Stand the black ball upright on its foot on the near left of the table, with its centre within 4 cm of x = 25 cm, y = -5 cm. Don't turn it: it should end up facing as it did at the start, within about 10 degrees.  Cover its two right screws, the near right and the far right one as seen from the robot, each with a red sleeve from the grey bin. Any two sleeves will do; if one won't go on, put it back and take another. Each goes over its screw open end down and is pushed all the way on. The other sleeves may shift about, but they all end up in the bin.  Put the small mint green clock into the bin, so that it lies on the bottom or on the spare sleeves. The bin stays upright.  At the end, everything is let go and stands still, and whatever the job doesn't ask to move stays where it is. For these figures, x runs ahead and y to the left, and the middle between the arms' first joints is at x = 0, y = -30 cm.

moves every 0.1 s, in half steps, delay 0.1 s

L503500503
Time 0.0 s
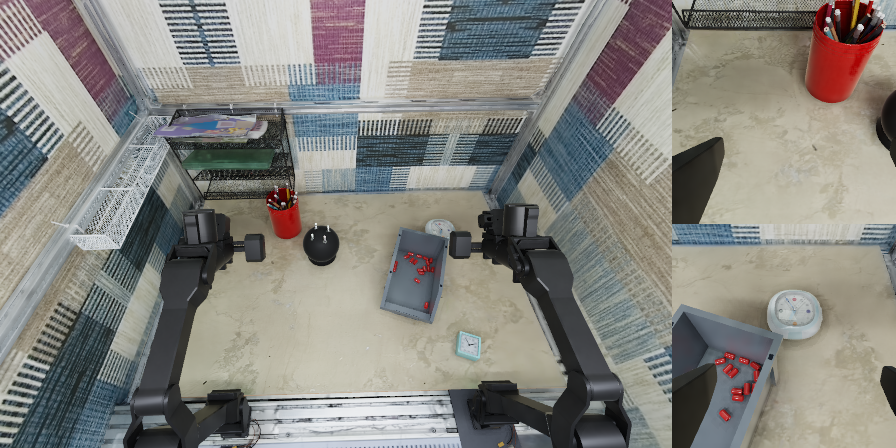C552 R587663361500568574600500501086 L434661358499566575600499503087

L512498514496502499500
L526498529491506498500
L539502542485508499500
L554510553481510498500
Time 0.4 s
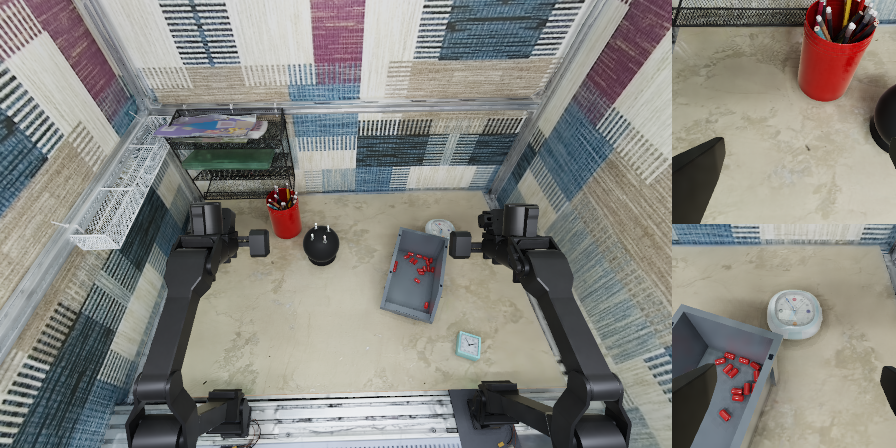C552 R587663361500568574600500501086 L438662362501570571600499500086

L563516556479512499500
L577524561477514499500
L587534559476514502500
L592542556476514502500
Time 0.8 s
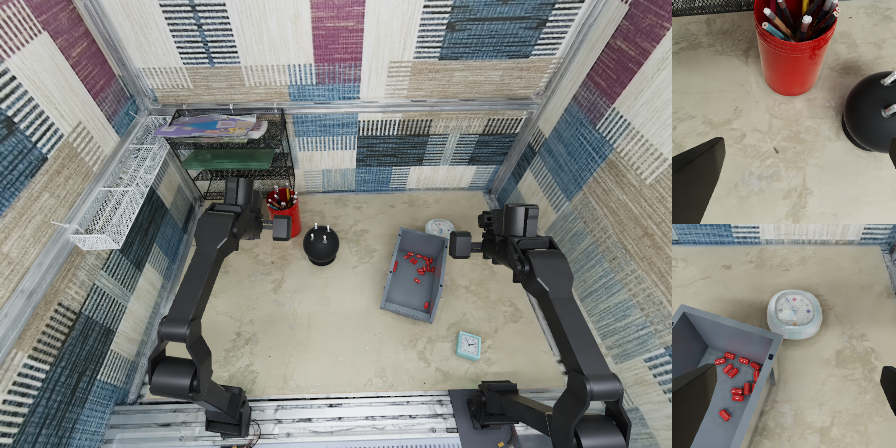C552 R587663361500568574600500501086 L452666373507580559600498491086

L596550546476514504500
L596554538477514506500
L592558529479512507500
L581556519481510507500
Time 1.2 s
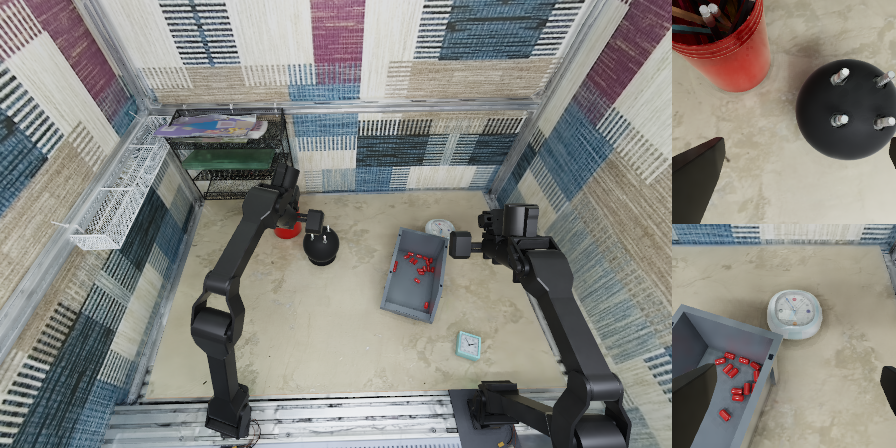C552 R587663361500568574600500501086 L469676382509588546598499482086

L568550510485508506500
L549538506489506505500
L530522503495504503500
L511506501
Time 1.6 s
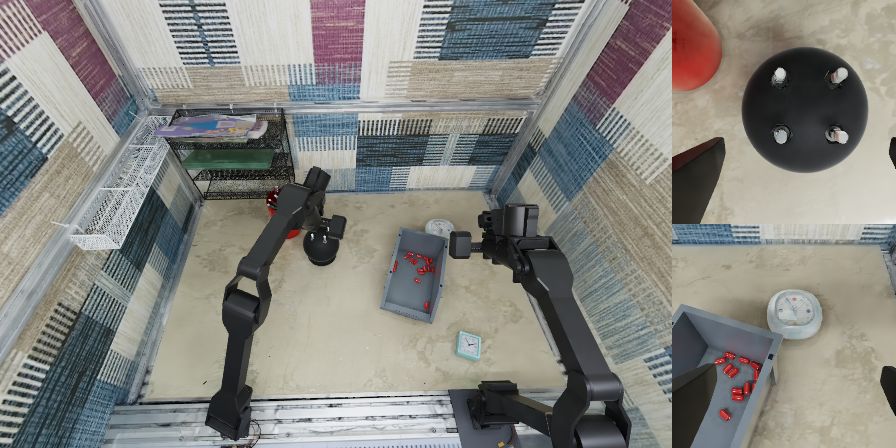C552 R587663361500568573600500501086 L484687384508594534597501475086

hold
L498496500
hold
L499496502
hold
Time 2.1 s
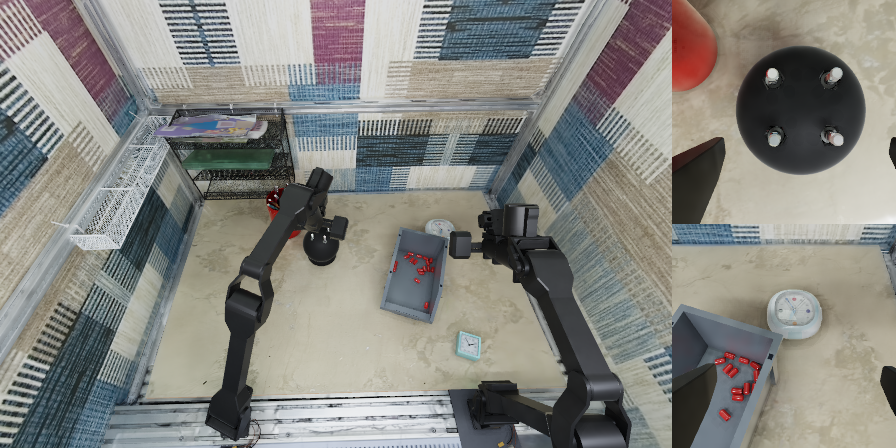C552 R587663361500568573600500501086 L484688384508594534597501475086

hold
hold
hold
L500512502
L503534505502498500500
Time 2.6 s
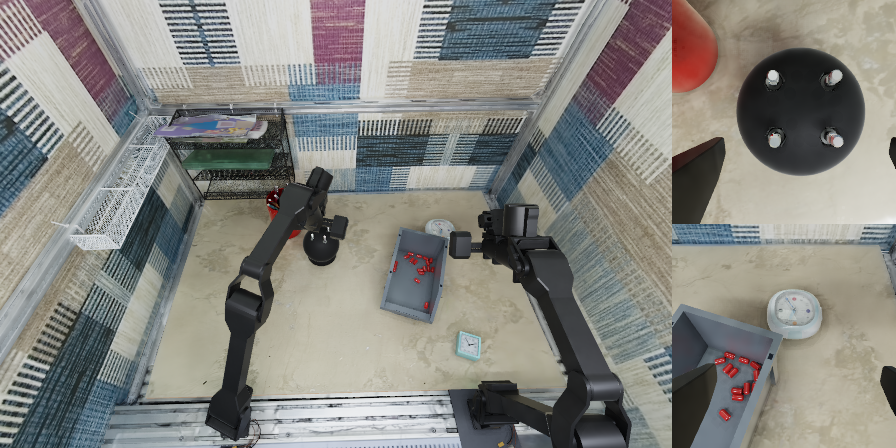C552 R587664361500568573600500501086 L484688384508594534597501475086

L505554505
L505548503
L500522502
hold
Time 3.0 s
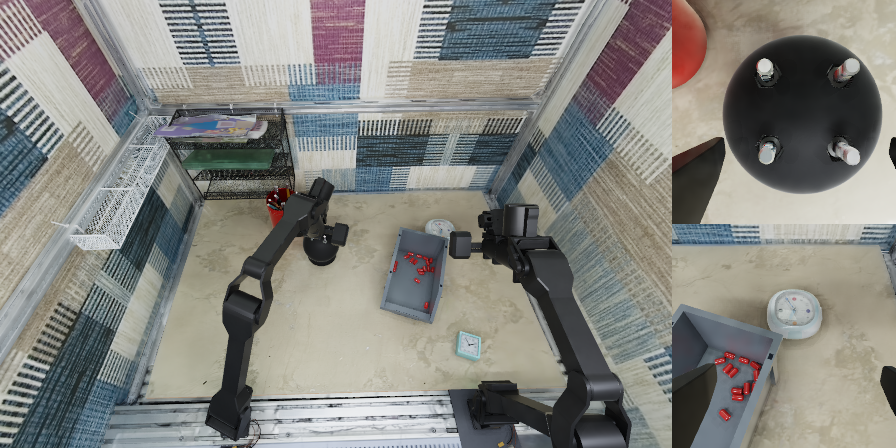C552 R587664361500568573600500501086 L485697385507594534597501476086

L502496501
hold
hold
hold
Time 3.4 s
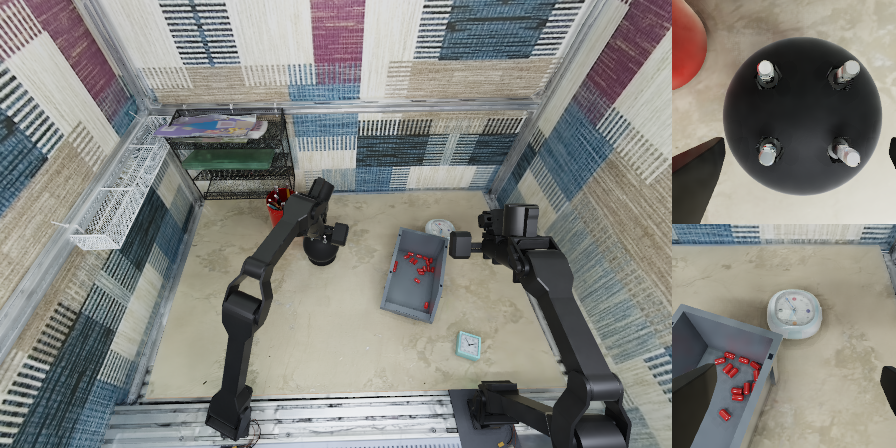C552 R587664361500568573600500501086 L485696385508594535597501476086

hold
L500500500500498500460
L500502498500498500460
L502500500500500500460
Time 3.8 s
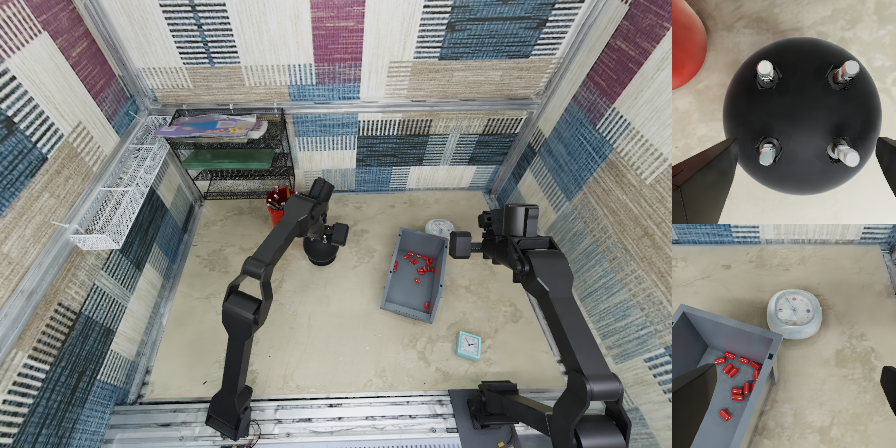C552 R587663361500568573600500501086 L485697385507594535597501477061

L500498500500500500472
L500498500500500500480
L498500500502500500481
L500500500500500500481
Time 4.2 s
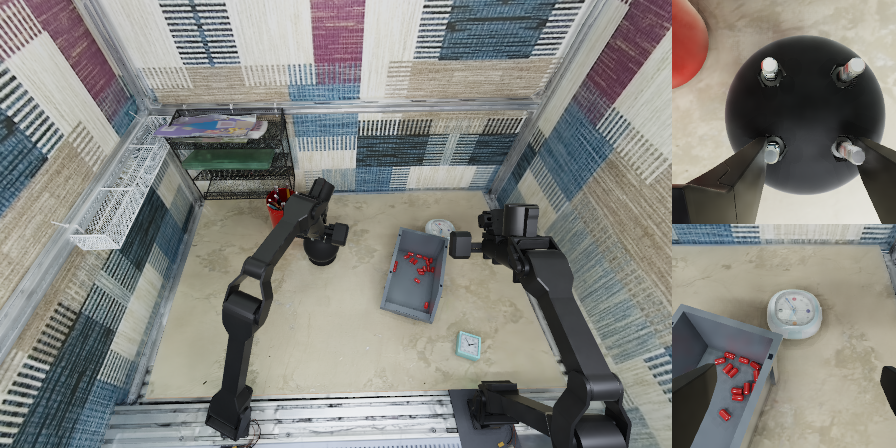C552 R587663361500568573600500501086 L485697385507594535597501477042

L500498500500500500481
L500494502
L500490500
L500478502
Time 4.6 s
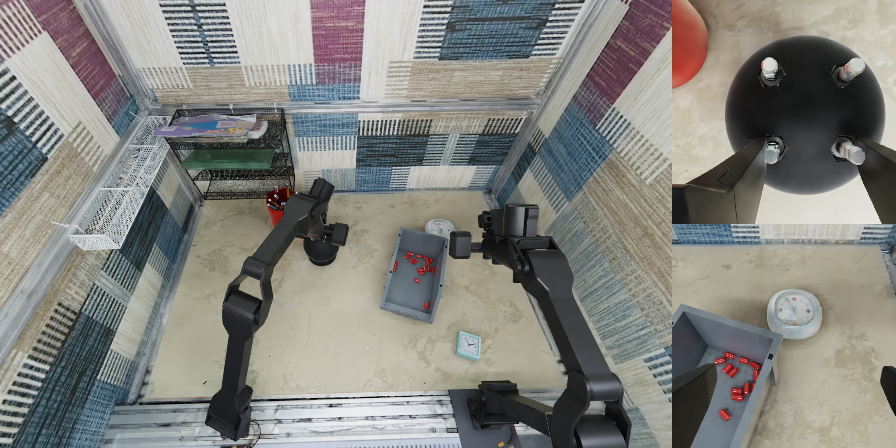C552 R587663361500568573600500501086 L485697385507594534597501477042

L500472500
L500476500
L500482500
L500492500
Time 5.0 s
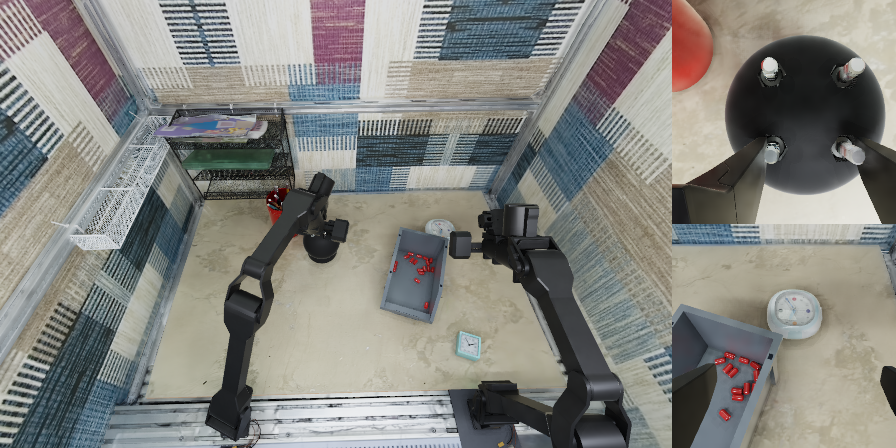C552 R587663361500568573600500501086 L485692385507594534597501477042

L500496500
L500498500
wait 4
L496496499
L485488489
L472484478
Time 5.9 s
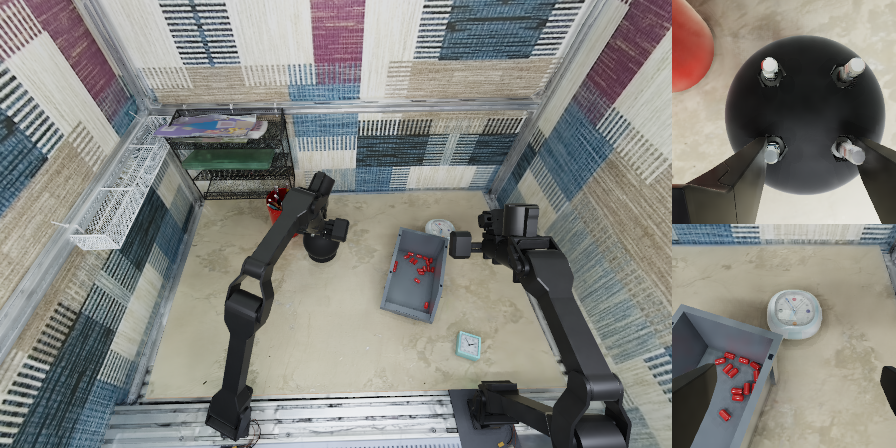C552 R587663361500568574600500501086 L485691385507594534597501477042

L458478465
L449474453
L442472442
L435476429
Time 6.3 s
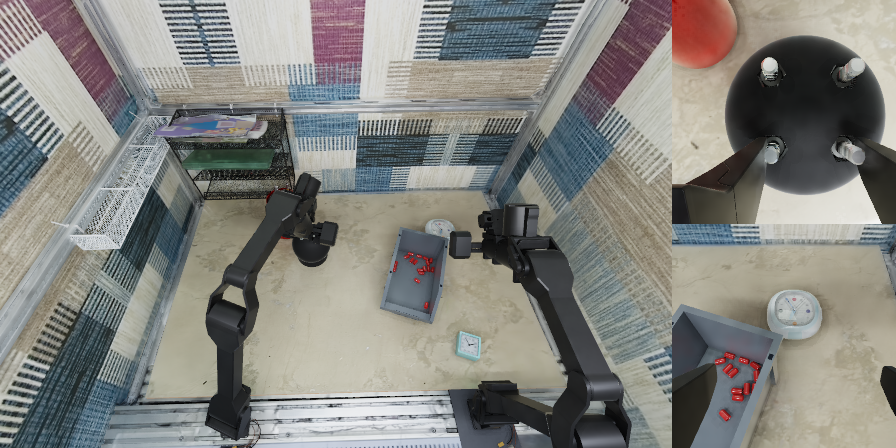C552 R587663361500568574600500501086 L476686377507594534597501477042

L435482419
L433488412
L433498405
L438508400
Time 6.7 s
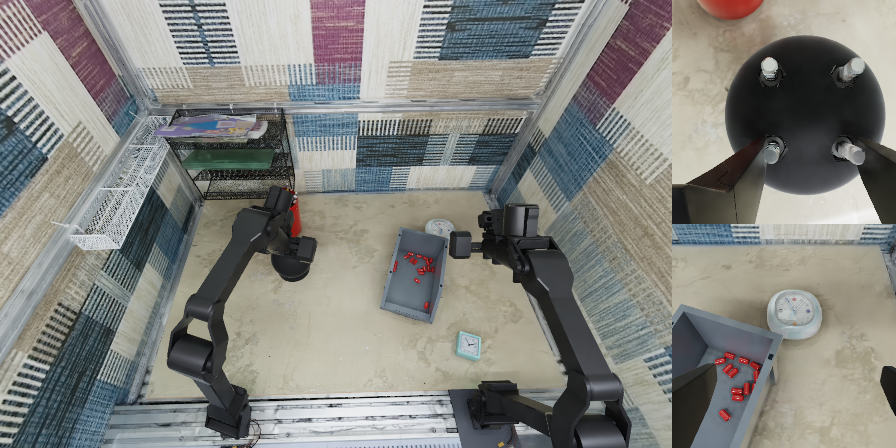C552 R587663361500568574600500501086 L462682360507593535597501477042

L445518400
L451526403
L460532411
L466536420
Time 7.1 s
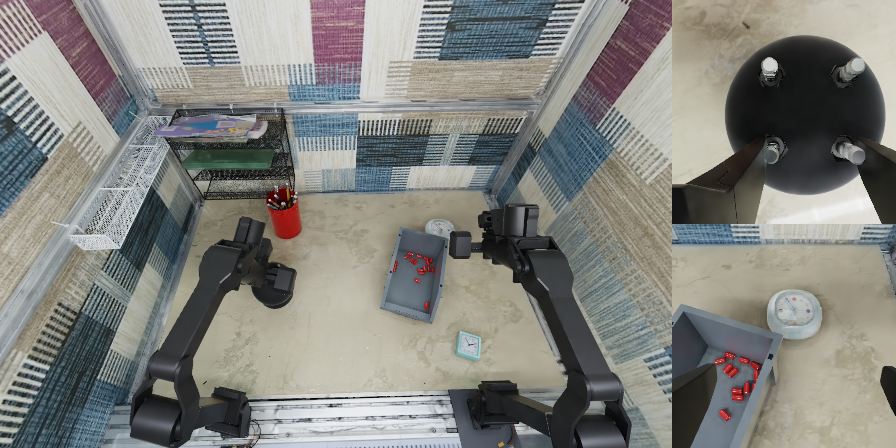C552 R587663361500568573600500501086 L451685340508593535597501477042

L473536431
L480532445
L488526462
L492516477
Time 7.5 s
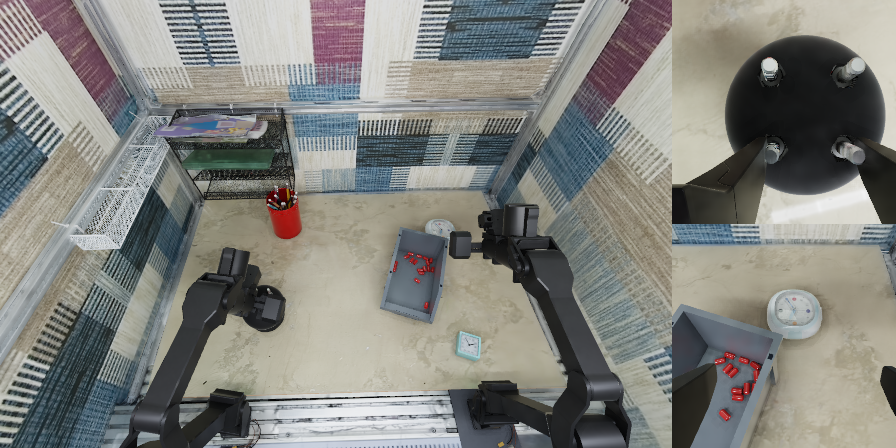C552 R587663361500568573600500501086 L446691327508593535597500477042

L498506490
hold
hold
hold
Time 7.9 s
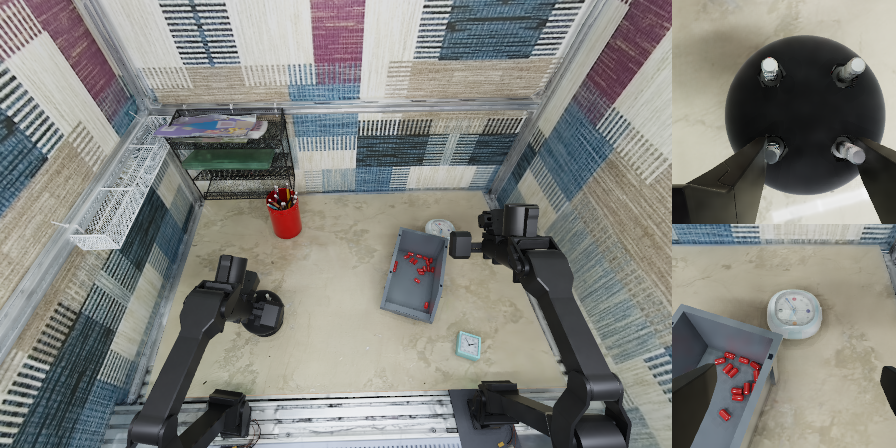C552 R587663361500568573600500501086 L446692325508593535597500477042

hold
L500504500
L500508500
L500510500
L500508500
L500508500
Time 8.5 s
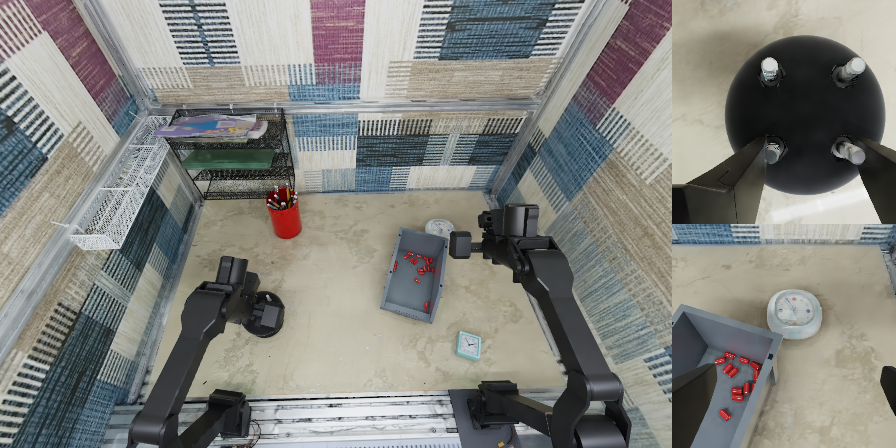C552 R587663361500568573600500501086 L446694325508593535597500477042

L500508502
L500510500
L500508500
L500508500
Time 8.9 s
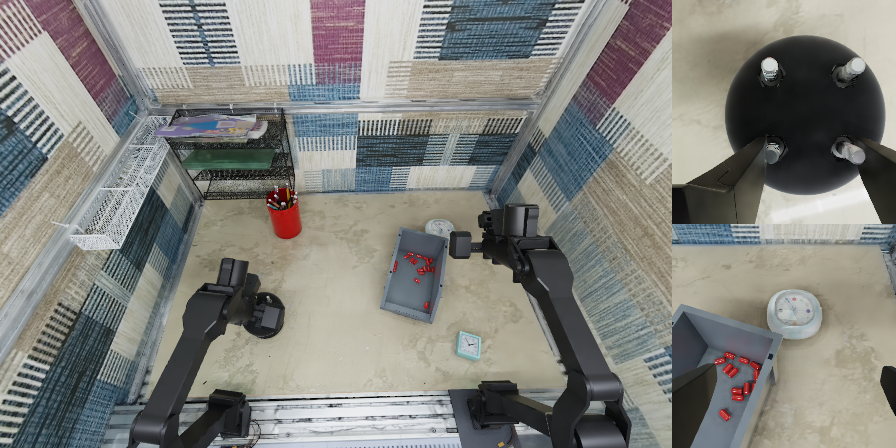C552 R587663361500568573600500501086 L446695325508593535597500477042

L500508502
L500508500
L500508500
L500508500
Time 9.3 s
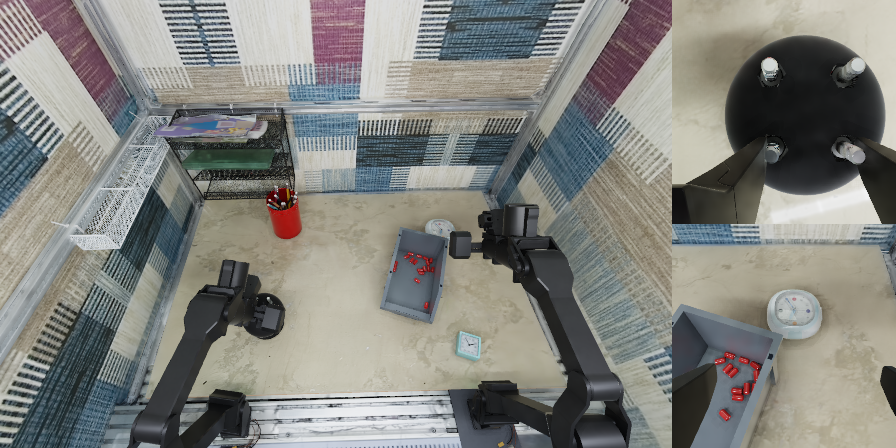C552 R587663361500568573600500501086 L446697325508593535597500477042

L500500500
L500500500500500500490
hold
hold
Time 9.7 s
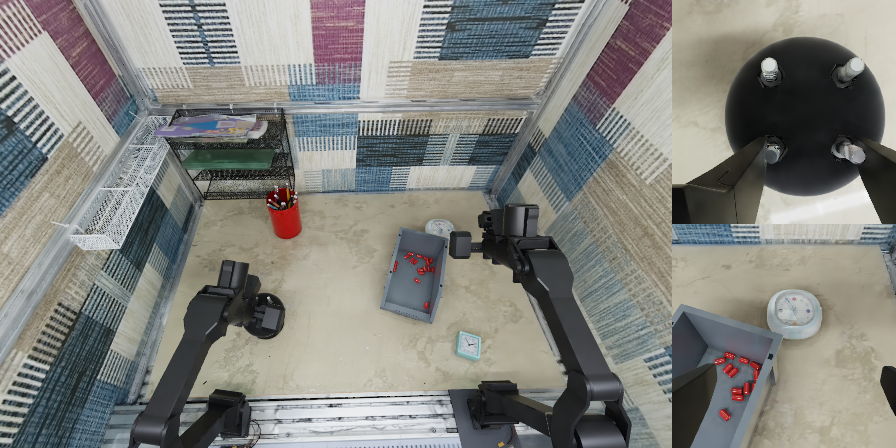C552 R587663361500568573600500501086 L446697325508593536597500477042

hold
hold
L500502500500500500540
L500500500500500500540
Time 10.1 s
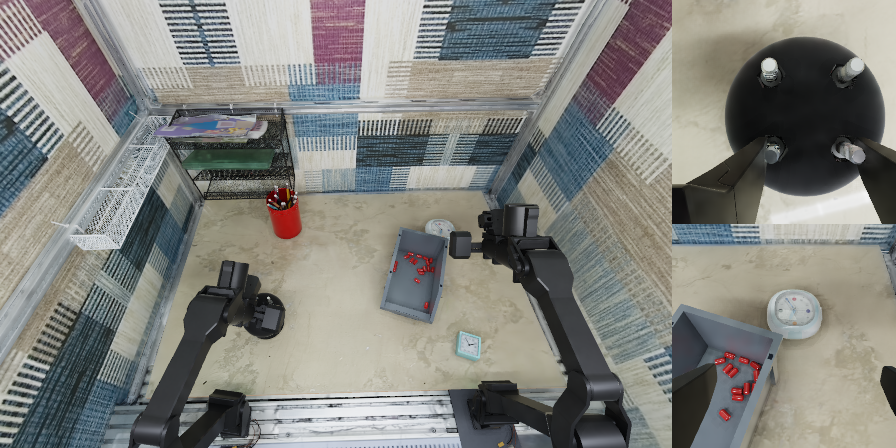C552 R587663361500568573600500501086 L446697325508593536597500477045

L500500500500500500539
L500500500500500500517
hold
hold
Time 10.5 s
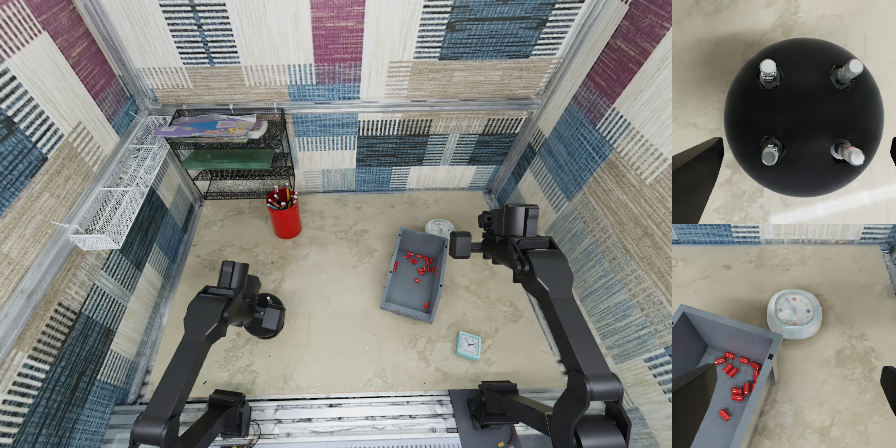C552 R587663361500568573600500501086 L446697325509593536597500477088

hold
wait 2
L500490500
L500478500
L498462500500496498500
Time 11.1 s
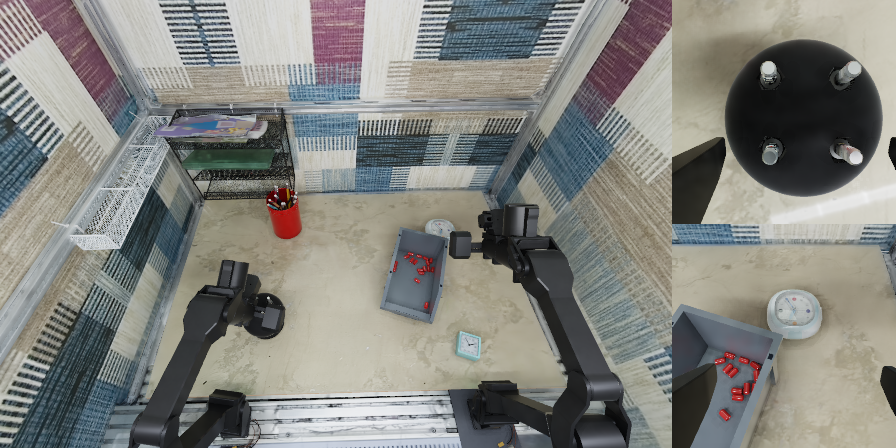C552 R587663361500568573600500501086 L446695325509593536597500477086

L498452499501492496500
L493460498500482490500
L489474497499474486500
L487482497500468484500
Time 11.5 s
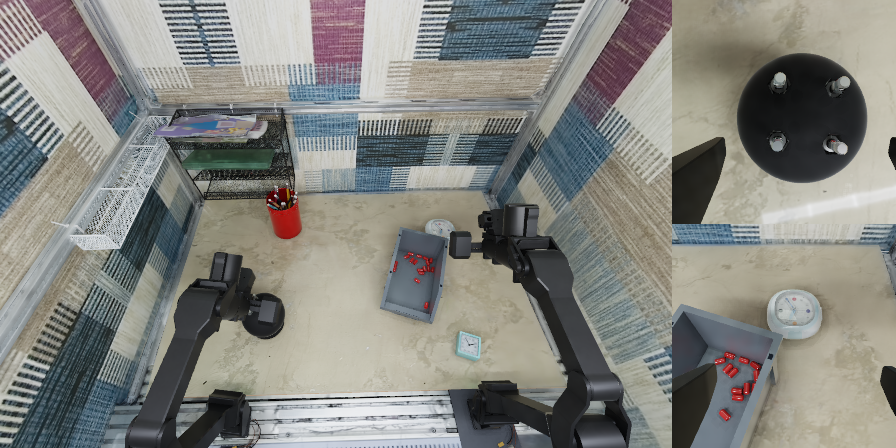C552 R587663361500568573600500501086 L445688325509592537599496485086

L489482497500468484500
L489482497500468484500
L486482495500468484500
L486482495500466484500
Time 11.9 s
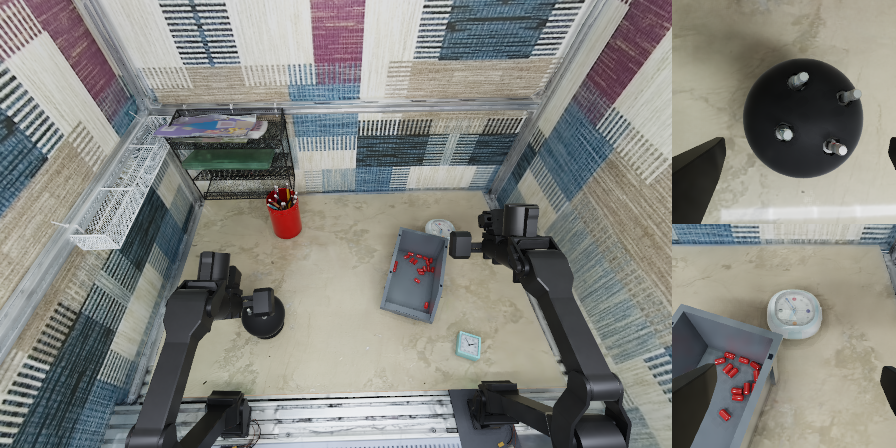C552 R587663361500568573600500501086 L442684324510591539599485508086

L489482497500466484500
L489484497500468484500
L487484497502468481500
L487482497502468483500
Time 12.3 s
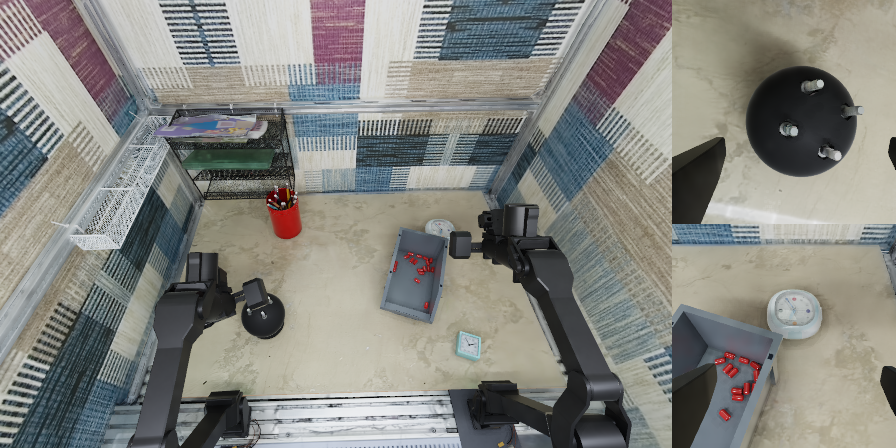C552 R587663361500568573600500501086 L439681324511590542592474530086

L489482497500468484500
L488484495500468484500
L486484495500468484500
L491486498501478487500
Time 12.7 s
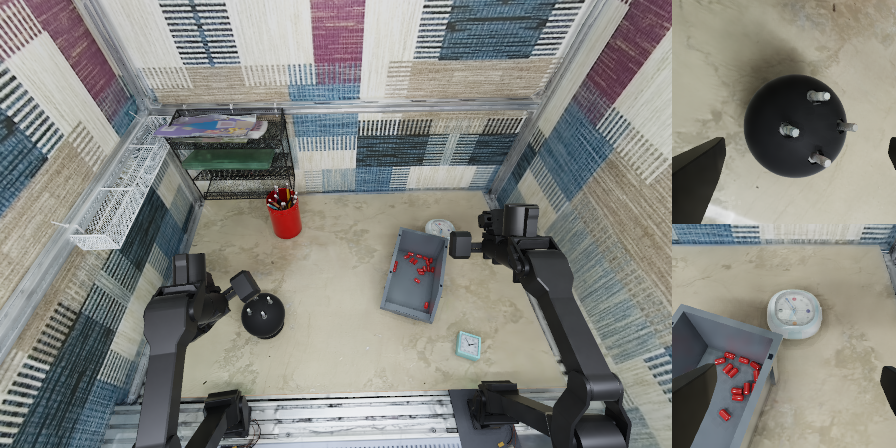C552 R587663361500568573600500501086 L437678323511589545581466548086

L496490499500486492500
L498496499499494496500
hold
hold
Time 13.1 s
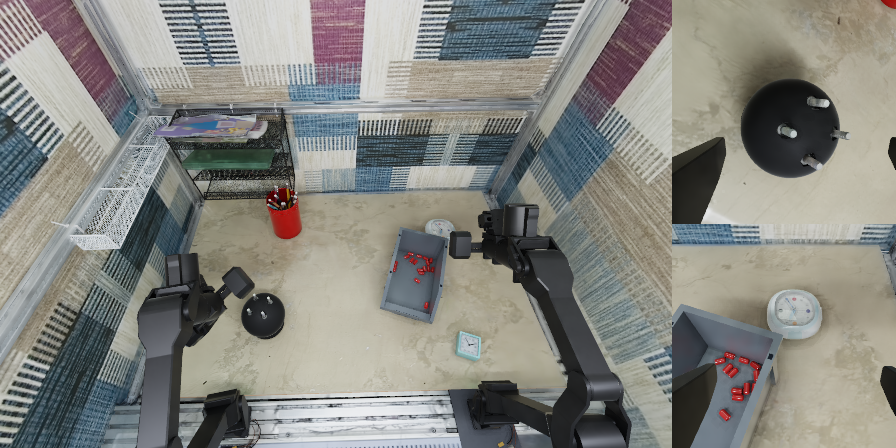C552 R587663361500568573600500501086 L435676322511588546572461557086

hold
hold
R498502500498498499500
R491510504492490494500
R482522511484480485500
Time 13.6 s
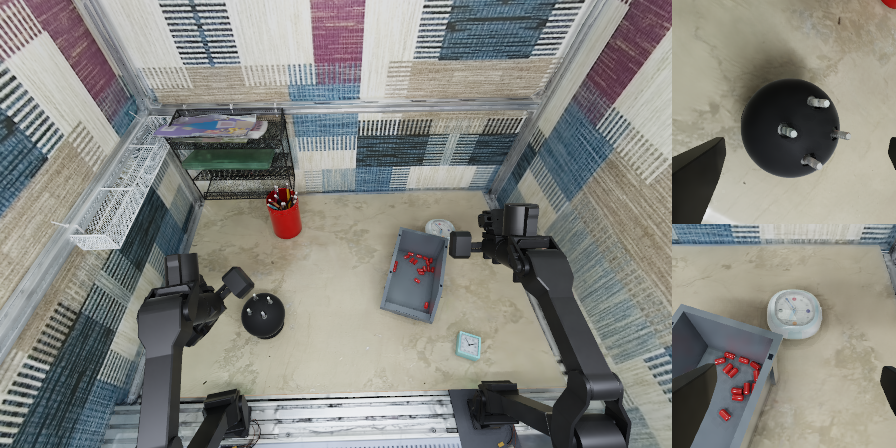C552 R587663361500568573600500501086 L435676322511588546572461558086

R471532515476468479500
R461540518471460476500
R457548517469452473500
R450554514464444472500
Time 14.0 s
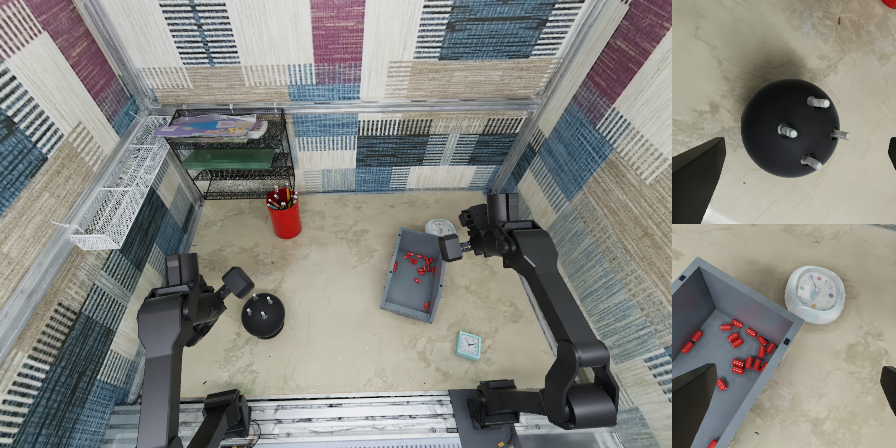C552 R581670364494580560596488526086 L435676322511588546572461558086

R449558509462440472500
R446560505463438474500
R449562500466436478500
R450558496467438481500
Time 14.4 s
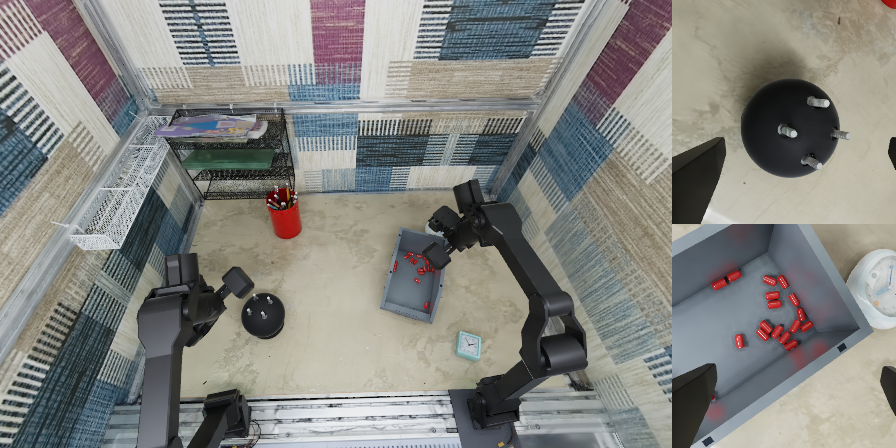C552 R571682365490594534573484566086 L435676322511588546572461557086

R451552494468440485500
R459546492470448489500
R467540490476456494500
R475530492483468496500
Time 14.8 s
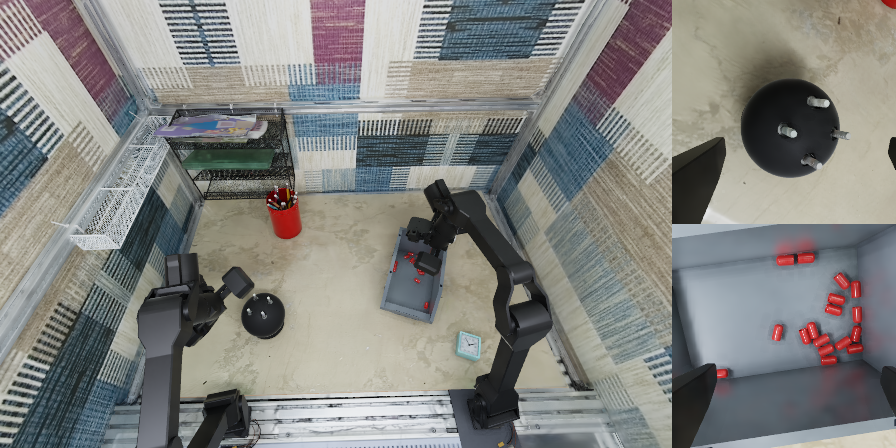C552 R562692364490599509541496591086 L435676322511588546572461557086

R486518493489480497500
R495506497495492497500
hold
hold
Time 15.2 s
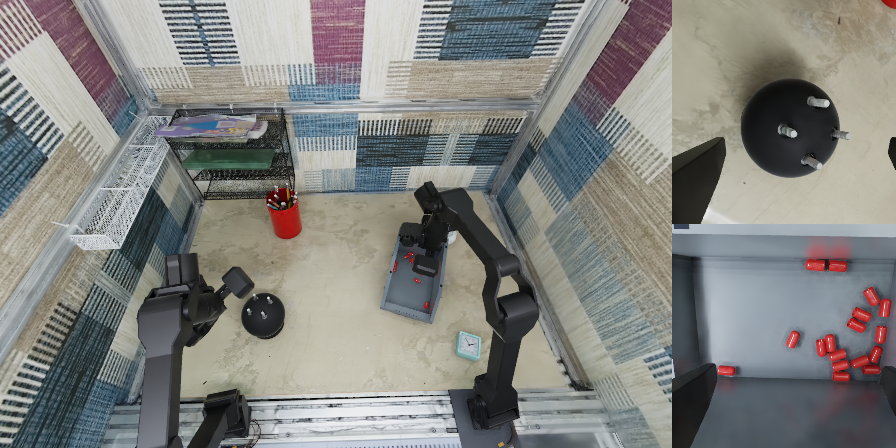C552 R559695363491600501530502595086 L435676322511588546572461557086

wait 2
R500508500
R501524504502502501500
R504546507506502501500
R506564507508504500500
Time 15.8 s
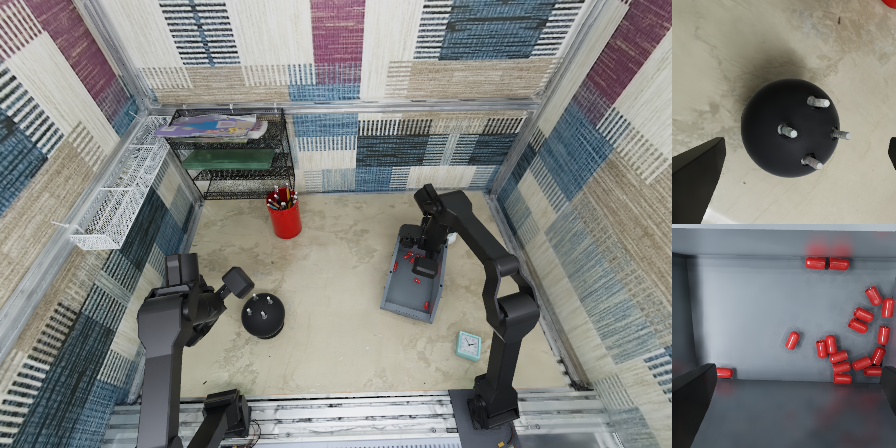C552 R560698363491600502530501595086 L435676322511588546572461557086

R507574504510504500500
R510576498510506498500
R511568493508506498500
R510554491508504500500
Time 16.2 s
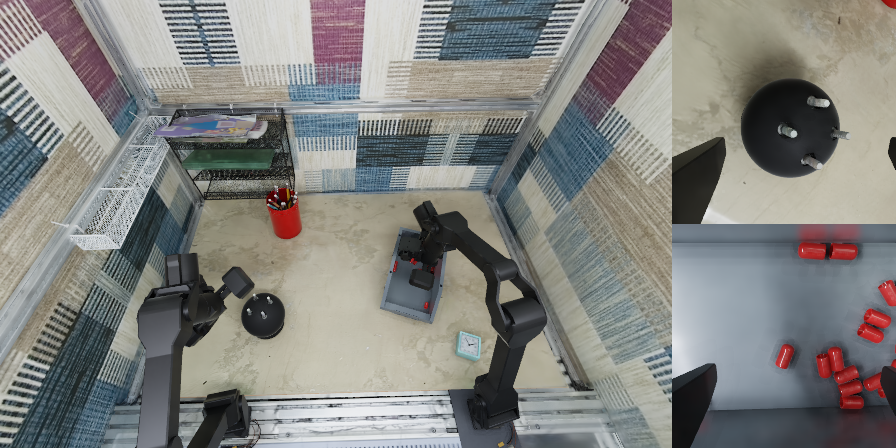C552 R561713363492599508533495594086 L435676322511588546572461557086

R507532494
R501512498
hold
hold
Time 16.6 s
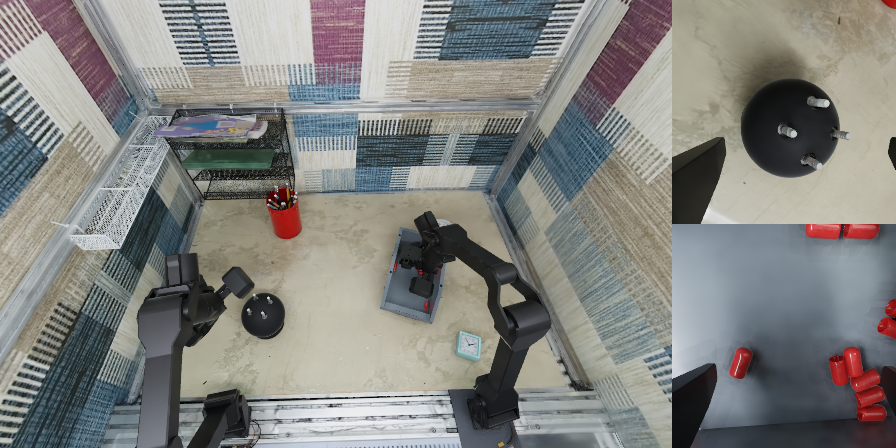C552 R563719362492599511534492594086 L435676322511588546572461557086

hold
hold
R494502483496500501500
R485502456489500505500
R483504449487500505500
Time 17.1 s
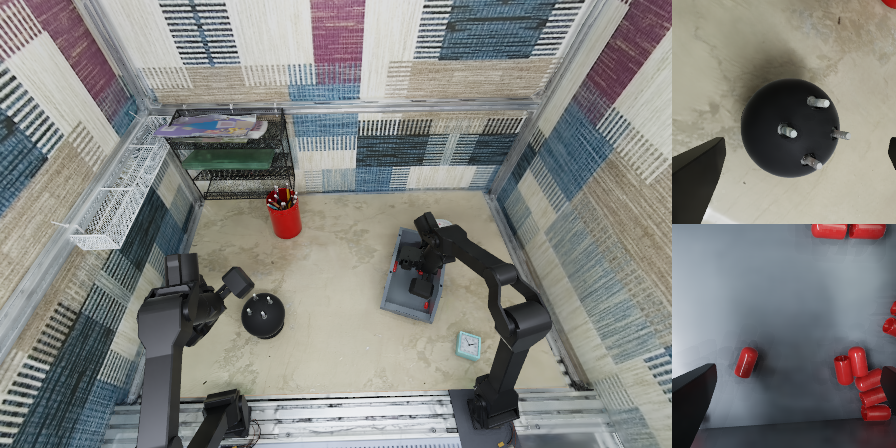C552 R562719360491599510534494594086 L435676322511588546572461557086

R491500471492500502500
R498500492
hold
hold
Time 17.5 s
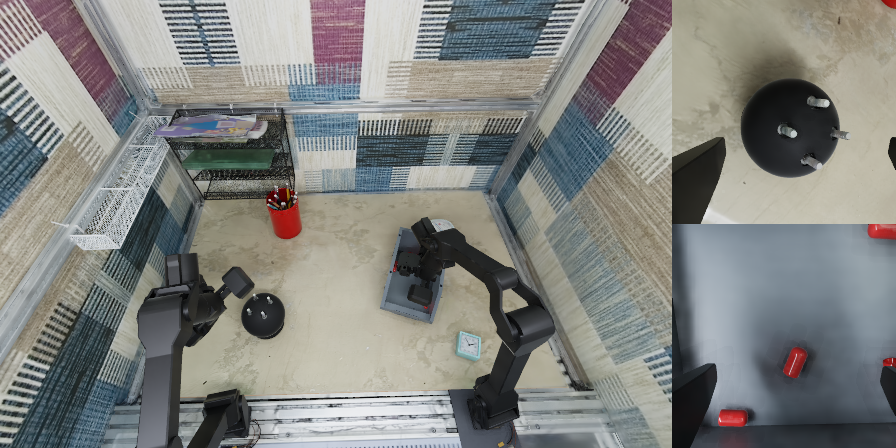C552 R560719355490599505534499594086 L435676322511588546572461557086

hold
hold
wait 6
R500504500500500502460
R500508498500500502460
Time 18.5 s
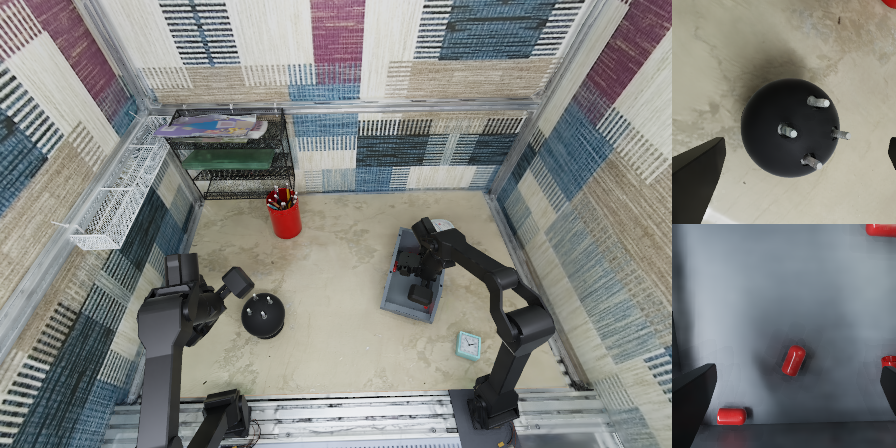C552 R560719355490599505534499594079 L435676322511588546572461557086

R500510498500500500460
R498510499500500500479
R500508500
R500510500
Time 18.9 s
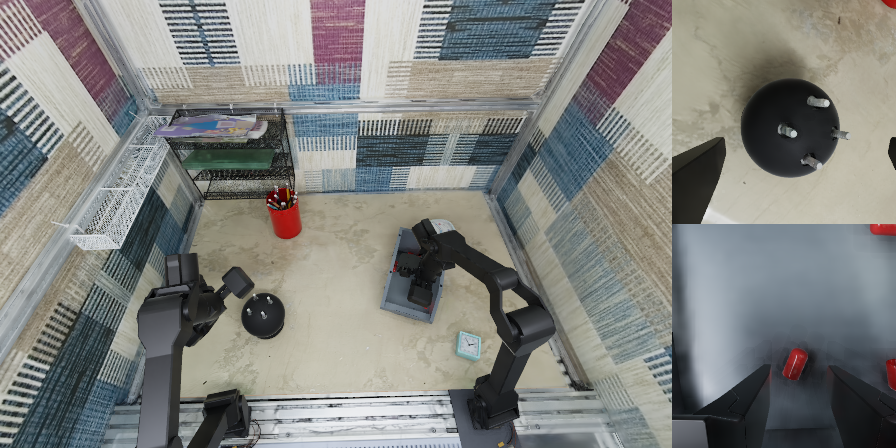C552 R560720354489599505534499594029 L435676322511588546572461557086

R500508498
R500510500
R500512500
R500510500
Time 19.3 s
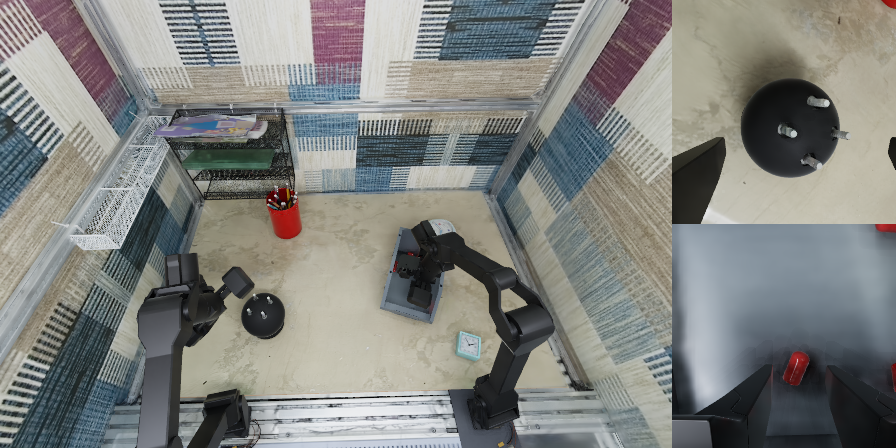C552 R560722354489599505534499594027 L435676322511588546572461557086

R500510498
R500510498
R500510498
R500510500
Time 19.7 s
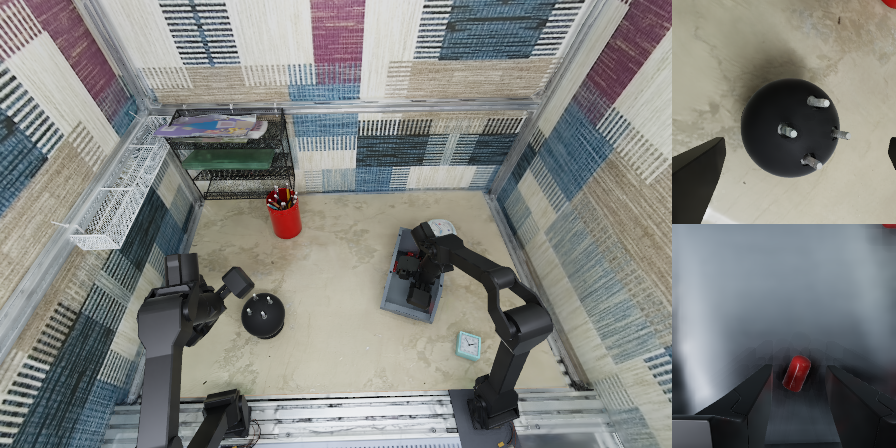C552 R560724354489599505534499594027 L435676322511588546572461557086

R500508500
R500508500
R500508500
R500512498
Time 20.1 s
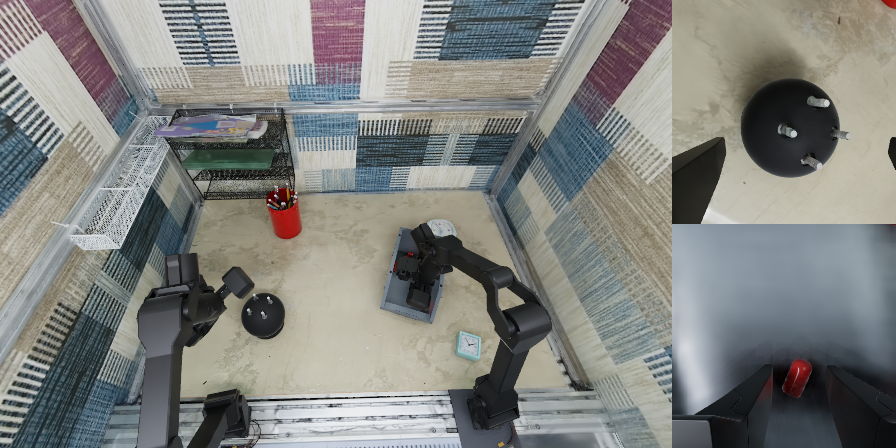C552 R560725355489599505534499594027 L435676322511588546572461557086

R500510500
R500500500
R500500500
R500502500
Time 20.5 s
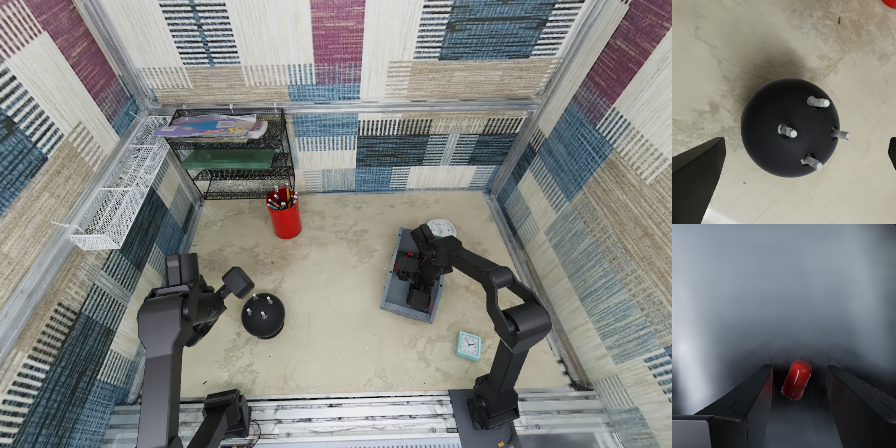C552 R560725355489599505534499594028 L435676322511588546572461557086

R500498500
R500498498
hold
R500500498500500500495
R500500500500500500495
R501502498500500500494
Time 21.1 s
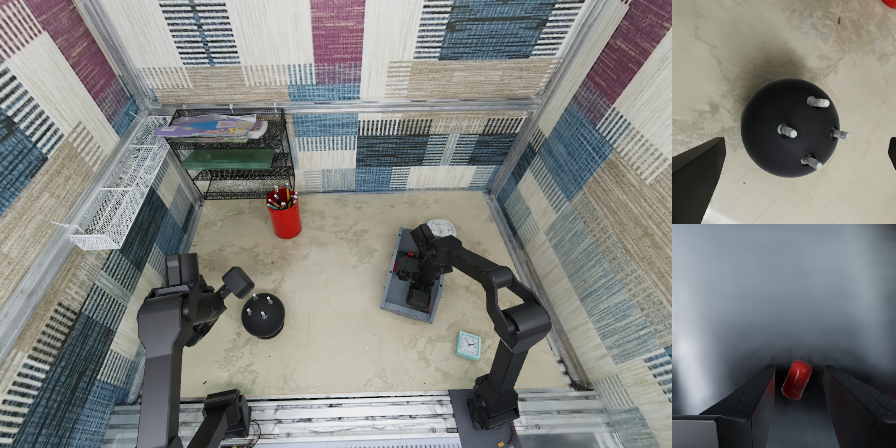C552 R560725355489599505534499594025 L435676322511588546572461557086

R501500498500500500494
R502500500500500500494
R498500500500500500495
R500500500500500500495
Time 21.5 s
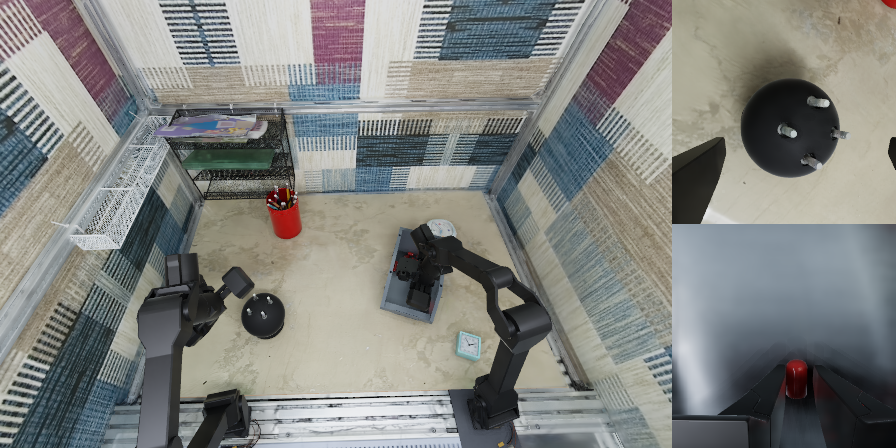C552 R560725354489599505534499594012 L435676322511588546572461557086

R500498500500500500495
R500502500500500500495
R500500500500500500495
R501490498500500500507
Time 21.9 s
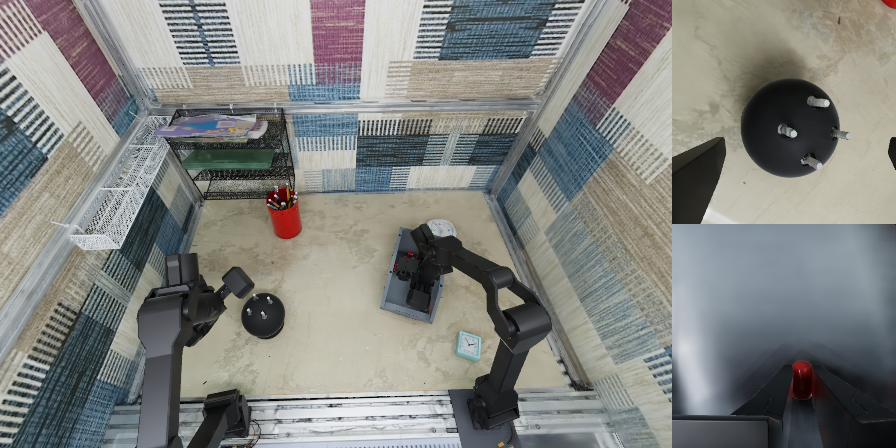C552 R560725354489599506534499594007 L435676322511588546572461557086

R500474500
R500448500
R502430500
R490422494501500506500
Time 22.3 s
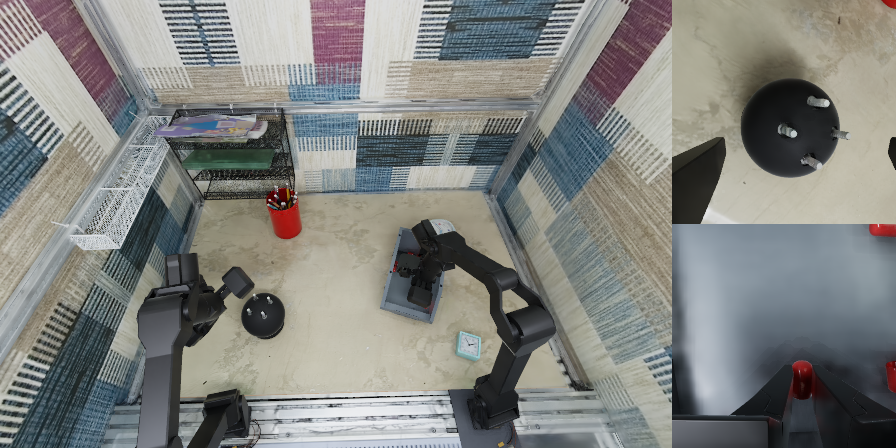C552 R560719355489599506534498594007 L435676322511588546572461557086

R481422488502500508500
R452424481507500519500
R431426472509500529500
R422430468511500534500
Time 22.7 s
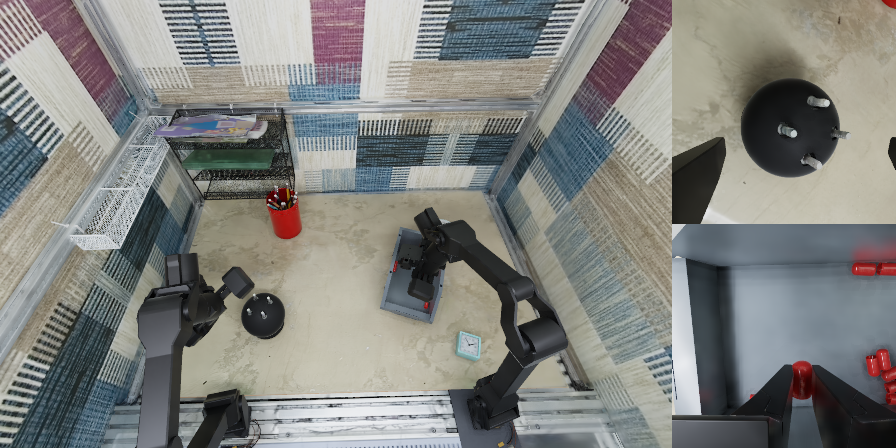C552 R554703352480598509534498594007 L435676322511588546572461557086

R424432467511500534500
R440448476508500525500
R459464483506500517500
R482484492502500508500
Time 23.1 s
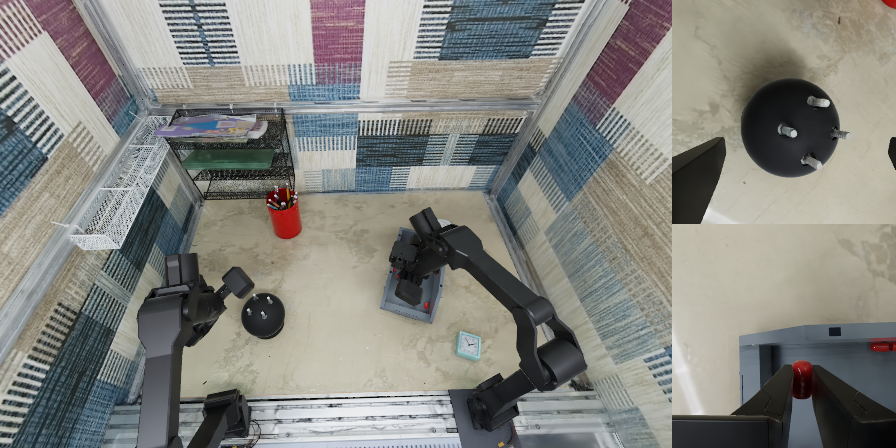C552 R540691346461591515535499594007 L435676322511588546572461557086

R493494498
hold
hold
hold
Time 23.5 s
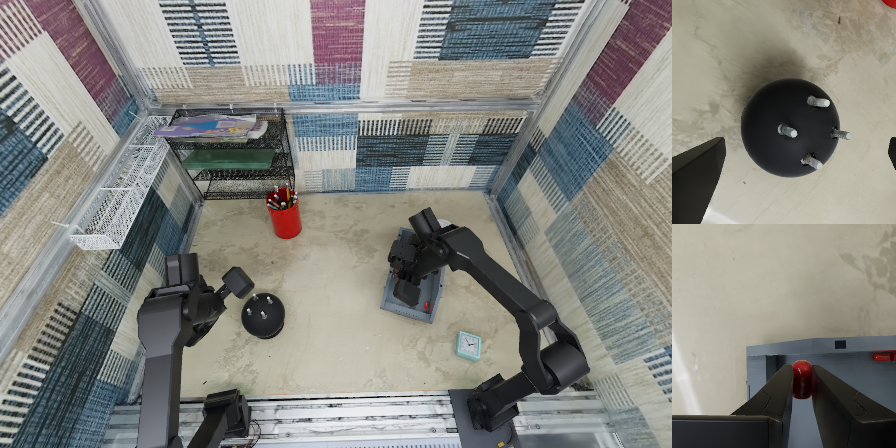C552 R539690346459590516535499594007 L435676322511588546572461557086

R497500503502500501500
R487502505504500501500
R473506509507500502500
R457506509510500506500
R443510512515500509500
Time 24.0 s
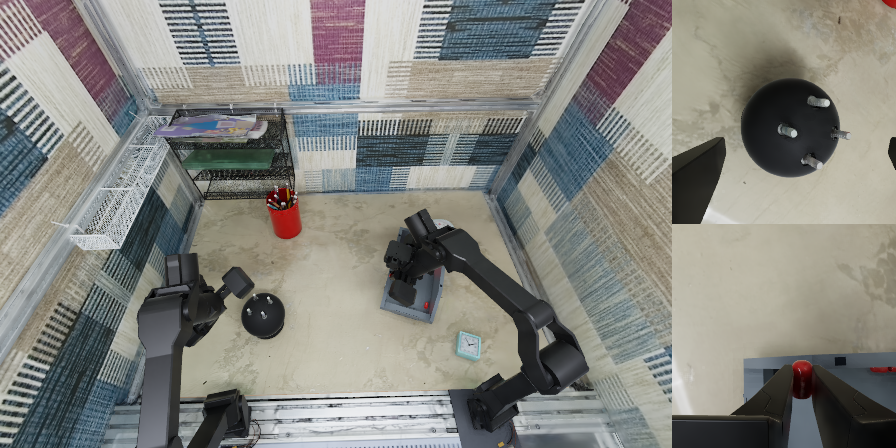C552 R535690347458589519535496594007 L435676322511588546572461557086

R428510509517500510500
R417508506518500514500
R407504500517500518500
R401504491515500521500
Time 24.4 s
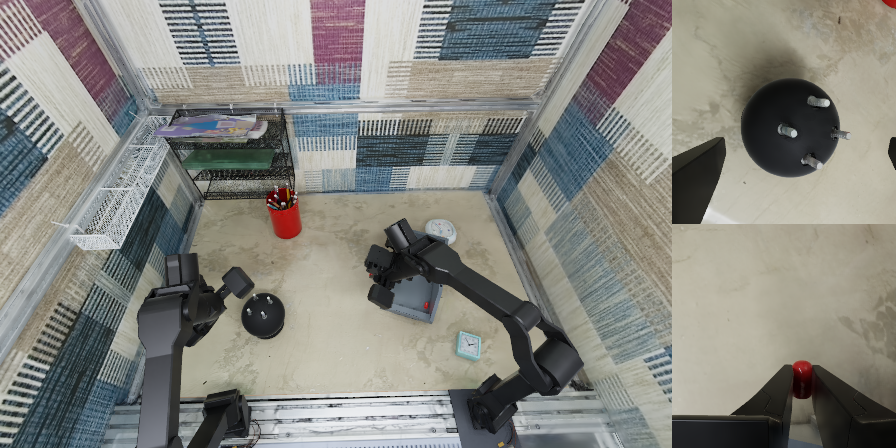C552 R520692349451582529535488593007 L435676322511588546572461557086

R397498482516500523500
R394494473515498527500
R396488462514498532500
R399486451510496533500
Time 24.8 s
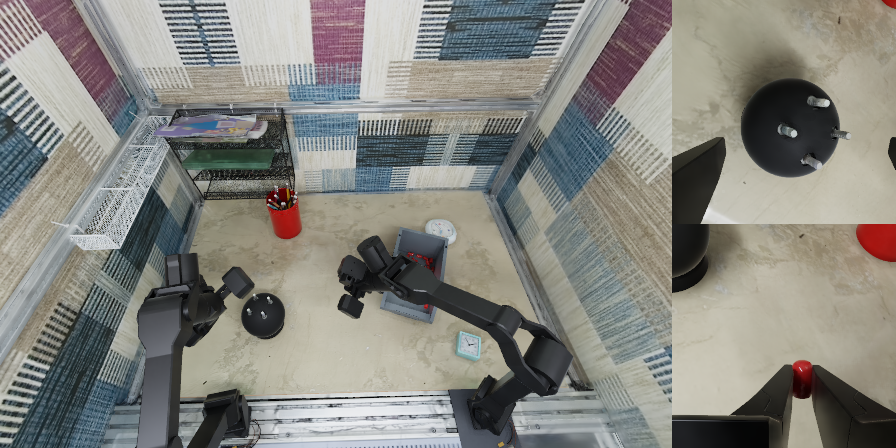C552 R499692345438569537537484592007 L435676322511588546572461557086

R405484441506496533500
R414480435504496534500
R426478432502496533500
R436478431499494531500
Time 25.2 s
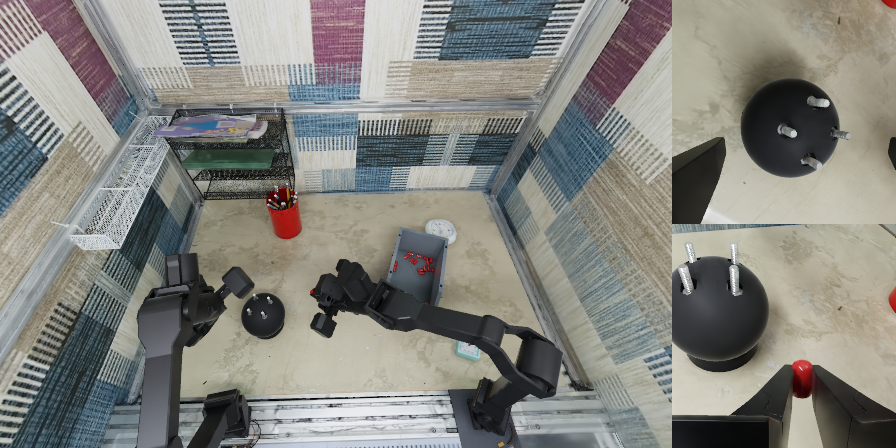C552 R482689335425553539538487592007 L435676322511588546572461557086

R447478437499494529500
R457482443496496526500
R468484452497496521500
R481490464498496515500
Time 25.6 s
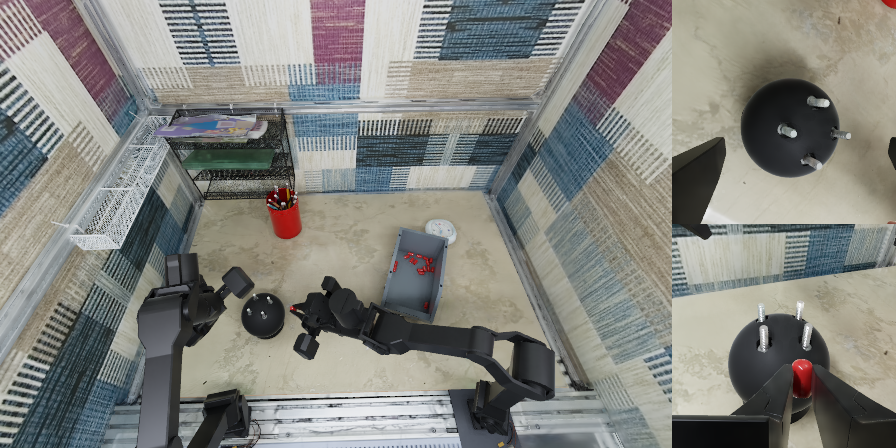C552 R470685322414537536537495593007 L435676322511588546572461557086

R488494478498498509500
R496498491
hold
hold
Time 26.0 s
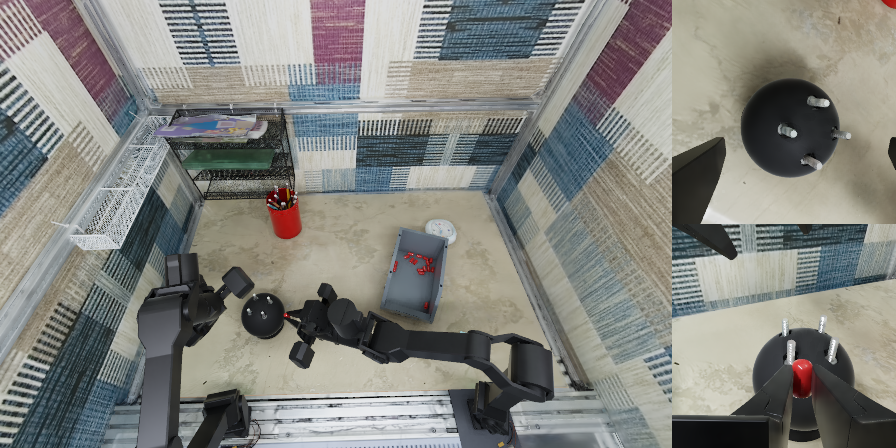C552 R467683317411531534536499593007 L435676322511588546572461557086

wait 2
R496500501
R485500506501500506500
R469500510505500513500
R458498514507500521500
R452500516508500525500
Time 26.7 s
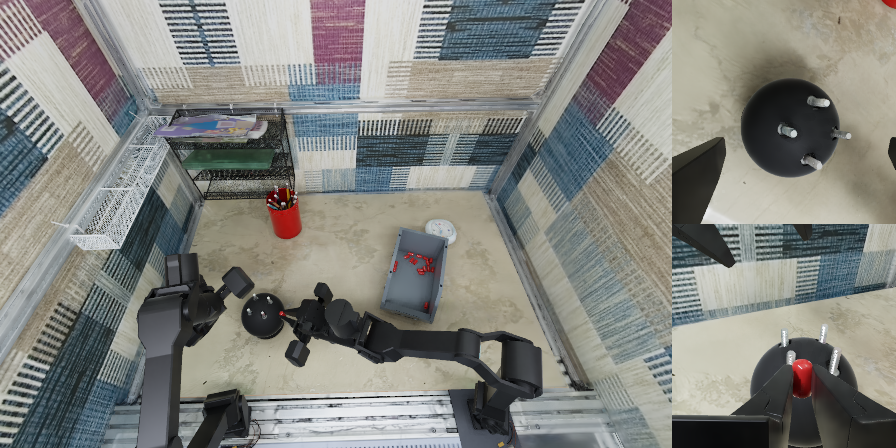C552 R464684318410525535536499593007 L435676322511588546572461557086

R450502516511500526500
R455506517511500526500
R463508515511500526500
R472510511508500525500
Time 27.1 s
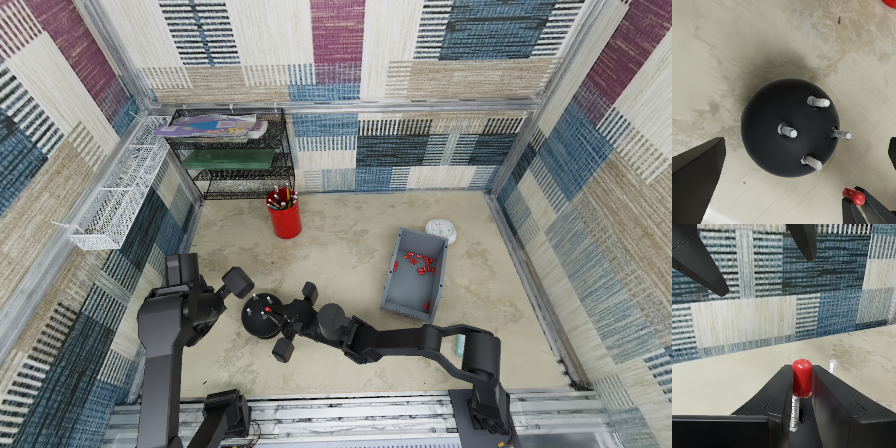C552 R454685322407506536536499593007 L435676322511588546572461557086

R479508507508500523500
R486508503506500517500
R492506502504500509500
R496502499
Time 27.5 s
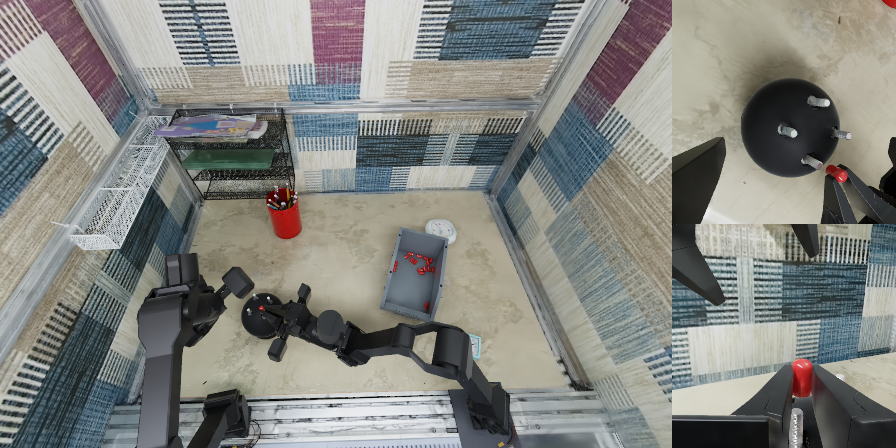C552 R450687323407492536536500593007 L435676322511588546572461557086

hold
hold
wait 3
R501502504491498504490
R503504505479498507493
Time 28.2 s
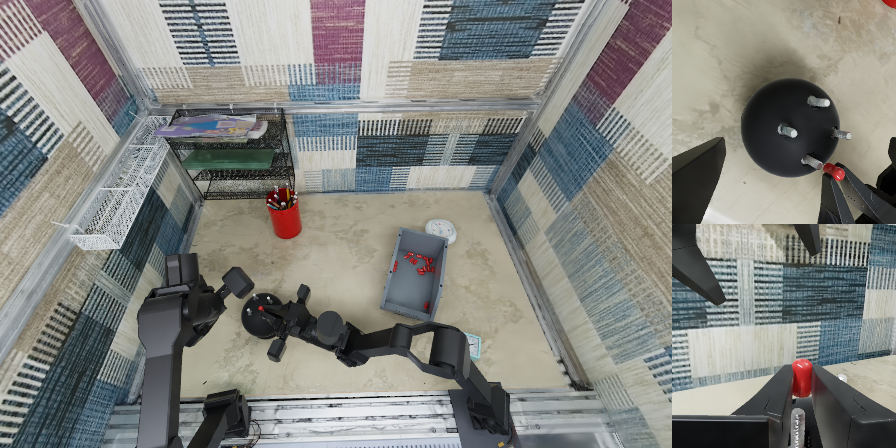C552 R450687323407491536536500593007 L435676322511588546572461557086

R501506504479498507493
R500506502475498508493
R501506504472500511493
R501506504478500510493
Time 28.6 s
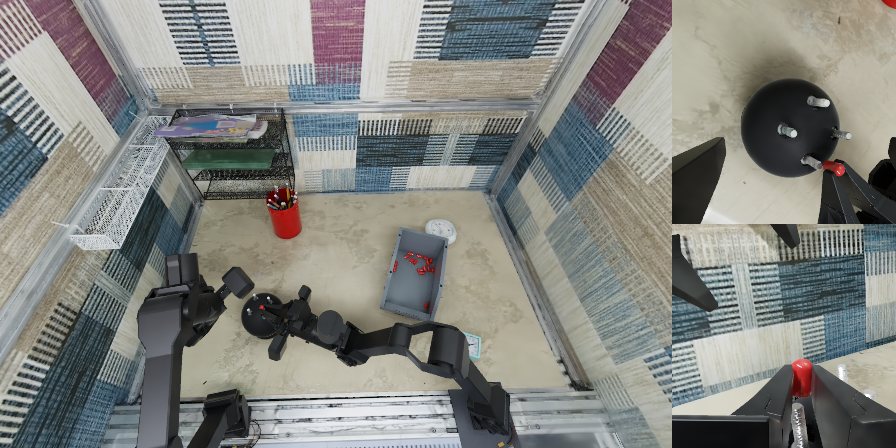C552 R450688324407491537535517592007 L435676322511588546572461557086

R503508503475500508493
R502506501469498510493
R503506503462498513493
R500504502463498515493
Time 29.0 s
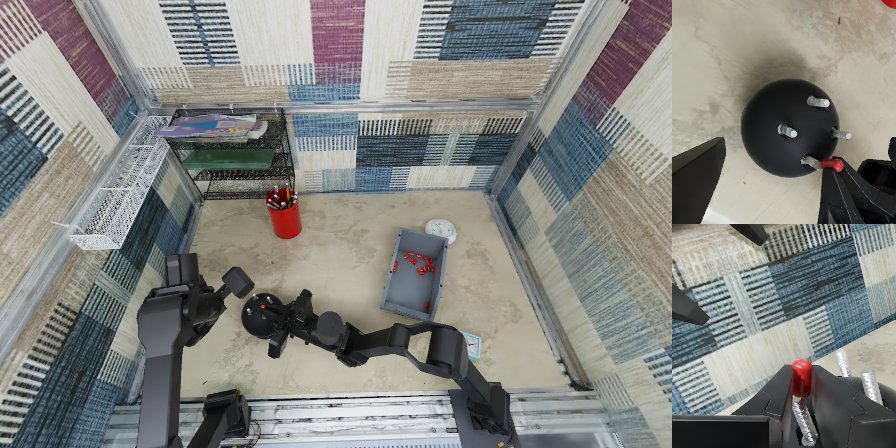C552 R451689325408492539534534588007 L435676322511588546572461557086

R500504502472500511493
R500504498481500507493
R499502496492500502493
R499502494
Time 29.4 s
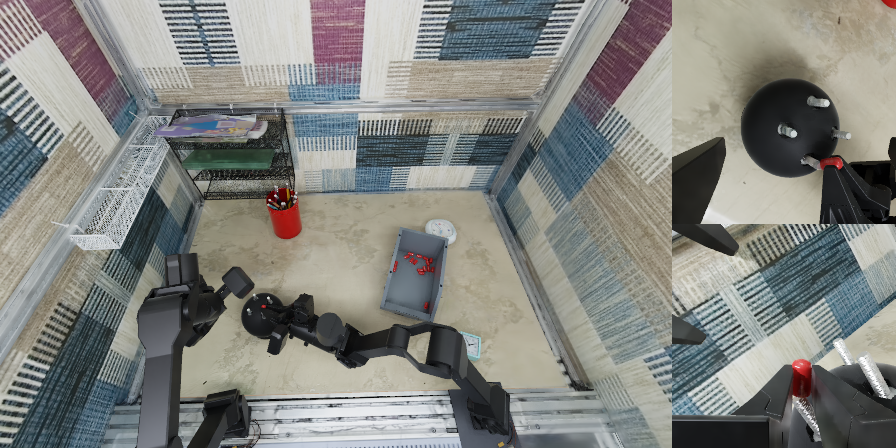C552 R451690325409492541530554578007 L435676322511588546572461557086

R500502498
R500500498
R499502496508500498493
R499502496515500494493
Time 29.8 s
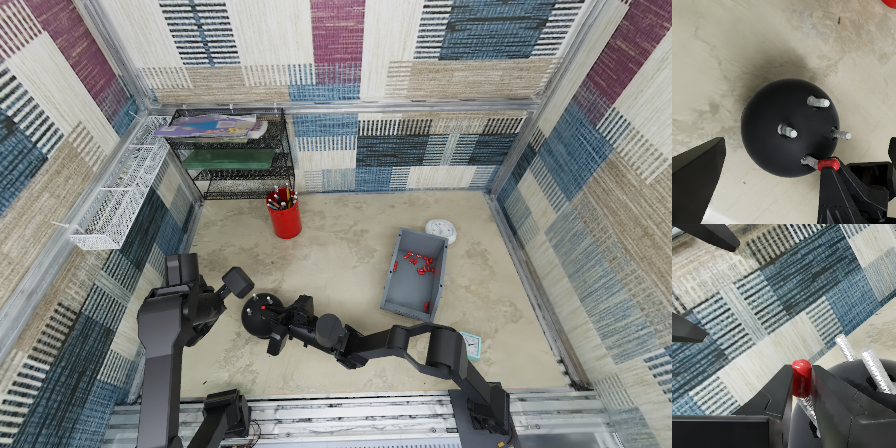C552 R450690324409493541531554578007 L435676322511588546572461557086

R499502496525500492493
R500500498530502488493
R499504496532502488493
R500506498534502486493
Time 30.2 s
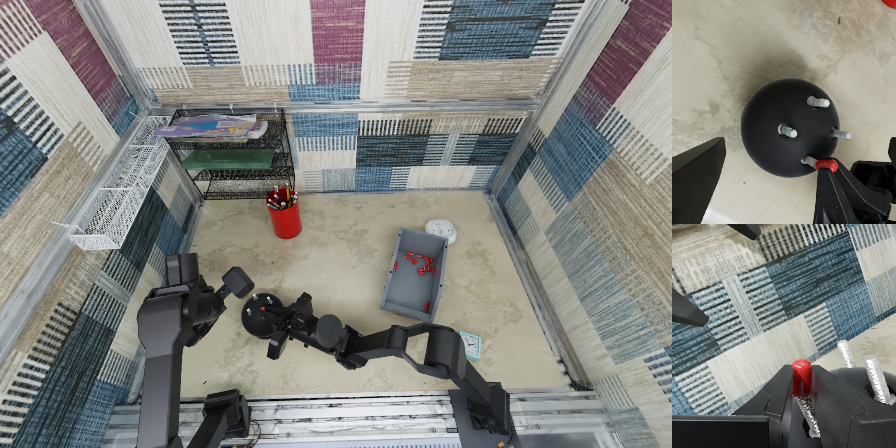C552 R450690324409491540534538586007 L435676322511588546572461557086

R500506498534500486493
R500504498536500487493
R500508498536500487493
R500508498535502485493
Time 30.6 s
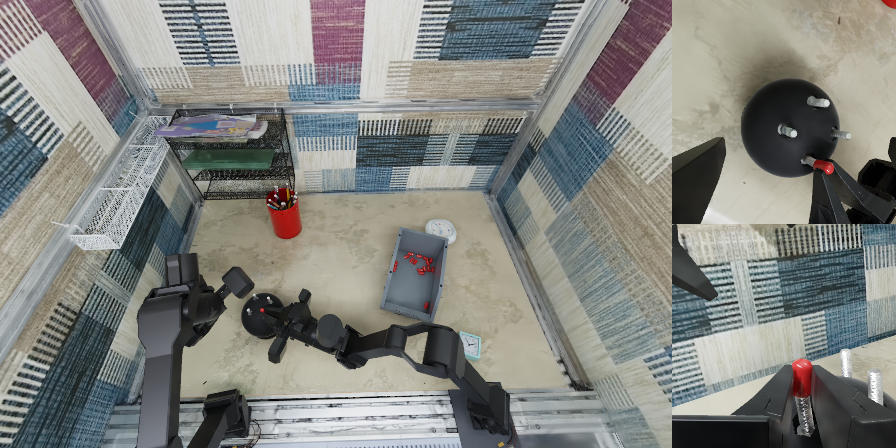C552 R450691323407491537535513593007 L435676322511588546572461557086

R498508499522502490493
R500512500507500496493
R500512500
R500506500
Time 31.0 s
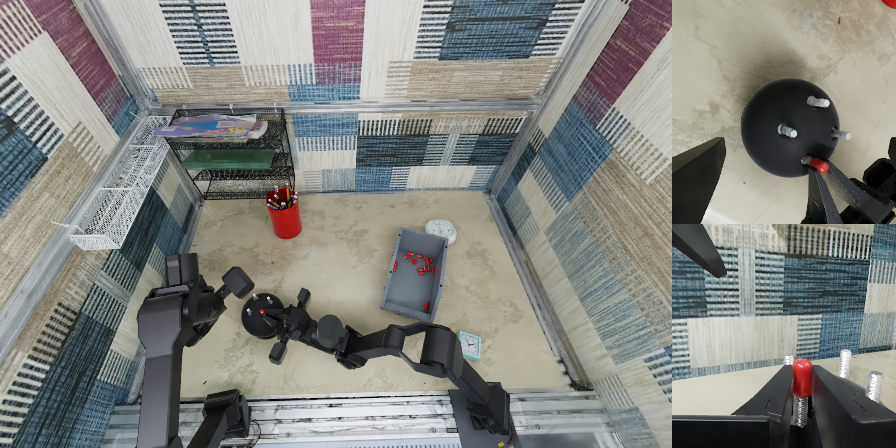C552 R450692323407491536536498593007 L435676322511588546572461557086

R500504500
R500508500
R500512500
R500510498
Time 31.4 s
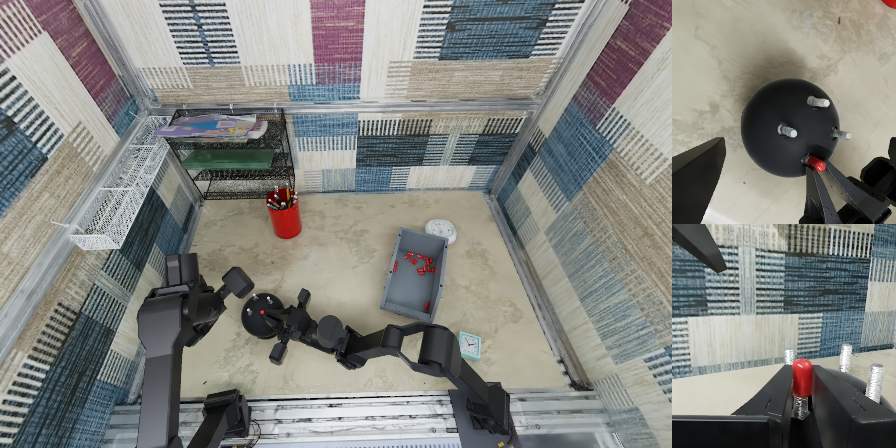C552 R450694323407491535536499593007 L435676322511588546572461557086

R500504500
hold
hold
R500504500
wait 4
R500502500500500500514
R500502498500500500512
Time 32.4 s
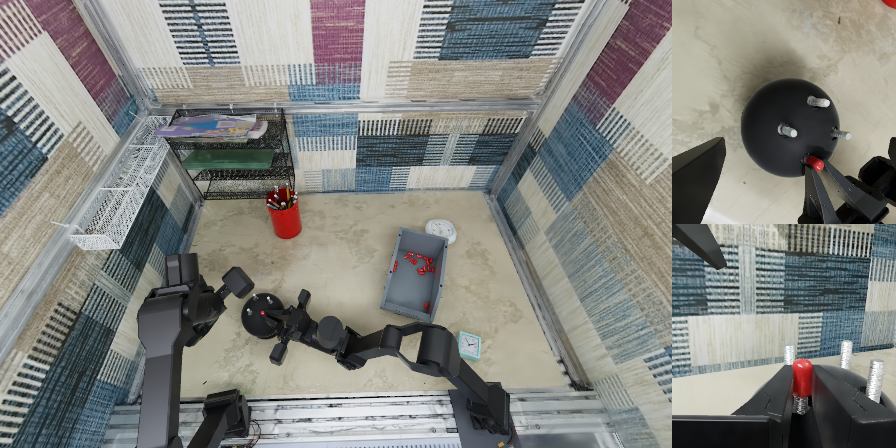C552 R450694323407490535536499593007 L435676322511588546572461557086

R500500500500500500511
R500496502
hold
hold
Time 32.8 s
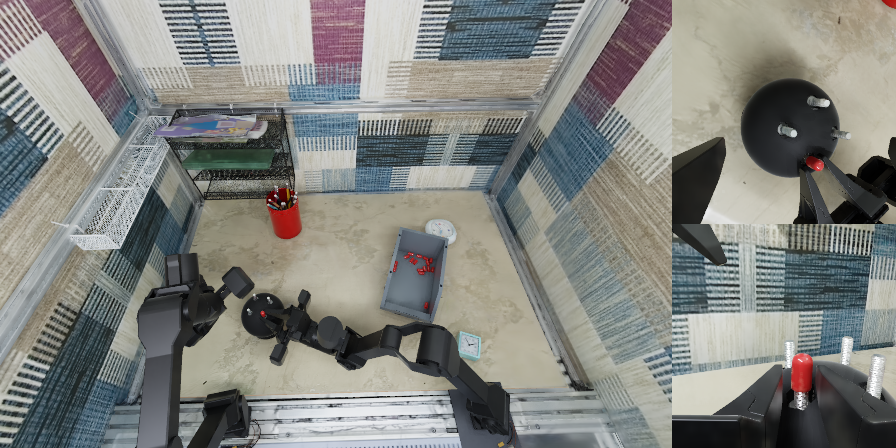C552 R450695323407491535536499593017 L435676322511588546572461557086

hold
R506488499
R512482497
R521462495
R529446491
R540436496498500492500
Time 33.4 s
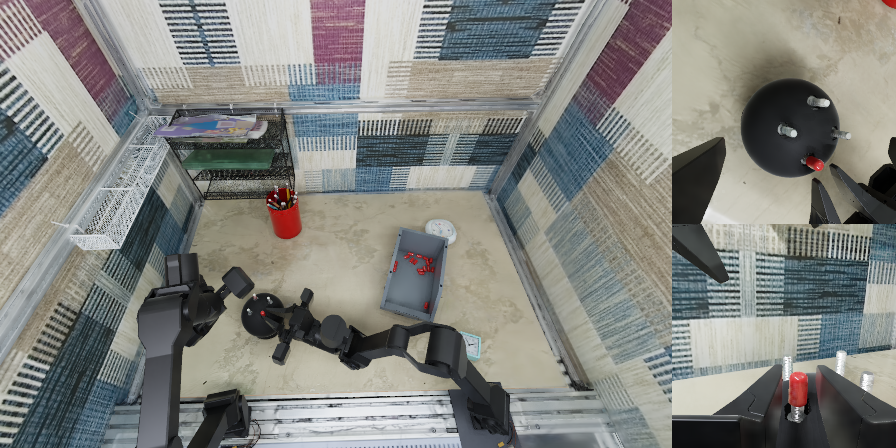C552 R453690322407491535536499593017 L435676322511588546572461557086

R551434506494500485500
R566436517492500475540
R574434525490500469540
R579432530490500467540
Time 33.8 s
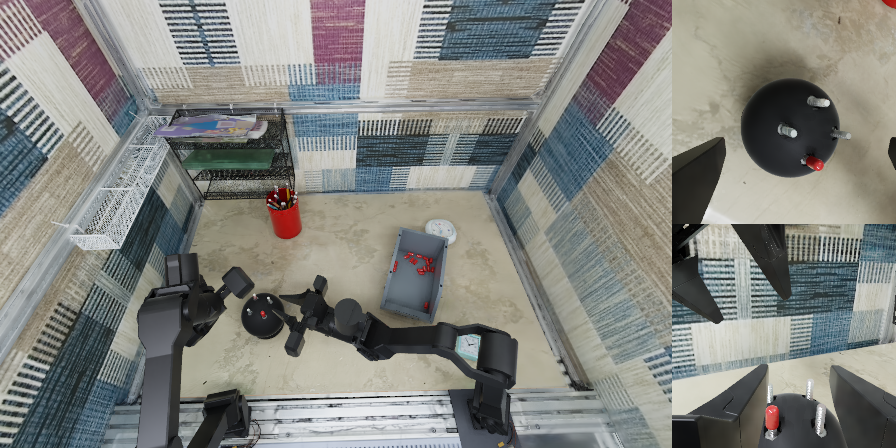C552 R464676324407504536536499593043 L435676322511588546572461557086

R579436528489500466532
R579434526489498466519
R579434526490500467500
R577432526490500467500
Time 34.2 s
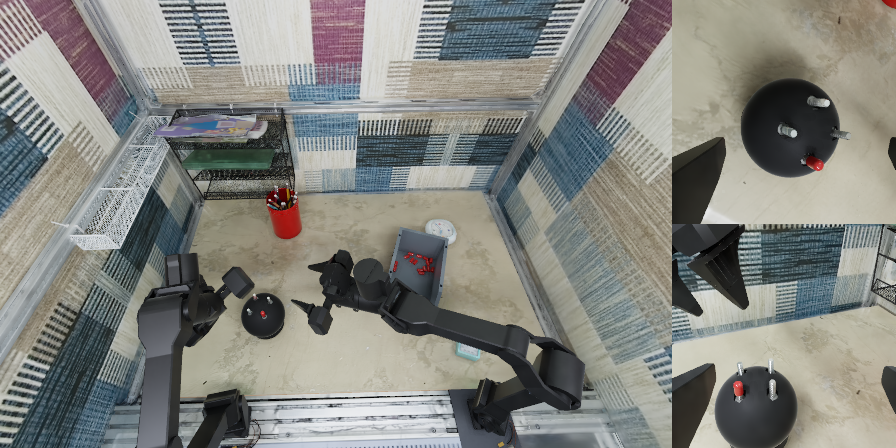C552 R477664329410526534535498594088 L435676322511588546572461557086

R574434525490500469500
R557450521492500477500
R538468511494498483500
R517484504496498493500
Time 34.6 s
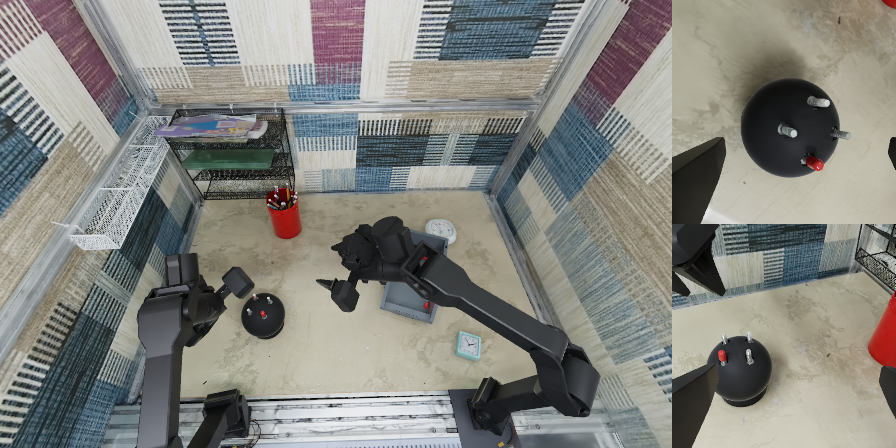C552 R492651335417546532535498594085 L435676322511588546572461557086

R507496502
hold
hold
hold
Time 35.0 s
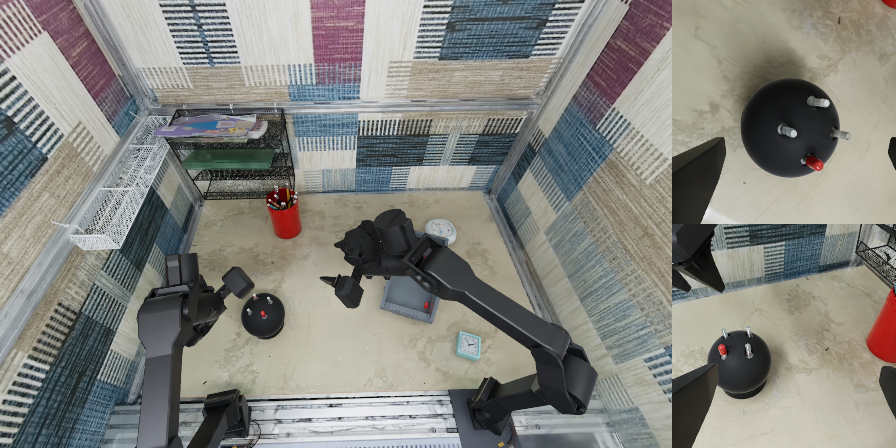C552 R494650335418549531534498594085 L435676322511588546572461557086

R506508509501502496500
R521532528500506484500
R547558556501510469500
R576584576502514456500
R603602582497512447500
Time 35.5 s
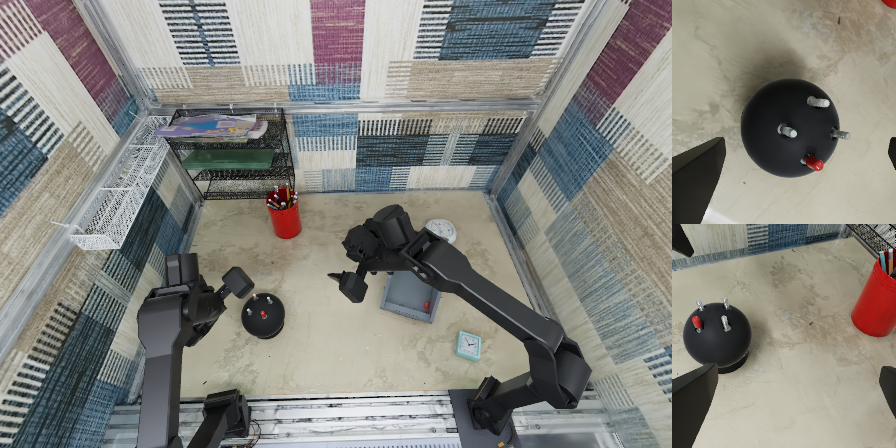C552 R501658342427560534537493593085 L435676322511588546572461557086

R626610578489510439500
R645608563482506436500
R653598543477502440500
R652586524473498447500
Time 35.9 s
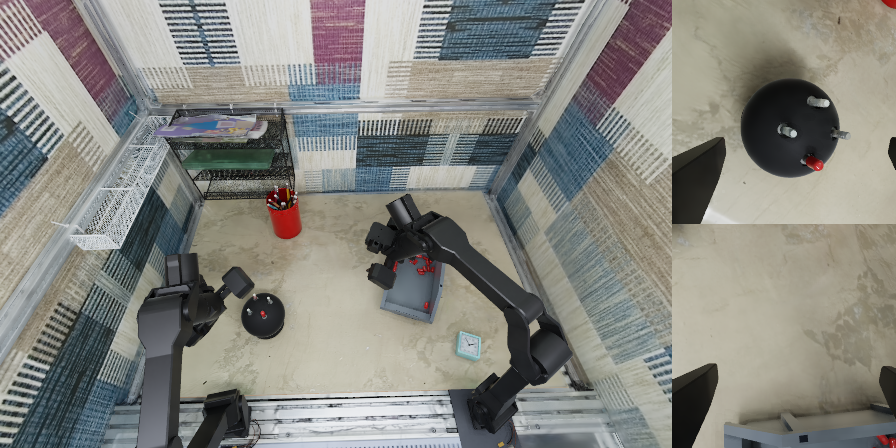C552 R527679356460586530538486592085 L435676322511588546572461557086

R640568507469494456500
R620550495471492464500
R590532490475494475500
R553518491484496485500
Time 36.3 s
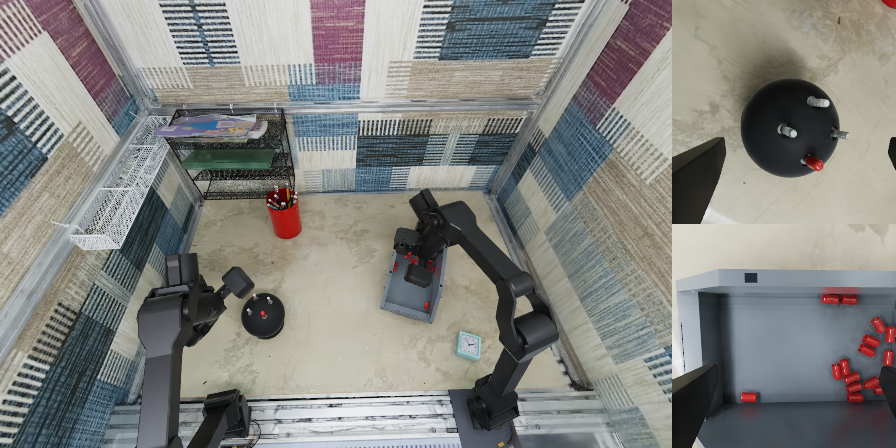C552 R554692357485598509531495595085 L435676322511588546572461557086

R520506497495498495500
hold
hold
hold
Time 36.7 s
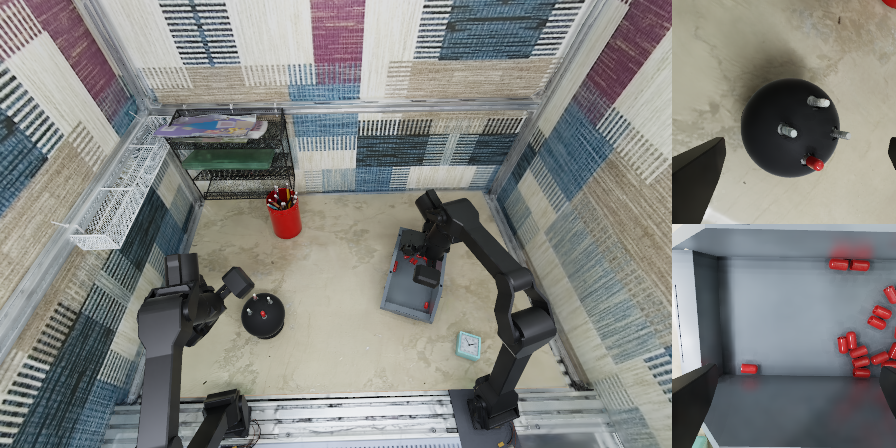C552 R558694356489599504530499595085 L435676322511588546572461557086

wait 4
R505514495497502495500
R513550478488502476500
R524586457484502459500
R534600446483502447500
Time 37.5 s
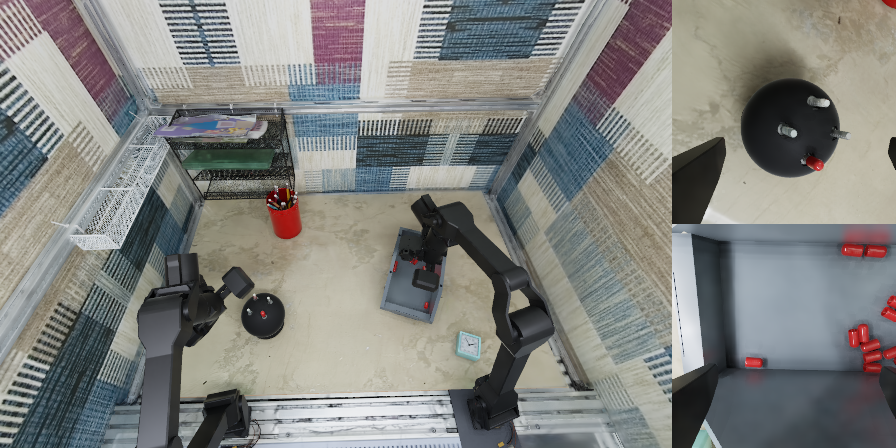C552 R559697354495600502530500596085 L435676322511588546572461557086

R537586448486500450500
R528552464491498465500
R513522485498498484500
R503504497
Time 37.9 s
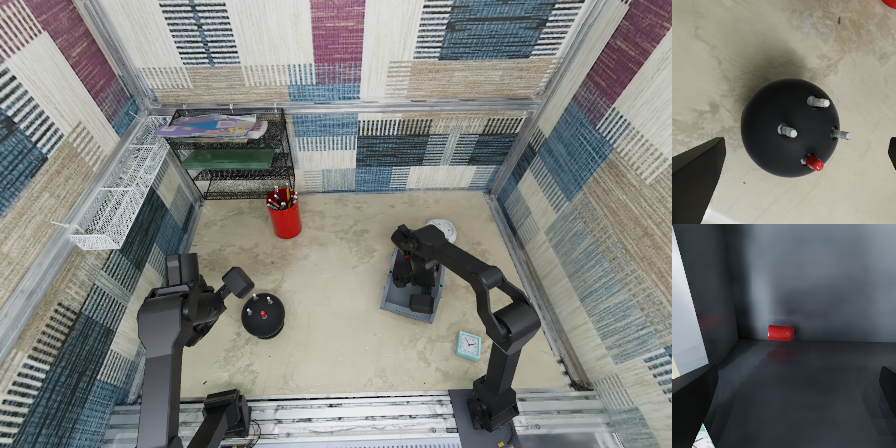C552 R566713344527596492529500596085 L435676322511588546572461557086

hold
hold
hold
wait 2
R500502498500500500460
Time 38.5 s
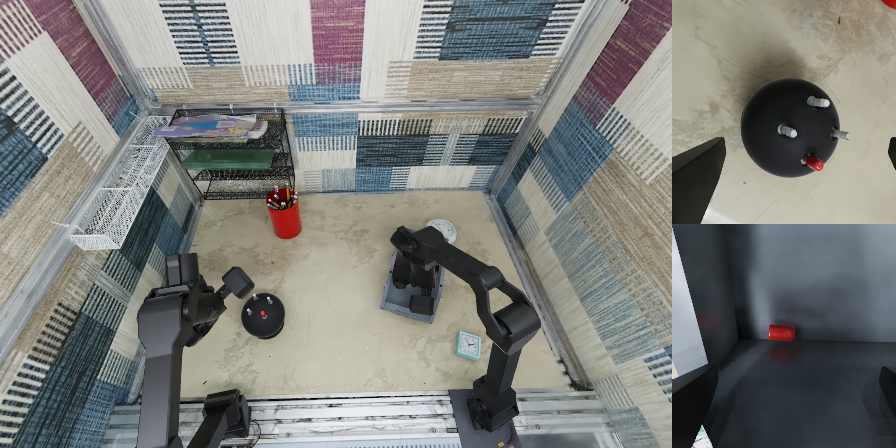C552 R566714344528596492529499596085 L435676322511588546572461557086

R501506498500500500460
R501508496500500500461
R501508496500500500482
R501506496
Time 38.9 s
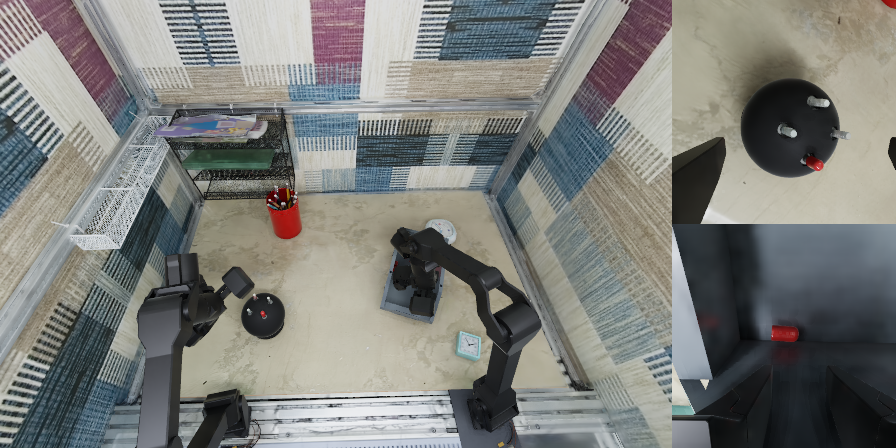C552 R566715343528596492529499596030 L435676322511588546572461557086

R501504498
R501504496
R501506496
R501508494
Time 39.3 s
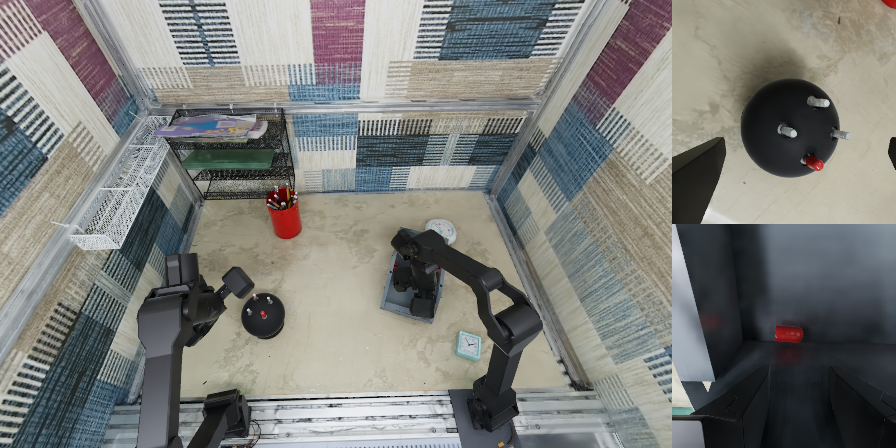C552 R566716342528596492529499596030 L435676322511588546572461557086

R502508493
R503508495
R501506496
R500504498
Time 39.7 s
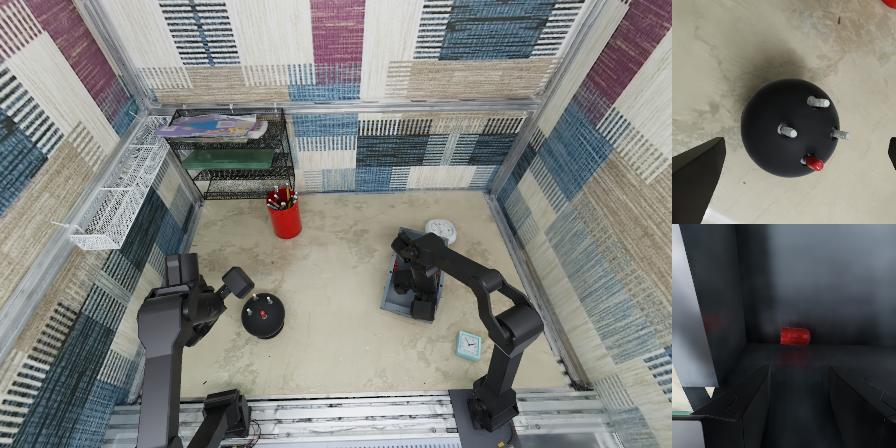C552 R567717341528596492529499596030 L435676322511588546572461557086

R500508500
R500510500
R500510500
R500508500
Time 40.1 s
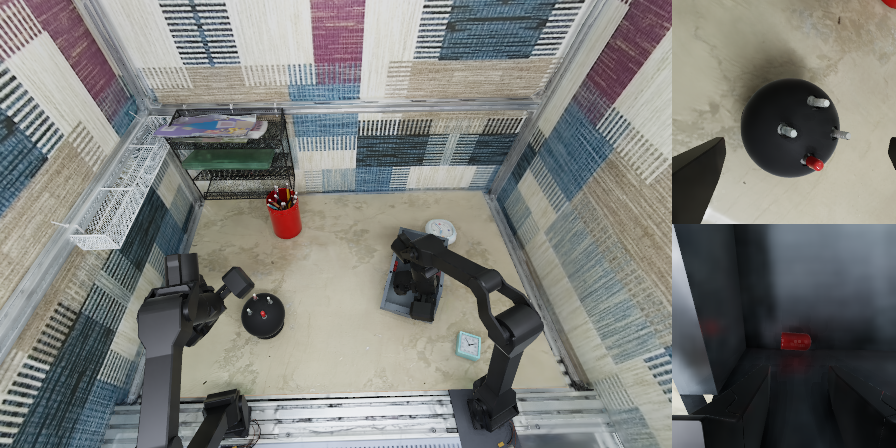C552 R567718341528596492529499596030 L435676322511588546572461557086

R500508500
R500508500
R500508500
R500510500
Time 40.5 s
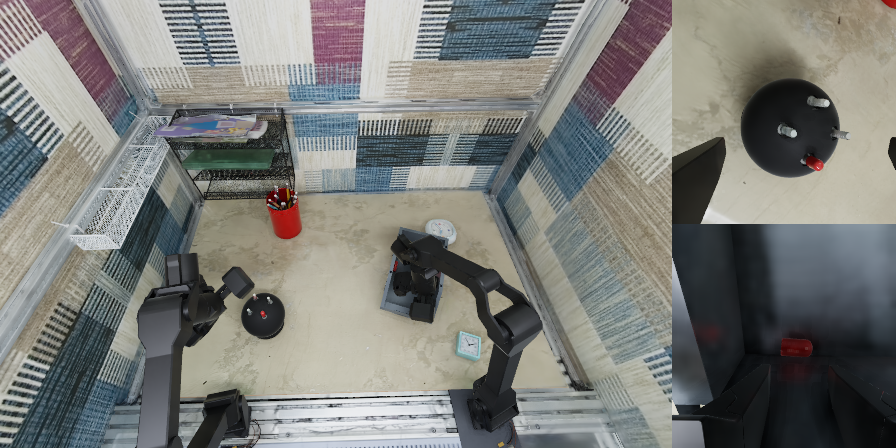C552 R567720341528596492529499596030 L435676322511588546572461557086

R502510500
R500510500
R500510500
R500510500
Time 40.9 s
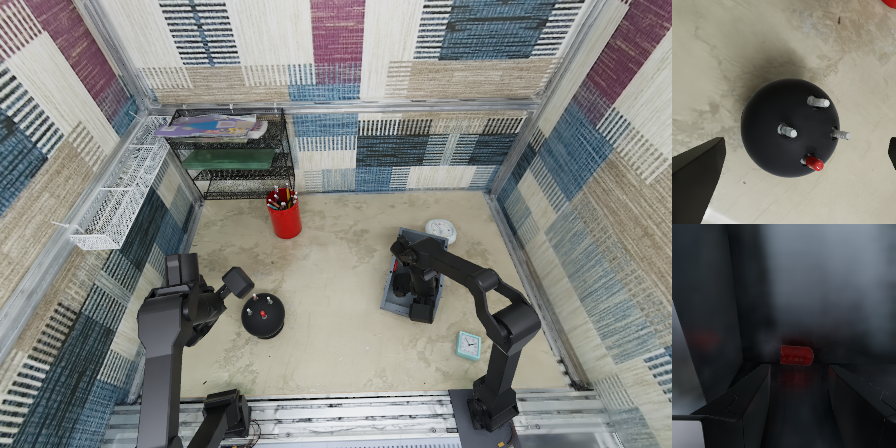C552 R567722341528596492529499596030 L435676322511588546572461557086

R500508500
R500508500
R500510500
R500510500
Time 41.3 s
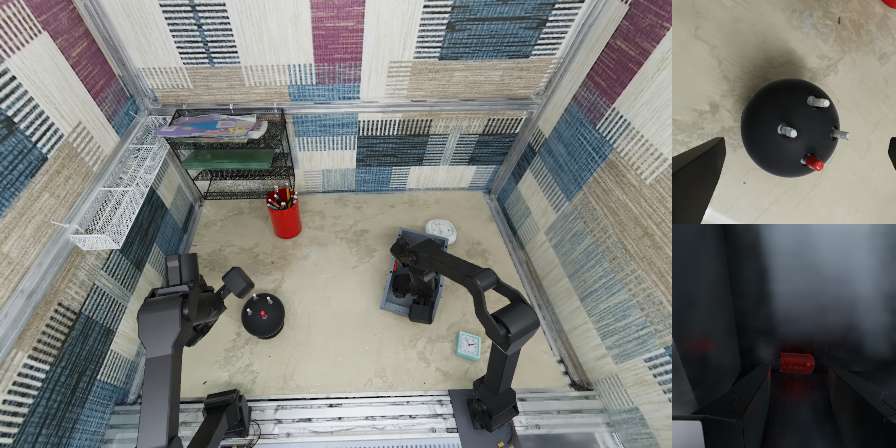C552 R567723341528596492529499596030 L435676322511588546572461557086

R500510500
R500510500
R500510500
R500508500
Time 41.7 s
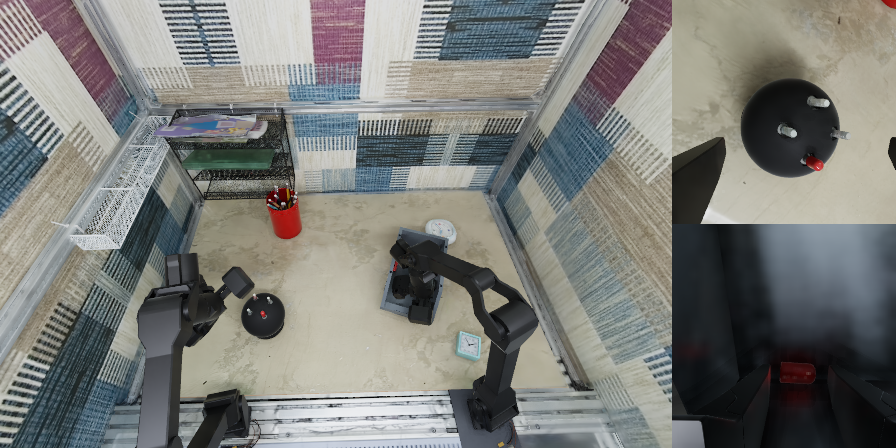C552 R567725341528596492529499596030 L435676322511588546572461557086

hold
R500500500
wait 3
R500500502502500500495
R499498502502500500495
R498500500500500500494
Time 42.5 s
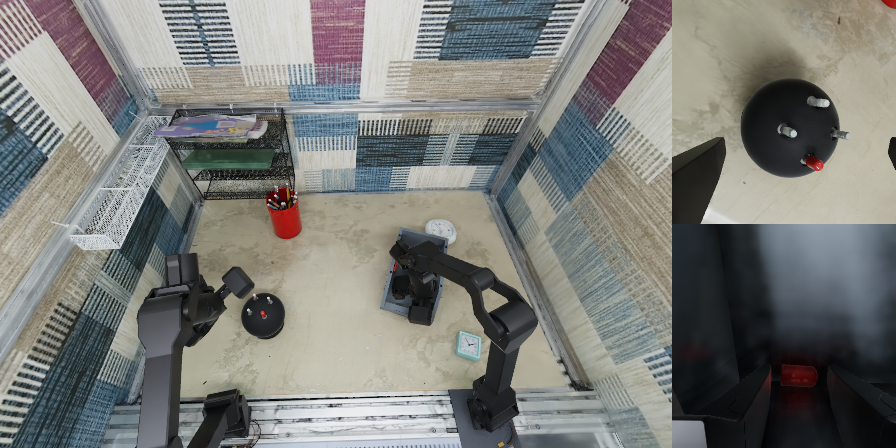C552 R567725341528596492528499596025 L435676322511588546572461557086

R500500502500500500494
R500500500500500500494
R500500500500500500494
R500500502502500500495
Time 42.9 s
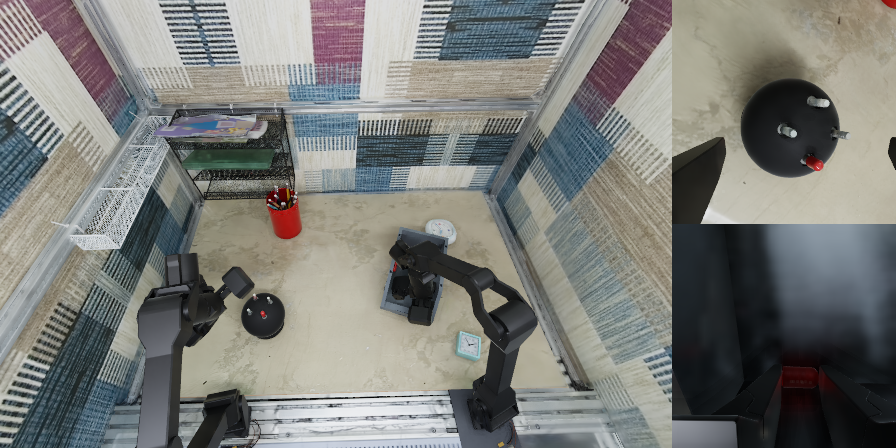C552 R566725341528596492528500596018 L435676322511588546572461557086

R500500502500500500495
R502488501500500500507
R500474502
R500450500
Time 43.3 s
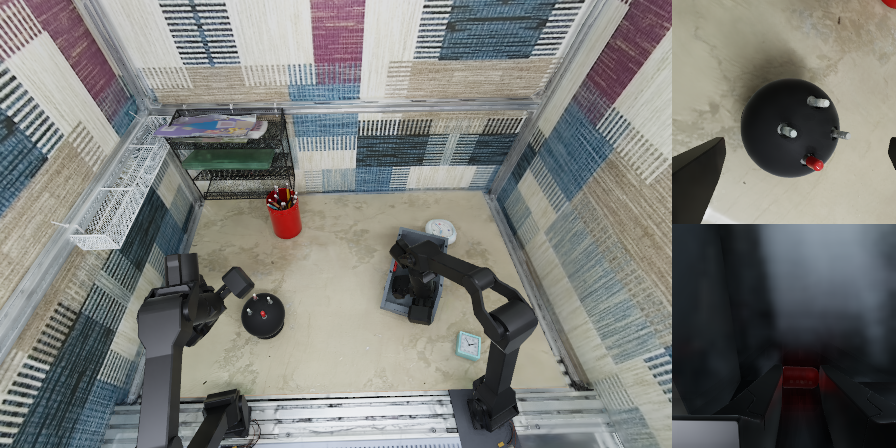C552 R567725341528596492529499596018 L435676322511588546572461557086

R499430496
R490422494502500501500
R480422493
R456424488505500503500
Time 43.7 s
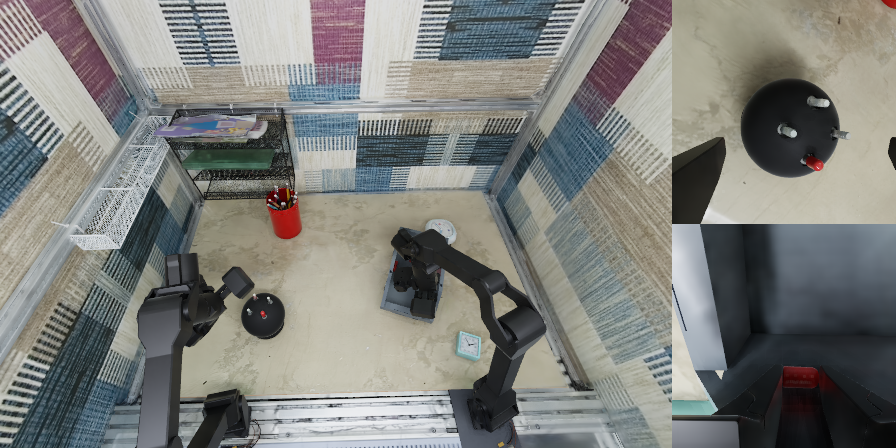C552 R565711341528596494528498596018 L435676322511588546572461557086

R436428483507500504500
R442446483505500505500
R460462487502500501500
R482482494
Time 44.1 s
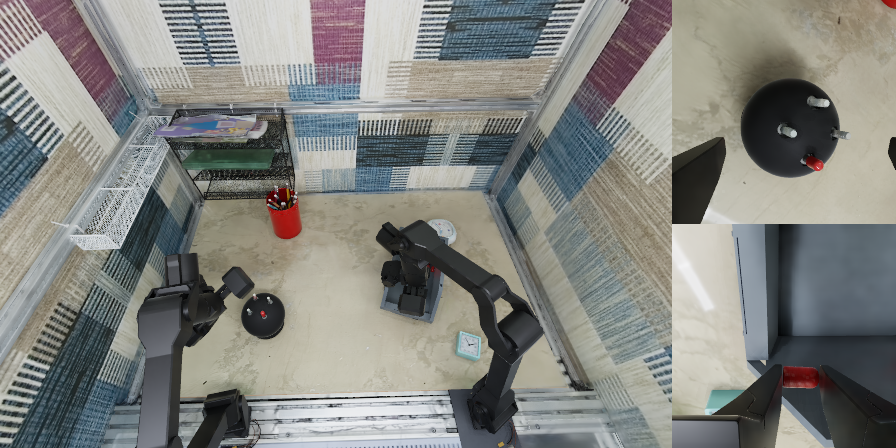C552 R555699339526597497529495596018 L435676322511588546572461557086

R493494498
hold
hold
hold
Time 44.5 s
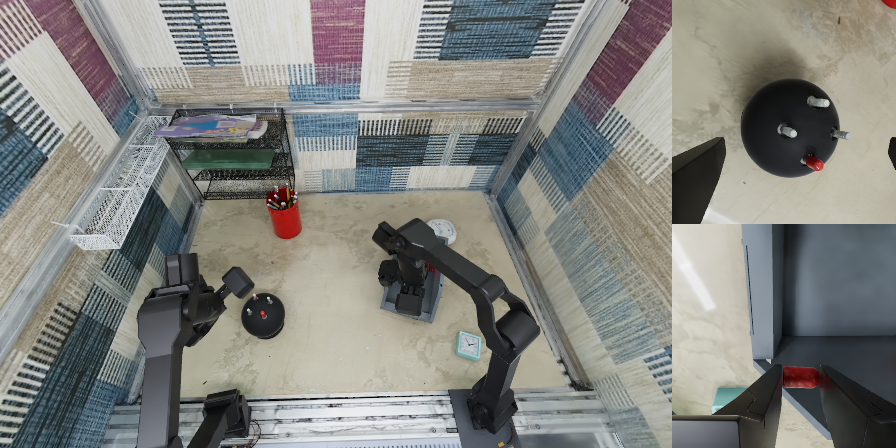C552 R553697338526596497529495596018 L435676322511588546572461557086

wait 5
R478510501501492504500
R414538503499474513500
R337572491495452522500
R285594464493436529500
R278598435493432529500
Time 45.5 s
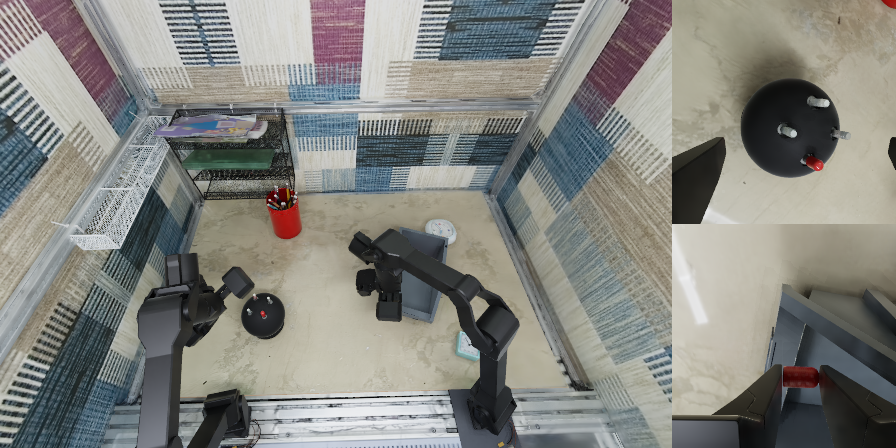C552 R532707337517599500507499600018 L435676322511588546572461557086

R312588421492440525500
R379558437494460518500
R452526471498484507500
R491506496
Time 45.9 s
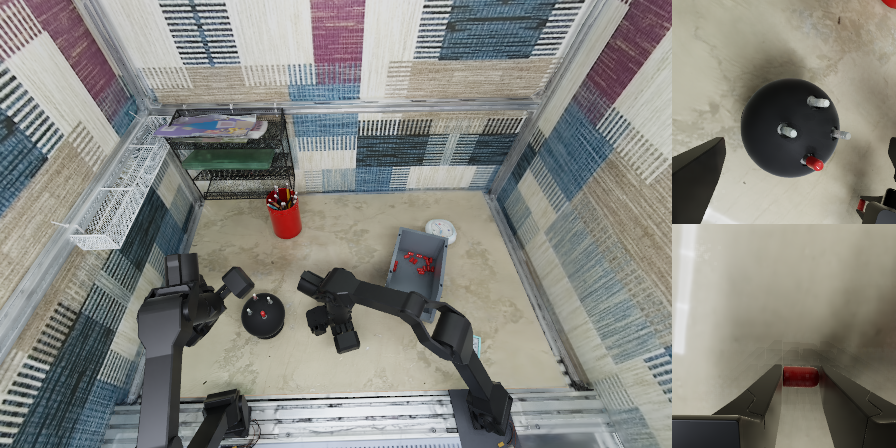C552 R501723324502600498472502596018 L435676322511588546572461557086

hold
hold
hold
hold
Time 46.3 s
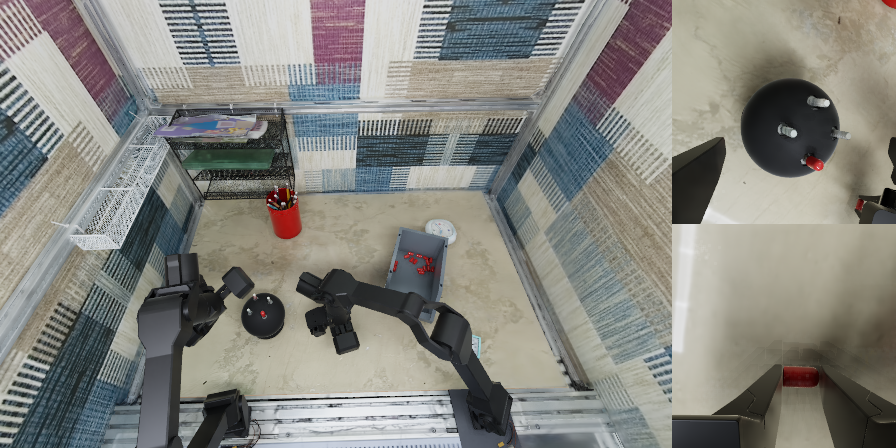C552 R501723324503600499472502596018 L435676322511588546572461557086

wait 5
R498504499
R500508498
R500508500
R500508502
R500506502
R502508500
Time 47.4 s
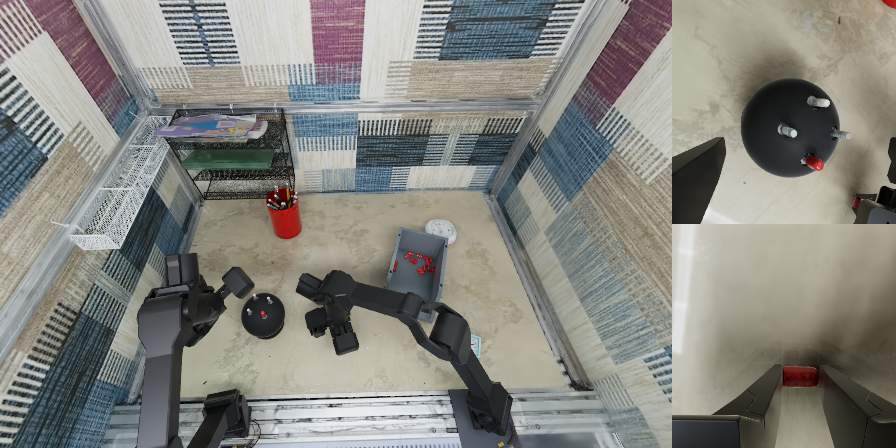C552 R500725324503600499472502596018 L435676322511588546572461557086

R502508500
R502510500
R500500500
R500500500
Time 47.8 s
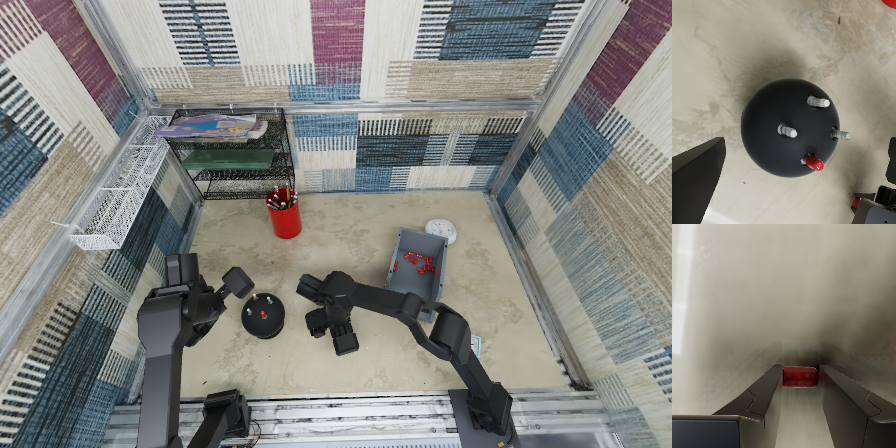C552 R500726324503600499472502596018 L435676322511588546572461557086

hold
hold
hold
R500502502500500500523
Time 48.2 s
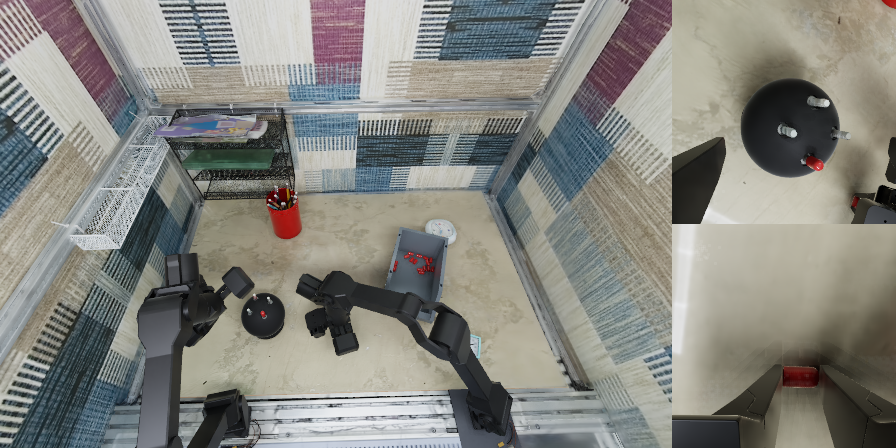C552 R500726324503600499472502596018 L435676322511588546572461557086

R499500502500500500523
R500500500500500500513
hold
R500498502500536500500
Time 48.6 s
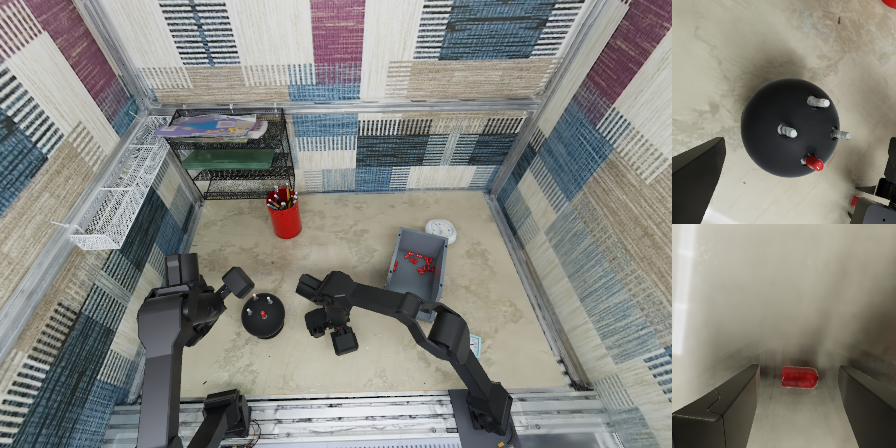C552 R500726324503600499472502596040 L435676322511588546572461557086

R500498500500574500500
R500500500500592500500
R500500500500592500500
R500498500500590500500
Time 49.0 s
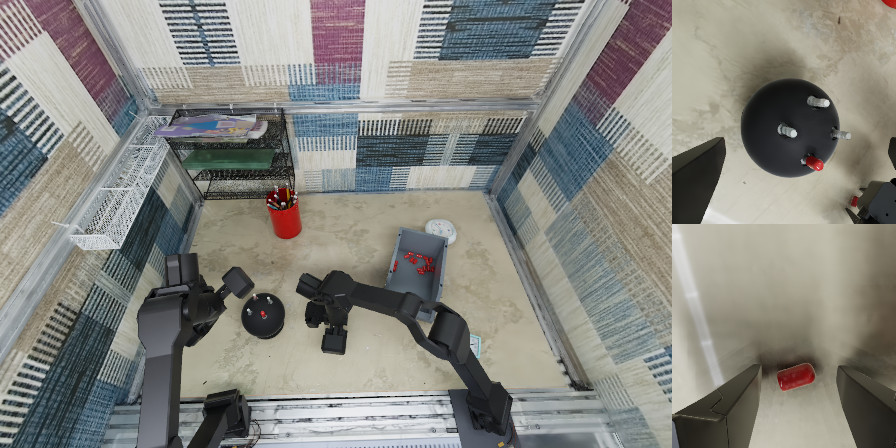C552 R500726324503600499512501599039 L435676322511588546572461557086

R498498500500592502500
R500498500500590500500
R500500500500590500500
R498498500500590500500
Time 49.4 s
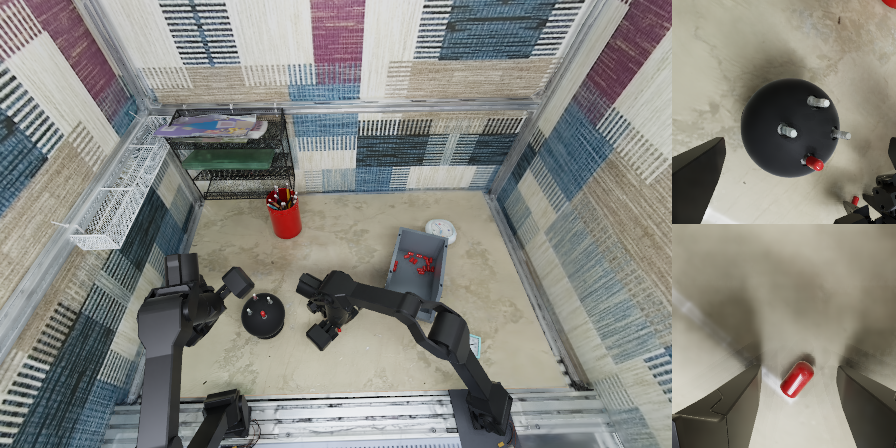C552 R500726324503600499574498568039 L435676322511588546572461557086

R500498498500592500500
R498498500502554501500
R500500500502518500500
hold
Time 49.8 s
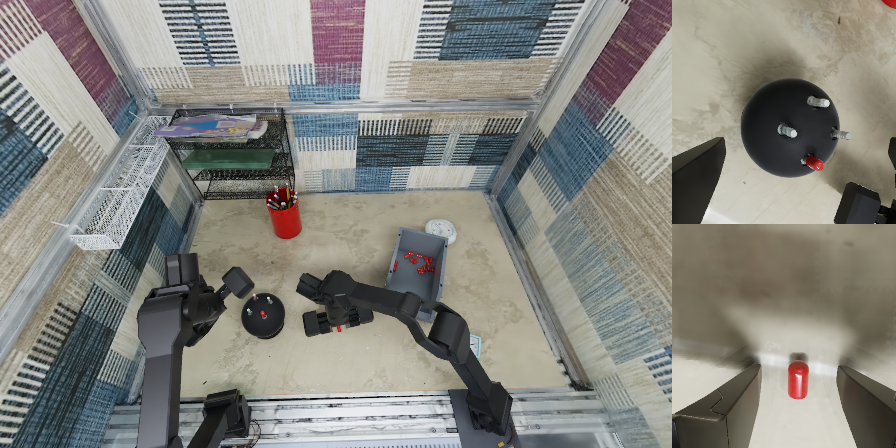C552 R500726324504600499597497525039 L435676322511588546572461557086

hold
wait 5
R500500500500500502495
R500500500498500500495
R500500500498500500494
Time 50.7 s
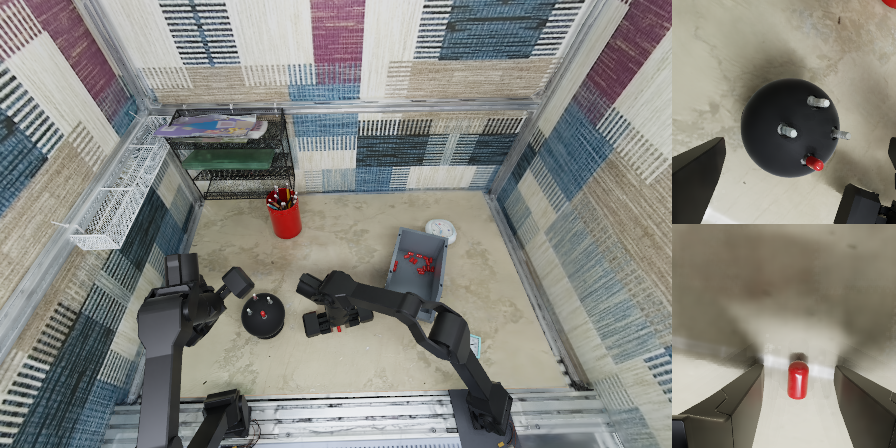C552 R500726324503600499597497526034 L435676322511588546572461557086

R500500500500500500494
R500500498500500500494
R500500502500500500494
R500500500500500500494
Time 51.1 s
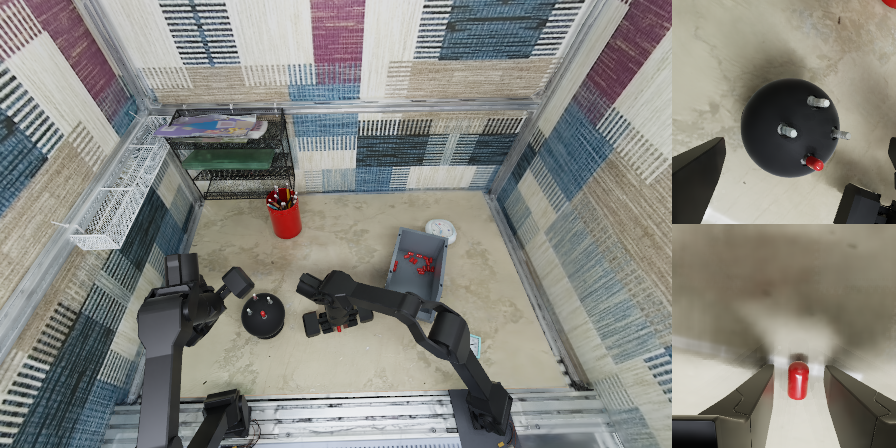C552 R500726324503600499597497526023 L435676322511588546572461557086

R500500500500500500494
R500500500500500500494
R500500500500500500494
R500500502500500500495
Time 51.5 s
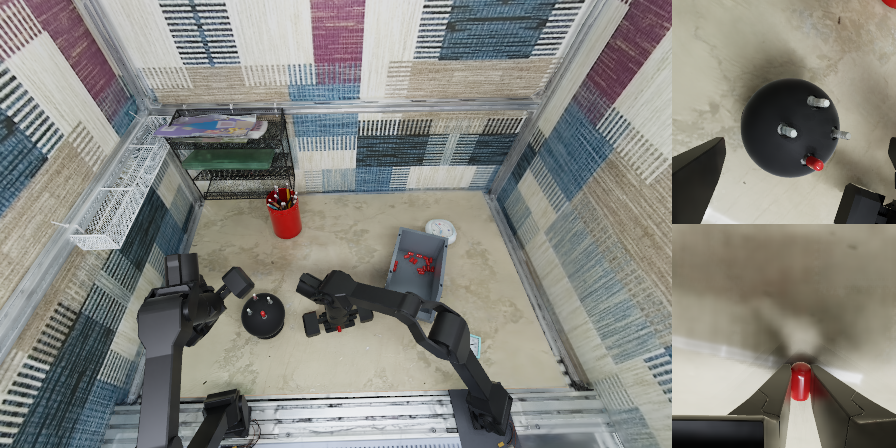C552 R500726324503600499597497526009 L435676322511588546572461557086

R500502500500500500495
R500500500500500500495
R502500500500500500495
R500500500500500500495
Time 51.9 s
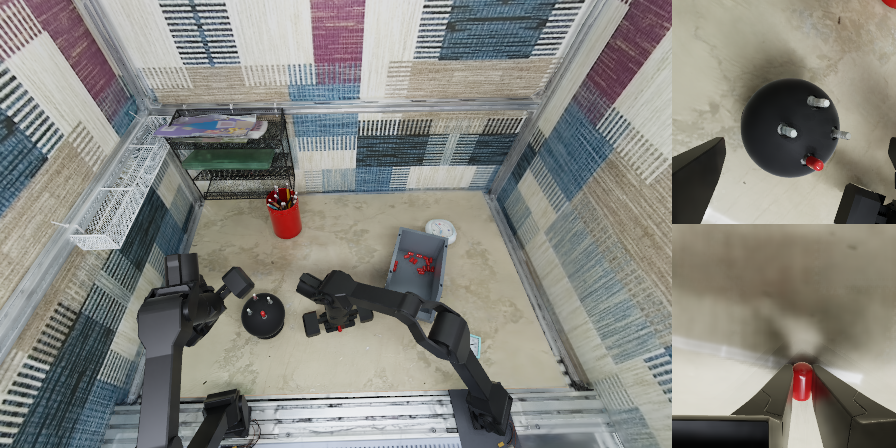C552 R500726324503600499597497526007 L435676322511588546572461557086

R500500498500500500495
R498486500500500500507
R500476500
R495460503505496505500
R492450500510492508500
R482454502518488514500
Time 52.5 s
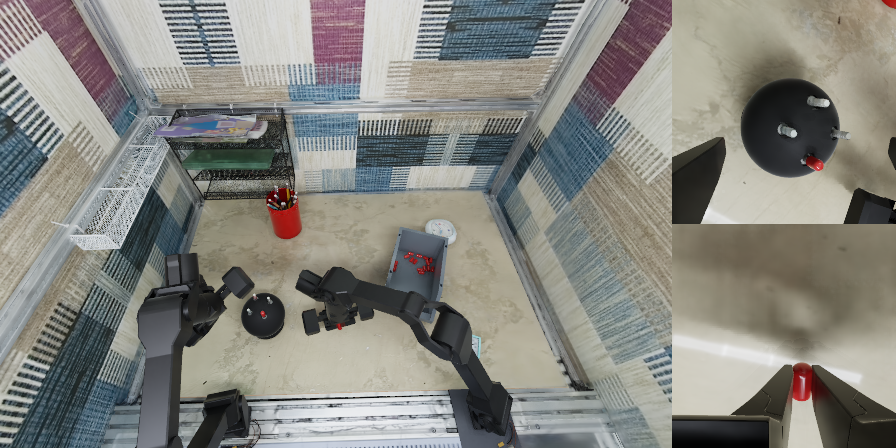C552 R499720324502600500596498527007 L435676322511588546572461557086

R474460502524482521500
R471466501526480522500
R472466503526480522500
R474468502526480522500
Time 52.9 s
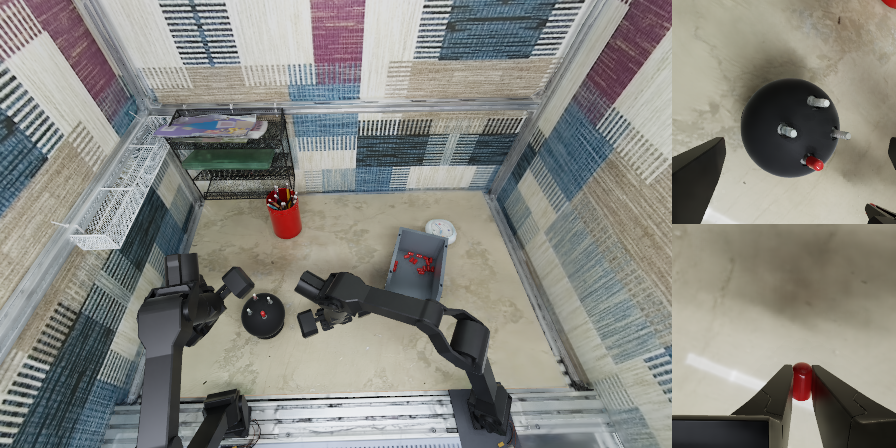C552 R494712324487598515592506539007 L435676322511588546572461557086

R473468500528480522500
R471468501528480522500
R471466501526480522500
R471466501527478524500
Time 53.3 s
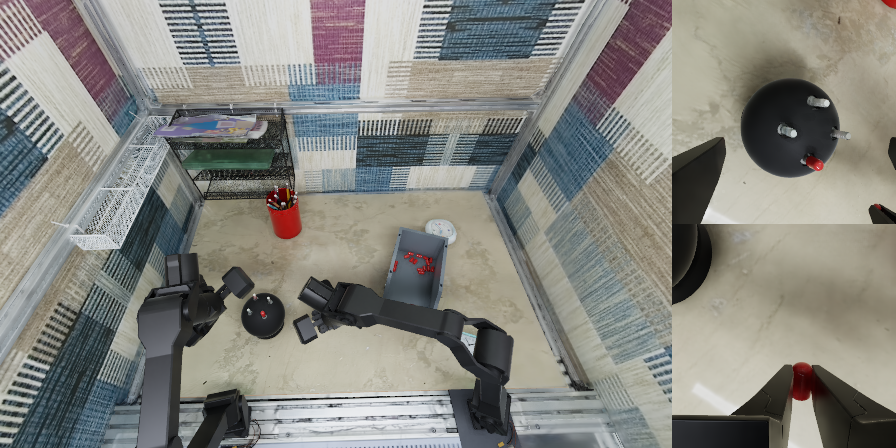C552 R489707325471592528585511552007 L435676322511588546572461557086

R472468503527480524500
R472466503528480522500
R471464501528480522500
R473466500526480522500
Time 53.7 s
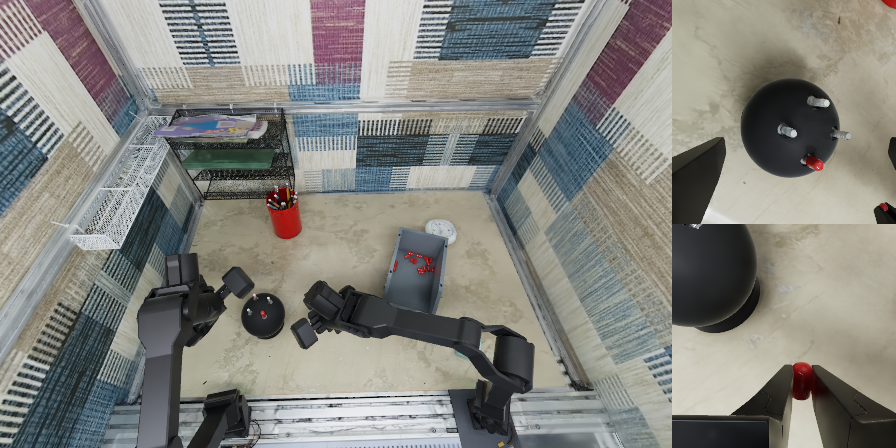C552 R482700325450577539573513567007 L435676322511588546572461557086

R474466502527480524500
R471466501527480524500
R471466499526480522500
R473466498526480522500
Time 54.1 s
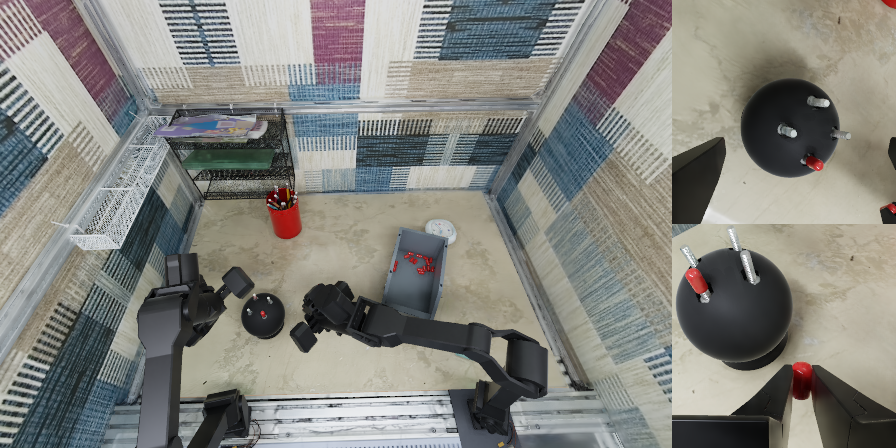C552 R477693326433560543560510579007 L435676322511588546572461557086

R473464498528480522500
R473466500526480522500
R473464500526480522500
R480476501521486518500
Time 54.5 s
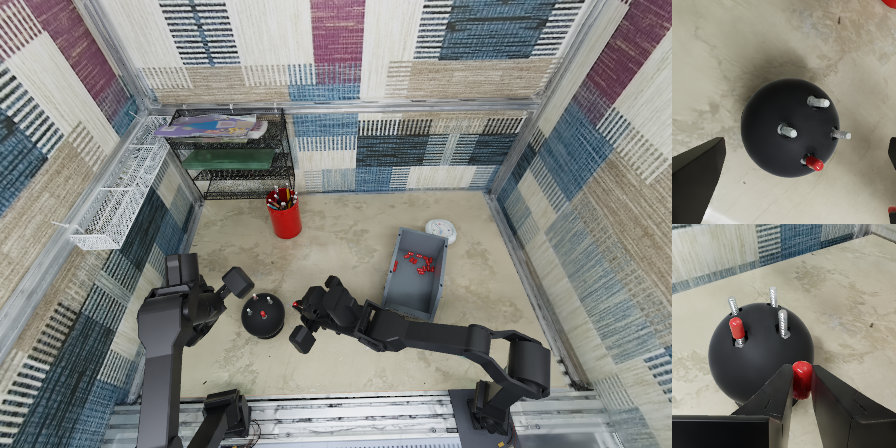C552 R471686326419540542547503588007 L435676322511588546572461557086

R485484499515490511500
R494492501505496505500
hold
hold
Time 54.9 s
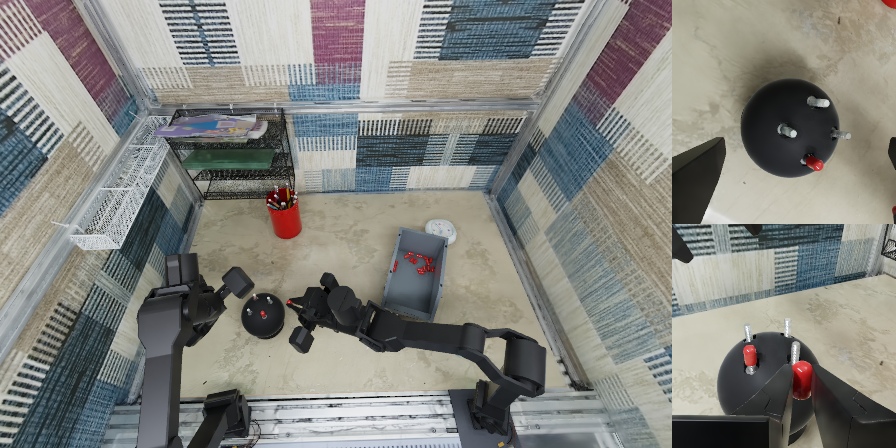C552 R468683325413531539541499591007 L435676322511588546572461557086

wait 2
R495502503502500501500
R478500512504500509500
R459500518508500517500
R448500523510500524500
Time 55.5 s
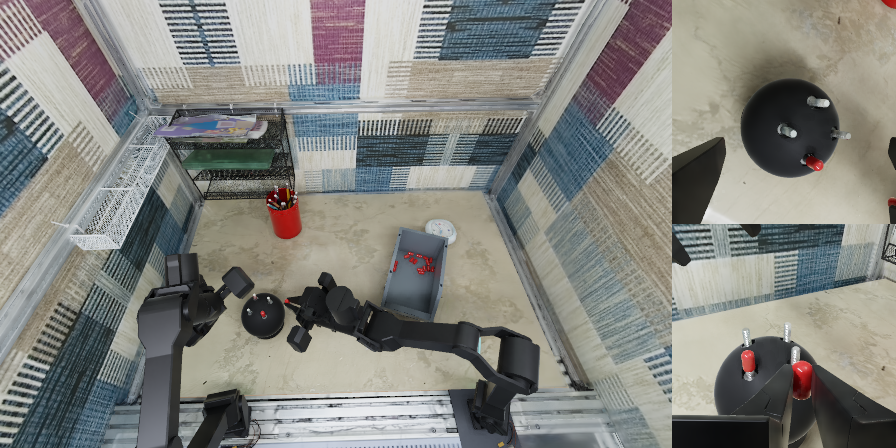C552 R465684327412527540541499591007 L435676322511588546572461557086

R444504522513500526500
R450508523513502526500
R457508519510500524500
R470508513509500520500
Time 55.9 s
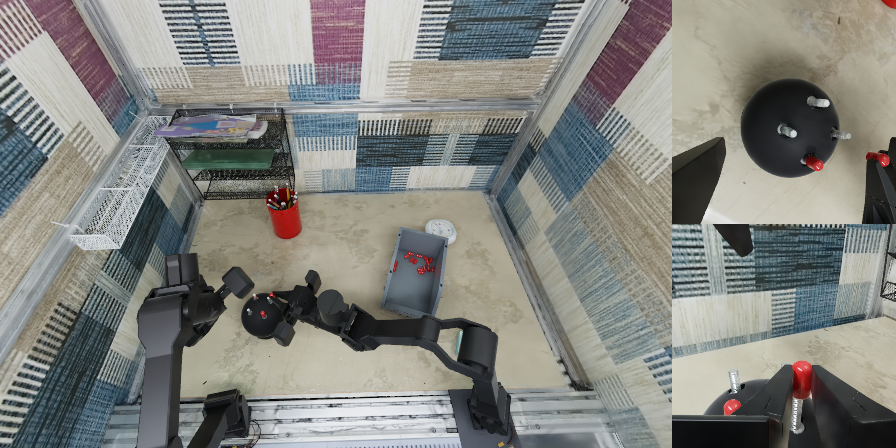C552 R455685332410509542542499591007 L435676322511588546572461557086

R483506508505500513500
R492500502501500506500
hold
hold
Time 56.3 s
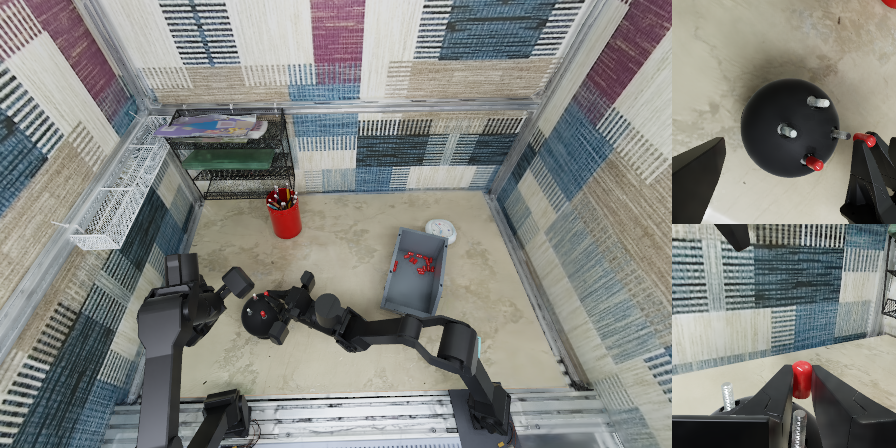C552 R452687333409501542542499591007 L435676322511588546572461557086

hold
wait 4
R502504501495500503490
R503508503489500507493
R505510505487500507493
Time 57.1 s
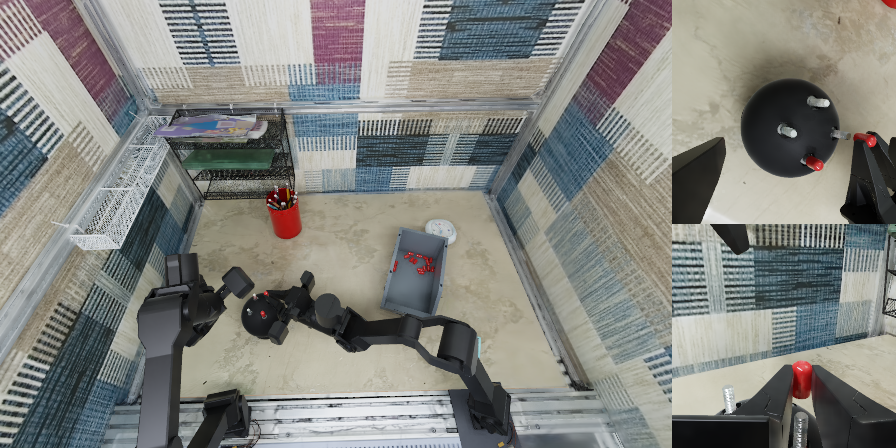C552 R452686333409500542542500591007 L435676322511588546572461557086

R505510505485500508493
R503508503491500504493
R500506502483498506493
R503510503474500511493
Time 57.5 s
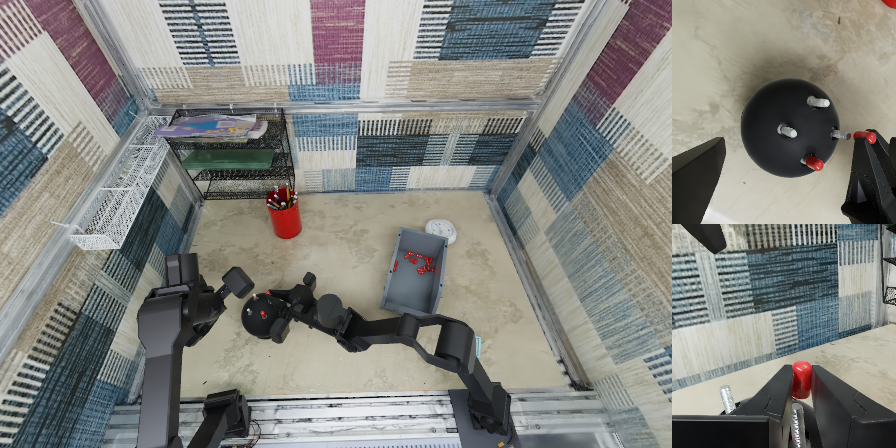C552 R453688334409499542542511590007 L435676322511588546572461557086

R500508500478498510493
R501508504474500511493
R501506504470498513493
R500506502463498517493
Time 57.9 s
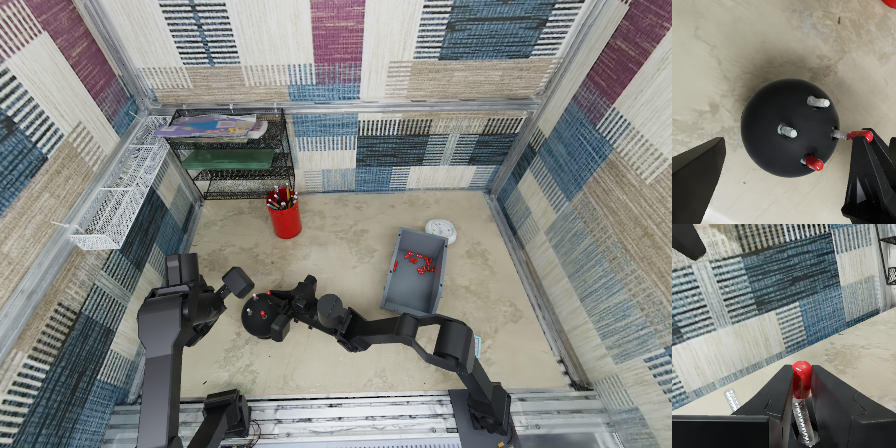C552 R453689334409500542541527587007 L435676322511588546572461557086

R502506501463498517493
R500504500474500513493
R500506498481500507493
R500502498492500502493
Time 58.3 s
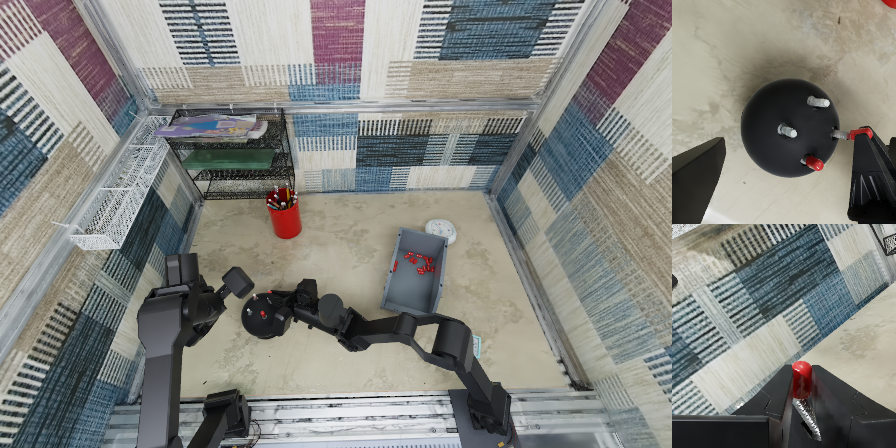C552 R453690335409499542536553577007 L435676322511588546572461557086

R500502498
R499502496
R499502496
R499504494507500496493
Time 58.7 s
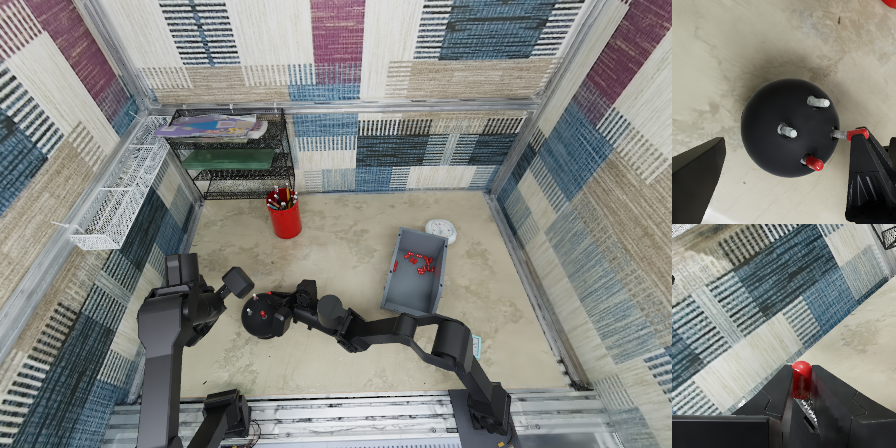C552 R453690334409500543536555576007 L435676322511588546572461557086

R499504496515500494493
R499504496524500490493
R499504494530500487493
R499504496533502484493
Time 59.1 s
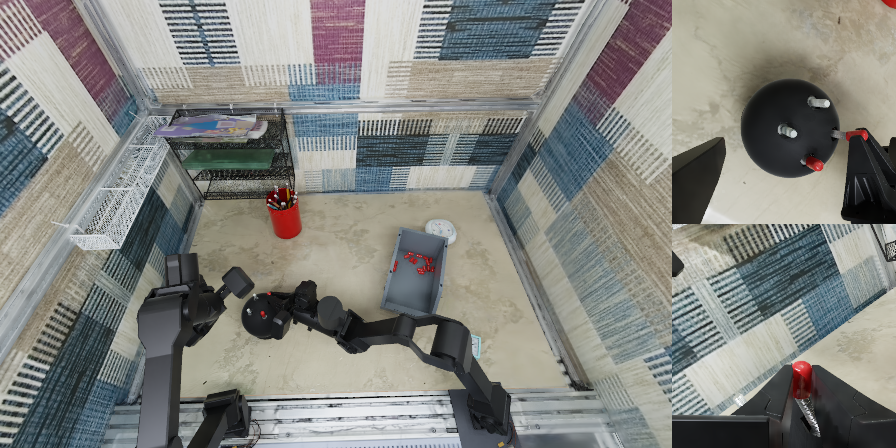C552 R453690334410499543538544581007 L435676322511588546572461557086

R500502498533502484493
R500504498533502484493
R500506498533502484493
R499510496535500483493
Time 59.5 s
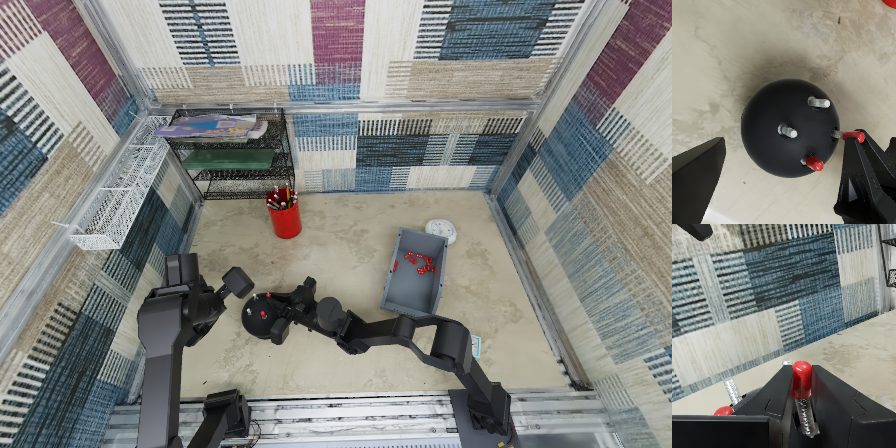C552 R452691333409499542541519589007 L435676322511588546572461557086

R498508499535500483493
R500508498522502490493
R500510502507502496493
R500512502
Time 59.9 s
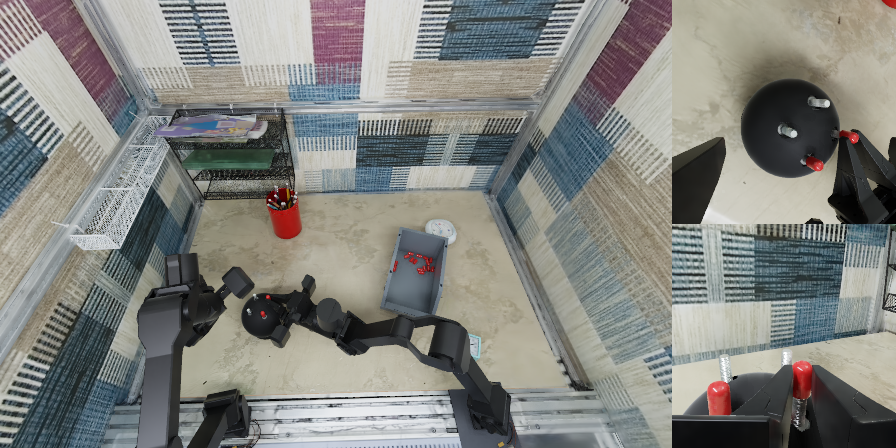C552 R452692333409499542542498591007 L435676322511588546572461557086

R500508500
R500508498
R500512500
R500510502
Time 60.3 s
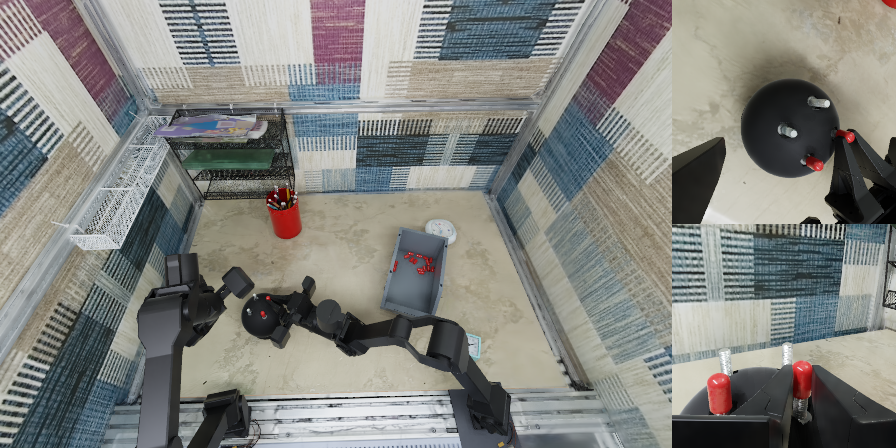C552 R452693333409499542542498591007 L435676322511588546572461557086

R500510502
R500506500
hold
hold
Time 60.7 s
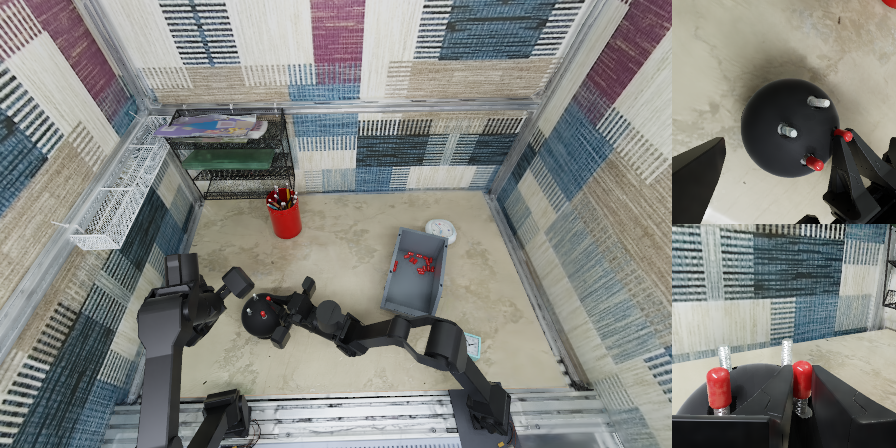C552 R452694333409499542542498591007 L435676322511588546572461557086

R502504500
R500506500
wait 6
R500500500500500500514
R502500500500500500512
R502500500500500500511
hold
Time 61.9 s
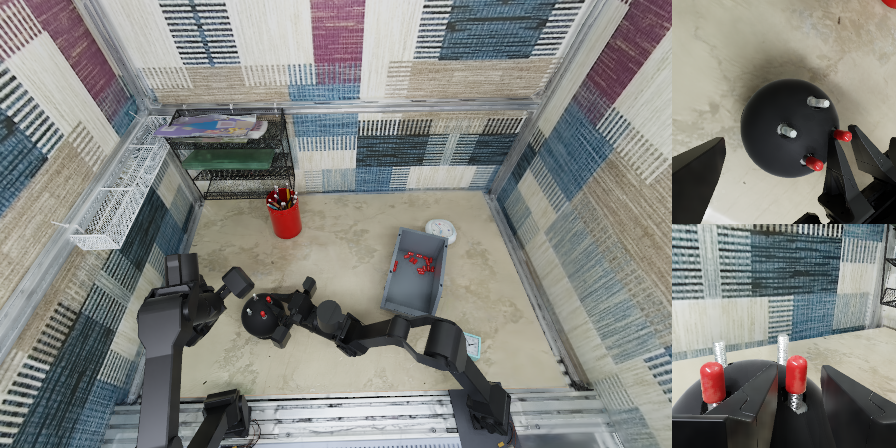C552 R452695333409499543543498590020 L435676322511588546572461557086

hold
hold
hold
R505490497
R511478495
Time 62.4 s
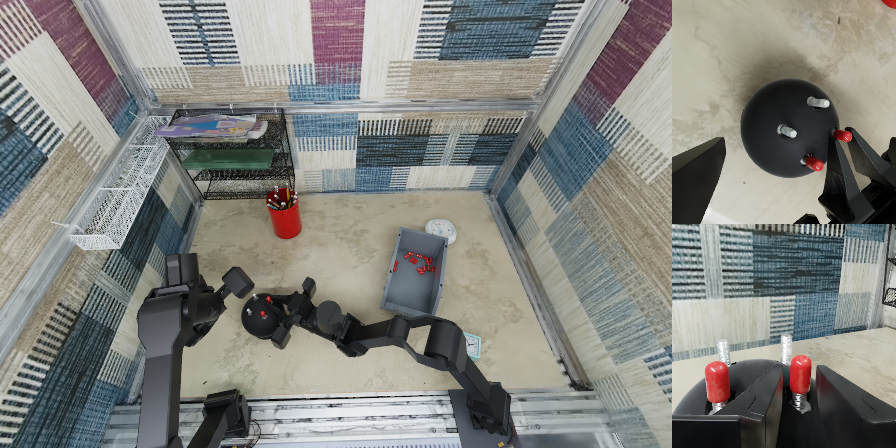C552 R452695333409500542542498591017 L435676322511588546572461557086

R520454491
R530436487
R549430488492504494500
R561428489487508489500
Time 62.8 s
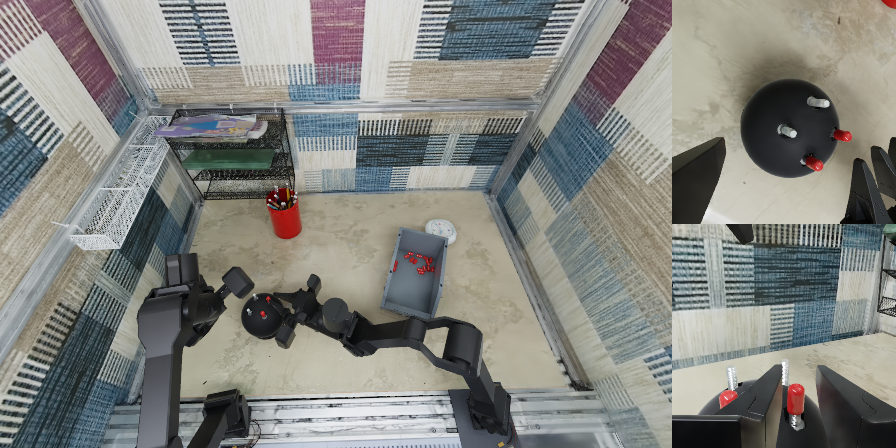C552 R457686331409501542542499591017 L435676322511588546572461557086

R576428491481512482540
R585428495476514479540
R588426497476516479540
R585428493476514479532
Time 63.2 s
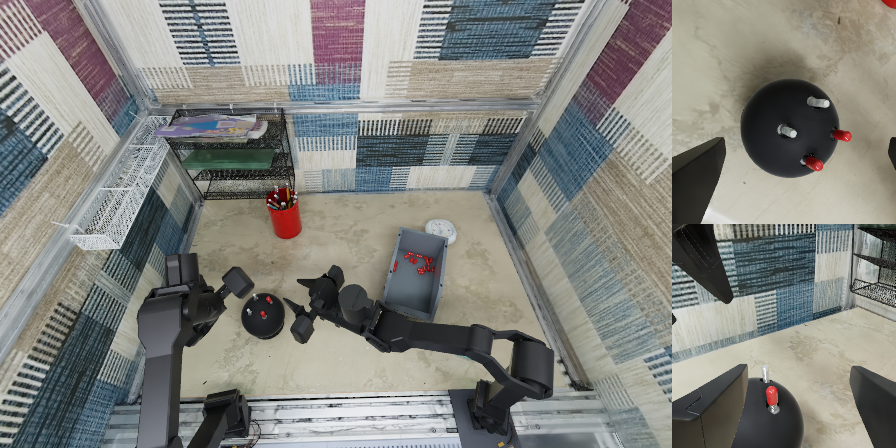C552 R473672330415519549550505586060 L435676322511588546572461557086

R565442494482512484519
R547460497487508489500
R520476497495504497500
R506488499
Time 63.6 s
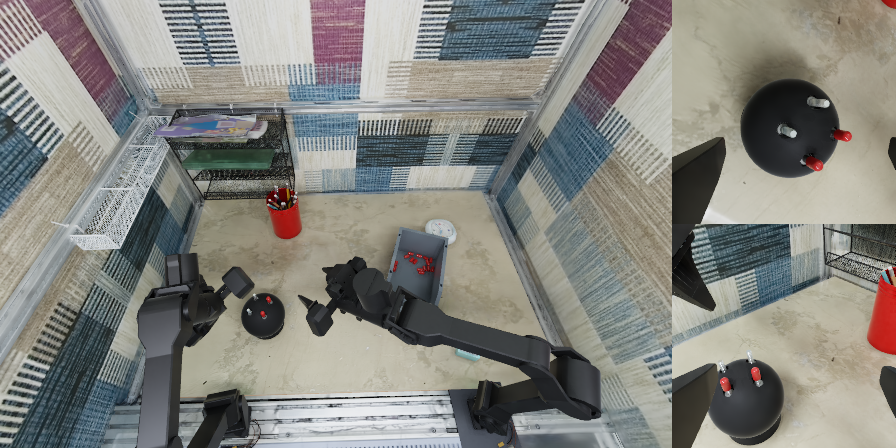C552 R484662329421534552557509581085 L435676322511588546572461557086

R500494500
R498496500
R500496500
R500494500
R500496500
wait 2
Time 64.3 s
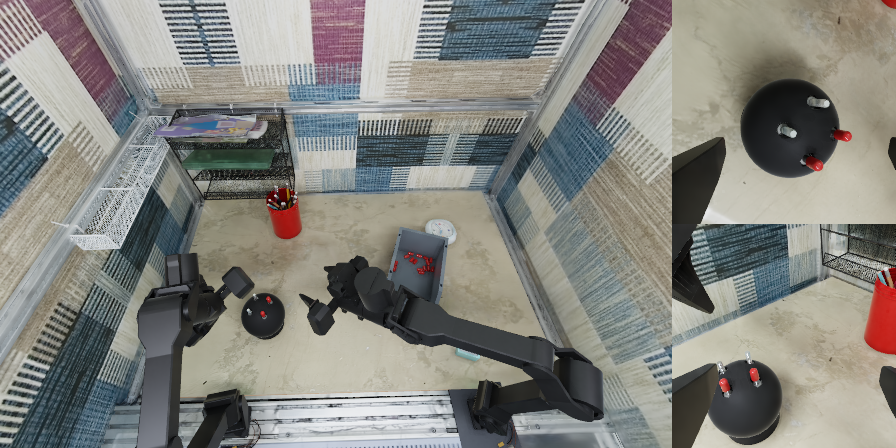C552 R485661329422533552558509581085 L435676322511588546572461557086

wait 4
R506506507499500496500
R527516526500506490500
R556532550500512482500
R587550569497518472500
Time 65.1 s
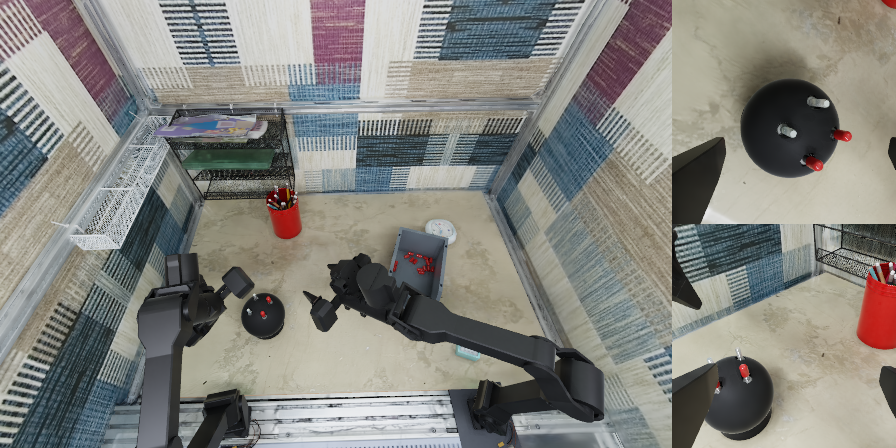C552 R488663332424537554560507579085 L435676322511588546572461557086

R618560578493522465500
R645570578488526460500
R672578569483528457500
R690582550477530456500
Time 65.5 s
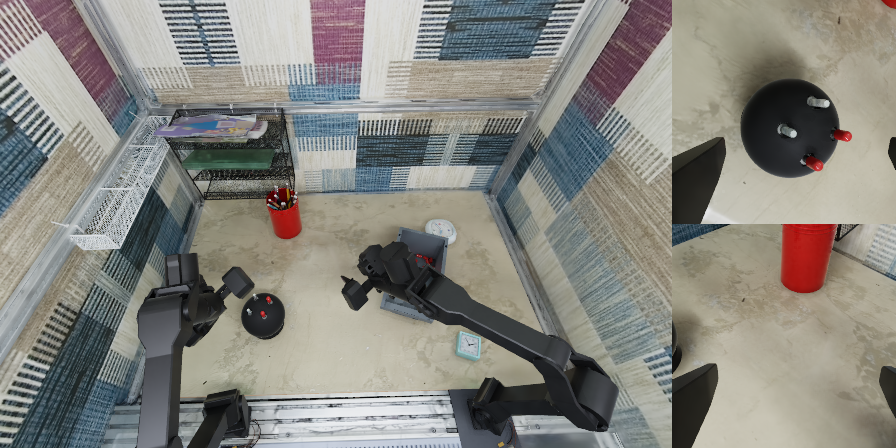C552 R514675347445557562573495568085 L435676322511588546572461557086

R699582523469530458500
R700576494464530462500
R693570465461526466500
R677562440459526475500
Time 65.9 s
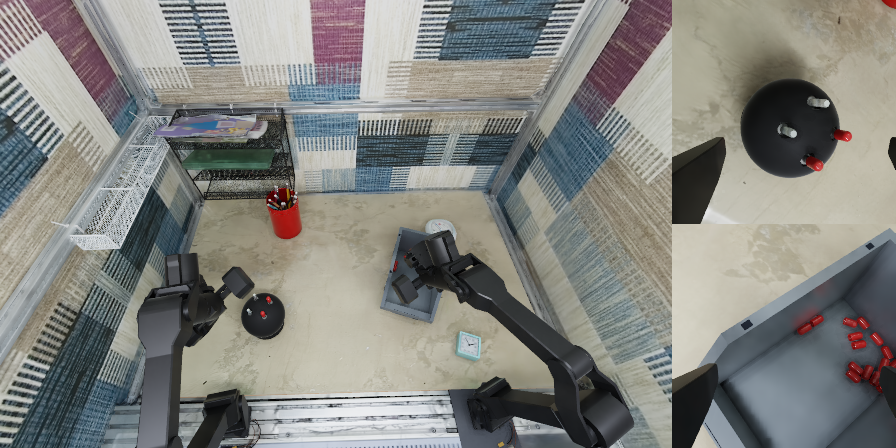C552 R554690350477580555583487554085 L435676322511588546572461557086

R655554420456524482500
R628544409458524488500
R598534406462520495500
R573526412467518500500
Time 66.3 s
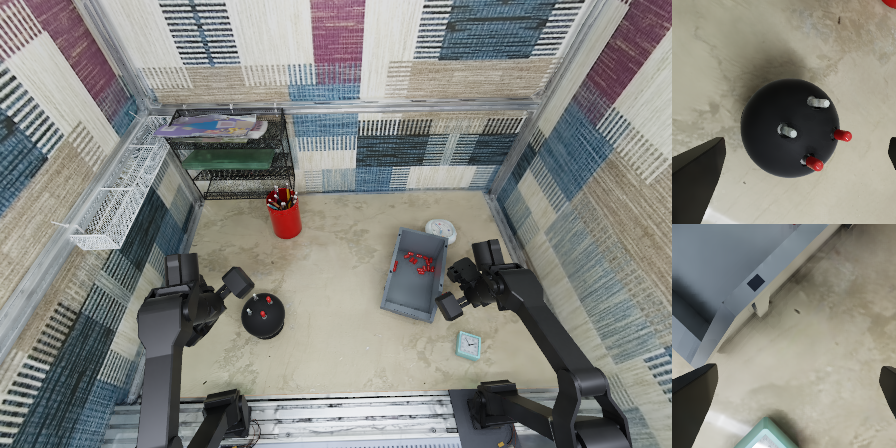C552 R581698336493594534589490544085 L435676322511588546572461557086

R551518424472514503500
R531512441480510503500
R518506465488506503500
R507504486
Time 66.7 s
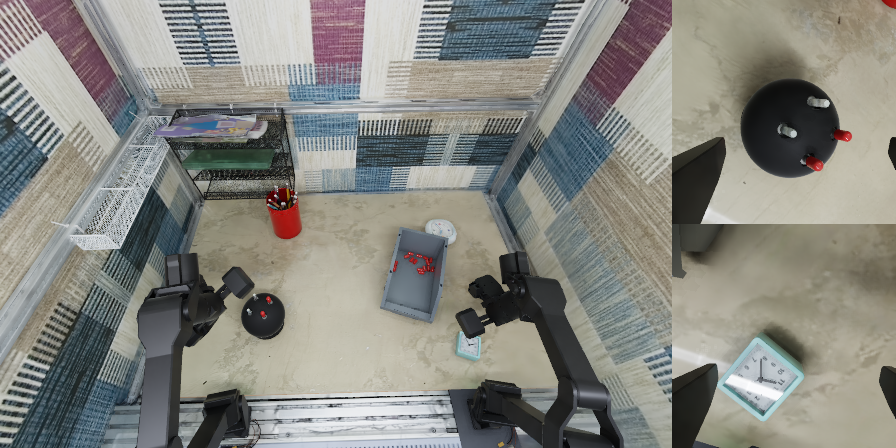C552 R593702320495599516594500535085 L435676322511588546572461557086

hold
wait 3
R498500500500498500500
R497504497500490498500
R497510495500480498500
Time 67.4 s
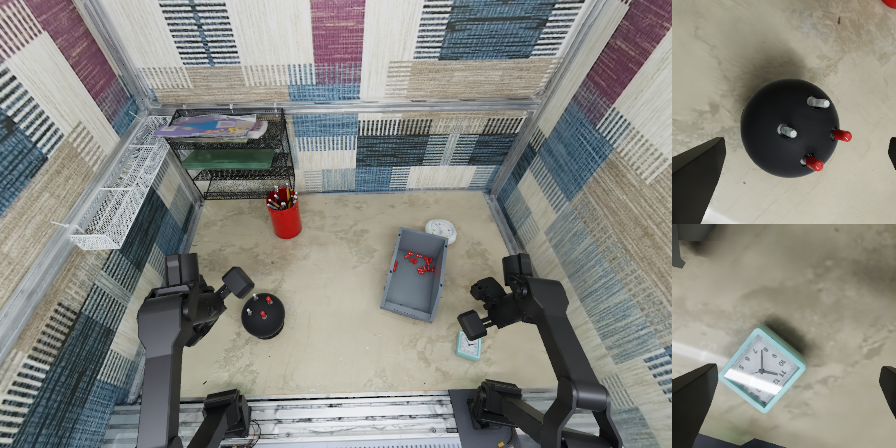C552 R593702319494599514594501535085 L435676322511588546572461557086

R496516491498470499500
R495518489498462499500
R493520487498456500500
R490522486498452500500
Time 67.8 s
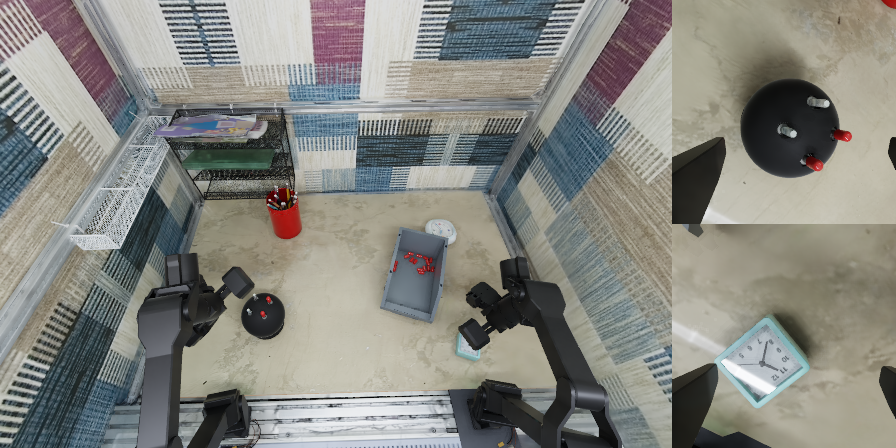C552 R592705317492599512583500555085 L435676322511588546572461557086

R490524484500448500500
R491524482500448500500
R492522483500450502500
R490520486500454502500
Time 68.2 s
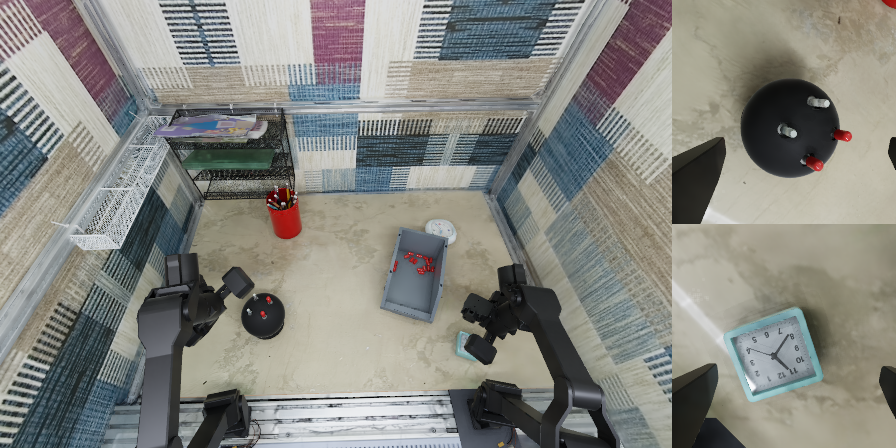C552 R590709314487599508559501581085 L435676322511588546572461557086

R490518486500460502500
R493516487500466502500
R496512491500474502500
R497506495500484500500
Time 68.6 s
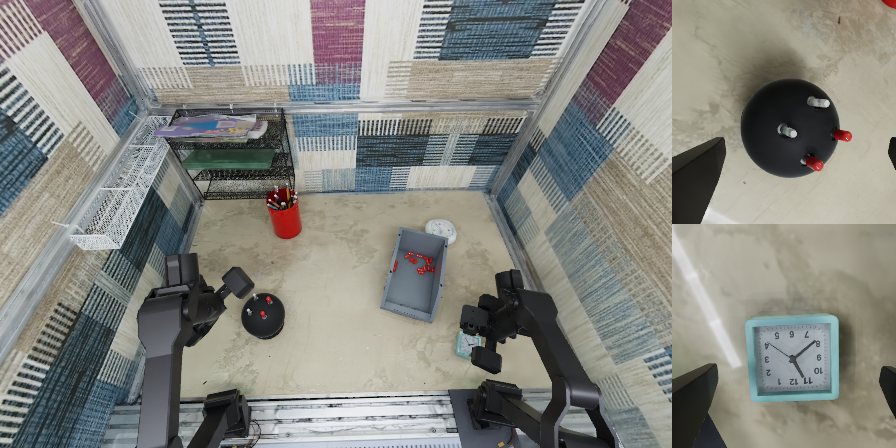C552 R589713311484599504536502593085 L435676322511588546572461557086

R500502498500494500500
hold
hold
hold
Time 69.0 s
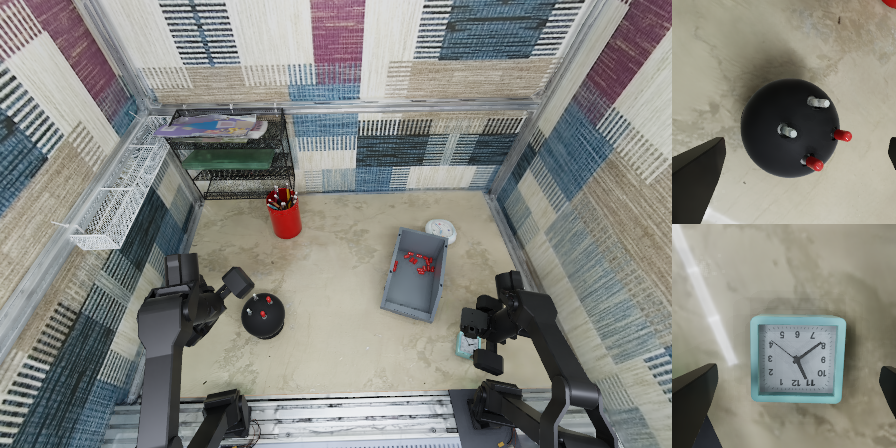C552 R589713310483599504532502595085 L435676322511588546572461557086

hold
R499520502
R499558504
R500568500
R501538498
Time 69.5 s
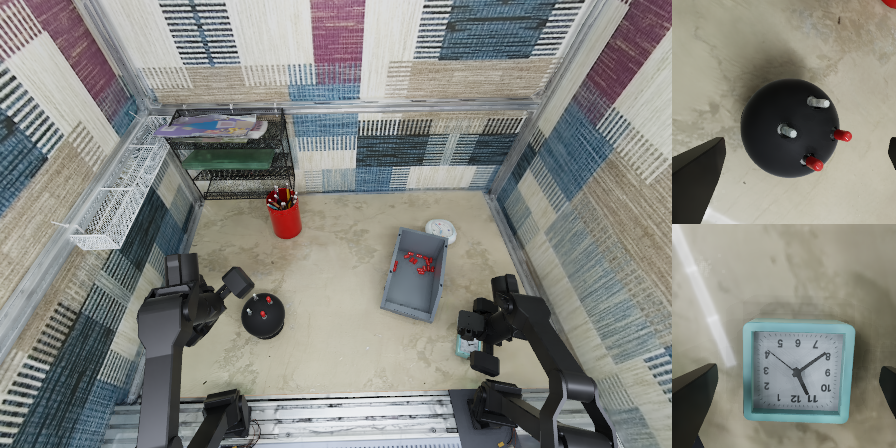C552 R589718311483599503531502595085 L435676322511588546572461557086

R500508502
hold
hold
hold
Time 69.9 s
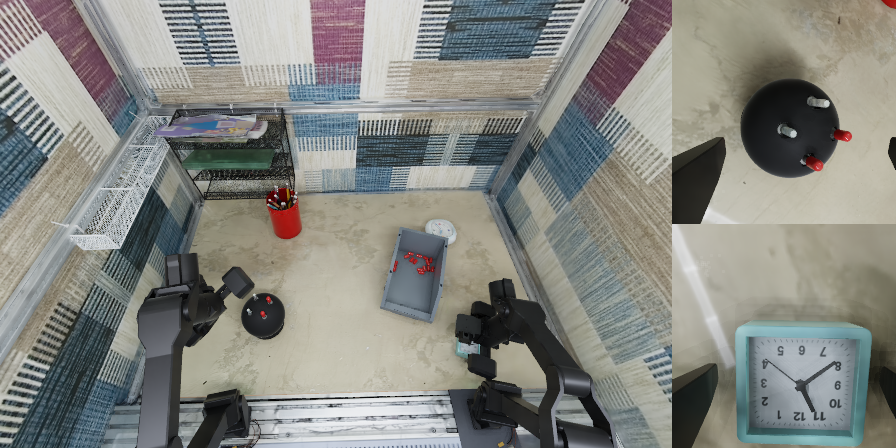C552 R589723310483599503531502595085 L435676322511588546572461557086

R500500502502500500494
R500500500500500500494
R500500500500500500488
R500500500500500500488
R500500500502500500488
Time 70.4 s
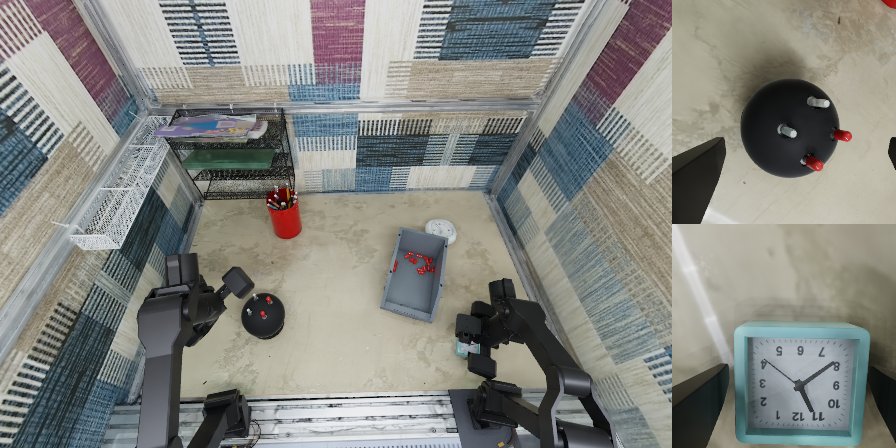C552 R589723311483599504531502595067 L435676322511588546572461557086

R500500500500500500488
R500500500500500500488
R500500500500500500488
R500500498500500500494
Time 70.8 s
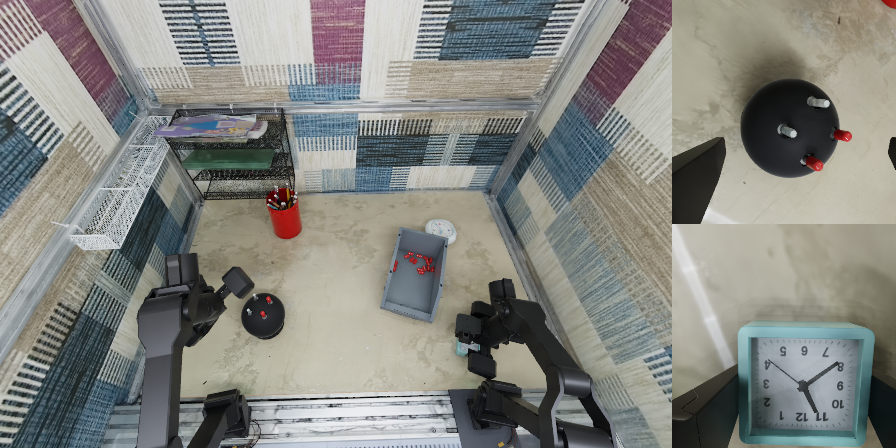C552 R589723311483599504531501595056 L435676322511588546572461557086

R500500500500500500494
R500486500500500500494
R500472502500500500504
R500444500
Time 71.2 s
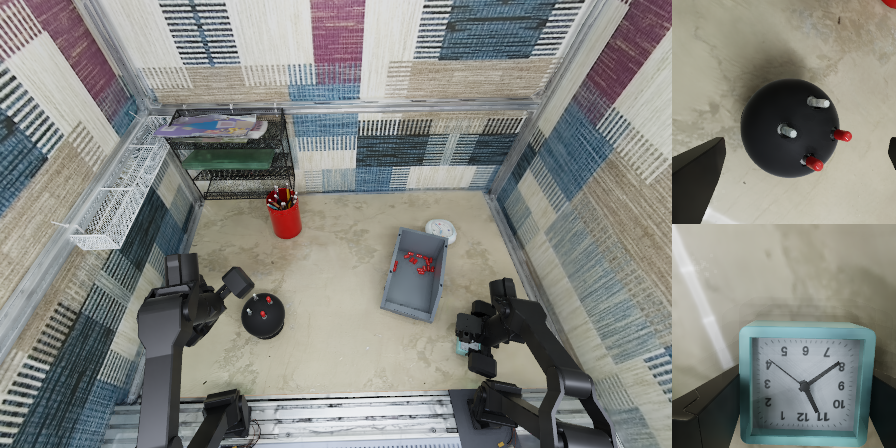C552 R589722311483598505531501595055 L435676322511588546572461557086

R500422500
R500410502
R500408500
R500430502
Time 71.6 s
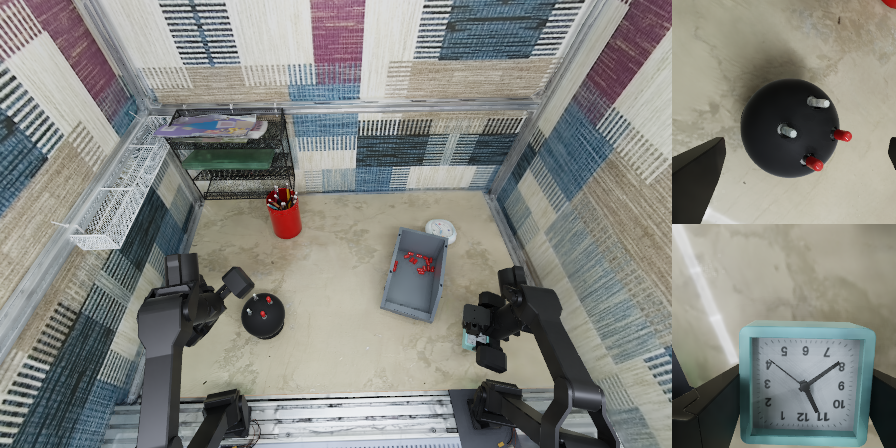C552 R589709311483599503531502595055 L435676322511588546572461557086

R500454500
R500480500
R500494500
hold
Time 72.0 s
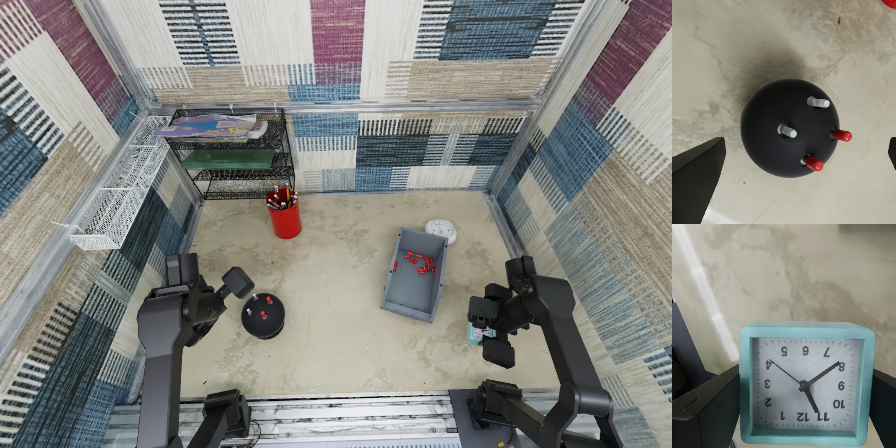C552 R589698311483599504531501595055 L435676322511588546572461557086

hold
R498496507
R492486527
R484474551
R474466577502500500500
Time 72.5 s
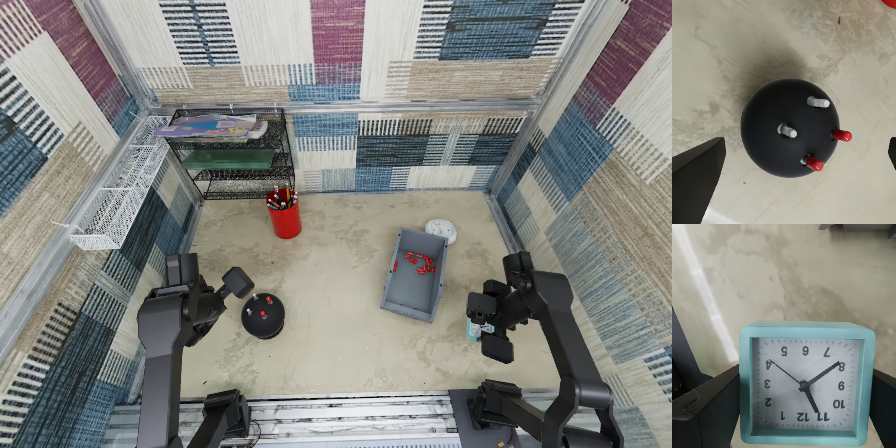C552 R588696315483599504531502595055 L435676322511588546572461557086

R458464595
R441464603504498501500
R427470605
R416478601
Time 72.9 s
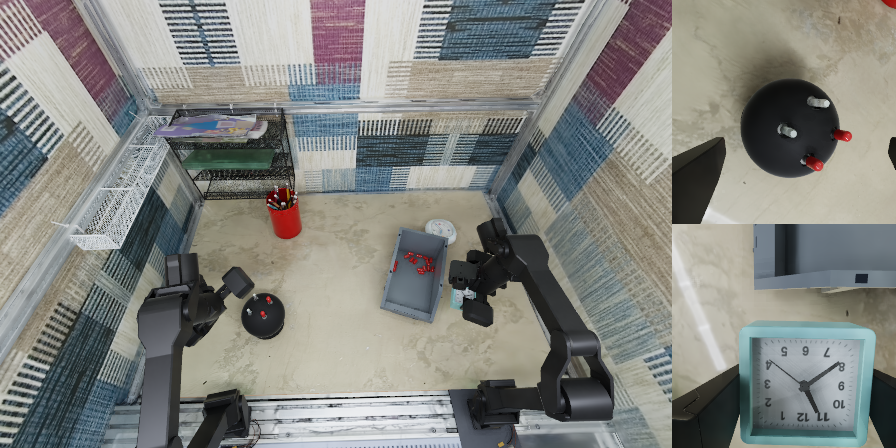C552 R578690333483598505530500596055 L435676322511588546572461557086

R411488590502500501500
R417496572
R430498552500500502500
R456500531
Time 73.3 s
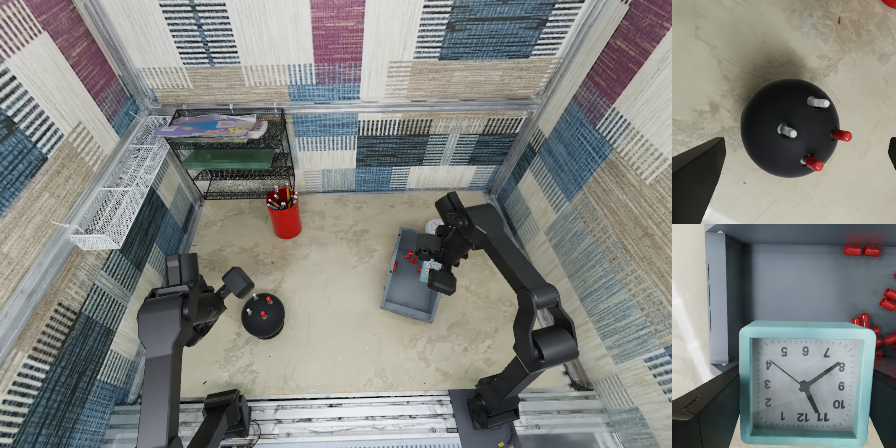C552 R563688349483598506529499596055 L435676322511588546572461557086

R482500511
hold
hold
hold
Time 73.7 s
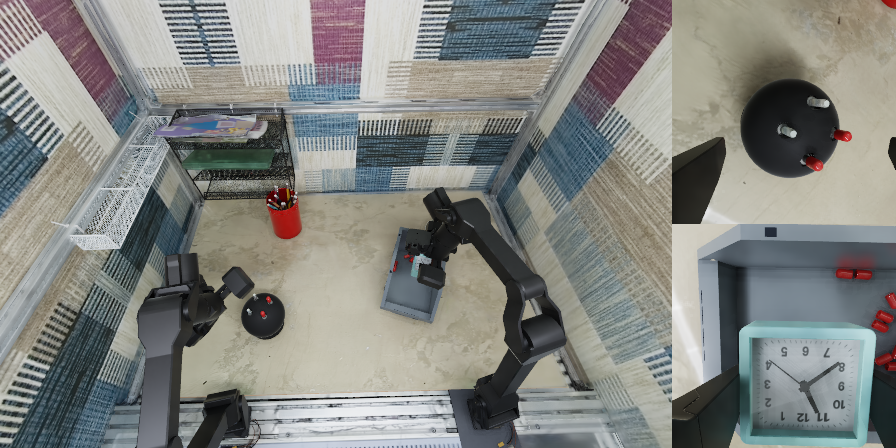C552 R558688353483598506529500596055 L435676322511588546572461557086

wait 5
R499514504
R497548511
R495586514
R496612509
R499620502
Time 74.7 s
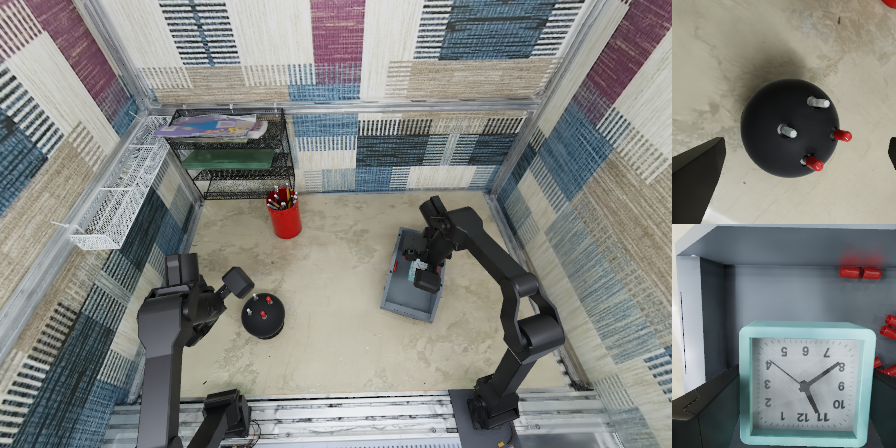C552 R557700354483598506530500596055 L435676322511588546572461557086

R501602496
R501568494
R501528496
R500506500
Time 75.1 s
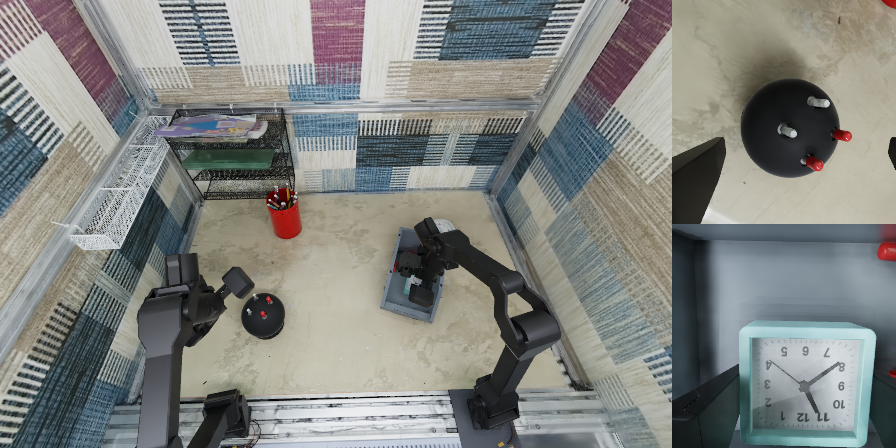C552 R558717353483598506529500596055 L435676322511588546572461557086

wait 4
R500502500
R500506500
R500510500
R500506500
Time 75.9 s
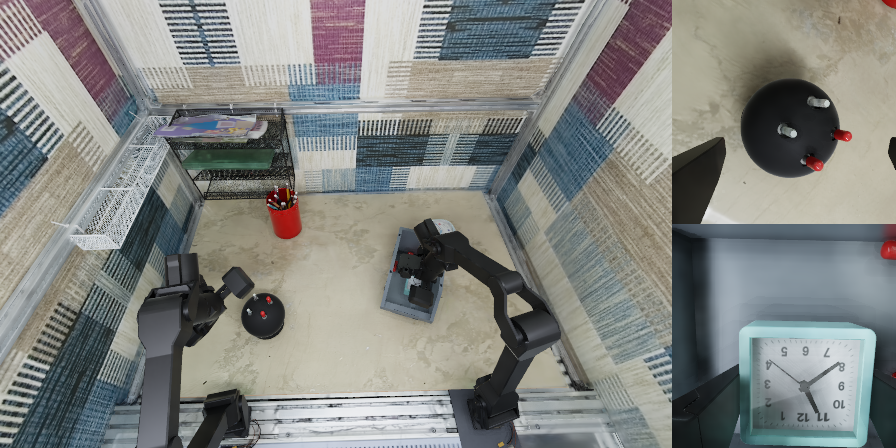C552 R558718353483598506529500596055 L435676322511588546572461557086

R500506500
R500508500
R500510500
R500506500
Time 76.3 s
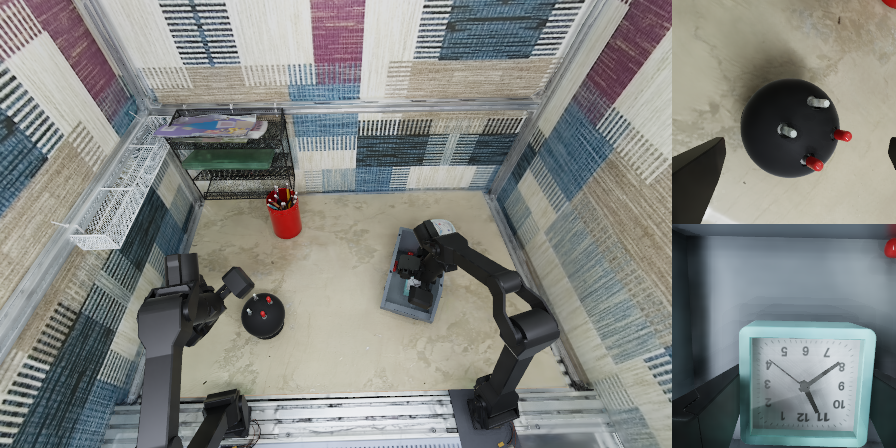C552 R558719353483598506529500596055 L435676322511588546572461557086

R500506500
R500508500
R500510500
R500506500
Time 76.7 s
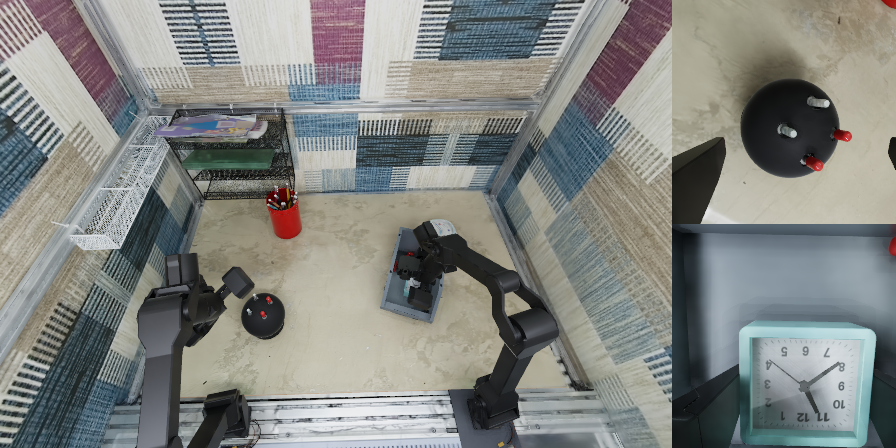C552 R558721353483598506529500596055 L435676322511588546572461557086

R500506500
R500508502
R502510500
R500506500
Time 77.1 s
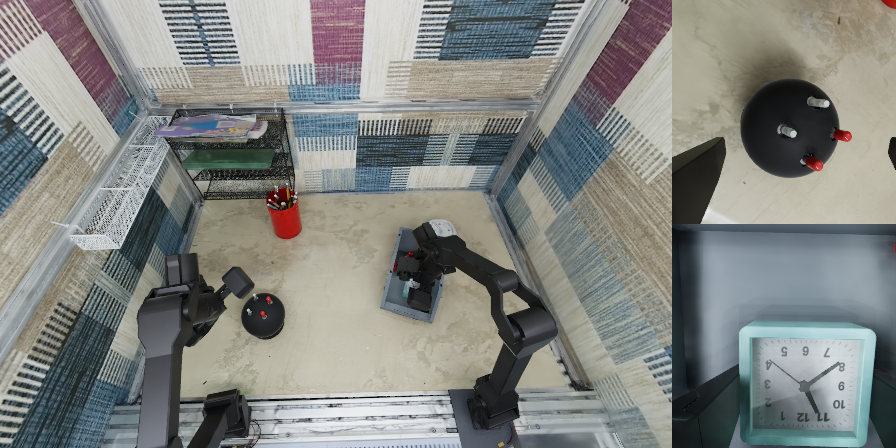C552 R557722353483598506529500596055 L435676322511588546572461557086

R500506500
R500500500
R500500500
hold
hold
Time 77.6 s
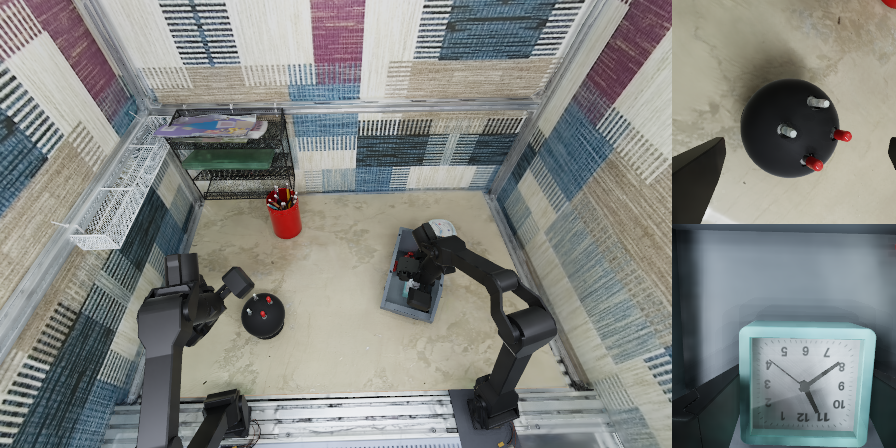C552 R557722353483598506529500596055 L435676322511588546572461557086

hold
R500502500500500500526
R500502500500500500526
R500500500500500500516
hold
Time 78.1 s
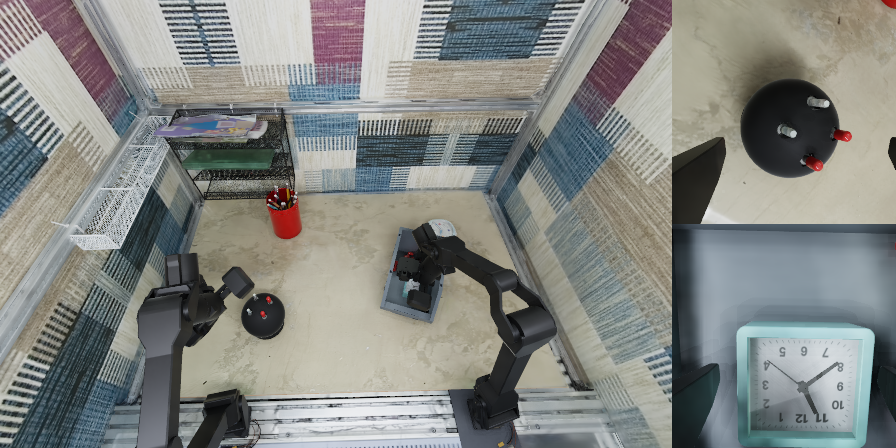C552 R557723354483598506529499596083 L435676322511588546572461557086

hold
hold
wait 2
R500490500
R501480498
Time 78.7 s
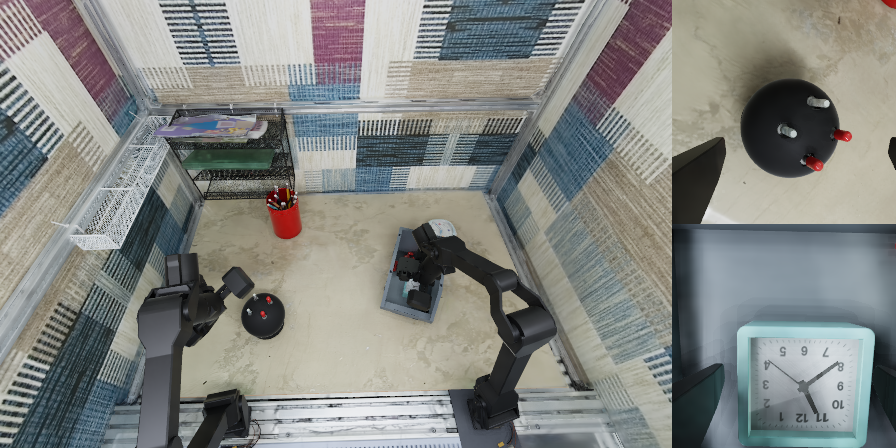C552 R558723353483598506529500596078 L435676322511588546572461557086

R502454500
R501436498
R502416500
R501408496
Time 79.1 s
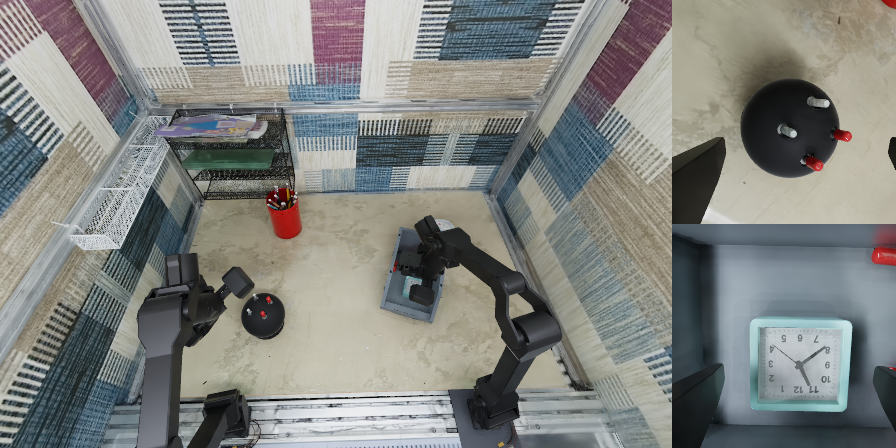C552 R558713353483598506529500596078 L435676322511588546572461557086

R501402498
R501406496
R501430498
R501454498
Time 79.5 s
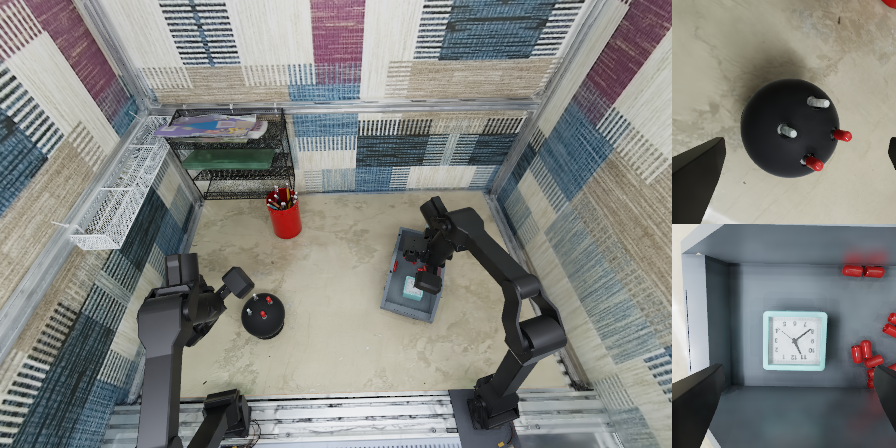C552 R558694353483598506529500596078 L435676322511588546572461557086

R501480498
R500492500
hold
hold
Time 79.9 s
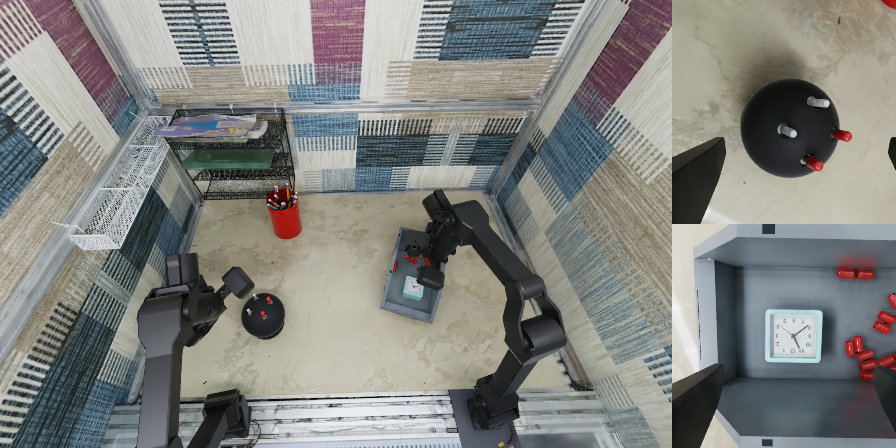C552 R558690353483598506529499596078 L435676322511588546572461557086

hold
hold
hold
hold
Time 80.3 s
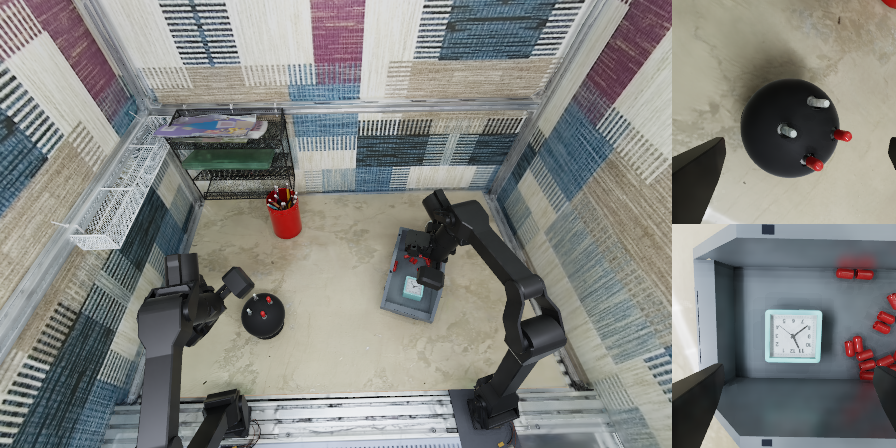C552 R558690353483598506529499596078 L435676322511588546572461557086

hold
hold
hold
hold
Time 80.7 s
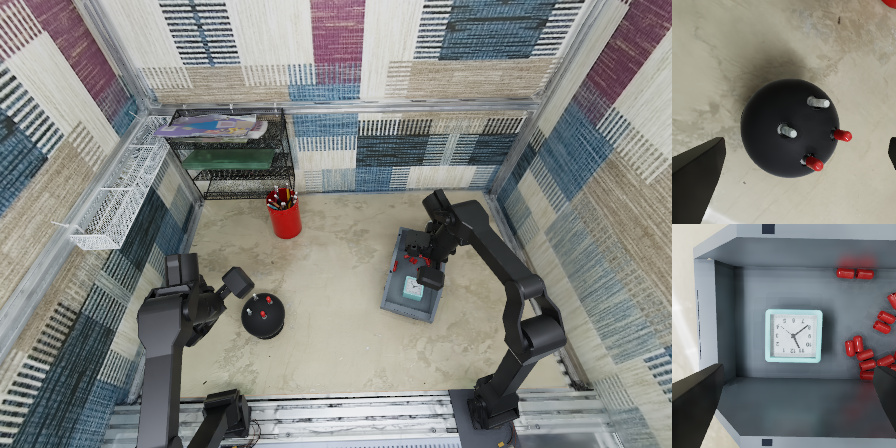C552 R558690353483598506530500596078 L435676322511588546572461557086

hold
hold
hold
hold
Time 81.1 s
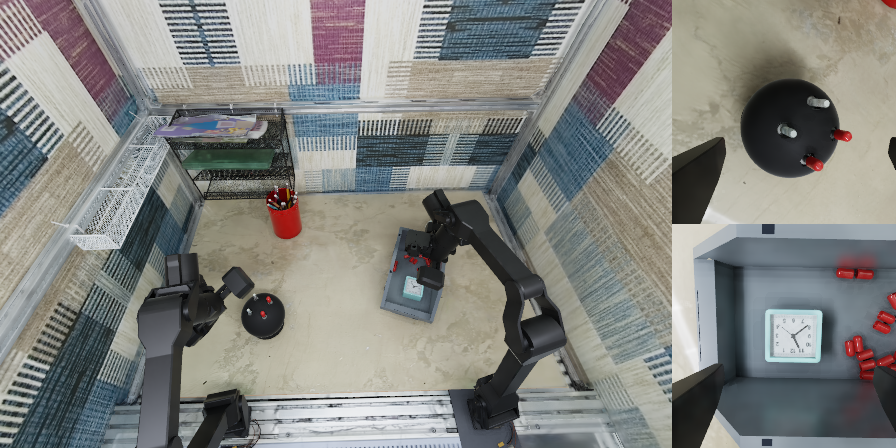C552 R558690353483598506530500596078 L435676322511588546572461557086

done
